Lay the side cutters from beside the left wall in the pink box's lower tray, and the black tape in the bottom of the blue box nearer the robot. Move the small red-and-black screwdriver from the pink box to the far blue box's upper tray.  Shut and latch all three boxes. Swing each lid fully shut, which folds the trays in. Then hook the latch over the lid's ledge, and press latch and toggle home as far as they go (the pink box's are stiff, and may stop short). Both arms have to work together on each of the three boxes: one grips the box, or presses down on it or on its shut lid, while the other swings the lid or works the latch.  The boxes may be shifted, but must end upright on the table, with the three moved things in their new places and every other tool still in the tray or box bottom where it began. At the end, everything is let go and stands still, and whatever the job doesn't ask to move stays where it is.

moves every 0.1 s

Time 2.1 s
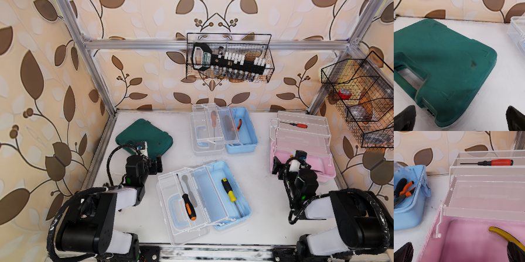C550 R594692370509523597599505490093 L444696378504543590600494498093

R508509494492511504495 L496516481485500499500
R516519489484522508495 L491533462470501499500
R512495493487530513486 L478517450463498497500
R508468500492535516488 L467494448463495496500
R506455507495538518482 L460480447463494496494
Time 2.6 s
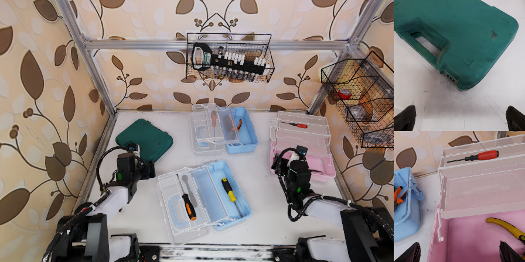C550 R592685371524533591594517469075 L434695367500566575600493506092

R509459507494540519488 L461482442460495495494
R516481508489541519482 L462497435455495494494
R519497508487541518488 L465504430453496493500
R523511512485541517482 L465507431454496493500
R523514514485541517488 L465505433456495492500
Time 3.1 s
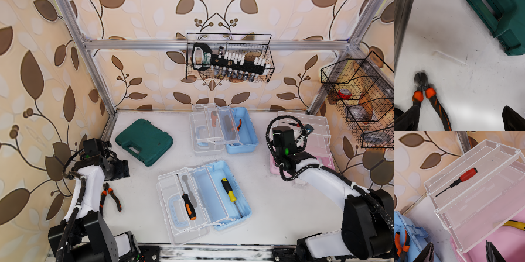C550 R594673383550549571564535431046 L413689351495593537597496524085

R524514518486540516482 L467504442461495493495
R527512518487541516488 L469502449466495493495
R529509521488539514483 L479501461474498495500
R527507524489536513488 L487499470481499496500
R525507526492528510489 L496498479488501497500
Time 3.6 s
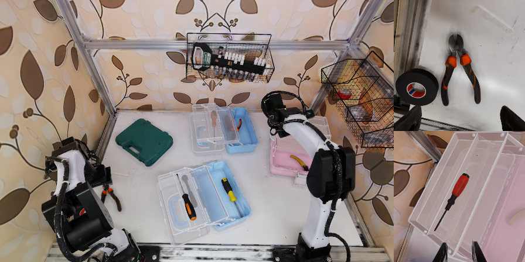C550 R601674403562567542519539410019 L401691339498600506595500532081

R522509527493522508495 L500497486493501498500
R521514517493514505500 L501496490495501499500
R518515512494509502500 L501496492496501499500
R514516500492504500500 L501496493497500499500
R510511499493502500500 L501496494497500499500
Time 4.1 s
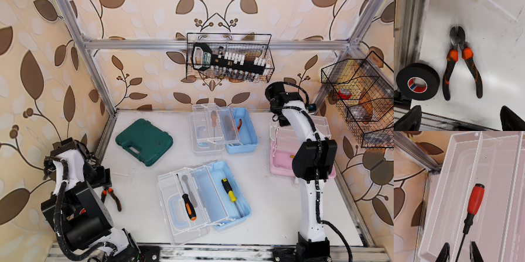C550 R608677414563571532502539408016 L401690337499600503595500531081

R506507497495501500500 L501497495
R504506496495501499500 L500498497
R503506494495501499500 L500499498
R503505495495501499500
R503506495496501499500
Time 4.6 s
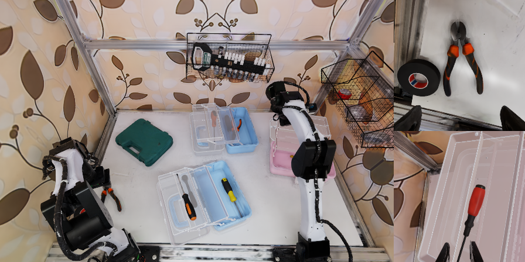C550 R609677414562572531502538408016 L401689336499600501595500531081

R503506495496501499500
R503506495496500499500
R503506496497500499500
R502504497
R501504498
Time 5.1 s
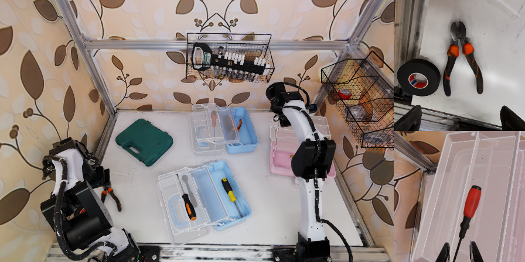C550 R609679413562573529501536407016 L401690336500600500595500531081

hold
hold
hold
R500497501
R500497501
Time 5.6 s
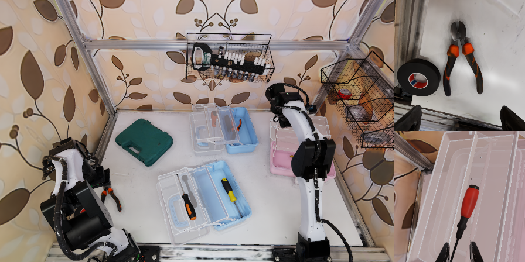C550 R609680412563573528502535406016 L401690336500600500595500531081

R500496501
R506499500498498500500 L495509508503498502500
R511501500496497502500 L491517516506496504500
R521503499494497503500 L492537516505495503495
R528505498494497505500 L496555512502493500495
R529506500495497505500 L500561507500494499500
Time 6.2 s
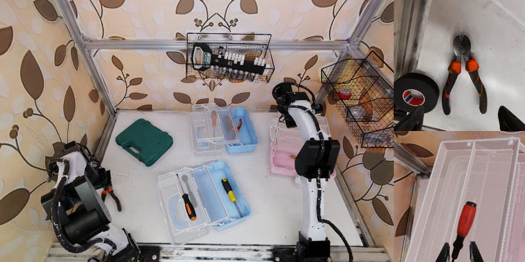C550 R617680411562575525502530405016 L399700339498600502594501535076

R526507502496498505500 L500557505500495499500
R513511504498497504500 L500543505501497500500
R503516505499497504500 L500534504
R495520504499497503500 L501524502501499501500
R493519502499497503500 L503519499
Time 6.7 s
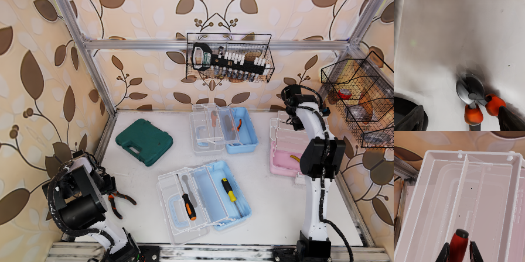C550 R624685411561577522501527404016 L399713340500600501593500538076

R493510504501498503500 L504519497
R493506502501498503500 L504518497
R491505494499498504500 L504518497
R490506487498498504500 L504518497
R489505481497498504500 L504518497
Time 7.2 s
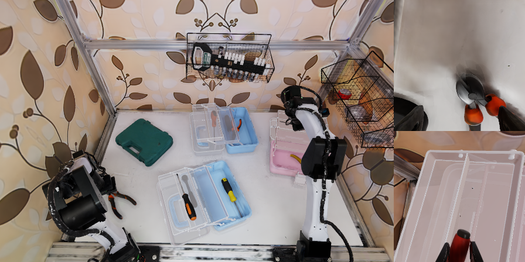C550 R625686411561575525501531405016 L399713340500600501593500538076

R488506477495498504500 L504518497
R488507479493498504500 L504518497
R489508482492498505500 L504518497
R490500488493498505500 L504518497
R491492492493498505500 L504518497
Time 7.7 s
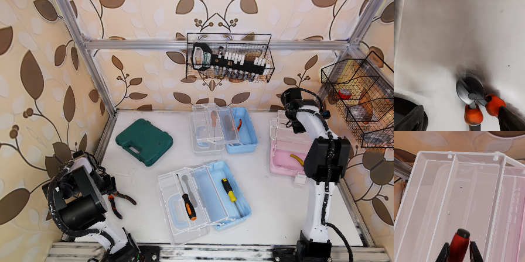C550 R624686407561576523502528404016 L399713340500600501593500538076

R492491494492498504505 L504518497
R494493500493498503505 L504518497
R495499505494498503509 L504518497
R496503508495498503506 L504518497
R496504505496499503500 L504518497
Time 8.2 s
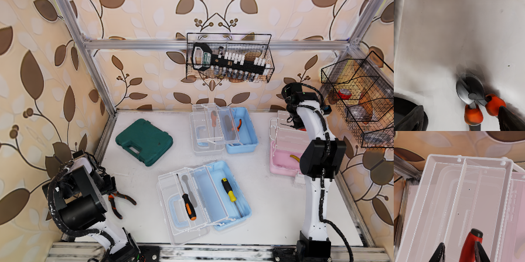C550 R624682410560577521502525403026 L399713340500600501593500538076

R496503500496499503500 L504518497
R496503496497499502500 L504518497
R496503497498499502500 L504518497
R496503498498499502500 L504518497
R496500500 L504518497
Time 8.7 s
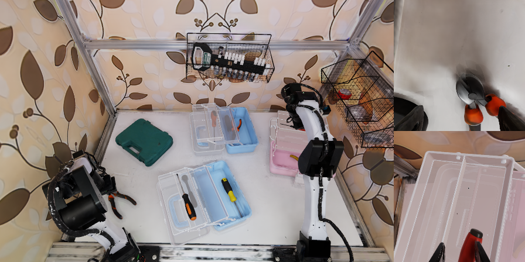C550 R623683409559578519502522402026 L399713340500600501593500538076

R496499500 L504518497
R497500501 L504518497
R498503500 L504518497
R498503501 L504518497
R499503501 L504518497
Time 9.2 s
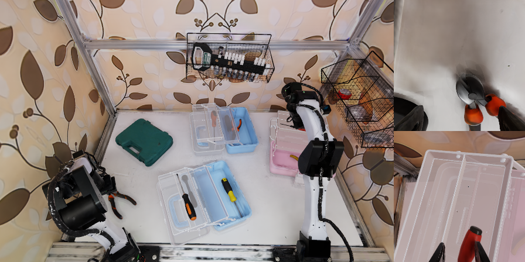C550 R623682409558579519502522402026 L399713340500600501593500538076

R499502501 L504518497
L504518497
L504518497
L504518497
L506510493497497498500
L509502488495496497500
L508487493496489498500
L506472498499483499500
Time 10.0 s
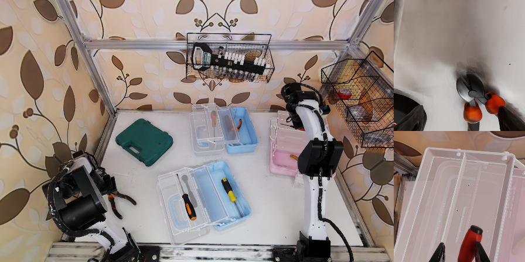C550 R623683409558579519502521402026 L400712339501600500591500542076

L513470498500475500500
L522473496501469501500
L530481491500469499500
L531488489499470498500
L525495487498477498500
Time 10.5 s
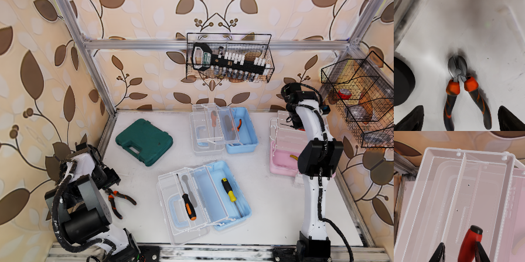C550 R623683409558579519502521402026 L406703340498600503574499568076

L520499487497483498500
L513500489498489498500
L509501491498493499500
L508501492499496499500
L507501492
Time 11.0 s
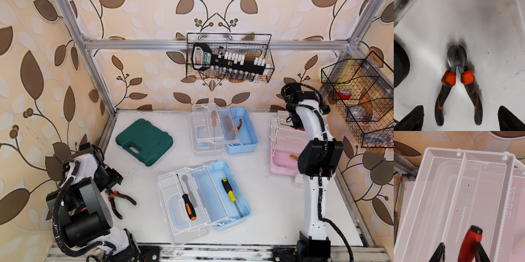C550 R623683409558579519502521402026 L408702339499600502565499576076

L507501492
L507501492
L506501494
L504500497
L502501498
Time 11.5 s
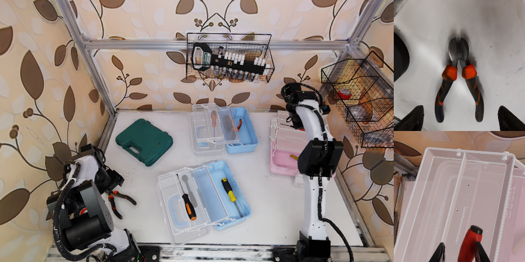C550 R623683409558579519502521402026 L410702338499600501565499576076

hold
hold
hold
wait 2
R500502500501500500500 L498512504502500501500
R499505501503500500500 L495526508504501502500
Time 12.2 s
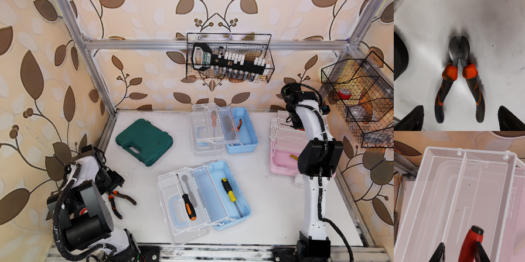C550 R623684410558579519502522403026 L410704337500600501564499576076

R498509498 L497536505502501502500
R496509494501500501500 L497540504501501501500
R497504496 L497534504500501500500
R496504494 L498526504
R496507492 L496514506
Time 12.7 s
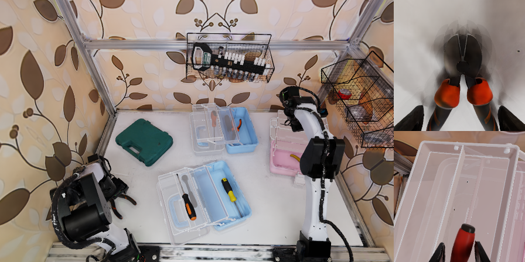C550 R623687411560577522503526403026 L411716335500600500565500576076

R496511489497500502500 L496508506
R496510489495500503500 L496505505
R496511488494500503500 L498505503
R496510488494500503474 L498505502499501500460
R496511488494500503474 L499505501499501500460
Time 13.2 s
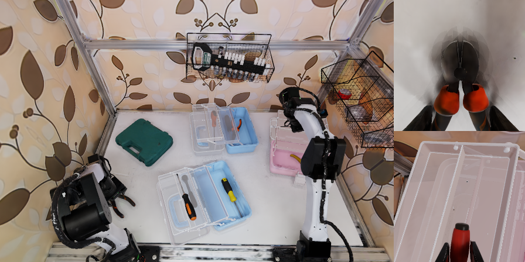C550 R623688410560576523503527404016 L410716337499600502565499576052

R496509490495500503484 L499505501499500499472
R496509490495500503484 L499504500499500499485
R496509490495500503484 L500504500498500499486
R496509490495500503490 L501504500498501499486
R493500500506497510490 L505492492495501498490
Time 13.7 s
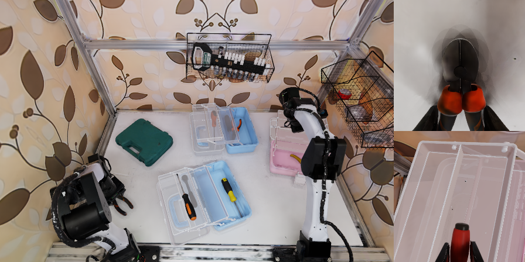C550 R623688410560577523503527404016 L410717337500600501565499576045

R490491510518494516490 L508480483491500496490
R491483509526493520490 L503457500500498498490
R491474511530493521490 L496435520509496500490
R497473505527496518490 L496442549522493499490
R503472501524499515490 L502459564529490496490
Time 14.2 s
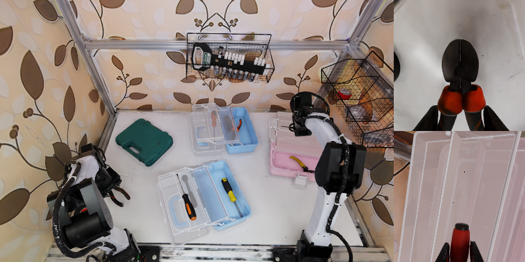C550 R620686406541580543498548412016 L409703343500600509562492578045

R489470503518500509490 L513477571531489490490
R474466506514500504490 L518480579534489486490
R457462511511497499490 L520473587538490483490
R445456514510493495490 L520465591540491481490
R440453514509486490490 L524455589541495480490
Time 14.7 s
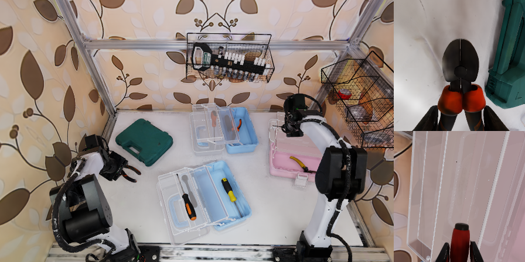C550 R604683406533580549502552414016 L417699367515589542548456576045

R441451514509480486490 L527447586541498478490
R442452515508474482490 L531439579540502477490
R443451516509469479490 L534432573539504476490
R439453518508465478490 L538426565538508476490
R438453519509464478490 L541421558538512476490
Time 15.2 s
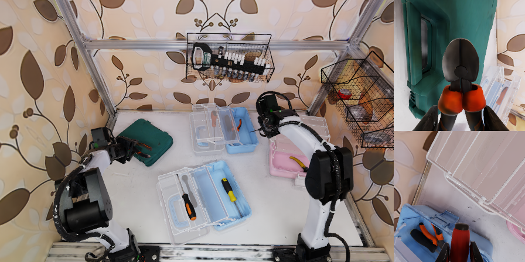C550 R576680406524579556544543421016 L430688389536563569530422555045

R438451522510464478490 L543417548537516476490
R438453524510464478490 L545414540536518477490
R438460524509464478490 L547412528534522479490
R438469523507464478490 L549412519533525480490
R440476522507465478490 L548415508531527482490
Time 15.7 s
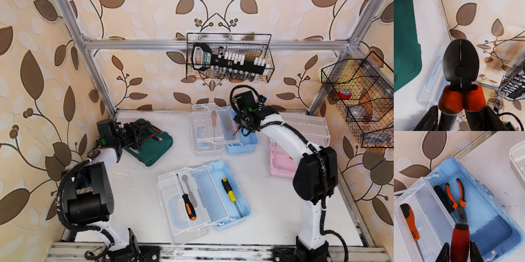C550 R549673409511575565584528454016 L446671399563529572511405529045

R439478522507465480490 L547421499530528485490
R438483521507465482490 L542431493526527488490
R436488521506465483490 L538439489524525492490
R442492520507469486490 L528449489520519495490
R448494520507473488490 L520457491518515497490
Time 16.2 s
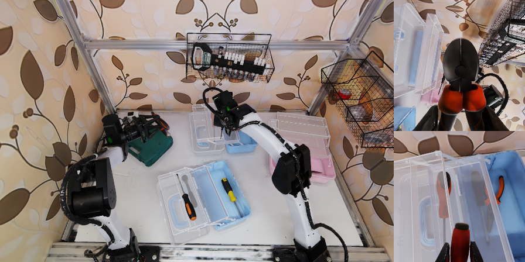C550 R526676412499576565600506495016 L459659397582507556500401512045

R463490518508481493490 L512464494515510499490
R473484519509487497490 L506469497513506500490
R485479516509493500490 L504472499512504501490
R490475516510496502490 L503473500512503501490
R492475515510498503490 L503473500512503502490
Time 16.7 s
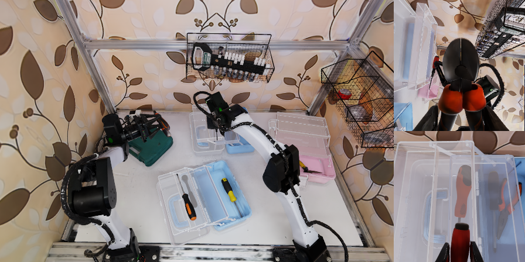C550 R519679413495578563600499509016 L461656396585504553499401510045

R492476516510499503490 L503474500512503502490
R492476516510499504490 L502477500511502502490
R492476516511499504490 L502484499508501501490
R493479514509500504490 L501491499505500501490
R495483512508500504490 L501494499
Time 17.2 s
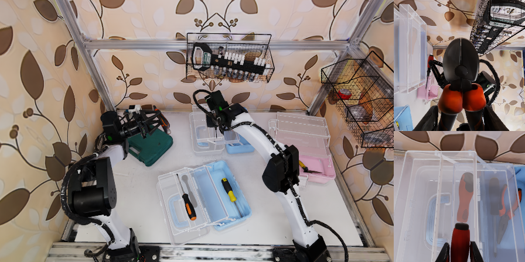C550 R518676415493575566599500511016 L462651396586500551500400501045

R496485510507501503490 L500496500
R498493506504501502490 L500497500
R501497503 L499497500
R502499501 L499497500
R502499500 L499497500
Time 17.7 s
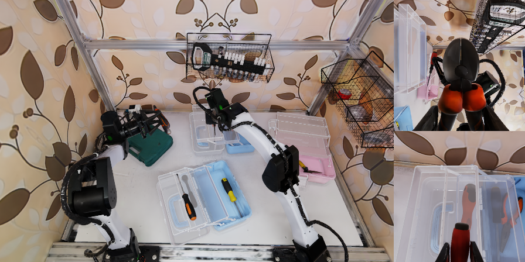C550 R517673418491571570599502511016 L462651396586500551500400501045

R502500499 L500497500
R502500499 L499497500
R502501499 L499498500
hold
hold
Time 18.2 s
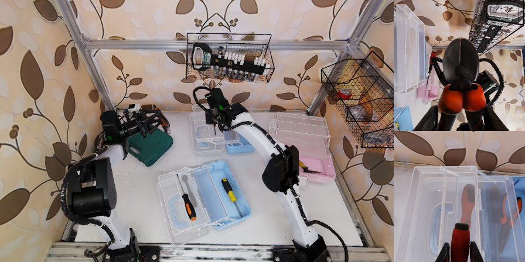C550 R517673418492571570599501510016 L462650396586500551500400499045

hold
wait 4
R500498500
R500497500
R500497500
R493497503499498510490
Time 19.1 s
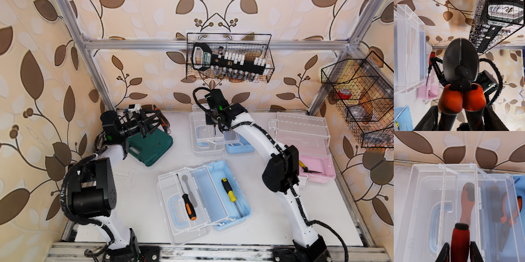C550 R517674417492572569599501510016 L462650396586500551500400500045

R485496507499496519490
R484501512497496529490
R489503517496496535490
R494503518496497535490
R494499516497497535490
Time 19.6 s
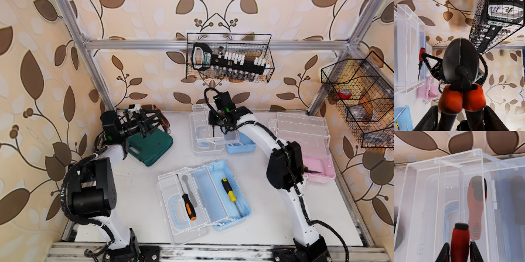C550 R517684422472573563595530507016 L462650396586500551500400500045

R490497509499496529490
R489498502499495524490
R491502499499496517490
R495504499498497512490
R499504499498498507490
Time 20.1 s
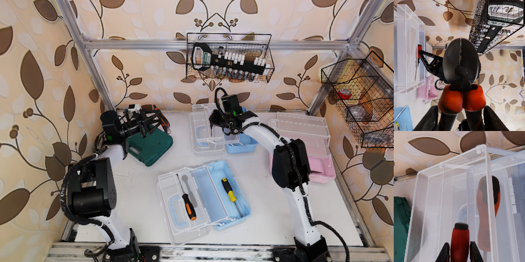C550 R515685423455564562585552509016 L462650396586500551500400500045

R500504499498498504490
R502504498498499502514
R502504498499499501506
R503504498499499500505
R505508498
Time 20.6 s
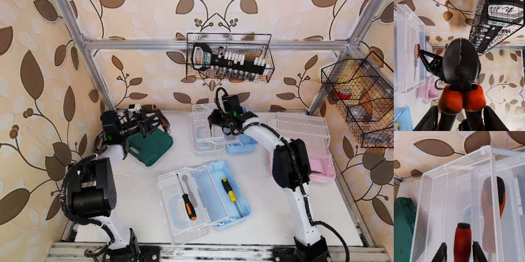C550 R514684423452563562583554510022 L462650396586500551500400500045

R504506498
R504507498
R504507498
R506500496497499498500
R506495494497500498500
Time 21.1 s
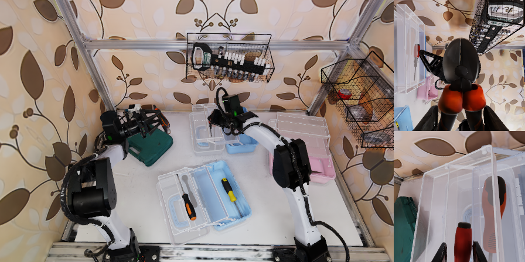C550 R514684423451562561583555510022 L462650396586500551500400500045

R509483492498500498500
R511472490501500499500
R512463482502500505500
R512456475504500510500
R531450475504506523511
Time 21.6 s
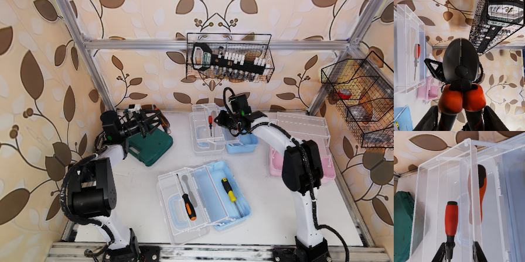C550 R523680415452566558583555505024 L462650396586500551500400500045

R549446480504512533511
R548443479504512541517 L510500498500503500490
R536437477507510544512 L519500496500505500490
R505433466509501545518 L541500489500511500490
R481432455510493545512 L557500484500515500490
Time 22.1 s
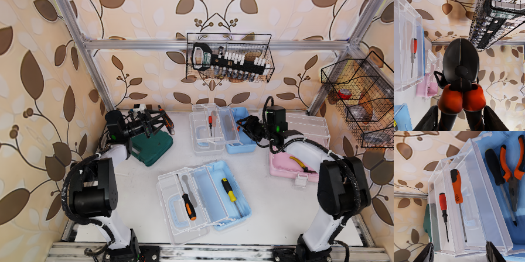C550 R545673400442548566554583487052 L469650394589500545500400500045

R463431446509484544518 L566500478500517500490
R455432440509479542512 L566500475500518500490
R444434430508472538518 L562500472500517500490
R435437420507466535512 L560500470500517500490
R436443423506467528513 L557500467499517500490
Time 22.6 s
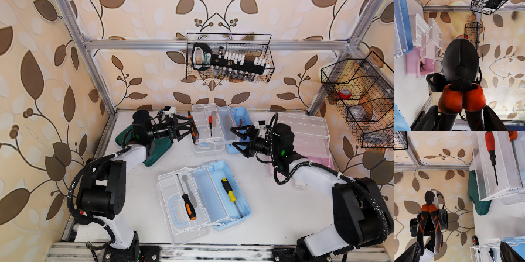C550 R530661375415517550516598492080 L497650382598500521500400500045

R444449431506470522507 L555500465499516500490
R452459456507480516500 L540500472499512500490
R457467476507488511500 L527500480499509500490
R459474489506493508500 L512500490499504500490
R460480497505495506500 L503500497
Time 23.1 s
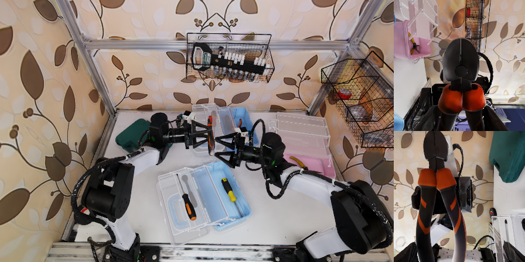C550 R513655361405505531504600495084 L510651373600500507500400500045

R467480503505497505500
R470479501506497505500 L503500497
R475480497506496504500 L507500494
R478481494506495504500 L508500494
R480484493505495504460 L507500494
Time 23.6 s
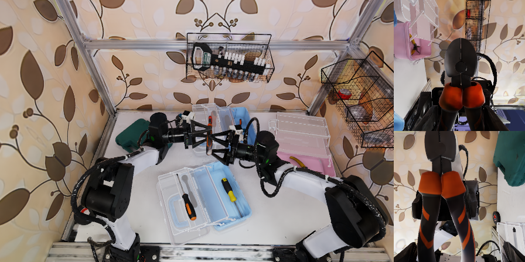C550 R508652362405502532502600497076 L511651372600501506501400501045

R485487496504496503460
R488493498502497502473 L494498504
R488497497501496501482 L494497504
R489497497501497501482 L495497503
R491497496500497501482 L497497502
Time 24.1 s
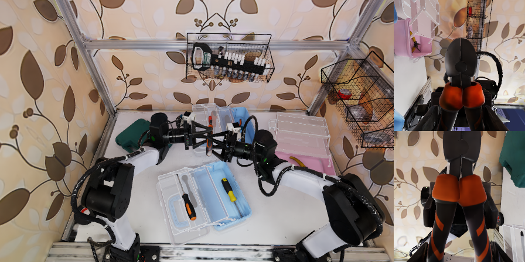C550 R506650363405500531500600500058 L510651372600501506501400502045

R494498496 L500497501
R496498495 L501497501
R496498495 L501497500
R497498495 L501497500
R497498495 L501497500
R497498495 L501498500
R497498496 L501498500
R497498496 L501498500
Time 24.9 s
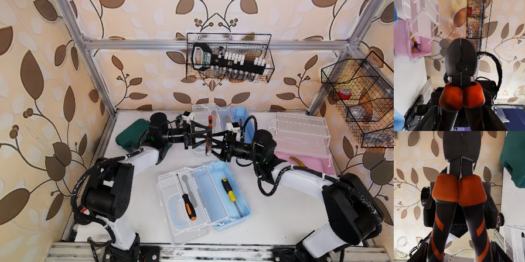C550 R506650363405500531500600500058 L510651372600501506501400501045

R497498496 L501498500
R497499495
R497499495
R497499495
R497499495
R498500496 L501499500501500500516
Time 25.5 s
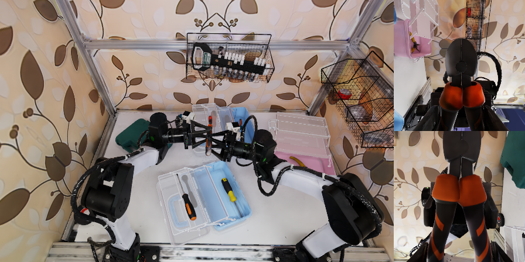C550 R506650363405500531500600500058 L510651372600500506500400501046

R499501496 L501500500501500500516
R507509498497499497490 L494500497501502500512
R522513507495503495490 L483504495499503501500
R545522519488514489490 L469508501501499502500
R564529527482523483490 L459511506504495503500
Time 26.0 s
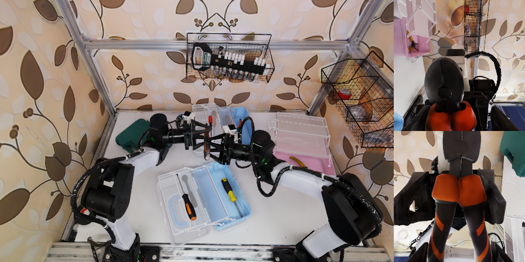C550 R506651359403503525502600496058 L509650372600500506500400499060

R581532537477535477490 L446507523515483507500
R586536543475542473490 L442504533525474511500
R583529539478542471490 L443515536527470519500
R581515537481541471490 L442530539524468524500
R582504537485541471490 L435544539519467530500
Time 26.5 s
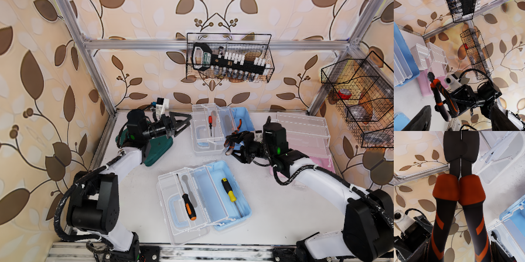C550 R530665371428545553521587455058 L489642384592500539517410460060

R585501535486541471490 L430551536516467535500
R587506531484541470490 L426556528513469540495
R588514527481541470490 L423559521510471544495
R592521522478543469490 L420565512505474548500
R596522517476544468490 L418570504500476550500
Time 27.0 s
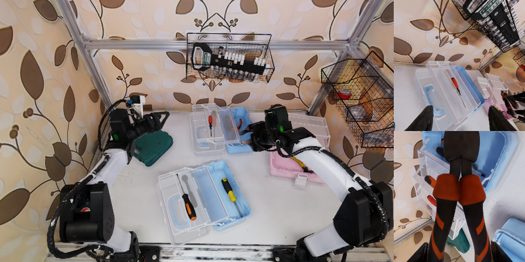C550 R552668383471575559521565427058 L462648396562517576570444455056

R598519512476545467490 L418575494493480553500
R600515508477545467490 L418578485488483554500
R599515503477543467490 L419579474482488555500
R599514498476542467490 L419580465477491555500
R592511498479537469490 L422581454470495555495
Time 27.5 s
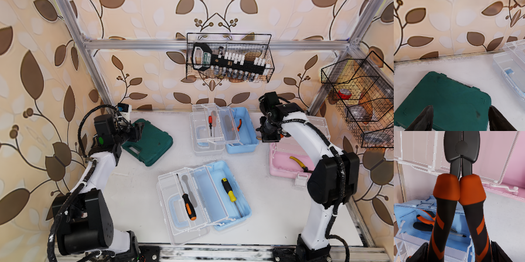C550 R575678392518592536498537407058 L431662395520543588597501477055

R585508498481533472490 L425582445464499553495
R571501494486525476490 L430581434458504551500
R559495491490519480490 L434579425453507548500
R548489485493513484490 L440575415447512543500
R541485483494509486490 L447572408443515539500
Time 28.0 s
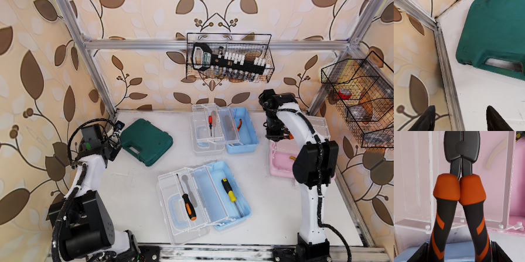C550 R588684396537591518481527406058 L403678379479570568579553469051

R537484485496507488490 L454567400438519532500
R535486487496506488490 L461562395434522527500
R534488487496505489490 L470556390431525519495
R533488488496505489490 L477551388429526513495
R530489490497504490490 L486546395433524504500
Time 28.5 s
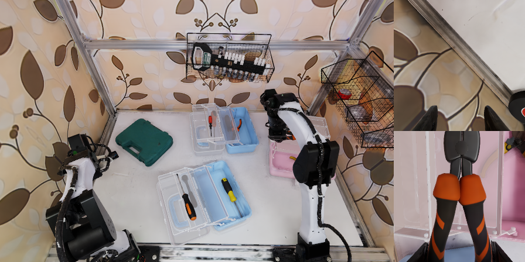C550 R591683394540590515479525406058 L384688352454585527546548426047

R524489492498503491490 L494542402437522497500
R514491495499501493490 L503538419448517492500
R505493498500500496490 L509534433458512489500
R501494500 L514530449469508487500
R499496501 L516528458475505486500
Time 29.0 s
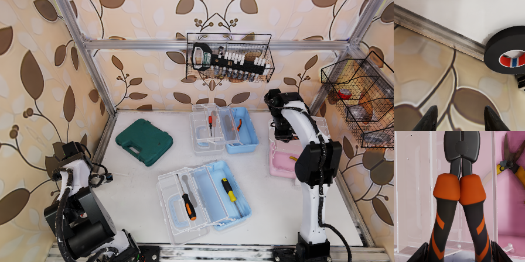C550 R597681393547588512478525406058 L378691337448586502531521407047

R498498500 L518527463479503486500
R498499500 L519527466481501486500
R498499500 L519527467482501486500
R498499500 L519527467482500486500
R498499500 L518523469484500487500
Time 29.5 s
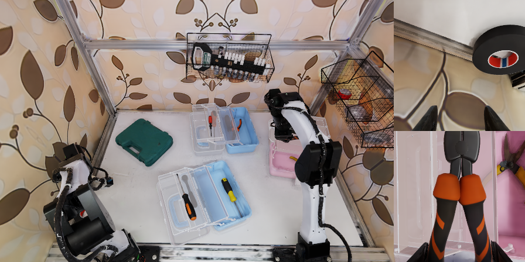C550 R597680393547587512478525406058 L379695333452587495531511406047

R498499500 L516515476488500489500
L513508483492500492500
L511504489495500494500
L508503492496500496500
L505502495497500497500
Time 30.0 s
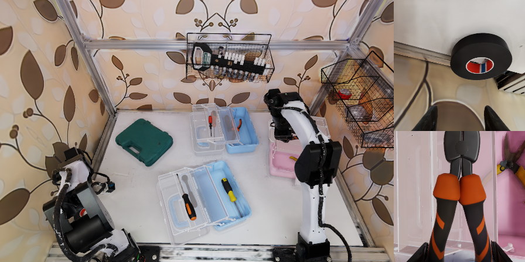C550 R597680393547587512478525406058 L381697328457590488531502405047

L502501497
hold
hold
L499499502
L499499502
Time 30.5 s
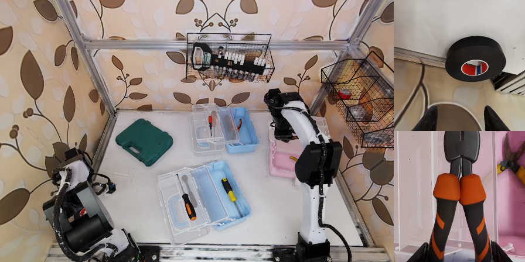C550 R597680393547587512478525406058 L382698328459590486531500405047

L499499502
L499499502
L499499502
L499499502
L499499502
L499499502
R503506504502497502490 L492508507503501502500
R507511508505495504490 L486518512505501504500
R516518503504495506490 L486532509504500503500
R524520501505497506490 L488542504501500501500
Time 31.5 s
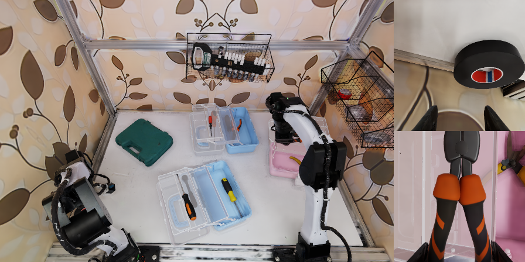C550 R599685391544589514482524405058 L379704330457590488531502405047

R527520502504498505490 L493540500
R523520505504498504490 L496534500500500500500
R515519509504498504490 L498523501
R510519510503498503490 L499516500500501500500
R507516508502499503490 L499510499
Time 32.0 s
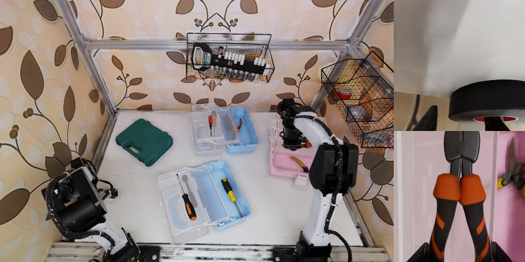C550 R606691389541590516482524405058 L379715329458590487531501405047

R506518507501500503490 L500506498
R506517505 L501505497
R504513504 L502504496
R502511503499500501514 L502504496499500499465
R502510503499501501509 L503504495499500499465
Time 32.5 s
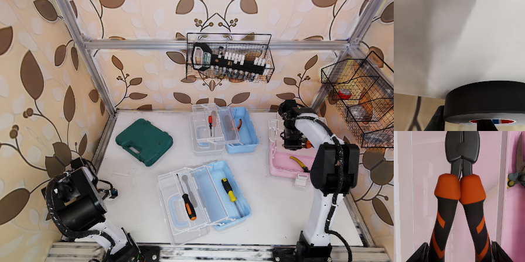C550 R607692390540590518482527405064 L378715330457590487531501405030

R502510502499501501507 L502504496499500499482
R502511499497501501500 L503504497499500499484
R502511499497501501500 L504504497500499499484
R501510499 L504504498500499498484
R500510499 L504504498
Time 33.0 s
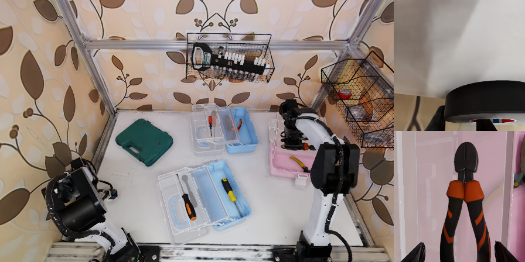C550 R608693391540590519482528406067 L378715329457589487530501405029

R496502494496500501500 L510496492497498496490
R492493487494501501500 L516488486495498493490
R488485480490500502500 L524469488497496492490
R487478474487500502500 L528450492499495492490
R489474484485499503500 L539432511506496492490
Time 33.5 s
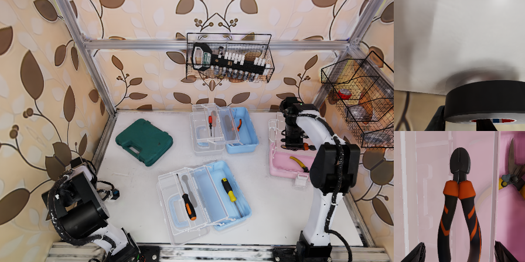C550 R607688388539591513481521404067 L384709326465592483533496406029

R492473495485499504500 L550423527511497492490
R497479505489500504500 L565426533514498489490
R499486504491500503500 L573432531513497486490
R500494494492500502526 L577439526513495485490
R500497491493500501526 L579443524514494485490
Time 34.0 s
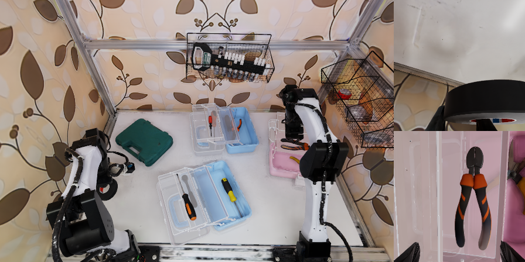C550 R606681393535593506481514403085 L409684343477597503530510405029

R500499489494500501514 L585450517515494485490
R499498493497500501500 L588455513516493485490
R499498496 L593460508516493484490
R499498497 L594463507516493483490
R500498498 L595467502514493482490
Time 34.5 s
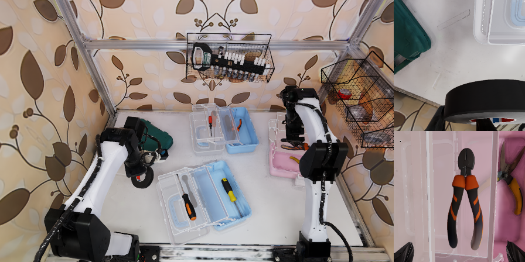C550 R605681391535594503481510402092 L446672347496598518530518406029

R500498498 L594470498512493481490
R500498500 L595474490507493480490
R500498500 L595477486504493480490
R500498500 L597482483500493479490
R500498501 L599486481498494479490
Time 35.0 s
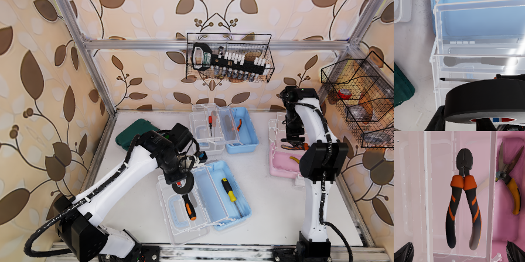C550 R605681391534594502481510402092 L484669338515597517531512406029

R500498500 L597491481497495480490
R500498500 L596493483498496481490
R500498501 L584500492500496483490
R500498500 L573506501501496486490
R500498500 L561513510502496489490
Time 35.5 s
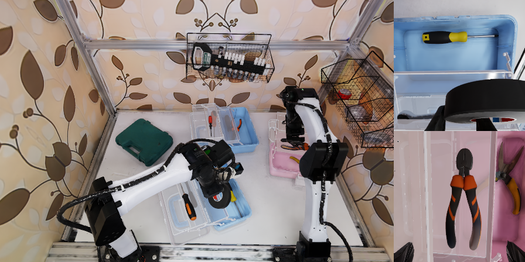C550 R605681391534594502481510402092 L514677329526596508531500405029

R500498500 L556518516503497492490
R500498500 L550518517504498493490
R500498501 L547516515505499494490
R500498501 L539506513505500494490
R500498500 L536506513506500494490
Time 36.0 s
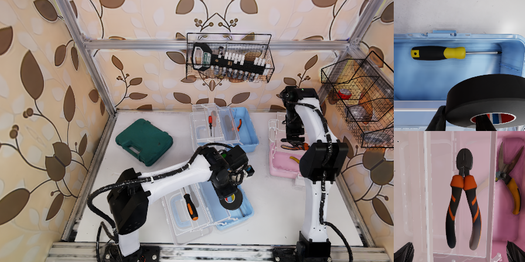C550 R605681391534594502481510402092 L524687331525597506533498406028

L530505512505500494490
L525504510505500494490
L523504510505500495490
L523504510505501495490
L523503510505501495490
L523503510505501495490
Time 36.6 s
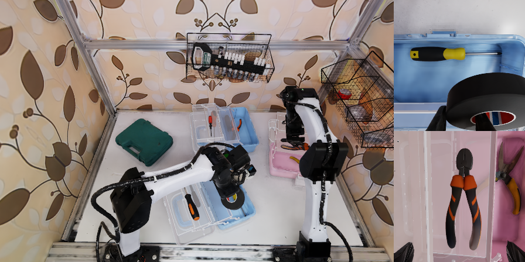C550 R605681391534594502481510402092 L526687332525597506534498406028

L523504509505501495490
L522504509505501495490
L522504509505501495490
L522504509505501495490
L522504509505501495490
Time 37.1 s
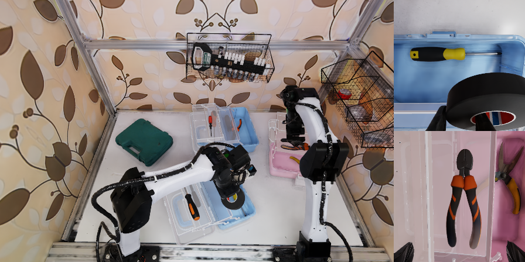C550 R605681391534594503481510402092 L526687332525597506534498406028

L522504509505501495490
L522503509505501495490
L522504509505501495490
L522503509505501495490
L521504509505501495490
L521504509505501495490
L500500500500500500490
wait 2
L502500498
L506494500502500498490
R499500501 L510487501505500497490
L521486507506500495490
L533486512506499494490
L537493515506499493490
L537501516506499493490
L529507514506500494490
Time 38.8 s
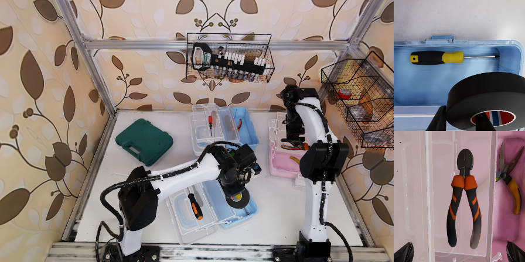C550 R605680391534594503481511402092 L530686332525597507534498406028

L525512512505500495490
R500502500 L524511512505500495490
R500503499 L523510512505500495490
R500504499 L522510511505500495490
R500504499 L522509511505500495490
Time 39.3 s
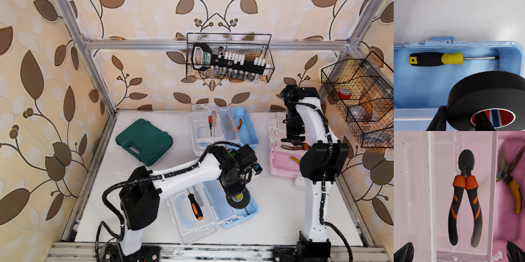C550 R605680391534594504481511403092 L531687332525596507534498406027

R500504500 L521509511505500495490
R500504500 L521509511505500495490
R500504500 L521509511506500495490
R500504500 L521509511506500495490
R500504500 L521509511505500495490
R500503500 L521509511505500495490
R500503500 L521509511505500495490
R500502500 L521509511505500495490
L521509511505500495490
R500500500 L500500500500500500490
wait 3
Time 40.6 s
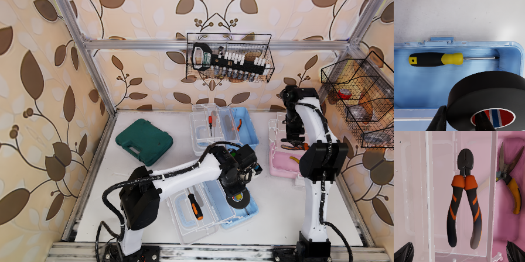C550 R605681391534594503481510402092 L531687333526596507534498406027

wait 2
L505491502502500499490
L511473506504499497490
L513464509505498495490
L513466509506498495490
L507474506505498496490
L502484503504499499490
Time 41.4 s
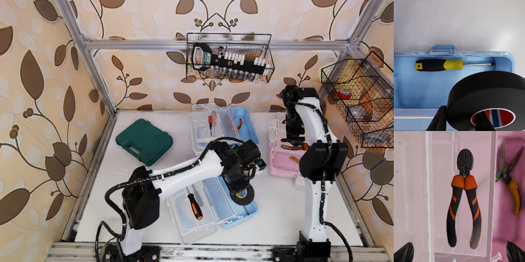C550 R605681391534594503481510402092 L534682334528596508535498406027

L502486504504499499490
L503485505504499498490
L504485506504499497490
L504487505504499497490
L502491503503499498490
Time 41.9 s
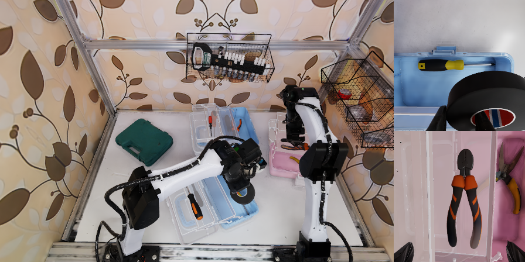C550 R605681391534594503481510402092 L534680334528595510535499406027

L502494502
L502494501
L501495501
L501496500
L501496500
L501497500
L500497500
L500497500
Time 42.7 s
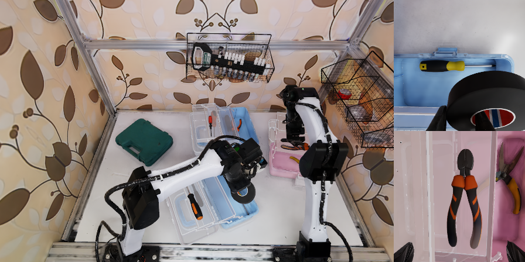C550 R605681391534594503481510402092 L535679334529595511536500407027

L500497500
L500498500
hold
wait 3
L505507502500500500490
L511512504501500498490
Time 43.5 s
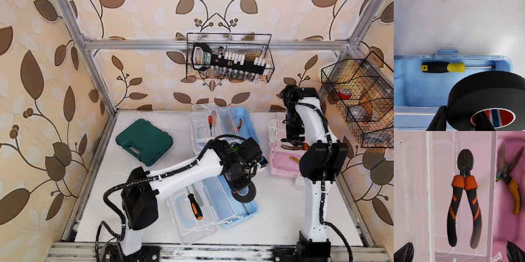C550 R605681391534594503481510402092 L535678335530594512536500407027

L514522504
L515534503
L510541501
L506544501498500503490
L502544500498500504490
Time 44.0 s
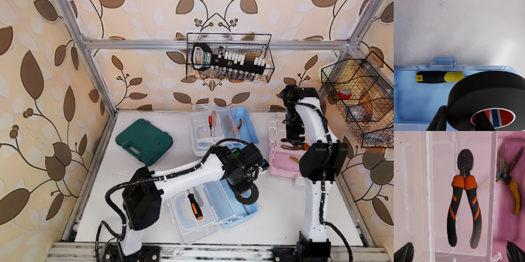C550 R605681391534594503481510402092 L539685335533593513535500407027

L499543499497500505490
L499534500498500504490
L501526501498500503490
R500499503502500500500 L496525499498500505490
R500498505503500500500 L490529496497500507490
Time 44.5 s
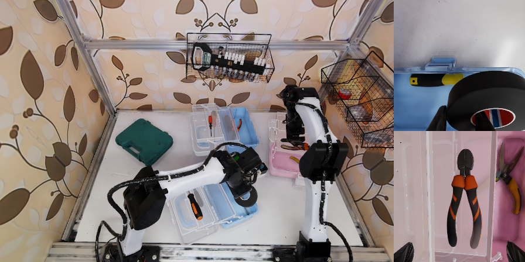C550 R605681391534594503481510402092 L538690335533594513535500407027

R500505505 L484533493495500512490
R500511505 L481533491493500515490
R500517503 L482530492492500517490
R500515503 L483528492491500519490
R501510503504500500500 L486523494491500520490
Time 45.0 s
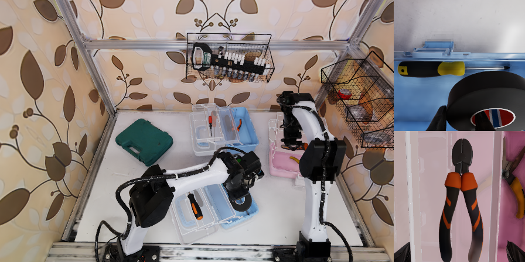C550 R605689391534594500481507402092 L534696333520598508536500407027

R501505502504500500500 L486520494491500521490
R500499500504500500500 L486521493491500522490
L485522491490500523490
R499497496 L487525493491500521490
R499496493 L490526495492500519490
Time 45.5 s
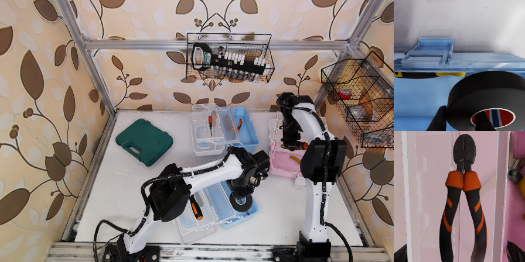C550 R606691392535594503480510402092 L536699334505600502535500406027

R499494499505500500500 L490529495493500516490
R499492506509500499500 L490535495494500515490
R500494507514500498500 L488540494494500514490
R501495507519500497500 L487544494494500513490
R500498499519500497500 L487544494494500513490
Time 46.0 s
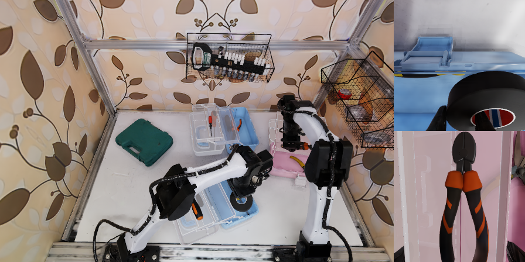C550 R606692392536593512480520404092 L536699334500600500535500406027

R499501493517500496500 L487544494494500512490
R499500495512500497500 L487544494494500512516
R500500498507500498500 L487544494494500513516
R500501500503501499500 L487542494494500512512
R500501499 L488529494496500510500
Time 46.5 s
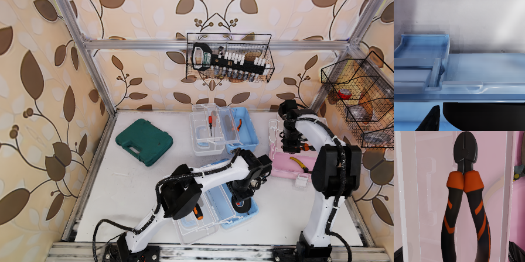C550 R606691390538590521481530407094 L534707333493600497535500406042

L492515496498500506500
L497507498
R500501498 L498505499
R500502499 L498504499
L498504499
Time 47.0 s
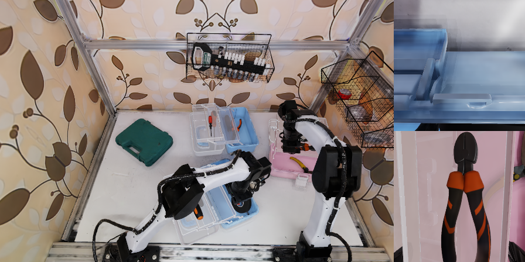C550 R606691390539589523481532407094 L533709333491600497535500406042

R500502499 L498504499
L498504499
L498504499
L498504499
L498503499
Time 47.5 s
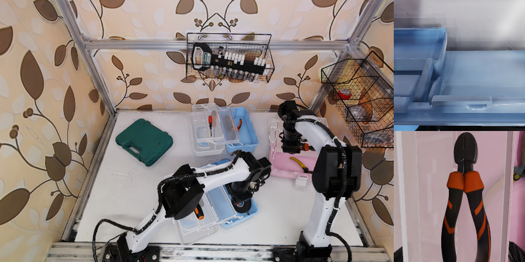C550 R606691390539589523481532407094 L533709333491599497535500406042

R500502500 L499503499
R500502500 L499502500
L499502500
L499502500
L499502500
L499502500
L499502500
L499502500
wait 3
L511498505504499490500
L524495511508499480500
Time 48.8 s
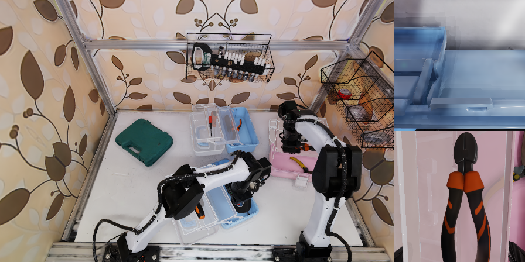C550 R606691390539589523481532407094 L533709333492600498535501406042

L523493510510499476500
L525490511510499474500
L518495507507499479500
L509499503505499484500
L499501498501500493500
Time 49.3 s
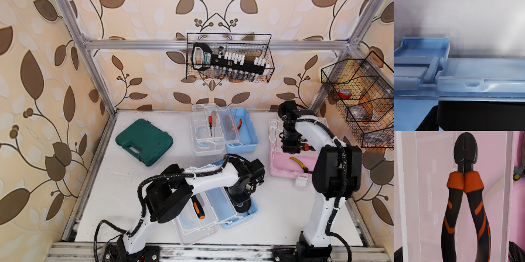C550 R606691390539589523481532407094 L535709334510599506536502407042

L488502493498500500500
L486503493495499507500
L484503492493499511500
L482503491491499515500
L480504490490500517500
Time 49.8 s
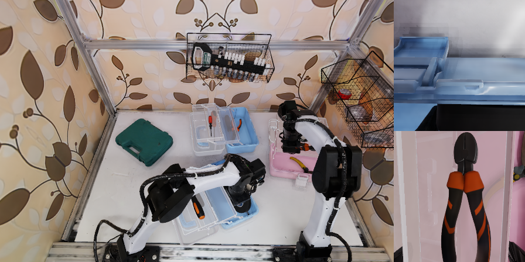C550 R606691390539589523481532407094 L535709333506600503536501407042

L479504490490500518500
L478504490491500519500
L476504489490500520500
L474503489490500521500
L481506492492500518500
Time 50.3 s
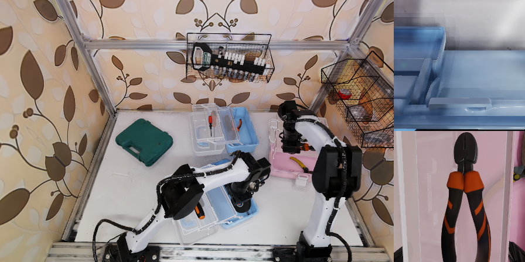C550 R606691390539589523481532407094 L533709332490599496537499407042

L488508496494500514500
L489508496496500511500
L490508497497500508500
L491508497498500506500
L491508497499500506500
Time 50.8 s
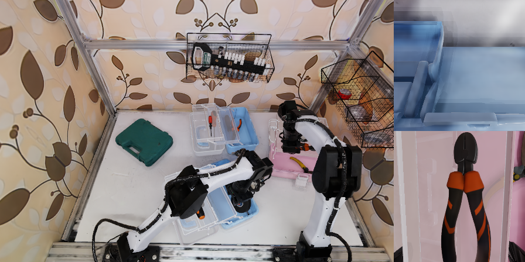C550 R606691390539589523481532407094 L533709332484598492537499407042

L491508497499500506500
L491508497499500505500
L491508497499500505500
L491509497498500505500
L491508497499500505500
L491508497499500505500
L491509497498500505500
L491509497498500505500
L491508497499500505500
L490506497499500504500
L489503496500500502500
L488503496
L487503496
L486503495499501504500
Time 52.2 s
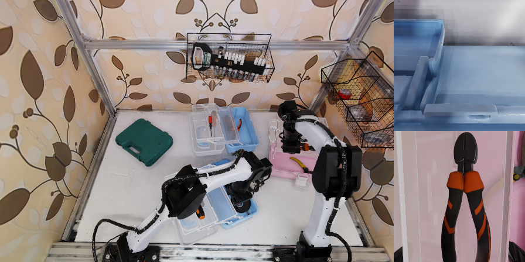C550 R606691390539589523481532407094 L532709332486599494537499407042

L485503495499501504500
L485503495498501505500
L486503495498501505500
L486503495498501506500
L486503495498501506500
L486503495498501506500
L486503495498501506500
L486503495498501506500
L486503495498501506500
L486503495498501506500
L486503495498501506500
L486503495498501506500
L486503495498501506500
L486503495498501506500
L510500508505501490500
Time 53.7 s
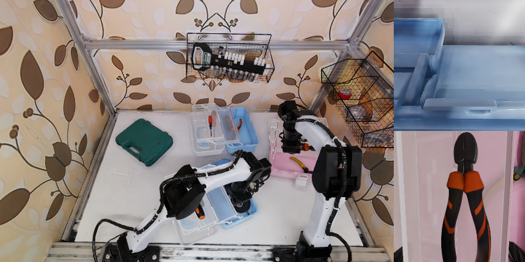C550 R606691390539589523481532407094 L532709332488599495537500407042

L534496520512501474500
L533493520514501468500
L532489519515501465500
L524492513513501470500
L511495507509501478500
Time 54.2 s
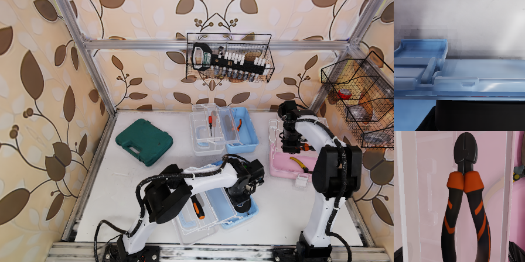C550 R606691390539589523481532407094 L536709333514599507536501407042

L506496506505500486500
L504496504502500491500
L501496503501500495470
L499496502500500497470
L499497502500501498477
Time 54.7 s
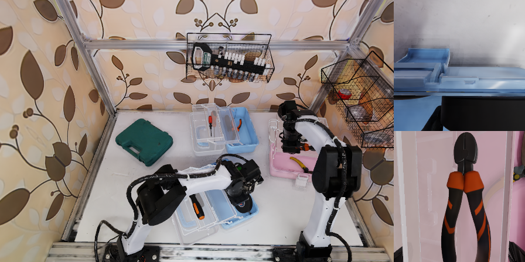C550 R606691390539589523481532407094 L537709334522597509537500407033

L499498501500501499480
L499498501500501499480
L498498501500501499480
L498498502
L499498501
L499498501
L499498501
L499498501
L499498501
L499498501
L499498501
L499498501
L499498501
L499498501
L499498501
L499498501
L488497495497501508490
L478496489493500516490
L477494488491500520490
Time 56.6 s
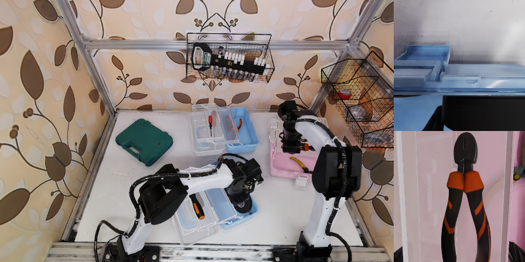C550 R606691390539589523481532407094 L536709334517598506537499407032

L475494489491500522490
L476493489491500522490
L476493489491501521490
L476494489491501521490
L475494489491501521482
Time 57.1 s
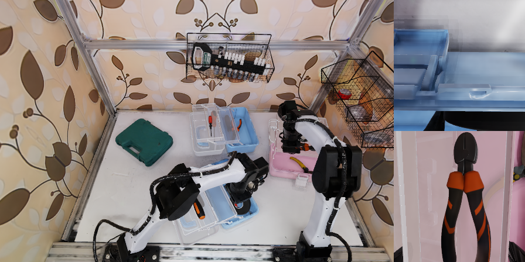C550 R606691390539589523481532407094 L534709333496600498538500407030

L480497491492501518483
L486499494494501516483
L488499494495501511490
L490499495497501508490
L490502495498501505490
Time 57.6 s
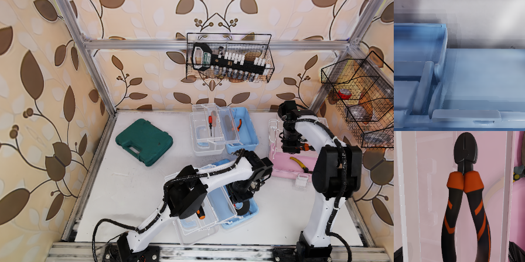C550 R606691390539589523481532407094 L533709333485599494537500407030

L490505496498501505490
L490507495498501505490
L488510495498501505490
L489510495498501505490
L489509495498501505490
L489509495497501506515
L489509495497501506515
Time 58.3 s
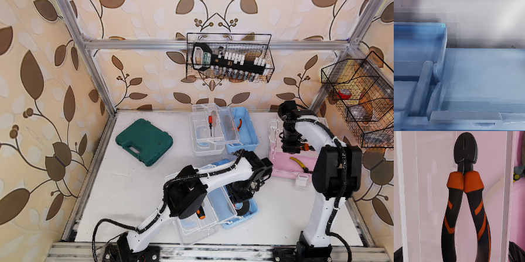C550 R606691390539589523481532407094 L532711332484598493537500407037

L489509495498501506512
L494496497
L501486501501501497500
L503485502501500496500
L503485502501500496500
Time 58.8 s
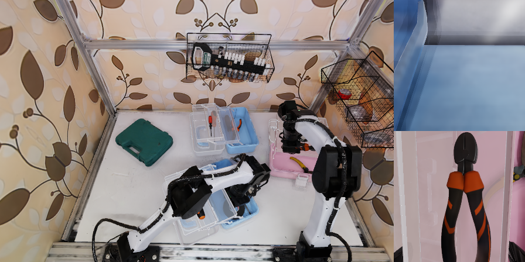C550 R606691390539589523481532407094 L529716331477597491537500407043

L503485501501500496500
L503486501501500496500
L503490500
L501496500
hold
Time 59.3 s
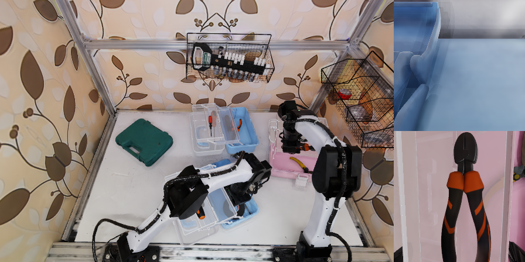C550 R606691390539589523481532407094 L530711331481598493537501407043

L499503499
L499503499
L499503499
L499503499
L500503499
L500503500
L500502500
L500502500
L500502500
R499497500508500499500 L503494501501500498500
R499492501516501498500 L506485502502500496500
R499488495520501497493 L518472508505500488500
R498486493521501497493 L531459514508500480500
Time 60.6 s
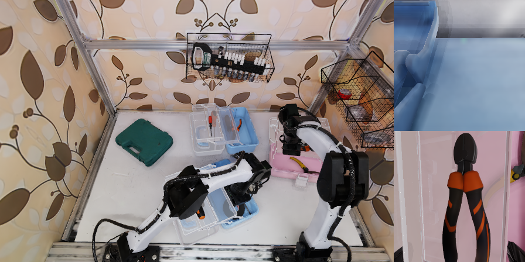C550 R605689387541585532481543412093 L531711331482598493536500407043

R498487491520500496489 L531440514513500470500
R497488490520500497490 L528425513517500462500
R497489489520499497487 L519419510518500458500
R496490489520499498489 L520419512519500456500
R496494488518499498486 L523427522520498456500
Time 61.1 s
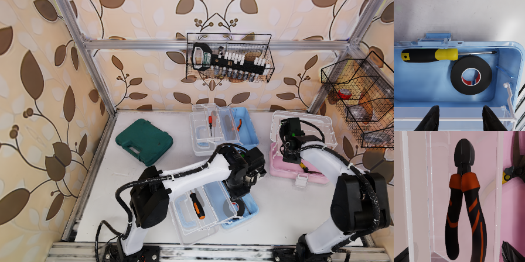C550 R603686378546574549483561423081 L533685331522597508536500407043

R496497486516498497489 L526434530520496457500
R495506478509497498485 L527439546521492459477
R495515470501496498489 L527438559521489460477
R496511473490496500484 L524442563520488463475
R497507476480496501489 L520447561518488467487
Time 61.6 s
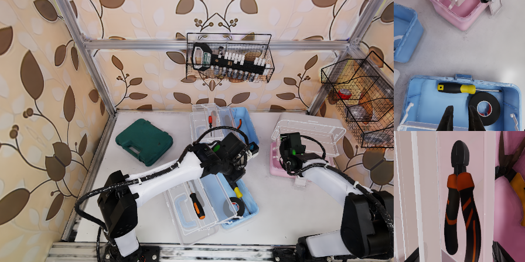C550 R602689370546570555482568429059 L536670346554578530546501411010

R497498483472495503478 L517456546514491474487
R498488488469494503483 L515460534512493479494
R500481502473494503460 L513466521509496484500
R503472514480494502460 L511473513507498487500
R502472516490494501475 L508477510506498490500
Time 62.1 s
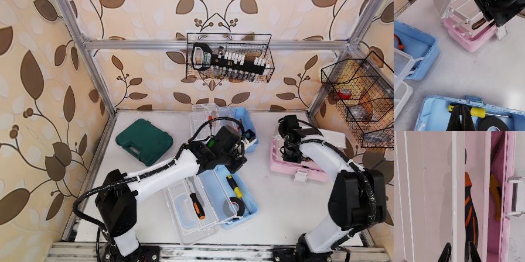C550 R601687373541586530476542413012 L539665355562568538552501414000

R503474516499493499488 L507478509505498491500
R499485498505489497489 L506478509505498491500
R496491488509485496489 L506478509505498491500
R500497480508478496489 L505480508505499492500
R504497480506472496490 L504483506504499494500
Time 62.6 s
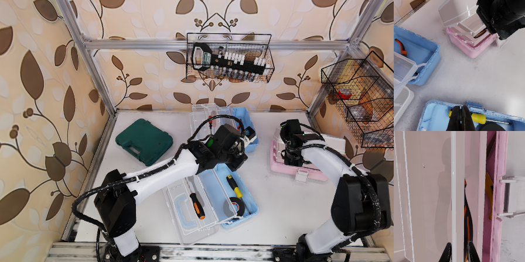C550 R601691369538586535479545413011 L540662356565564541553500415000

R515492485505470496490 L503489503503500496500
R525487488504469494490 L502495501
R526485492503473492490
R524484495502477491490 L500502499
R515483500502482491490 L500502499
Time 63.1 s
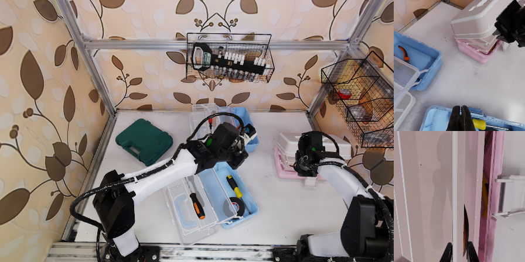C550 R609693362527586543495546411010 L541659357567561542553500415000

R509483503502485491491 L500502499
R506483504503488491514 L500502499
R505483504503489491507 L500502500
R505483504503489491500 L500502499
R504482505504491492500 L500502499
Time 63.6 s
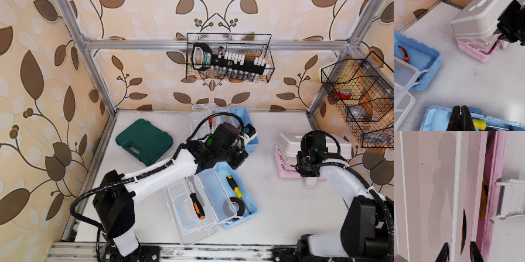C550 R610693362527586544501545411016 L541659357567561542553500415000

R504483504504493493500 L500502499
R503485504504494494500 L500502500
R503490504503496495500 L500502500
R502489501506497497500 L500502499
R501485498511498500500 L500502499
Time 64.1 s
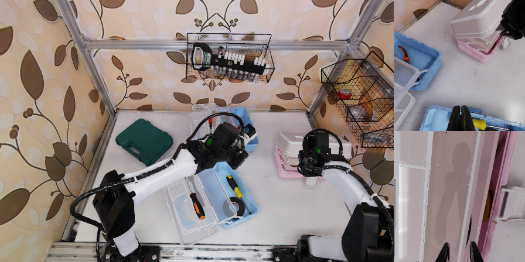C550 R611689361529583548509548413016 L541659357567561542553500415000

R500481492514498502500 L500502500
R498479488515498503500 L500502500
R497479485515498504500
R496479482515497505500
R498479481514498504500
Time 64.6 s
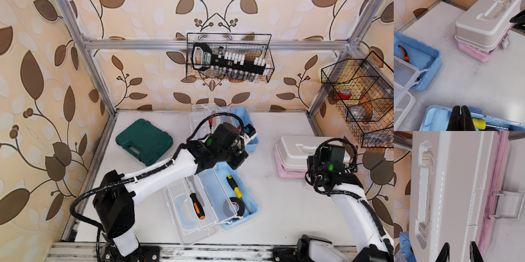C550 R613680354530571564508565424016 L541660357567561542553500415000

R499481480512498504500
R496491488507498504500
R494501495502497504500
R491509500498497504500
R492511500497497505500
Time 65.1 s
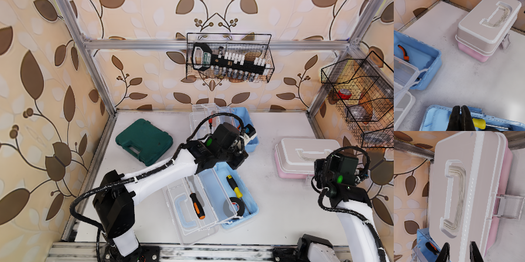C550 R614674349531563571508573432016 L541660357567561542553500415000

R493510501497497504500
R493510501497497504500
R494509500497498504500
R496506499498499503500
R497503499
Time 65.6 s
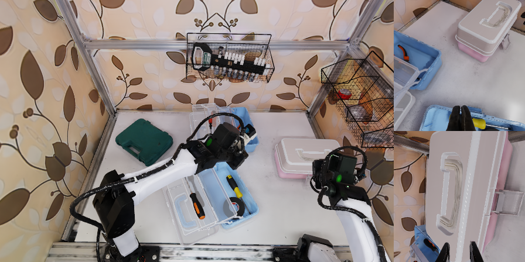C550 R613676350527566570508571430016 L541660357567561542553500415000

R499502499
hold
hold
hold
hold
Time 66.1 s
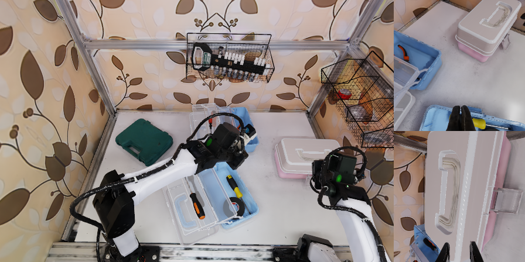C550 R612676350527566570507571430016 L541660357567561542553500415000

hold
R500498503503490490500 L512501503501500498500
R499497506505479481500 L523501506502500496500
R504506502506470470514 L546507509503502495500
R510509499508465462514 L564510511504504493500
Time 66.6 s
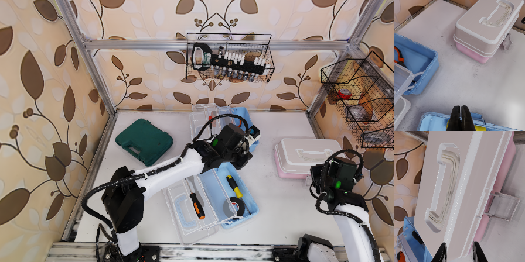C550 R613682348524564573527568432026 L548664359568562540551500414000

R513511497509463455517 L576510511505505492500
R512508500511460452510 L577510512505504492500
R511502505512459447516 L576508513505503492500
R511499507514458444511 L576508514505503492500
R507505509512458444516 L573505514506503490500
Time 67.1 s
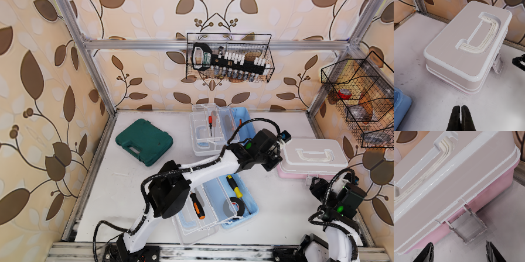C550 R620696342521551583578543454052 L580674362575556536543500410000

R505510509511460446510 L569505514506502489500
R500517508507463455513 L546513509504501492500
R498517507507467461508 L525520504502500495500
R500505508508475469507 L509518502501499497500
R501498509509481476500 L506510503502499496500
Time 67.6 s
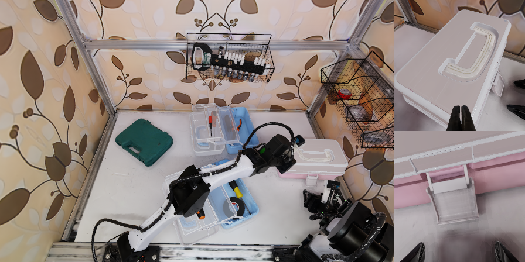C550 R619713340506551586598514485068 L594681364579550535541501409000

R502488509509487481500 L502516502501498497500
R503486508508491486500 L498526499500498500500
R501486507507494490500 L497523499
R500489505506495494500 L498512499
R500492504504496496500 L496513498498499502500
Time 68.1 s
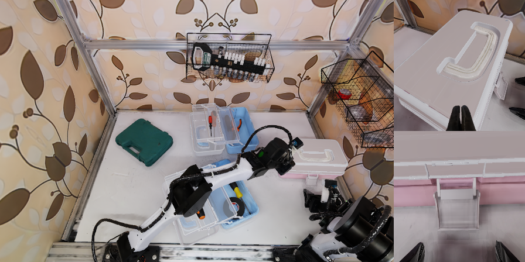C550 R620711342506546589600502493069 L595684365581546536541501409000

R499494503503497497500 L496513498498498503500
R499495502503498498500 L495513498497498503500
R500496502 L495513498497498503500
R500498501 L495513498497499504500
L495513498498499504500
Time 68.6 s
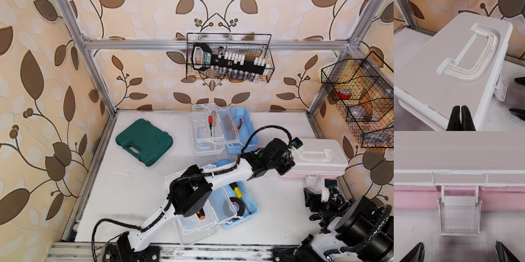C550 R620709342504543590600500495069 L595684365581545537541500409000

L495512498498499505500
L495512498498499505500
R499502499 L495512498498499505500
L495511498498500504500
L496510498498500504500
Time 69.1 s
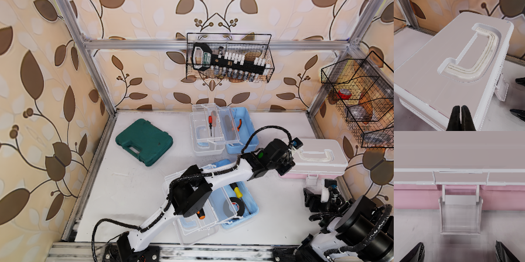C550 R620710342504543590600500495069 L595684365581545538542501409000

L497510498498500503500
L498510499498500503500
L498510499498500503500
L498509499498500503500
L498509499498500502500
L498509499
L498509499
L499509499
L499509499
L499509498
L499508498
L499508499
L499509499
R505497509501502499500 L497512498
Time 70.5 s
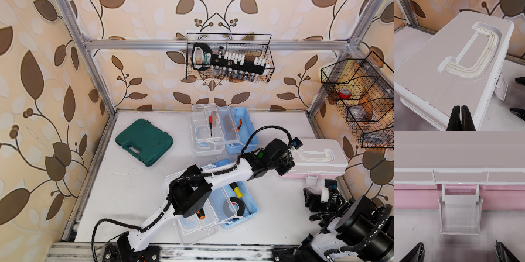C550 R620710342505543590600500495069 L594684364580546538542500409000

R508494518503503498500 L496515497
R506495525504502498500 L496515498
R506494530505501498500 L497515498
R506492527505501497500 L498515499499501503500
R506490523505500497500 L498515498499501503500
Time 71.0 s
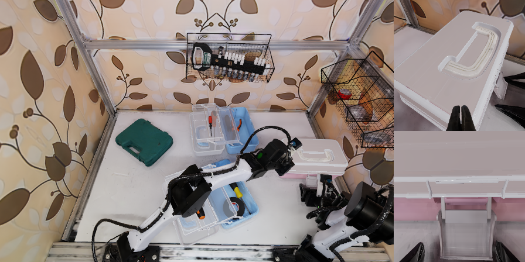C550 R619712349503544590600503495069 L594684364581546538542500409000

R507489515505501497500 L498515498499501503500
R506492510503501497500 L498515498499501503500
R504494506502501498460 L498514498499501503500
R503495505502500498460 L498515499499501503500
R503495505502500498460 L498515498499501503500
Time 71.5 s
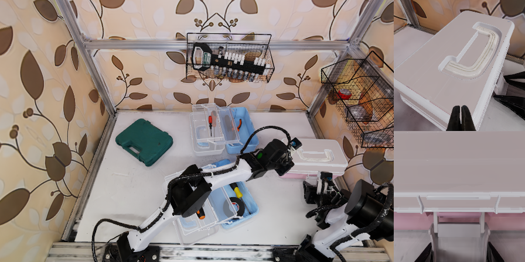C550 R620711351505542591600501494047 L594684364580546538543500410000

R501495505502499499460 L498514498499501503500
R501495505502499499460 L499514498499501503500
R501495505502499499460 L498514498498501503500
R498505495488500502490 L498514498498501503500
R494516484473500506490 L498514498499501503500
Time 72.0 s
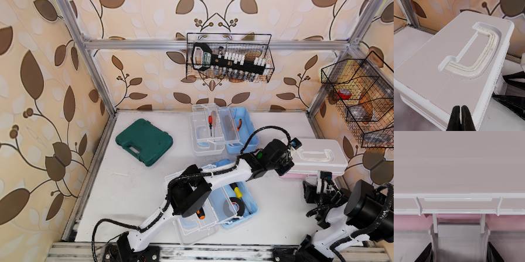C550 R620711351505546589600501494047 L594684364581546538543500410000

R495511481467500505490 L499515498499501503500
R496506481467501504490 L499514498499501503500
R497504482468501503490 L498514498499501503500
R497500482469501503490 L498514498499501503500
R499493490474500501490 L498515498499501503500
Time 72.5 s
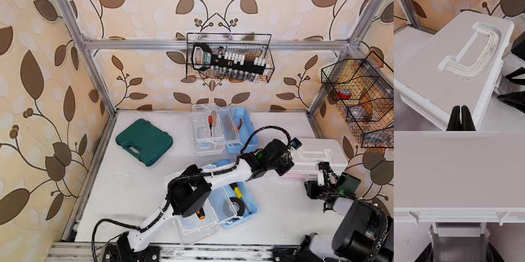C550 R620710349503574567600501494047 L594684365580545538543500410000

R501486497478499500490 L498514498498501503500
R501489498485500499490 L499514497498501503500
R502492500492500499490 L499514497498501503500
R502494500 L499514496498501503500
R502495501 L499514496498501503500
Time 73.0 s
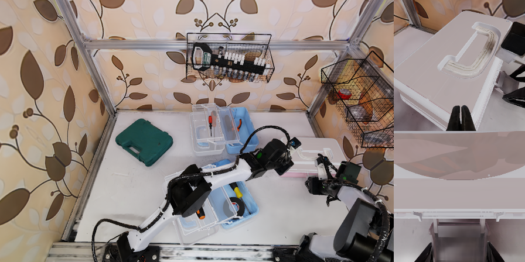C550 R620708348502584554600501494047 L593684365580545539543501410000

R502495502501500499528 L499514497498501503500
R502495502501500499528 L499514497498501503500
R502496502501500499524 L499514496498501503500
R500500498 L499514496498501503500
R498503494 L499514496498501503500
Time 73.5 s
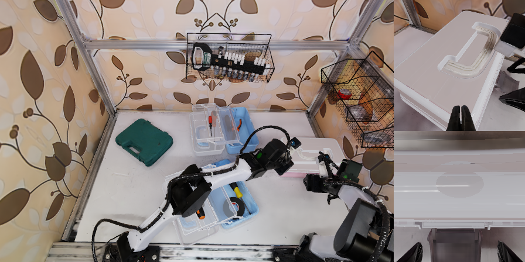C550 R621706350504583556600500494073 L593684365580545539543501410000

R498504494 L499514496498502503500
R502494505519497496500 L499514497498502503500
R507484515540495492500 L499514496498501503500
R505494506545495492500 L499514496498501503500
R503499501544494492500 L499514496498501503500
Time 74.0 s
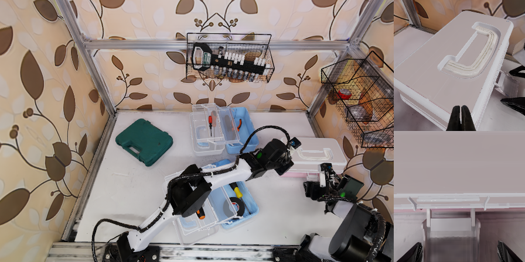C550 R622710347507566575600498492073 L593684365580545539543501410000

R497509496532495497500 L499514497498501503500
R493516492522496501500 L499514496498501503500
R495503498517496500500 L499514496498501503500
R496496501511497499500 L499514497498501503500
R495497499505498499500 L499514497498501503500
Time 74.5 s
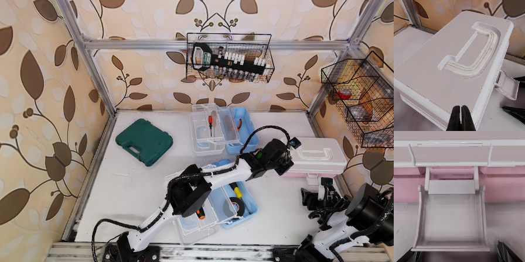C550 R621715345506548587600500494073 L593684365580545539543501410000

R495498499503498500500 L499514497498501503500
R495500498 L499514496498501503500
R494502497 L499514496498502503500
R494502497 L499514497498501503500
R496502498 L499514497498501503500
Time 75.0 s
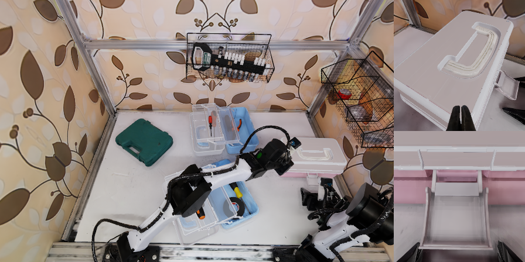C550 R620715345505547588600500495073 L593684365580545539543501410000

R498501499 L499514497498501503500
L499514496498501503500
L499514497498501503500
L499514496498501503500
L499514496498502503500
R500500503502501500500 L499514496498502503500
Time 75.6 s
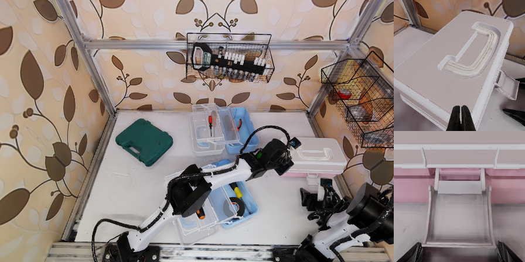C550 R620715345504546589600500495073 L593684365580545539543501410000

R500500506504500500500 L499514497498501503500
R500500505503500500460 L499514497498501503500
R501497504503500499460 L499514496498501503500
R499498502501500500465 L499514496498501503500
R499498502501500499485 L499514496498501503500
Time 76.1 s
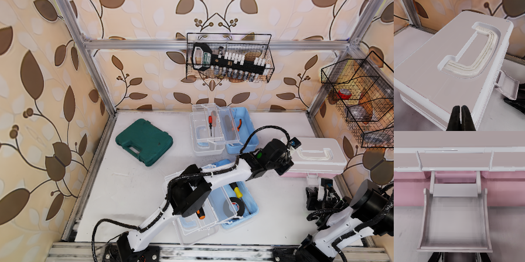C550 R621715346505544590600501494024 L593684365580545539543501410000

R498500501500500500492 L499514496498501503500
R498500501 L499514497498501503500
L499514497498501503500
L499514496498501503500
R501494499 L497514497498502503500
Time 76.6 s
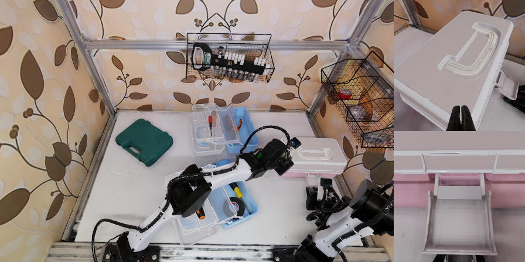C550 R620715346504543590600501495020 L593684365580545539543501410000

R501487498 L495515498498502503500
R501479496 L496515498498501503500
R501477493 L497515496498502503500
R499479492497500503500 L498515496498502503500
R498481494495500505500 L498515496498502504500
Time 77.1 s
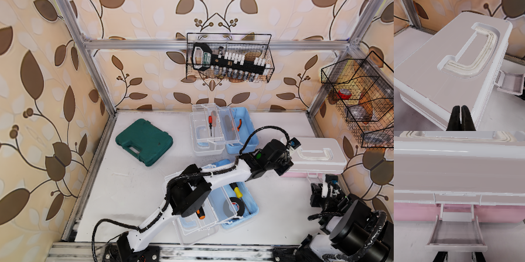C550 R621703346507539592600496494020 L593684365581544539543501410000

R497482499494499505500 L498515496498502504500
R497481503494499505500 L498515496498502504500
R497485509494499505500 L498515496498502504500
R498489514495500505500 L498515496498502504500
R501494516495502504500 L498515496498502504500
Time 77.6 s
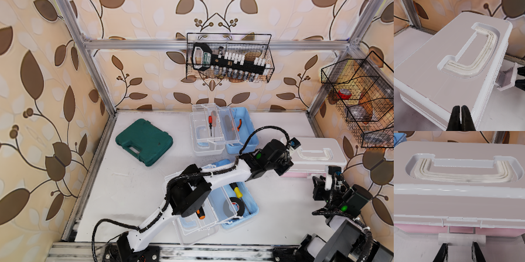C550 R619695349503541591600498497020 L593684365581544539543501410000

R504495518496503503500 L498515496498502504500
R506498516498503501500 L498515496498502504500
R508499515499504500500 L498515496498502504500
R509503510500504499500 L497515497498502504500
R509502509502503497500 L497515497498502504500
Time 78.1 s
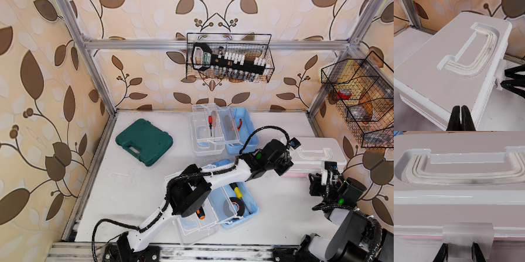C550 R618698353501546589600503497020 L593684365581544539543501410000

R510503507503503497500 L498515496498502504500
R508504505503502496500 L498515496498502504500
R506506503503502497500 L498515496498502504500
R505508501502502497500 L498515497498501504500
R505509501501502498500 L498515496498501504500
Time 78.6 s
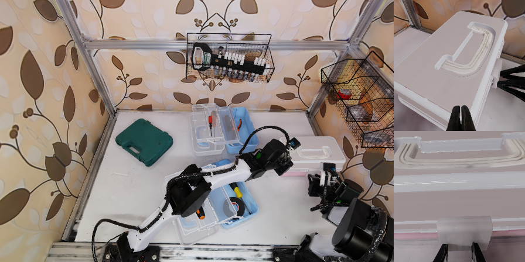C550 R619702354503544590600502496020 L593684365581544539543501410000

R505509501501501498500 L498515497498501504500
R505504502502501497500 L497515497498501504500
R505500502501501497500 L497515497498501504500
R504496502502501497500 L498515497497501503500
R504496502501501497500 L497515498497501503500
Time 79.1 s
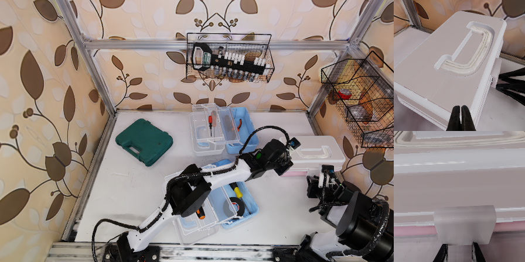C550 R620705354503545589600502496020 L593684365581545539543501410000

R504496502501501497500 L497515498498501504500
R505496502501501497500 L498515497498502504500
R504496502501501497500 L498515496498502504500
R504496502501501498500 L498515497497502503500
R504496502 L498515496497502503500
R503496502 L498515496498502503500
R503496502 L499515495498502504500
R503496502 L499515495497502504500
R503496502 L498515496497502504500
R503496502 L498515497497502504500
R502496502 L498515496497502504500
R502496502 L499514496497502504500
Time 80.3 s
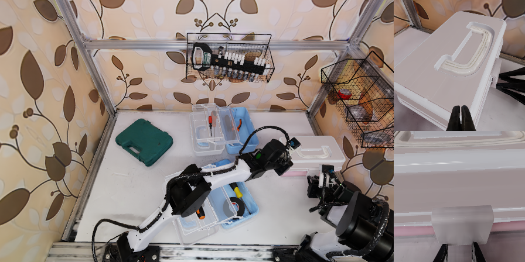C550 R620705354504545589600501495020 L593684365581544539543501410000

R502496502 L499515495497502504500
R501497501 L499515496497502504500
R500498501 L498515496497502504500
R500498501 L498514496497502504500
R499498501 L499515496497502504500
R500498501 L499515496497502504500
L498515496498502504500
L499515496498502504500
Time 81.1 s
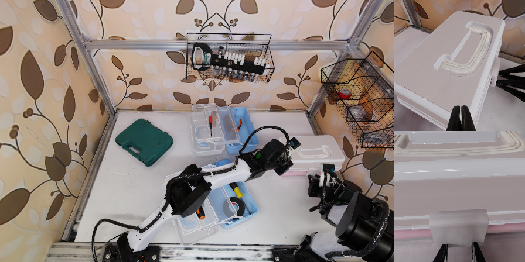C550 R621704355505544590600500494020 L593684365581545539543501410000

R497501499 L499515496498502504500
R497501499 L498515497498501504500
R498501499 L498515497497501504500
R498502499 L498515497498501504500
R497503499 L498515497498501504500
R497503499 L498515497498501503500
R498503499 L498507498498501504500
R498503499 L498498498498501504500
R498503499 L498479499498501504500
R498503499 L499460500498501502500
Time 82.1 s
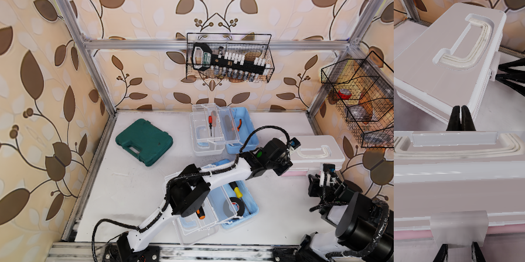C550 R621703355505543590600500495020 L590688364576554536543500410000

R498502503 L495440498
R498503507 L498405499506501489500
R498503520 L493381500510500482500
R498503532500501500500 L487362501513499477500
R499502543 L475357506515496474500
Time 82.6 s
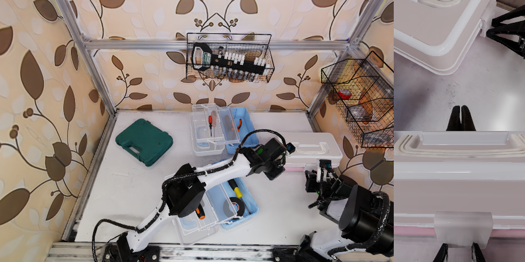C550 R619704362501543590600500499020 L578688357562573529543499410000

R502501548500504500500 L465366511515494474500
R504500551501505500500 L456387518514490476500
R505500552501506500500 L452403522514488478500
R504500552500506500500 L451413523513487479500
R503501552500506500500 L452413523514487479500
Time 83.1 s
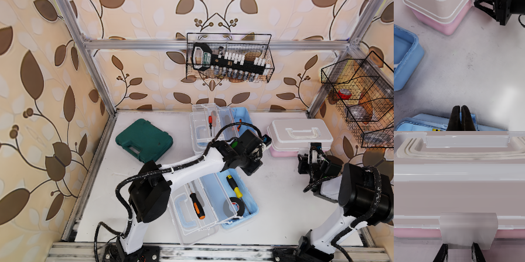C550 R618703383499540592600500501020 L551678357556576533553498415000

R503502552499506500500 L453409524516487478500
R503506550498506500500 L452409524517487479500
R503507549497505501500 L452412524517487480500
R502509549497505501500 L451416524517487481500
R501511549496505501500 L449421523516487483500
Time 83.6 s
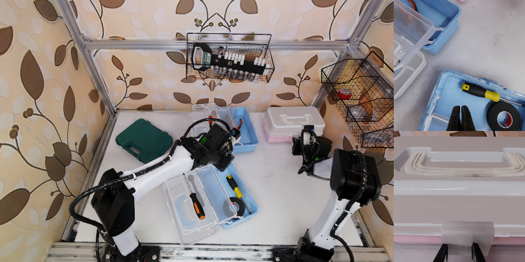C550 R617700406499536593600499501020 L523671359547579540566498425000

R500513548496505501500 L448425523516487484500
R500515544495505501500 L448427523517488485500
R501516540494505501500 L447430522518489486500
R501517531493505501500 L446431522518489487500
R502517524493505501500 L447432521518491488500
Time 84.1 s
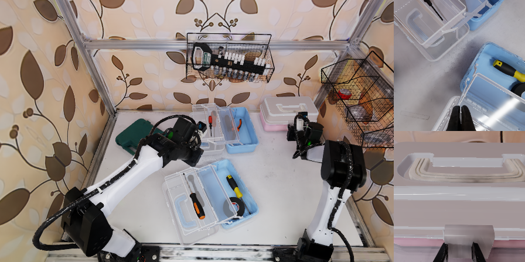C550 R617699425499534594600499501020 L494667361535582545580498440000

R502518516493505501500 L453434521519492489500
R502518513493504501500 L458438520520494490500
R503519507494504501500 L474441520521497491500
R504519503494505501500 L486443521522499491500
R504522493494505501500 L500443522523502490500
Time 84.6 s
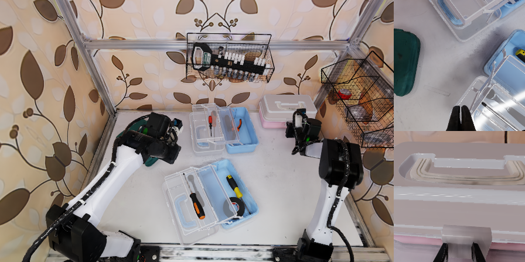C550 R616698428499535594600499502019 L475665361528585544586497449000

R504525482494505501500 L507442524525503489500
R504525482494505501500 L510440526526502489500
R504523484495505501500 L512440527527502489500
R506509493498505500500 L511439527527501489500
R507503497499505499500 L512439528527501489500
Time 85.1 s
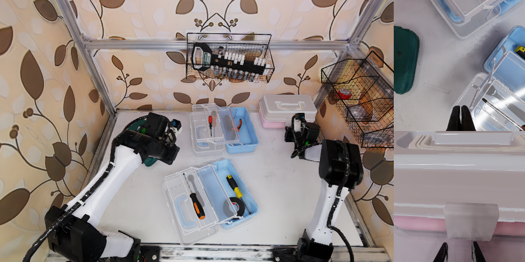C550 R615704425498538592600501502019 L474664360530585543586497448000

R507505496498505500500 L512442528527501490500
R507506496498505500500 L511449529524501491500
R506506496498504500500 L510462527519501492500
R504504496498503500500 L509475523514500494500
R503502498 L507484519511500496500
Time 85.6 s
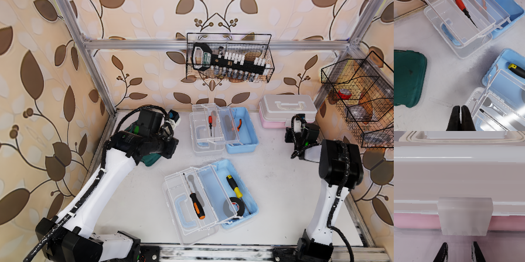C550 R617705424502540592600500498019 L476653363535575555585499447000

L506488516509500497500
L505491513507500498500
L504494509505500498500
L502498506
L501501503
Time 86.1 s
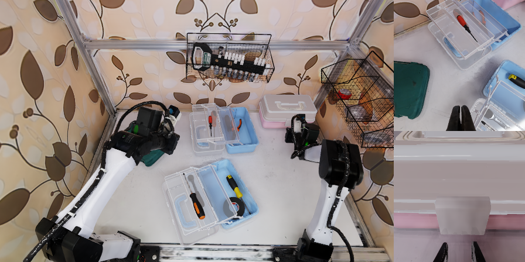C550 R617705424502540592600500497019 L478649367538570561585500447000

L500503500
L500505499
L499505498
L499505498
L499505498
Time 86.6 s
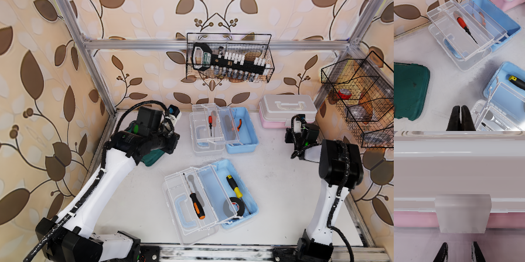C550 R617705423502541591600501497019 L478649367538569561585500447000

R500498500 L499505499
R500498500 L500503499
R500498500 L500502499
R500498500
R500497501
R500498501
R502499505
R504500510
R504500515
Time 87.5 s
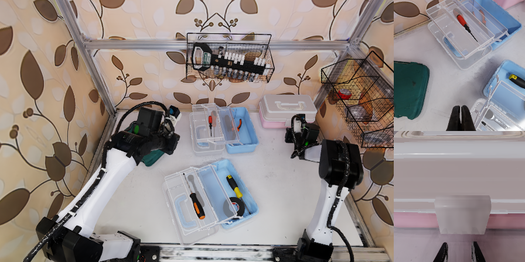C550 R617704424502540592600500497019 L478650367538570560585500447000

R503502520
R502509514
R501521511
R501525511496500501500
R501526514496500501500
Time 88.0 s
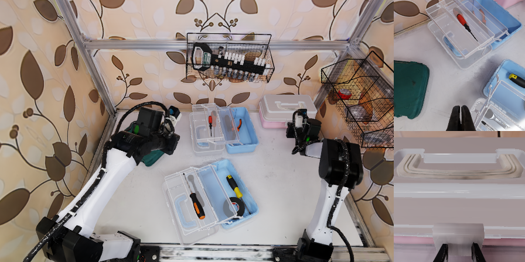C550 R618700428502537593600500498019 L478650367538570560585500447000

R501525514497500500500
R501525516
R501526519
R501526522
R501526524
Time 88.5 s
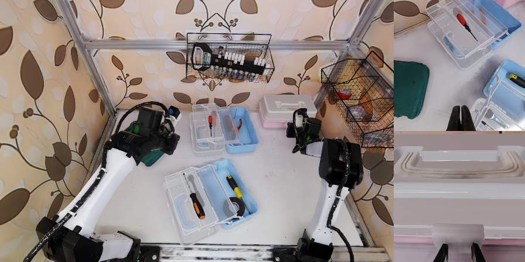C550 R618700428502539592600501498019 L478650367538570560585500447000

R501526524
R501525523
R500524523
R499518522
R496504521506499499500
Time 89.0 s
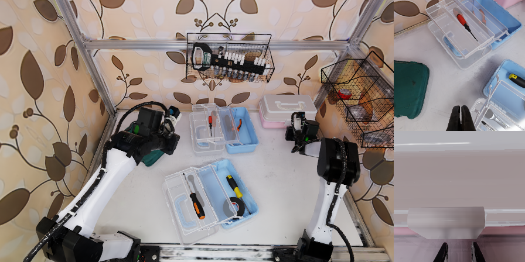C550 R620709428503546588600502496019 L478650367538570560585500447000

R500500500500500500500
R500500500
R499503497
R499501499
hold
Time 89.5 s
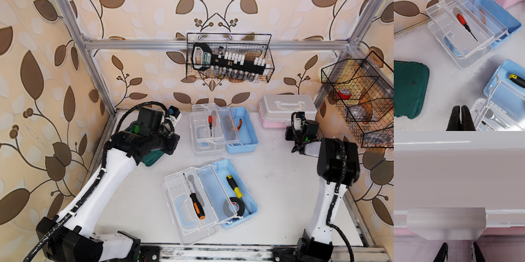C550 R620709428503547588600502496019 L478650367538570560585500447000

R499492492501500500500
R497477473504499499500
R495463455507499498500
R495457459510498497500
R499463481511498497500
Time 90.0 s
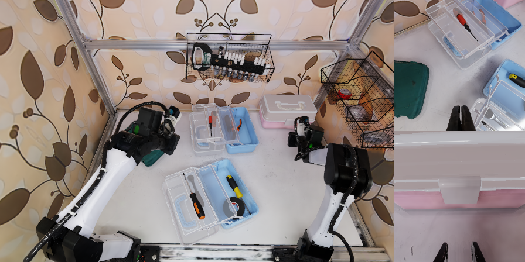C550 R617701414504545589600502495019 L478650367538570560585500447000

R501478499509498498500
R499496503504497499500
R497504501
R498505501
R498505501
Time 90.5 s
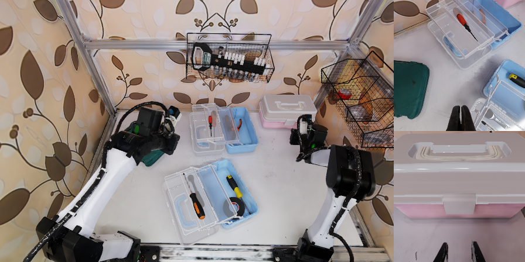C550 R618696414503540592600501496019 L478650367538570560585500447000

R499506500
R499507500
R499508500
R499508500
R500508500
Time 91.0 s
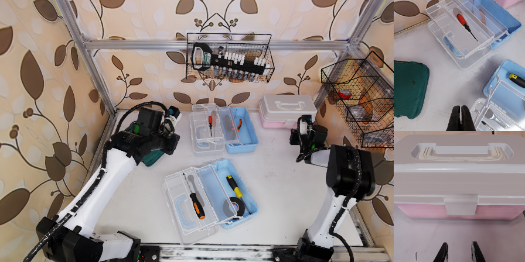C550 R617697414502539592600500498019 L478650367538570560585500447000

R500505500
hold
hold
hold
R496502488492501501505
R491505477484502502505
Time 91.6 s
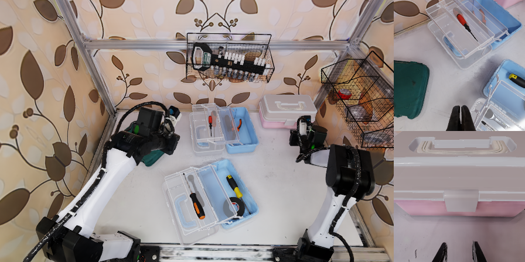C550 R617699413501543590600501498022 L478650367538570560585500447000

R478482469482501502513
R468452466484501500510
R451445477486500499516
R442457487485500499511
R435479498482501500516
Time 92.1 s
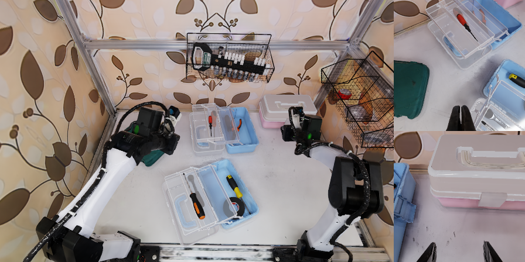C550 R599684408497556583600501503046 L478650367538570560585500447000

R432496500478502500511
R430499502478502500516
R429500504479502499511
R439504498480503499513
R450505492481504498508
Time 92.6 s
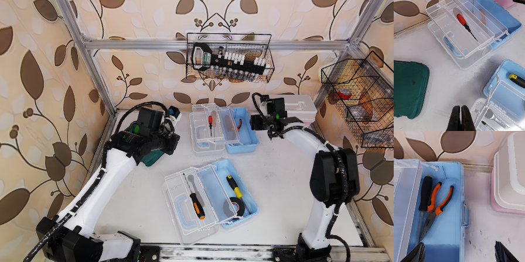C550 R566680414491570571599503510070 L478650367538570560585500447000

R458506487482505498511
R460505486483505497507
R457503486484504497511
R454502487485502497507
R457500490487502498509
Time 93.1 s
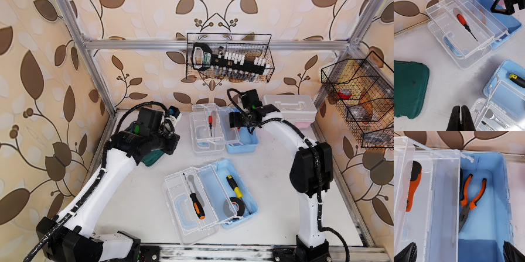C550 R545679414489580560599505512086 L478650367538570560585500447000

R462499491489502498506
R475499492492503497505
R486499492494503497500
R497500491495503497500
R504500492496504497500
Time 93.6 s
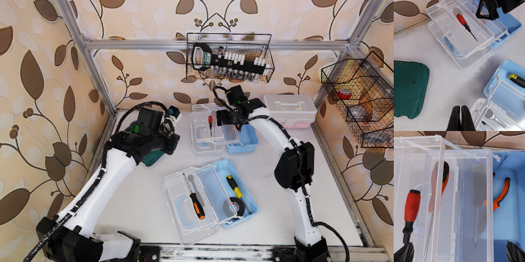C550 R533678415487583555599507513092 L478650367538570560585500447000

R505500493497504497500
R505499495498503497500
R504498496498503497500
R504498497499503497500
R503499497499502498500
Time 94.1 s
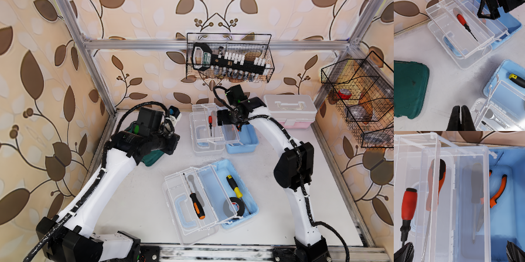C550 R535678414490584554599506511092 L478650367538570560585500447000

R502501496
R500500497
hold
hold
R499498501
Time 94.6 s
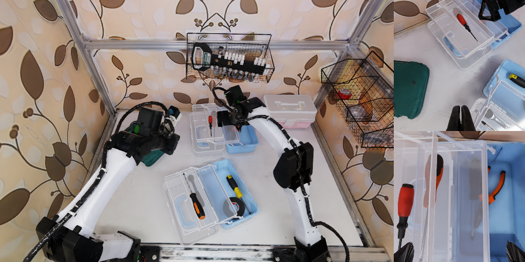C550 R535679413491585552599504510092 L478650367538570560585500447000

R500498501
R500498501
R500498501
R500498501
R500498501
R500498501
R498503503502500501500
R497508505503500501500
R498516504
R498518502
R499516501502500501500
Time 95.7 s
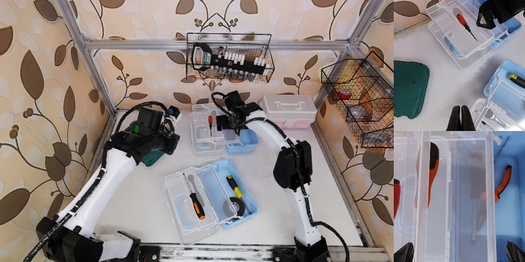C550 R535687413492586551599504510092 L478650367538570560585500447000

R500511500502500501500
R500502500503500501500
R502500498
R505499497
R508498497
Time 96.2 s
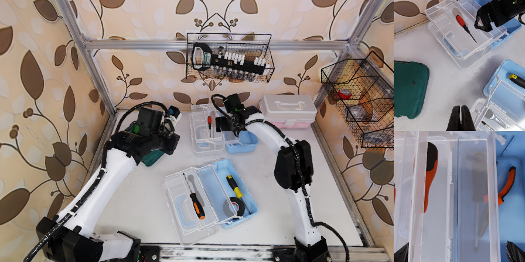C550 R534689414490584554599505510092 L478650367538570560585500447000

R506496498500499502500
R503494500500499505500
R500496499500498511500
R499498498499498517500
R503502496497499519500
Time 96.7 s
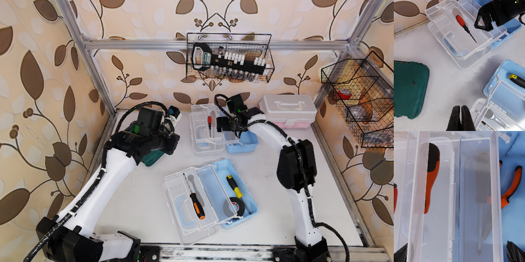C550 R534690414482583553598514511092 L478650367538570560585500447000

R506505494496500518500
R505503494497500513500
R505501495497500507500
R505500495497500504500
R505501495497501502500
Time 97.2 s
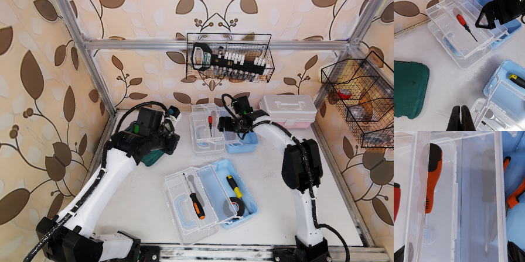C550 R534691414473581553596525511092 L478650367538570560585500447000

R505501495497501502500
R505501495497501502500
R505501495497501502500
R504501495
R503501495
R502502496
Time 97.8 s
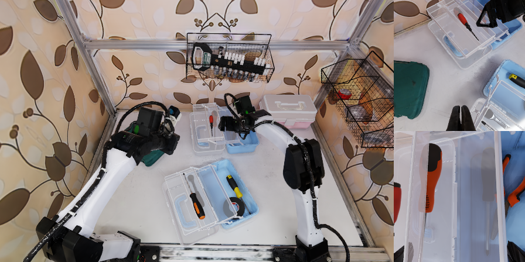C550 R535691414471580552595529509093 L478650367538570560585500447000

R501502496
R501502497
R501502497
R500502497
R500502497
R500502497
R500501497
R500502498
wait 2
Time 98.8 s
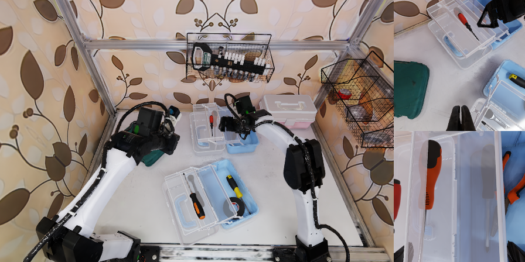C550 R535691413471581551595529509093 L478650367538570560585500447000

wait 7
R499499501500499507500
R497497500499498514500
R500493500499497518500
R505488501498498521500
R510485502497498523492
R513484503497499523491
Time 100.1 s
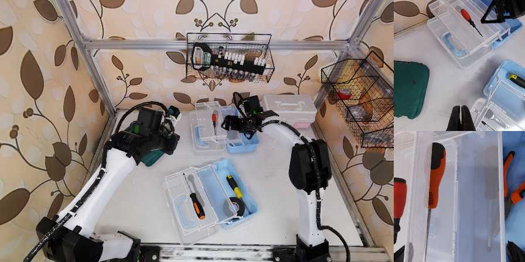C550 R539688413458576549590542511091 L478650367538570560585500447000

R515485503497499523488
R514488503498499522490
R512492503498499521488
R511494503498499521492
R513499503497500519488
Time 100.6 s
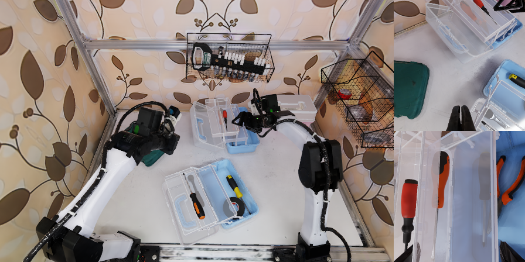C550 R548685414444567548580559510077 L478650367538570560585500447000

R514503502497500518491
R517508501496501512487
R519513500495502506491
R516510500496502496487
R513506500497502488491
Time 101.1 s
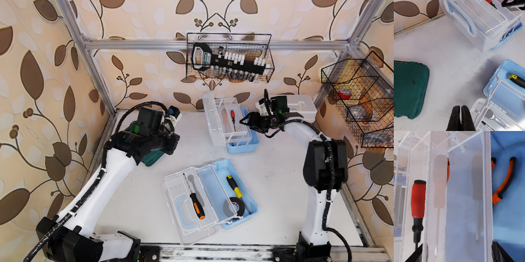C550 R555685414441565548576564508059 L478650367538570560585500447000

R509501500499502481478
R505497500500502476482
R495491502503501477460
R485485504505500480460
R485483509506500489476
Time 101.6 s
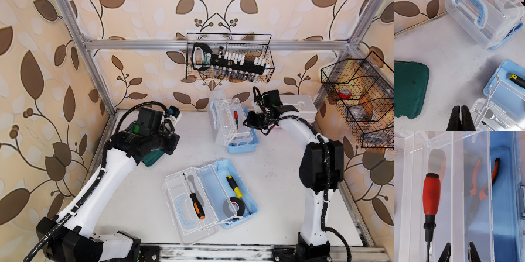C550 R553683413459578548590542508012 L478650367538570560585500447000

R489484513507500497488
R506494516506505505489
R518502518505510510489
R521507516505518511490
R520510513504525509490
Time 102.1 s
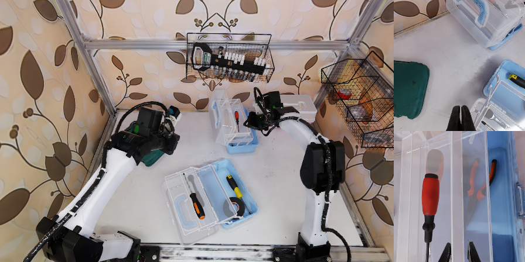C550 R556685413461577550590544503012 L478650367538570560585500447000

R512507509504530505490
R505504506503533506490
R498496505504535506490
R496489504505536506490
R494488505505535506490
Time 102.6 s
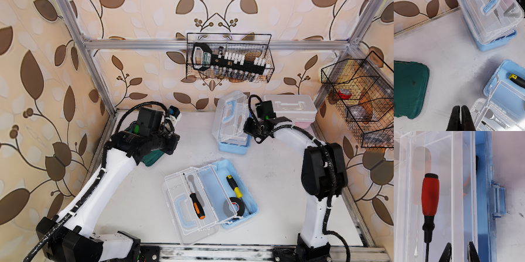C550 R555691410478578558588542476011 L478650367538570560585500447000

R493489505506534506490
R494489507506529506490
R495489507506524506490
R499489509506517506490
R502489510506513506490
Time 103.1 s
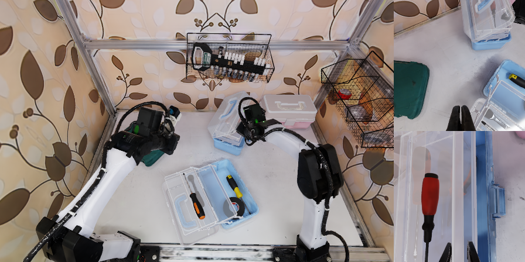C550 R552691408492578562581541458011 L478650367538570560585500447000

R502489511506510506514
R500489511506508506506
R500489511506507506500
R497489511506505506500
R496488511506503506500
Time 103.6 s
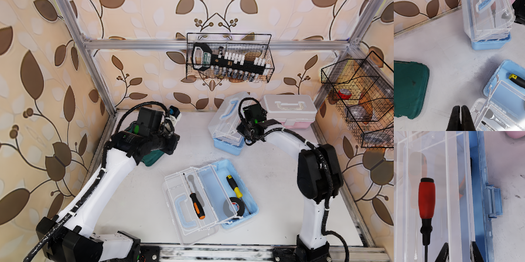C550 R553691408495578562577543453017 L478650367538570560585500447000

R496489511506502504500
R496490510506500503500
R497484507508499507500
R499479504510497512500
R504475497510497514500
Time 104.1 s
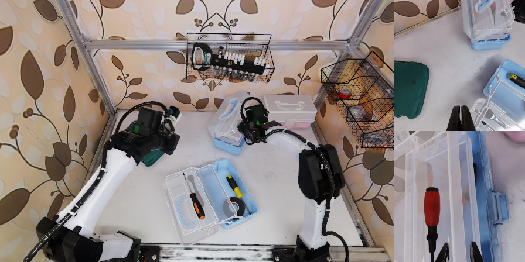C550 R554690410492574567572551453016 L478650367538570560585500447000

R506467493510496516500
R509461491511496516500
R512461488511495515500
R514467485509495513500
R515472484507496511500
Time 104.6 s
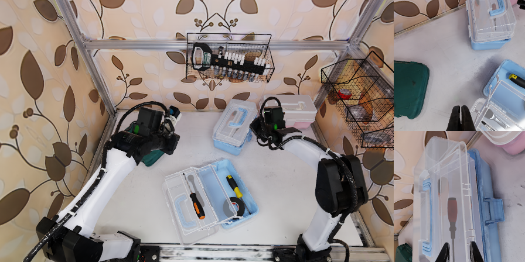C550 R562679406482563576562567459016 L478650367538570560585500447000

R507481489504496507500
R500489493502496504500
R494495495501495502500
R492498494500495501500
R493499494500495501500
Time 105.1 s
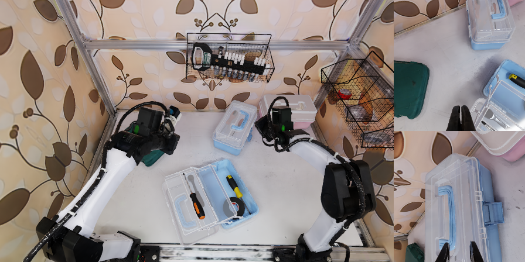C550 R565676406480560578559571461016 L478650367538570560585500447000

R494498494500496501500
R495498495500496500500
R496496497
R498497498
R499500498
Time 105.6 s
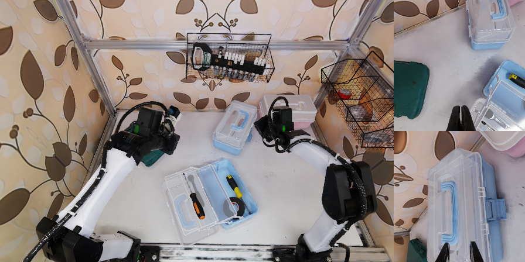C550 R564675405477559577559572463016 L478650367538570560585500447000

R499501499
hold
R500502499
R500502499
hold
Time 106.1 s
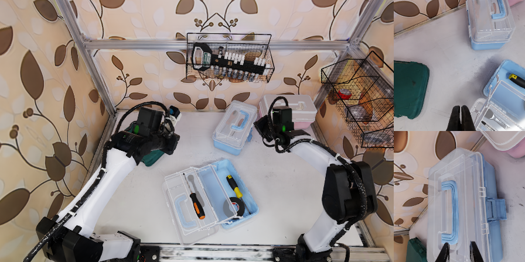C550 R564675404477559577560571464016 L478650367538570560585500447000

R497496505509491497500 L507501508501500500500
R493489510519482493500 L515502516502500499500
R500500512526473489511 L530510529502501499500
R508509513531468485511 L544516536501502499500
R516519513533466483515 L551520540501503499500
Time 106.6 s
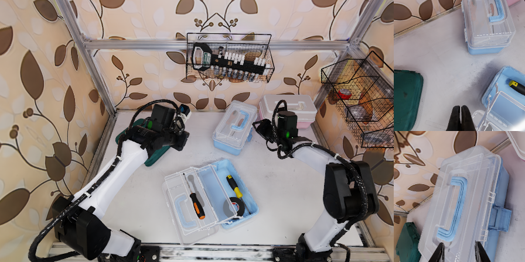C550 R565678405463547580573568493029 L488656374539572558583500444000

R515528513533465482509 L552520542501503499500
R508532510533462482513 L550518542502503499500
R503531507534461481509 L550516542502503499500
R500532504535460481514 L551517541502503499500
R498534502535459482509 L551520539501503499500
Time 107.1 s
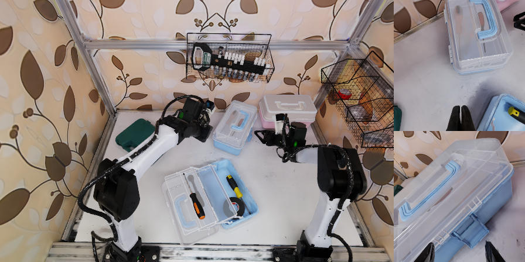C550 R571694408439534572577546544050 L509666390542572554579500439000

R496534503535460483513 L552520540501503499500
R495534503534461484509 L552520541501503499500
R493530502531465486511 L547520539502503498500
R494529502526469489507 L541522533502502498500
R496525499518477493506 L525529518
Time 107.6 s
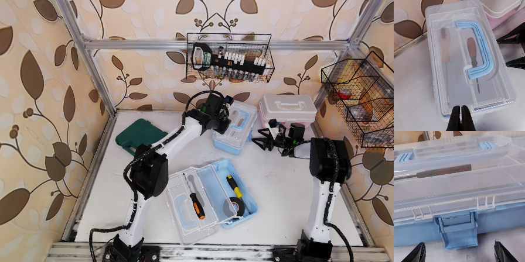C550 R570704412419525553556506583067 L529674406546570554576501435000

R498522497511484496500 L513532509499500500500
R500519494504490499500 L506527503
R501516494500494500500 L503523503500500500500
R502515495497497502500 L500530499498500501500
R503516496495498502500 L497539494496500502500
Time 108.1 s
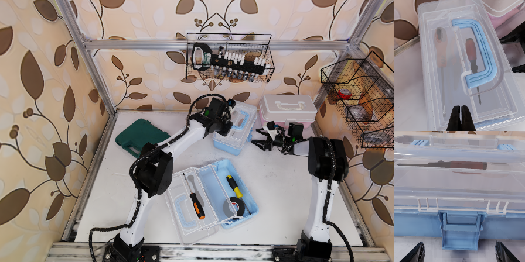C550 R569705412415524547547495588069 L531681407547569555575500434000

R503515496495498503500 L496533494496500502500
R503515496495498503500 L498521496
R503513497495499503500 L499511498
R502509497496500502500 L498512496
R500503499 L498512497
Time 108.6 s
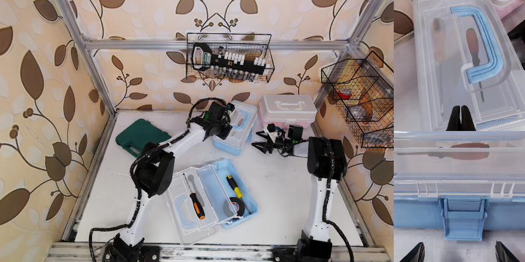C550 R570709411414524545546499589069 L531685407547570554575500434000

R499498501 L498512496
L497511496497499502500
L497511495497499502500
L496511495496499503500
L496511494496500503500
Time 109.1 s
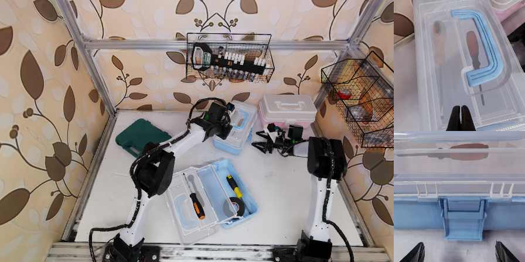C550 R570709411414524545546501589069 L531685408548568555576500435000

L497511494496500503500
L497511494496500503500
L497510494496500503500
R495499506 L497513495496500503500
R490499511502502500500 L497514496497500502500
R483502514 L497513497497500502500
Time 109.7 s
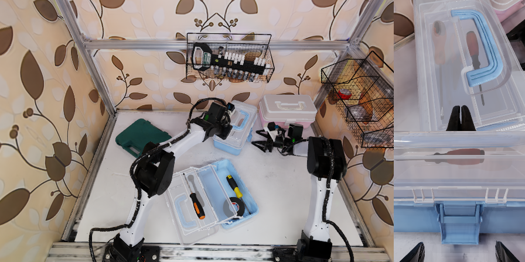C550 R569708413414523546547500588069 L531685408548568556576500435000

R476507513501501501500 L497513497497500502500
R478508511 L497513497496500503500
R484507510 L497513497496500503500
R494503508 L497513497497500502500
R499502507501503498500 L497513497497500502500
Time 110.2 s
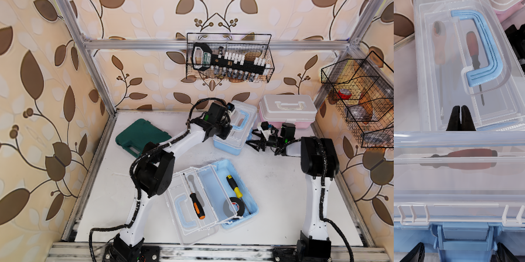C550 R562710415413521544545501589069 L531685408548568556576500435000

R499502506501502498460 L497513497497500502500
R499502505501502498460 L497513497497500502500
R498503504501502498460 L497513497497500502500
R498503502501501499460 L497512497497500502500
R498503502501501499460 L497512497497500502500
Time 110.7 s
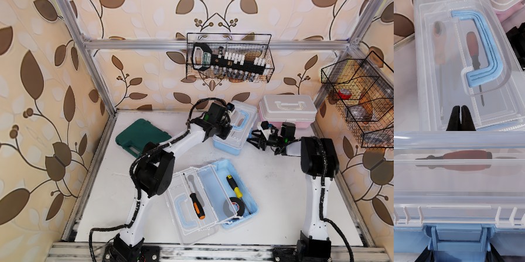C550 R563710416413521545546501589047 L531685408548568556576500435000

R498503502501501499460 L497512497497500503500
R504510496496501495490 L497512497497500503500
R509516489491502491490 L497512497497500502500
R512515486487502484490 L497512497497500502500
R515514484484502478490 L497512497497500502500
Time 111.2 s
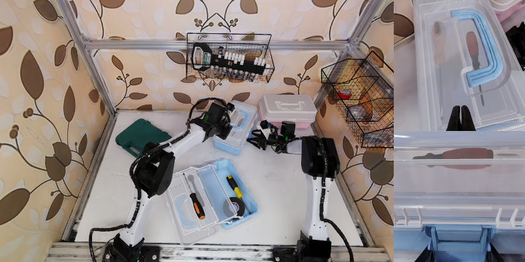C550 R563710416415528544546501589047 L531685408548568556576500435000

R517511483482502473490 L497512497497500502500
R518508482481502471490 L497512497497500502500
R520505481480502469490 L497512497497500503500
R521502480480502468490 L497512497497500503500
R522500479480502468490 L497512497497500502500
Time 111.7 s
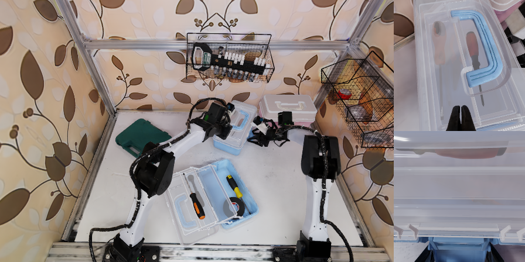C550 R564710415428559537546501589047 L531685408548568556576500435000

R523497478480502468490 L497512497497500502500
R520490485484502471490 L497512497497500502500
R515484493489501474490 L497512497497500503500
R510486496493500483490 L497512497497500503500
R506490498497500491490 L497512497497500502500
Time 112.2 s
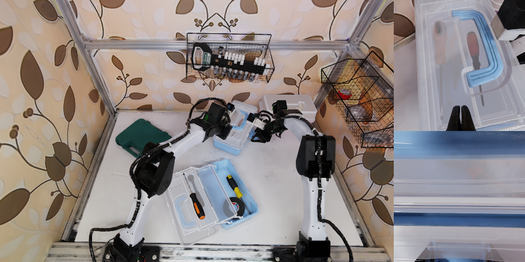C550 R568708412451584525548501588047 L531685408548568556576500435000

R504491499500500496490 L497512497497500502500
R504492500 L498512497497500502500
R504492500501499499528 L498512497497500502500
R504492500501499499528 L498512497497500502500
R503493500501499499525 L498512497497500502500
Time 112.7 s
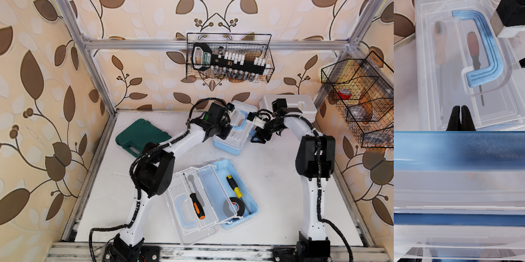C550 R569706414454585526548499588073 L531685408548568556576500435000

R502496496 L498511497497500502500
R501498494 L497512497497500502500
R500498495 L497512497497500502500
R498497502508499513500 L497512497497500502500
R495495509517497525500 L498512497497500503500
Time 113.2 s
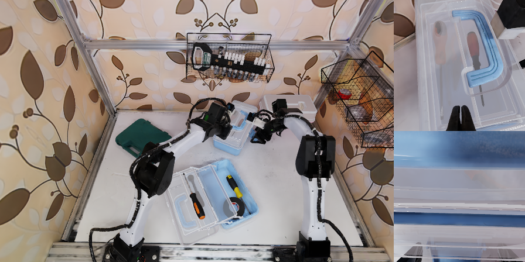C550 R568708412450583527546499589073 L531685408548568556576500435000

R497497508521497532500 L498512497497500503500
R502494512523498533500 L498512497497500502500
R502497508521498531500 L497512497497500502500
R500498504520498530500 L498512497497500502500
R498499501516498526500 L498512497497500502500
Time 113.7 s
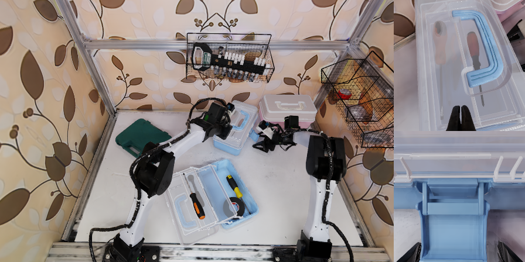C550 R572714411428556540549500587073 L531685408548568556576500435000

R498502499512498521500 L498511497497500502500
R496500501508497515500 L497512497497500502500
R495502500504497510500 L497512497497500502500
R495503498501498507500 L498511497497500502500
R496504497500498506500 L498512497497500502500
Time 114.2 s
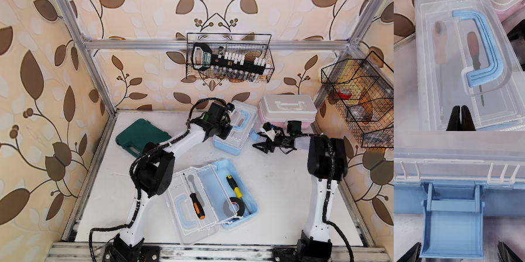C550 R572713412422543544548497588073 L531685408548568556576500435000

R497506496499499505500 L498512497497500503500
R497507495499499505500 L498512497497500502500
R498508495498499504500 L498511497497500502500
R499507496498499503500 L497511497497500502500
R500503499 L497512497497500502500
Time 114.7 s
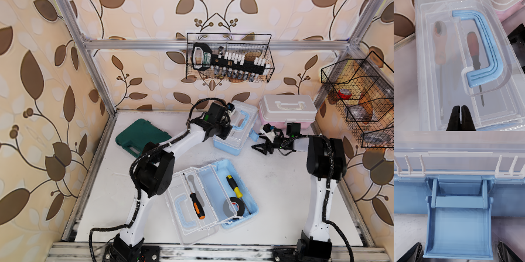C550 R571715411419540543547500588073 L531685408548568556576500435000

L497512497497500502500
R501498501 L498512497497500503500
L498512497497500503500
L498512497497500502500
L497511497497500502500
L497512497497500502500
L498512497497500502500
R500499501500500499460 L498512497497500502500
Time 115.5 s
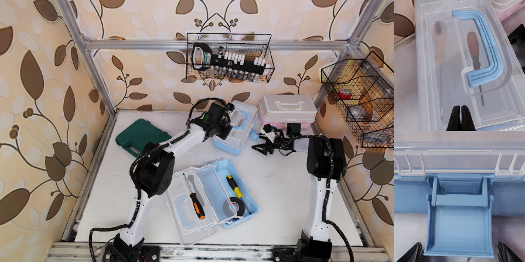C550 R571715411419540543546500589064 L531685408548568556576500435000

R500499501500500499460 L498512497497500502500
R500499501500500499465 L498512497497500502500
R500499501500501499485 L497512497497500502500
R500499501501501499492 L498512497497500503500
L498512497497500503500
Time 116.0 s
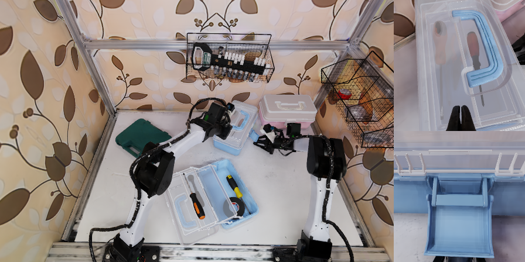C550 R571715411419540542546500589020 L531685408548568556576500435000

L498511497497500502500
L497512497497500502500
R500492500 L497512497497500502500
R500485499500502499500 L498512497497500502500
R502476497 L497514496497500502500
R505467496 L496515496497500502500
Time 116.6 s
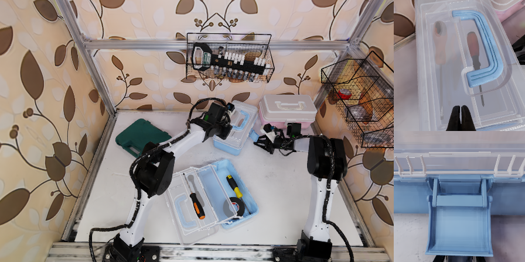C550 R571713411420541543548500588020 L531685408548568556576500435000

R505459497 L496515496497500502500
R503456496 L496515496497500503500
R496454499 L497515496496500503500
R490455502 L497515496496500503500
R484460507 L497515496496500503500
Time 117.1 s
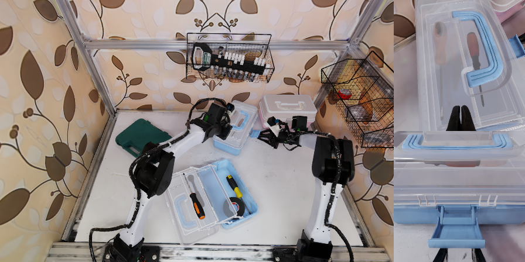C550 R573701411420541545549499587020 L531685408548567556576500435000

R477466509 L497515496496500503500
R473472510 L497515496496500503500
R473477511 L497515496496500503500
R482480509 L497515496496500503500
R491483507 L496515496496500503500
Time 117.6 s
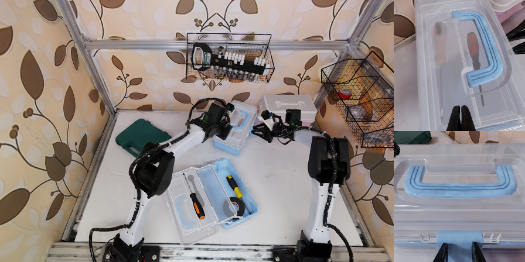C550 R565696414420541544548501588020 L531685408548567556576501435000

R495480502 L496515496496500503500
R499475499 L497515496496500503500
R499467499 L497515495496500503500
R498460500 L497515496496500503500
R498455501504500500500 L497515496496500503500
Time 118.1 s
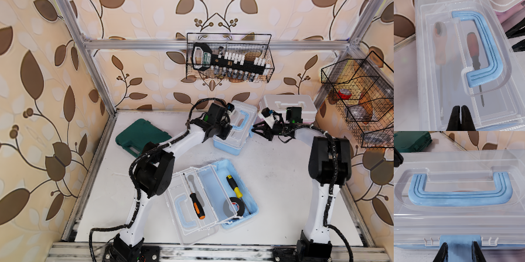C550 R565691414420541544549502587020 L531685408548567556576501435000

R498455500503500500500 L497515496496500503500
R492465501 L497515496496500503500
R487475504 L497515496496500503500
R487491503 L497515496496500503500
R490503502 L497515496496500503500
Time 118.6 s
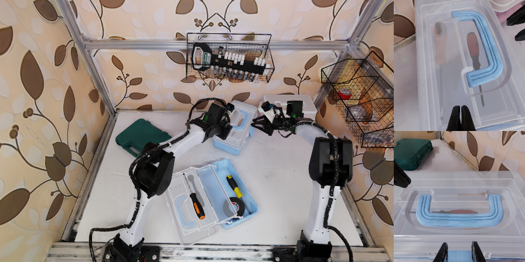C550 R563684416420540544548500588020 L531685408548567556576501435000

R495512501 L497515496496500503500
R499519502 L496515496496500503500
R499527501 L497515496496500503500
R499531501 L497515496496500503500
R504530499 L497515496496500503500
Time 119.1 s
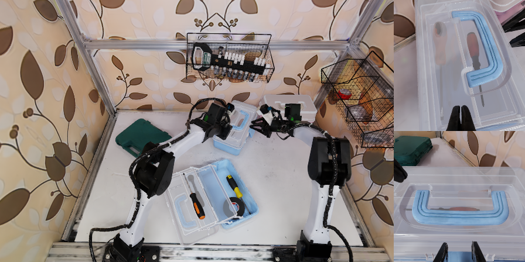C550 R562689416420540545548499588020 L531685408548567556576501435000

R508527497 L497515496496500503500
R508525497 L497515496496500503500
R508525498 L497515496496500503500
R505529499 L496515496496500503500
R501532499 L496515496496500503500
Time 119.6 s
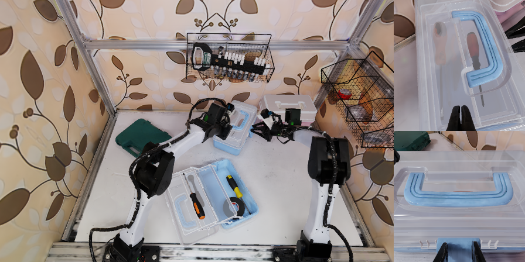C550 R565695415420540546549499587020 L531685408548567556576501435000

R498534498 L497515496496500503500
R497534498 L497515495496500503500
R494528498 L497515495496500503500
R493523497 L497515496496500503500
R493517497 L497515496496500503500
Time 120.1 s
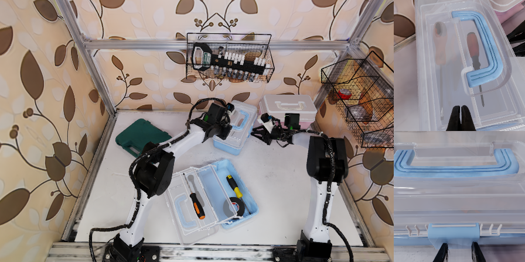C550 R566701415420540546550500587020 L531685408548567557576501435000

R493512498 L497515496496500503500
R494510498 L496515496496500503500
R494510498 L497515496496500503500
R494510498 L497515496496500503500
R494510498 L497515496496500503500
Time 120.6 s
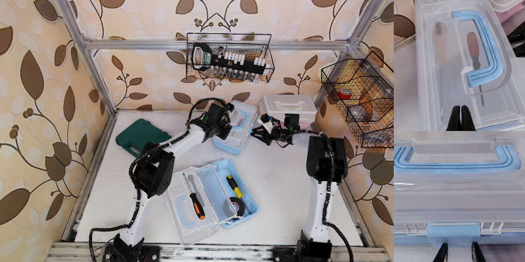C550 R566703415421540546550499587020 L531685408548567557576501435000

R494508498 L497515496496500503500
R495503498 L497515496496500503500
R496498499 L497515496496500503500
R496497499 L497515496496500502500
R496497499 L497515496496500503500
R496497499 L497515496496500503500
R496497499 L497515496496501503500
R496497499 L497515496496501502500
R496497499 L497515496496501502500
R497497499 L498515495496501502500
R497497499 L499515495496501503500
R497497499 L499515494496501503500
R497498499 L495512491493501504500
R497497499 L491509487490501506500
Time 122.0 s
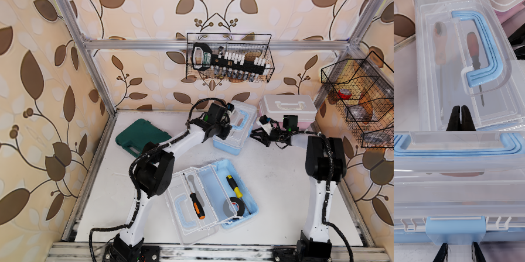C550 R565705415421541545549500587020 L531685407547568556576501435000

R498499499 L493488490491501506500
R502501498 L496467494493501504500
R511497495499500501500 L497445494498501501500
R517493491499500501500 L497423494504501496500
R530485486498501501500 L492408490510502492500
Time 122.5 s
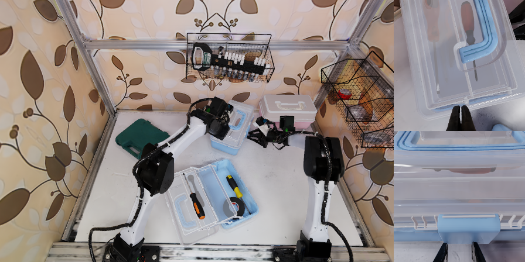C550 R561706413419542541546501589020 L525684400536583542576499435000

R542478482497502501500 L491394491517502488500
R551466479493507498500 L479398482518501487500
R558458478491511496500 L468401475519500487500
R547442473488515491511 L461409470519500487500
R534432469485518486511 L461417471520500487500
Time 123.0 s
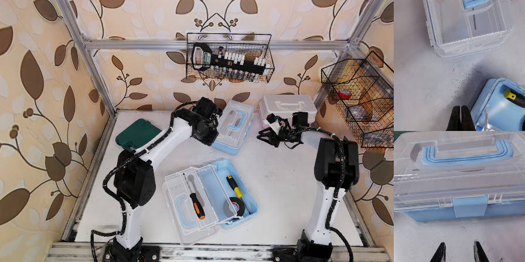C550 R571693405423548542551506586027 L508675383531588536577498437000

R512438463482521483515 L463426472519501487500
R496449459480523483509 L464431472519501488500
R477473454477524483513 L464434472519501488500
R469494451473526483509 L463436471519501489500
R466505451472527482514 L463439470518502490500
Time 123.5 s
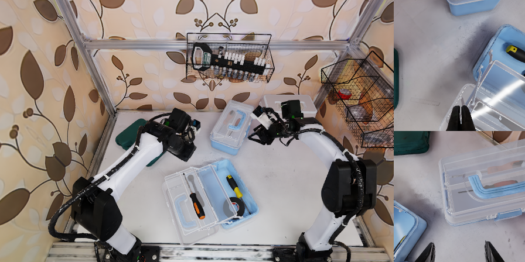C550 R553674388440570540563510577049 L486670362529590532579497439000

R467504453473528481509 L463442470518503490500
R468499456476529480513 L463445469518503491500
R468489460479530479509 L463448468518503491500
R469483465483529481514 L467449475519502492500
R469489467484528481509 L470451481520501492500
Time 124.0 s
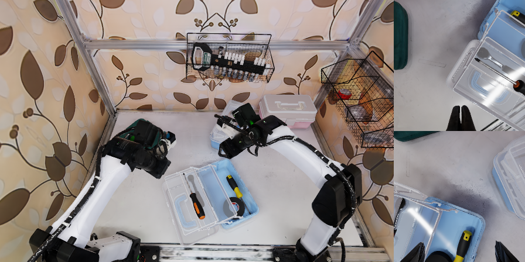C550 R523671366461588526575514564070 L466664343528591531581495441000

R483504465483527481512 L481455493520501492500
R493511464483526481507 L489459501521502493500
R505514461484525482510 L500461510521503493500
R508511461486523483507 L505462516522504493500
R509510464489520485509 L508461520523503493500
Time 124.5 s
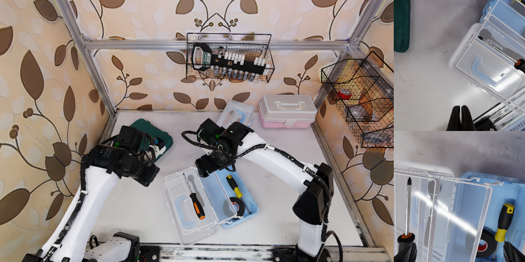C550 R508674345480597511586512550087 L460663336528592529582493442000

R508509469491517486505 L508460522524503493500
R511507484494515488500 L508460522524502493500
R513504496497513491500 L508460523524502493500
R516501508499512493500 L507462523523502494500
R517499514501510495500 L506467524520501495500
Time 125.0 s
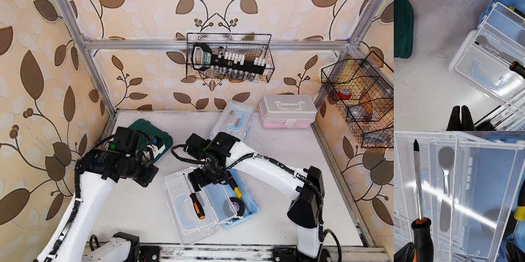C550 R505677333488599503590509543090 L460658337531588536580495441000

R517499516502509495500 L506475523516501496500
R516498517502507496500 L505484519512500497500
R516498517502507496500 L503490515508500498500
R516498517502507496500 L502493511506500499500
R513499515502506496500 L501496507503500500500
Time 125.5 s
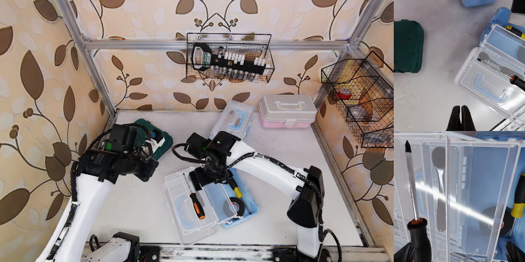C550 R507677335491599504591507540090 L462654341534582545580500440000

R510500512502504497500 L500498503
R506500506
R502500502
hold
hold
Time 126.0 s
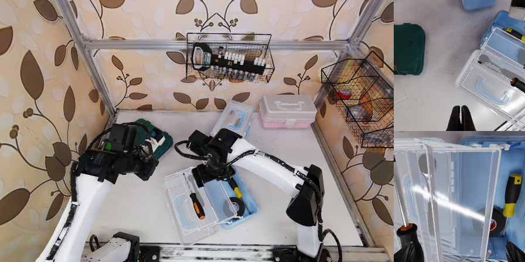C550 R510677337493600506593504537090 L462653342535582546580500440000

hold
R498506501500500502500
R497511503501500503500
R500518502
R501521500
R499517500502500503500
R497512501503499505500
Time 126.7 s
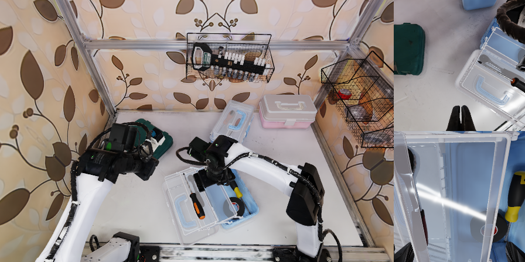C550 R511687337497600503593502536090 L462653342535582546580500440000

R497508501503499505500
R499509499502499504500
R500504499502499503500
R501502498
R504502499
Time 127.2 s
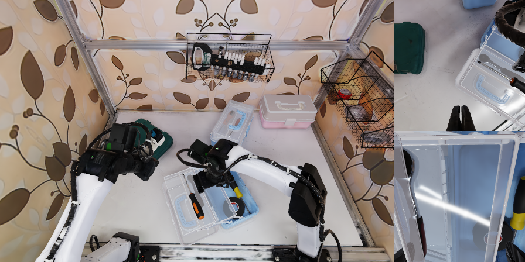C550 R510689337494600505593504536090 L461653342534582546580500440000

R507501500
R504499500500499504500
R501498501500498506500
R500500500497497512500
R498502498495497517500
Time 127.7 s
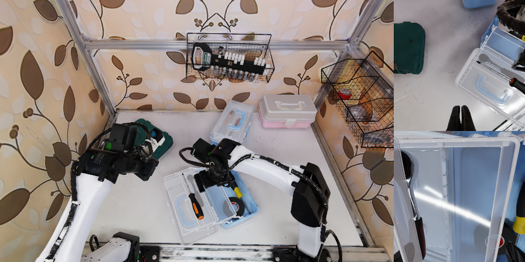C550 R510690338488599503593510536090 L461653342534582546580500440000

R502504498494498518500
R506505498494499516500
R506504498496499511500
R505503498498499506500
R504502498
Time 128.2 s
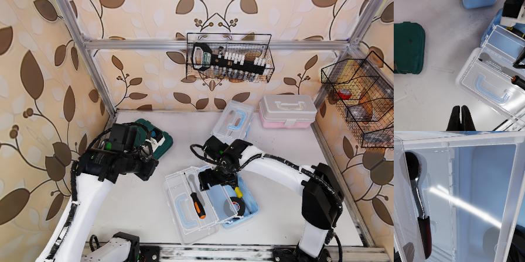C550 R511691338472596498590527535091 L461653342534582546580500440000

R505502497
R505502497
R505502497
R505502497
R504501497
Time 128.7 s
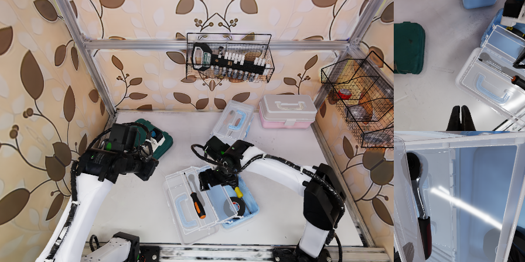C550 R511691338470596498589528535091 L461653342534582546580500440000

R503501498
R503501498
R503501498
R503501498
R502501498
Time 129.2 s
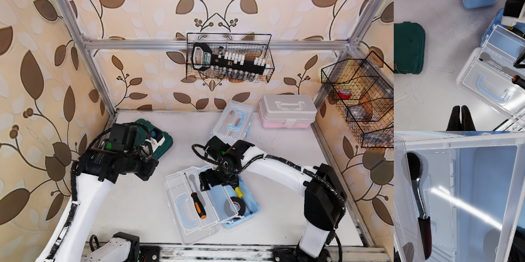C550 R511691338470595498589528536092 L461653342534582546580500440000

R502501498
R502500498
R502501498
R502501498
R502501498
R502501498
R502500498
R502500498
R501498497496498505500
R500496496494497512500
R504492498492497516500
R504488501492498519500
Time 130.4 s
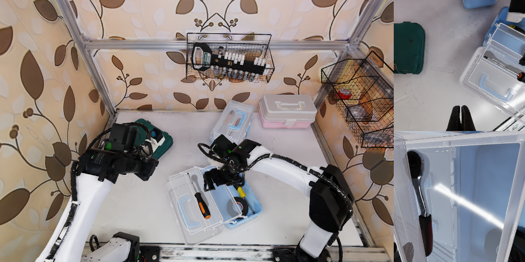C550 R515691337465593494587535536092 L461653342534582546580500440000

R503486504492498520493
R502485506493498521493
R503487507493498520489
R504489507494498520491
R505491507494498520488
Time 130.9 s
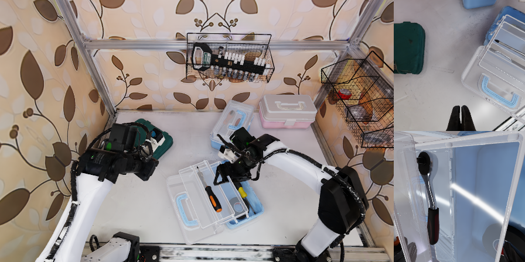C550 R523686340447584487578554532084 L461653342534582546580500440000

R505493507494498519490
R506497508494498517487
R507501508494498516490
R509506508495500510486
R511510508495501505490
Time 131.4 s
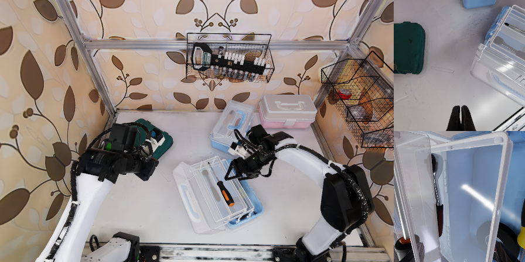C550 R531686343436575484570566528067 L461653342534582546580500440000

R508507507498502494486
R505504506501502487490
R502499505505502479477
R497494505508502476483
R485487504511501480460
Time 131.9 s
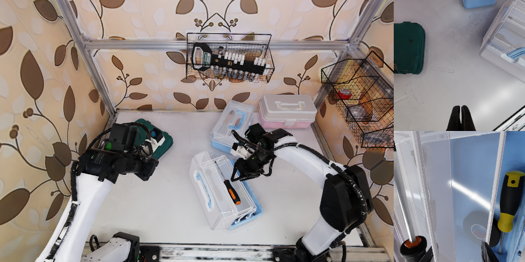C550 R534686342452586485581550530032 L461653342534582546580500440000

R476481506513500485460
R476482511512500493475
R481487514510500499487
R494496522507504506487
R503503528504507510487
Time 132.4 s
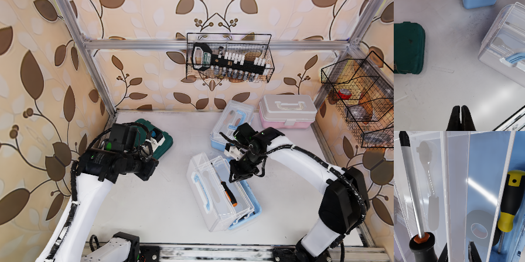C550 R531684340461591487585541533013 L461653342534582546580500440000

R512507530504515510490
R517509531504521509490
R515505529506527506490
R511498529507531505490
R508491528508534504490
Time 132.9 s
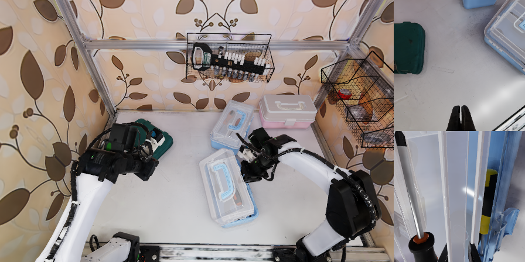C550 R541691343456590494589544513013 L461653342534582546580500440000

R507487529508535504490
R505486527508534505490
R505487526508533505490
R502487525508528504490
R500486525509523504490
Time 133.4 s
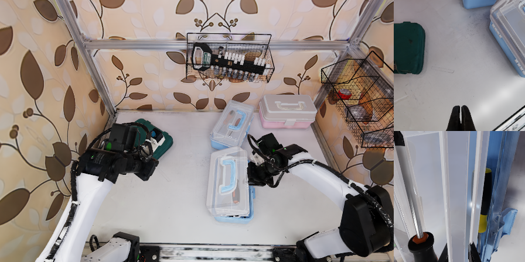C550 R545692342457590506589544486013 L461653342534582546580500440000

R498486526509517503490
R496486526509513503490
R495486526509510503514
R494486525509508503500
R494486525509507503500
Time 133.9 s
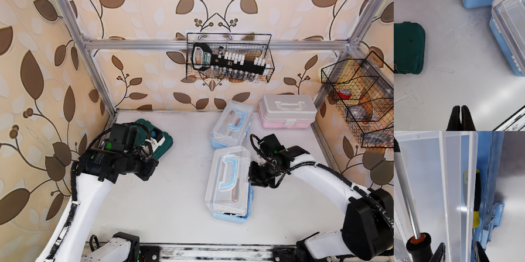C550 R548692343461591510588541477025 L461653342534582546580500440000

R489485523510504506491
R487484522510503507490
R487484521510501507494
R489485518509500506500
R490487515507499505500
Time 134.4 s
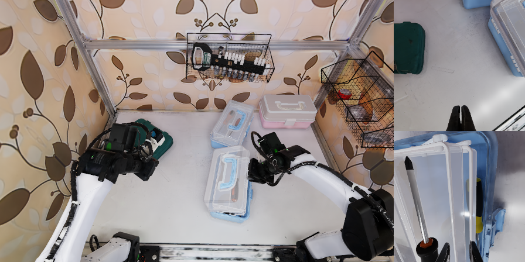C550 R547690347459590516586544475015 L461653342534582546580500440000

R492491510505499504500
R497489501503497508500
R501486494502495512500
R507483488501494515500
R512486483500493516500
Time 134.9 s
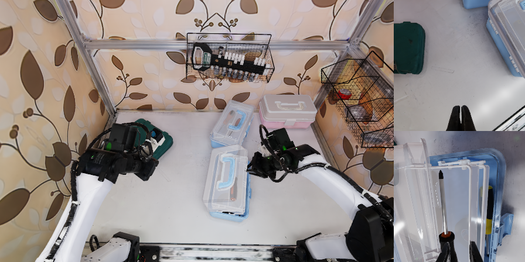C550 R547682350448582525580557479015 L461653342534582546580500440000

R517490479499493514500
R520491477498494514500
R524492479497496511500
R526496480496498509500
R516504480494497505500
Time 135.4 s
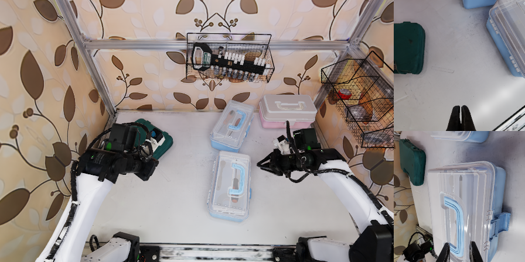C550 R557673350436570532569571484015 L461653342534582546580500440000

R506510480492496503500
R498513480492495501500
R498513482492495501500
R499514483492496500500
R499514484492497500500
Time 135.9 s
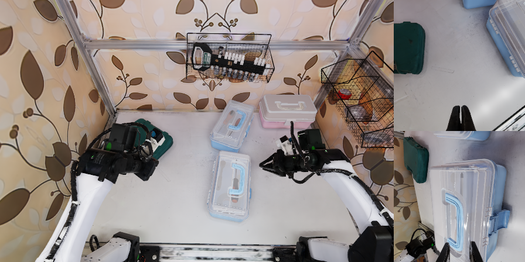C550 R558673349434568530568572486015 L461653342534582546580500440000

R500514486492498499500
R500511489493499499500
R500507494496499499500
R500505498
R500504500
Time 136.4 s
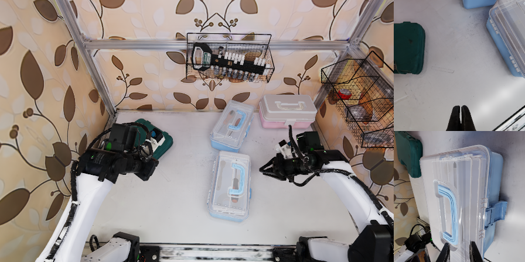C550 R558675345434570525568571483015 L461653342534582546580500440000

R500502500
hold
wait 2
R499500503512493501500 L510499507503499498500
R497500506524486501500 L520499514506499496500
R500508501535479502512 L542508514507503495500
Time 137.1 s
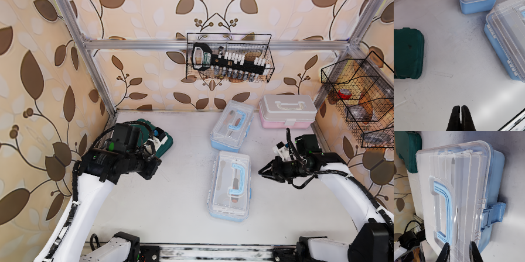C550 R557679344432569525569572493018 L466652343537580548578501438000

R502511497544475503512 L558519513506507495500
R505514495550473503515 L568526511505509494500
R503514496553472502509 L570525514506508494500
R501512500556471502513 L570523515507507493500
R500511502558470502509 L571521515507508492500
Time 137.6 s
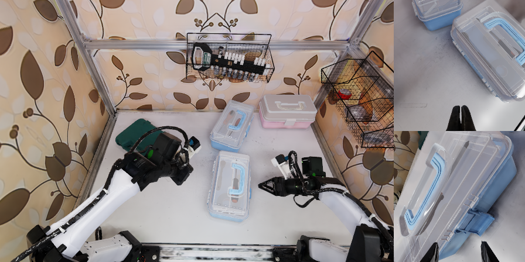C550 R559691338421553532562564546041 L493663343549577541565500424000

R499514503558470502514 L570521515507508492500
R497519503557470502509 L571521514507508492500
R495523501554471502513 L565524512506508493500
R493523501551472503509 L558526509505507494500
R494520503545476504511 L537529507504504496500
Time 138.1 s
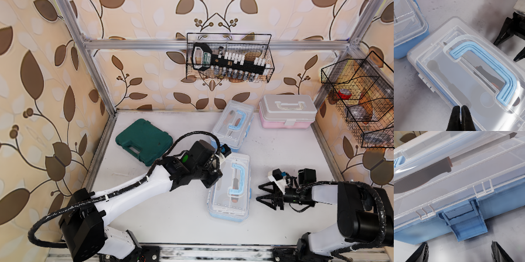C550 R558705336410535525536531588062 L519675345558573536552500415000

R494518504540479505507 L520531505502501497500
R497508509532485504506 L507526504502499498500
R499502511525490504500 L504520504502498497500
R499496506516495504500 L500520502501498498500
R499495502508498504500 L497525499500498500500
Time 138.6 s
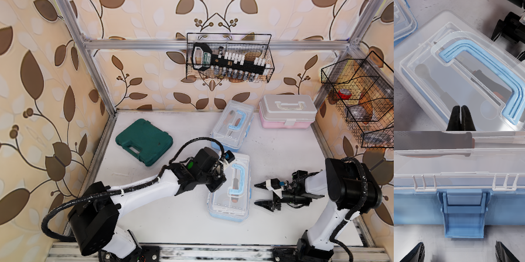C550 R557711338406527519520501598069 L522683345560571536551500414000

R499494500503499504500 L496521499
R500495501501500504500 L497515500
R500495500499500503500 L497514499
R500496500498501503500 L496513499
R500496500498501503500 L496514498498499502500
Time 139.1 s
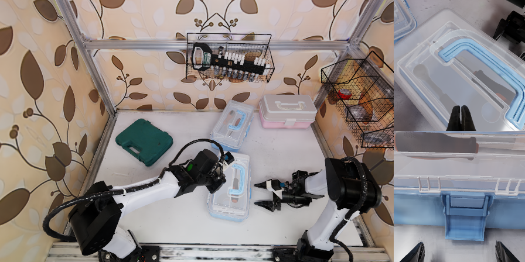C550 R557711338405525519519498598069 L523685346562569537551500414000

R500497501498501502500 L495513498498499503500
R500498501 L495513497497499503500
L494513496497499504500
L494513496497499504500
L494513496497499504500
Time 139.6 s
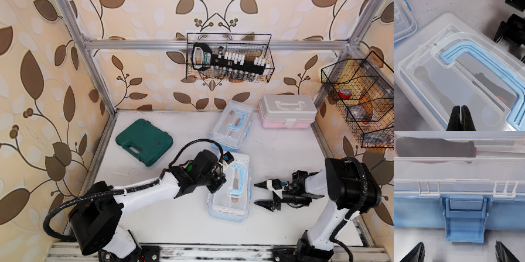C550 R557710338405524519519500598069 L523685346563568538552500415000

L494513496497500504500
L494512496497500505500
L493512495497500505500
R495498511503502500500 L494514496497500505500
R490497521506504500500 L496515497497500505500
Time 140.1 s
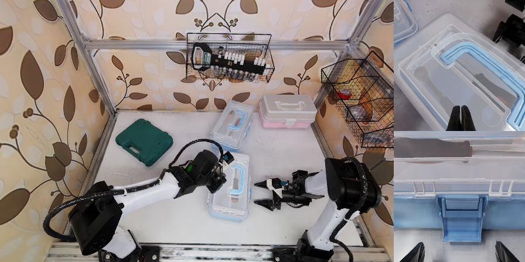C550 R556710339405524520521501598069 L523685346563568539552500415000

R481498516505503501500 L496514498497500504500
R475497510504501501500 L496514497497500504500
R479498507503500501500 L495514496497500505500
R485500507 L495514496496500505500
R493502508502503499500 L495514496496500505500
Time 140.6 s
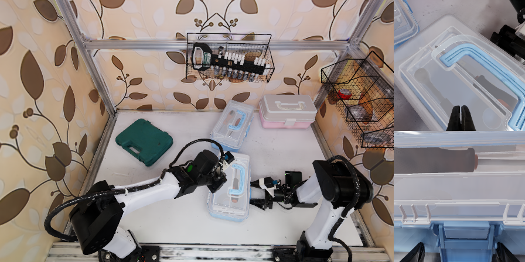C550 R549710340404520519519503598069 L524685347563567539552500415000

R497502506502503498500 L494514496496500505500
R498502505503502497460 L494514495496500505500
R498503504504501496460 L494514495496500505500
R498504502503501497460 L494514495496500505500
R498503501503500497460 L494514495496500505500
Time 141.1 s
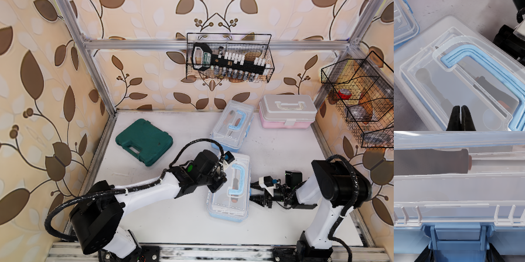C550 R549710341404520520521503598047 L524684347563567540553501415000

R498503501503500497460 L494514495496500505500
R498503501503500497460 L494514495496500505500
R504508495498501493490 L494514495496500505500
R511512489493501488490 L494514495496501505500
R514511489492501481490 L494514494496501505500
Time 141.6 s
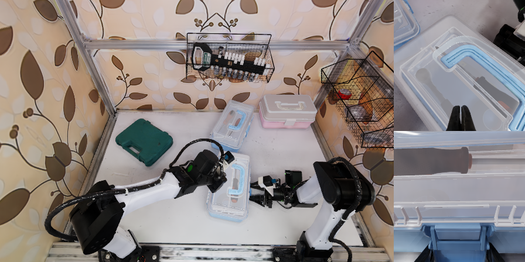C550 R549710341405525520521503598047 L524685347563567540553501415000

R517510490491501476490 L494514494496501505500
R517508489491501472490 L494514494496501505500
R517507490491501469490 L494514494496501505500
R518505492491501467490 L494514494496501505500
R518504493491501466490 L494514494496501505500
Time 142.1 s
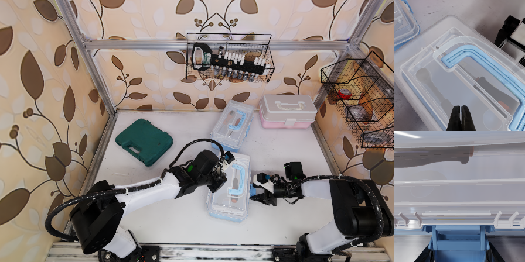C550 R552709340418555517523503597047 L524684347563567540553501415000

R519502493492501466490 L494514494496500505500
R519500493492501466490 L494514494496500505500
R514494497495499470490 L494514494496501505500
R509489500498498473490 L493514494496501505500
R508490501500498482490 L494514494496501505500
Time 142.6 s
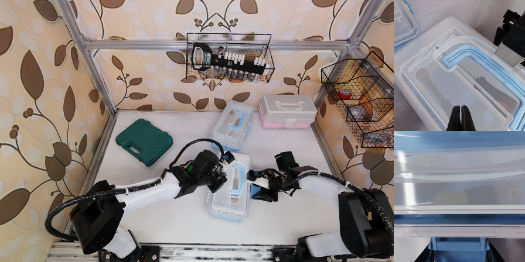C550 R555708339444582511524503597047 L524684347563567540553501415000

R506491501501498490490 L494514494496501505500
R505491501503498497490 L494514494496501505500
R504492501503498498490 L494514494496501505500
R504492501503498499527 L494514494496501505500
R504492501503498499527 L494514494496501505500
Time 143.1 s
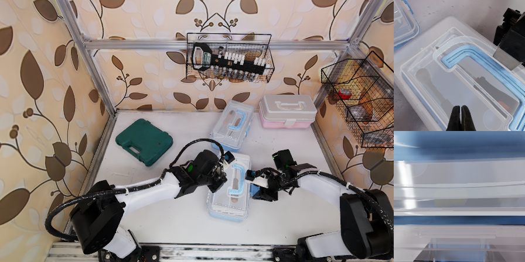C550 R555707339448584511523501597061 L524685347563567540553501415000

R503493502503498499524 L493514494496501505500
R502496501 L494514494496501505500
L494514494496501505500
L494514494496501505500
R497500503504498514500 L494514494496501505500
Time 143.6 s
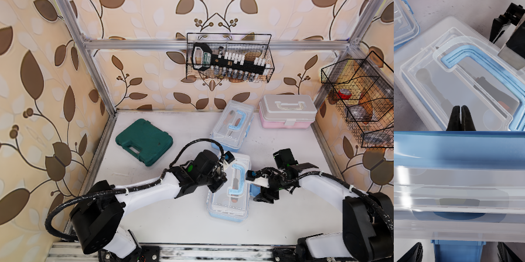C550 R556706340448584512520498598073 L524685347563567540553501415000

R493500507510495527500 L493514494496501505500
R495506503511495534500 L493514494496501505500
R494511498510493536500 L494514494496501505500
R495513495508494536500 L494514494496501505500
R497513495508496535500 L493514494496500505500
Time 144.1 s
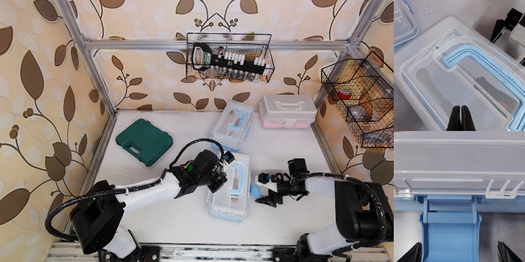C550 R559712340424562518522499597073 L524685347563567540553501415000

R497511494506497529500 L494514494496501505500
R496508494505498524500 L494514494496501505500
R494501496505498517500 L494514494496501505500
R494497495503498512500 L493514494496501505500
R494497494502499508500 L494514494496501505500
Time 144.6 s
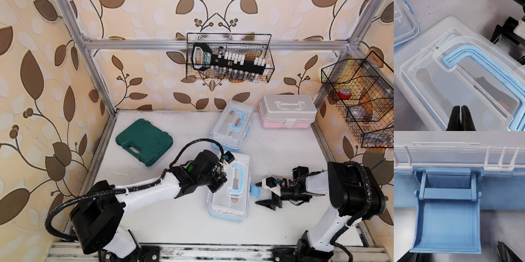C550 R560715341413545520521498598073 L524685347563567540553501415000

R495498493500499507500 L494514494496501505500
R495499492498500506500 L494514494496501505500
R496500491497500506500 L493514494496501505500
R496500492497500505500 L494514494496501505500
R498500495498500503500 L494514494496501505500
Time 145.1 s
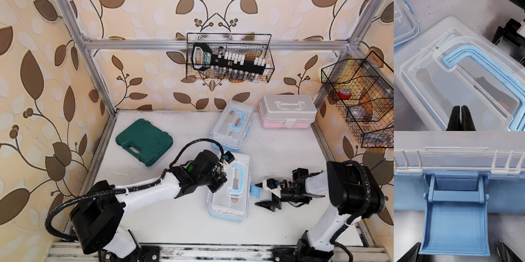C550 R559715339411541520521499598073 L524685347563567540553501415000

R499499498 L493514494496501505500
L494514494496501505500
L494514494496501505500
L494514494496501505500
L494514494496501505500
R500501500500500500460 L493514494496501505500
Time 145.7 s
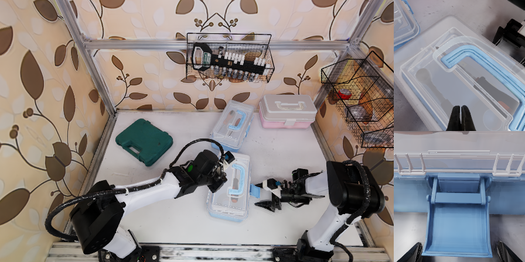C550 R559715339411540520521499598064 L524685347563567540553501415000

R500501500500500500460 L493514494496501505500
R500501500500500500465 L494514494496501505500
R500501500500500500486 L494514494496501505500
R500500500500500500493 L494514494495501505500
L494514494496501505500
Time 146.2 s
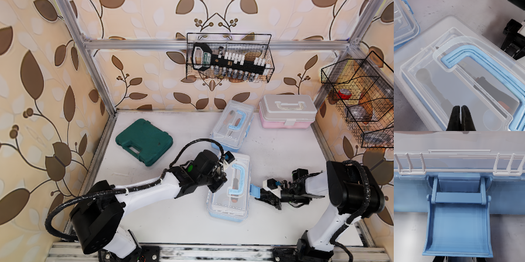C550 R559715339411540520521499598020 L524685347563567540553501415000

L494514494496501505500
L494514494496501505500
R498493499 L494514494496501505500
R497486498500501500500 L494514494496501505500
R500478498 L495515495496501505500
R504471499 L496515497496501505500
R503466498 L496515496496501505500
R502462499 L495515496495501505500
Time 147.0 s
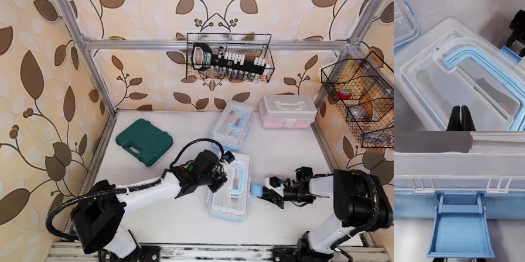C550 R559707338411541521523498597020 L524684347563566540553501415000

R496461500 L495515495495501505500
R491462500 L494515495495501505500
R483468500 L495515494495501505500
R477472502497500501500 L495515494495501505500
R474478506497501501500 L495515494495501505500
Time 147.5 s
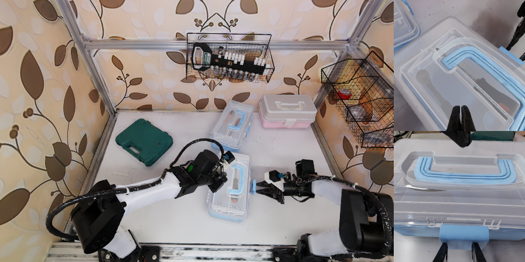C550 R554695338410540519520498598020 L524684347563566540553501415000

R474484509498502500500 L495515494495501505500
R483492509498504499500 L495515495495501505500
R493496509499504498500 L495515494495501505500
R500491507500503498500 L495516494495501506500
R503485505502502497500 L495515493495501505500
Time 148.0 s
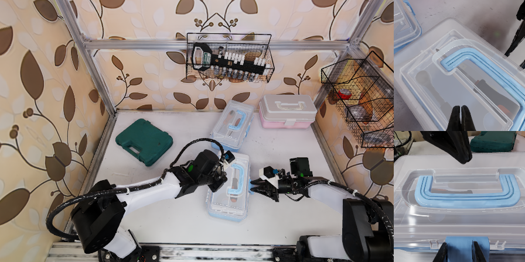C550 R550693339410539519522503598020 L524684348563566541553502415000

R503477505503501497500 L494515494495501505500
R503471506504501497500 L494515494495501505500
R502469505503501497500 L494515494495501505500
R502470503502501497500 L495515493495501505500
R495479504501501497500 L495516493494501505500
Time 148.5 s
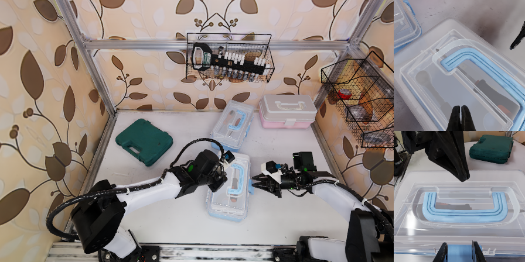C550 R550684339410539519521502598020 L524684348563566541553502415000

R489487505502501498500 L495515493494501505500
R490501505501502497500 L494515494494501505500
R495511506502502497500 L494515494495501505500
R500519507503503497500 L494515494495501505500
R501522507503503497500 L495516493495501505500
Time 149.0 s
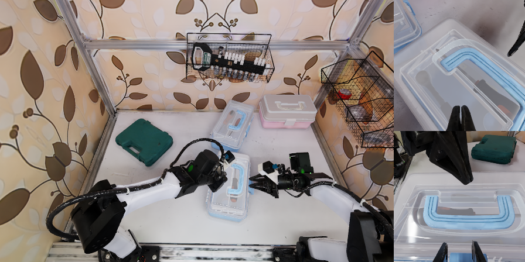C550 R547686339409538518521504598020 L524684348563566541553502415000

R501523508503503497500 L495515493495501505500
R501522508504502497500 L495515493494501505500
R506518508505502497500 L494516493494501505500
R510514507505502497500 L494515493494501505500
R511516505504502496500 L494515493494501505500
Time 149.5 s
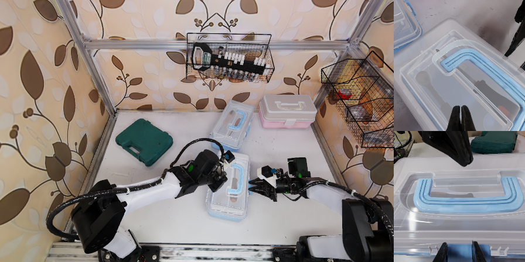C550 R548694339410539519522504597020 L524684348563566541554502416000

R510519503504501497500 L494516493495501505500
R505521502504500497500 L494515493495501505500
R502522503504500497500 L494515493495501505500
R499520504504499497500 L494516493494501505500
R497518505505499498500 L494516493494501505500
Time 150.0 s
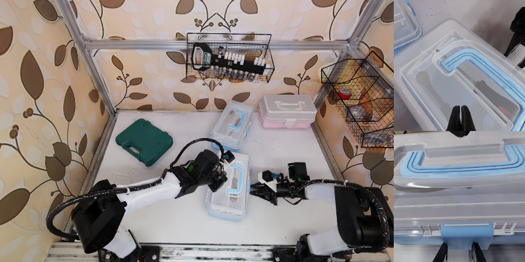C550 R551702339410539519523506597020 L524684348563566541554502416000

R497511506506500498500 L494516493494501505500
R498505506506500498500 L494515493494501505500
R499500507505500497500 L494515493494501505500
R499499507504500497500 L494515493494502505500
R499499507504500498500 L495516492494502505500
R499499507504500498500 L495516492494502505500
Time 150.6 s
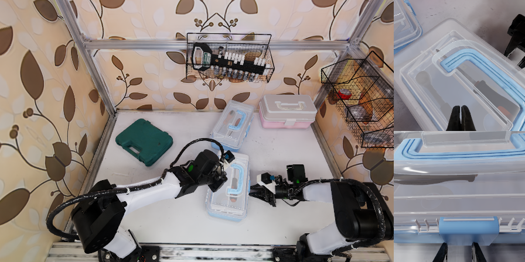C550 R550704339410539520523503597020 L524684348563566541554502416000

R499499506504500498500 L495515492494502505500
R499498505503500498500 L495515492494502505500
R499498504 L495515492494502505500
R499497503 L495515491494502505500
R499497503 L495515491494502505500
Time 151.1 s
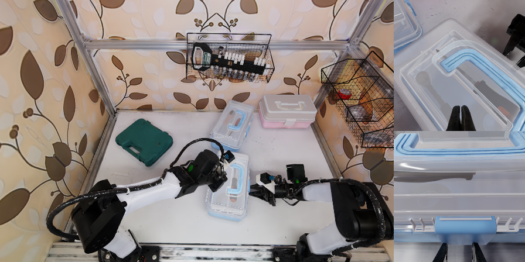C550 R550705339411541521523501597020 L524684348563566542554502416000

R499497503 L495516491494502505500
R499497502 L495516492494502505500
R499497502 L495516492494502505500
R499497502 L495516492494502505500
R499497502 L495515491494502505500
R500497502 L495516491494502505500
R500497501 L495515491494502505500
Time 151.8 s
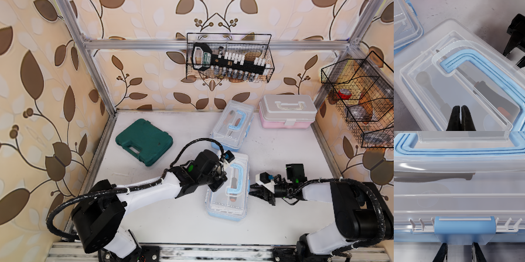C550 R550705340411541521523501597020 L524684348562566542554502416000

R500497501 L495516491494502505500
R500498500 L495516492494502505500
R500498500 L495515492494502505500
R500498500 L495515492494502505500
L495516491494502505500
L495516492494502505500
L495516492494502505500
L495515492494502505500
L495515492494502505500
L495516492494502505500
L495516492494502505500
R507497498 L495508492494502505500
R515495496 L496500493494502505500
R523492492499500501506 L497481495494502505500
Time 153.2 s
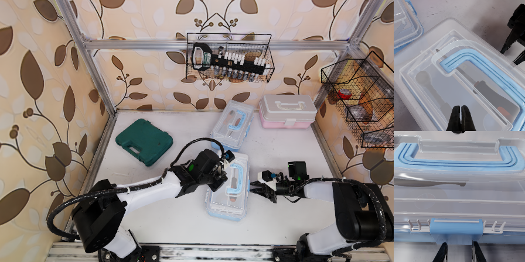C550 R552701342411539523523495597021 L524684348561568541554502416000

R528496486496500499506 L498463497495502504500
R528493478492499499527 L495446495496502502500
R526489474491498499524 L495428495500503497500
R519490472490497499523 L494418495504503493514
R512493471489497500511 L491414493506502491507
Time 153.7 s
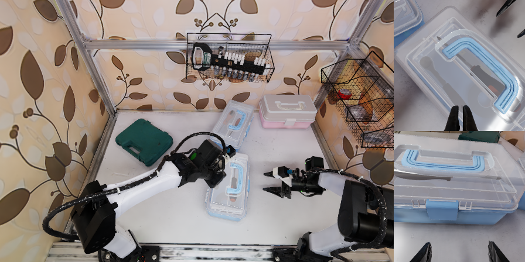C550 R564694344412539527525489596056 L519676345551579533554500416006

R503500472488497500505 L493424495507502490540
R500504475488498501500 L498436497507502489537
R499507480489499500500 L502451500507502490537
R500507483490499500500 L505458503507503489516
R500508485490500500500 L508456505508503488508
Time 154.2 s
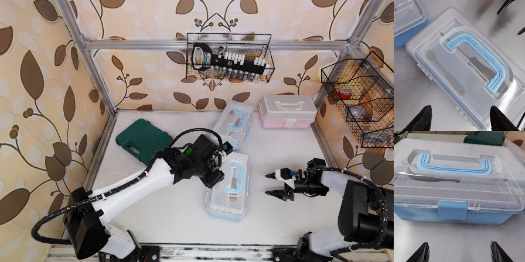C550 R565692340411539524522491597059 L515669342549581531554500416059

R500508486490500500500 L510454507509503486500
R500508488491500500500 L512453508510502486500
R499508489492500499500 L513452508510502486500
R499508492493500499500 L511456507510502487500
R500508494495500499500 L509467506508502489500
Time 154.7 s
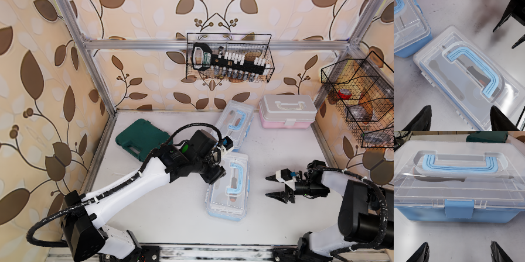C550 R564693338411539522522497597059 L517660343556575535553500415059

R500506496496500499500 L505483504505501494500
R500504498 L504497503
R500502499 L503503502
L502504501
L501504501
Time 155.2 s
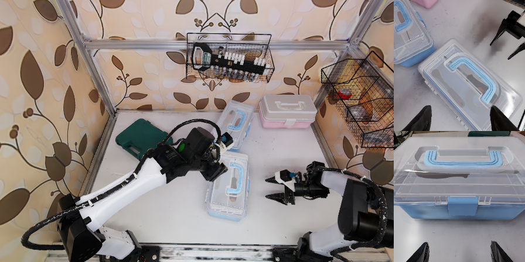C550 R564694337411541520522499598059 L518656344560571537552500415059

L501505500
L501504500
L500503500
hold
hold
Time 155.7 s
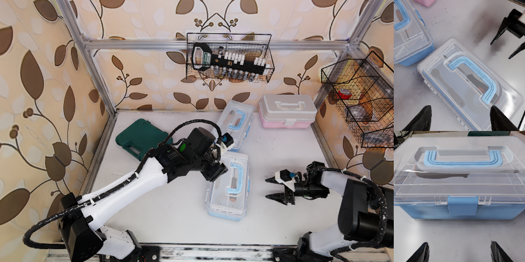C550 R564694337411541520522500597059 L518657344560572537552500415059

hold
hold
hold
hold
hold
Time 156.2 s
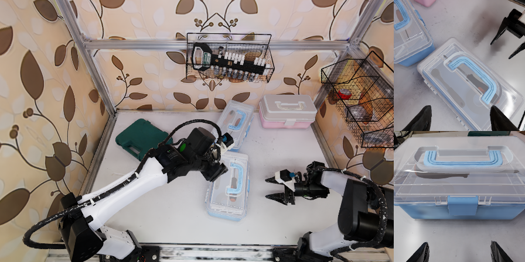C550 R564694337411541520522500597059 L518657344560572537552500415059

hold
hold
hold
hold
hold
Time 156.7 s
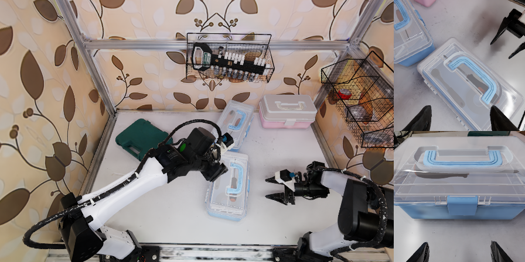C550 R565694337411541521522500597059 L518657344560572537552500415059

done
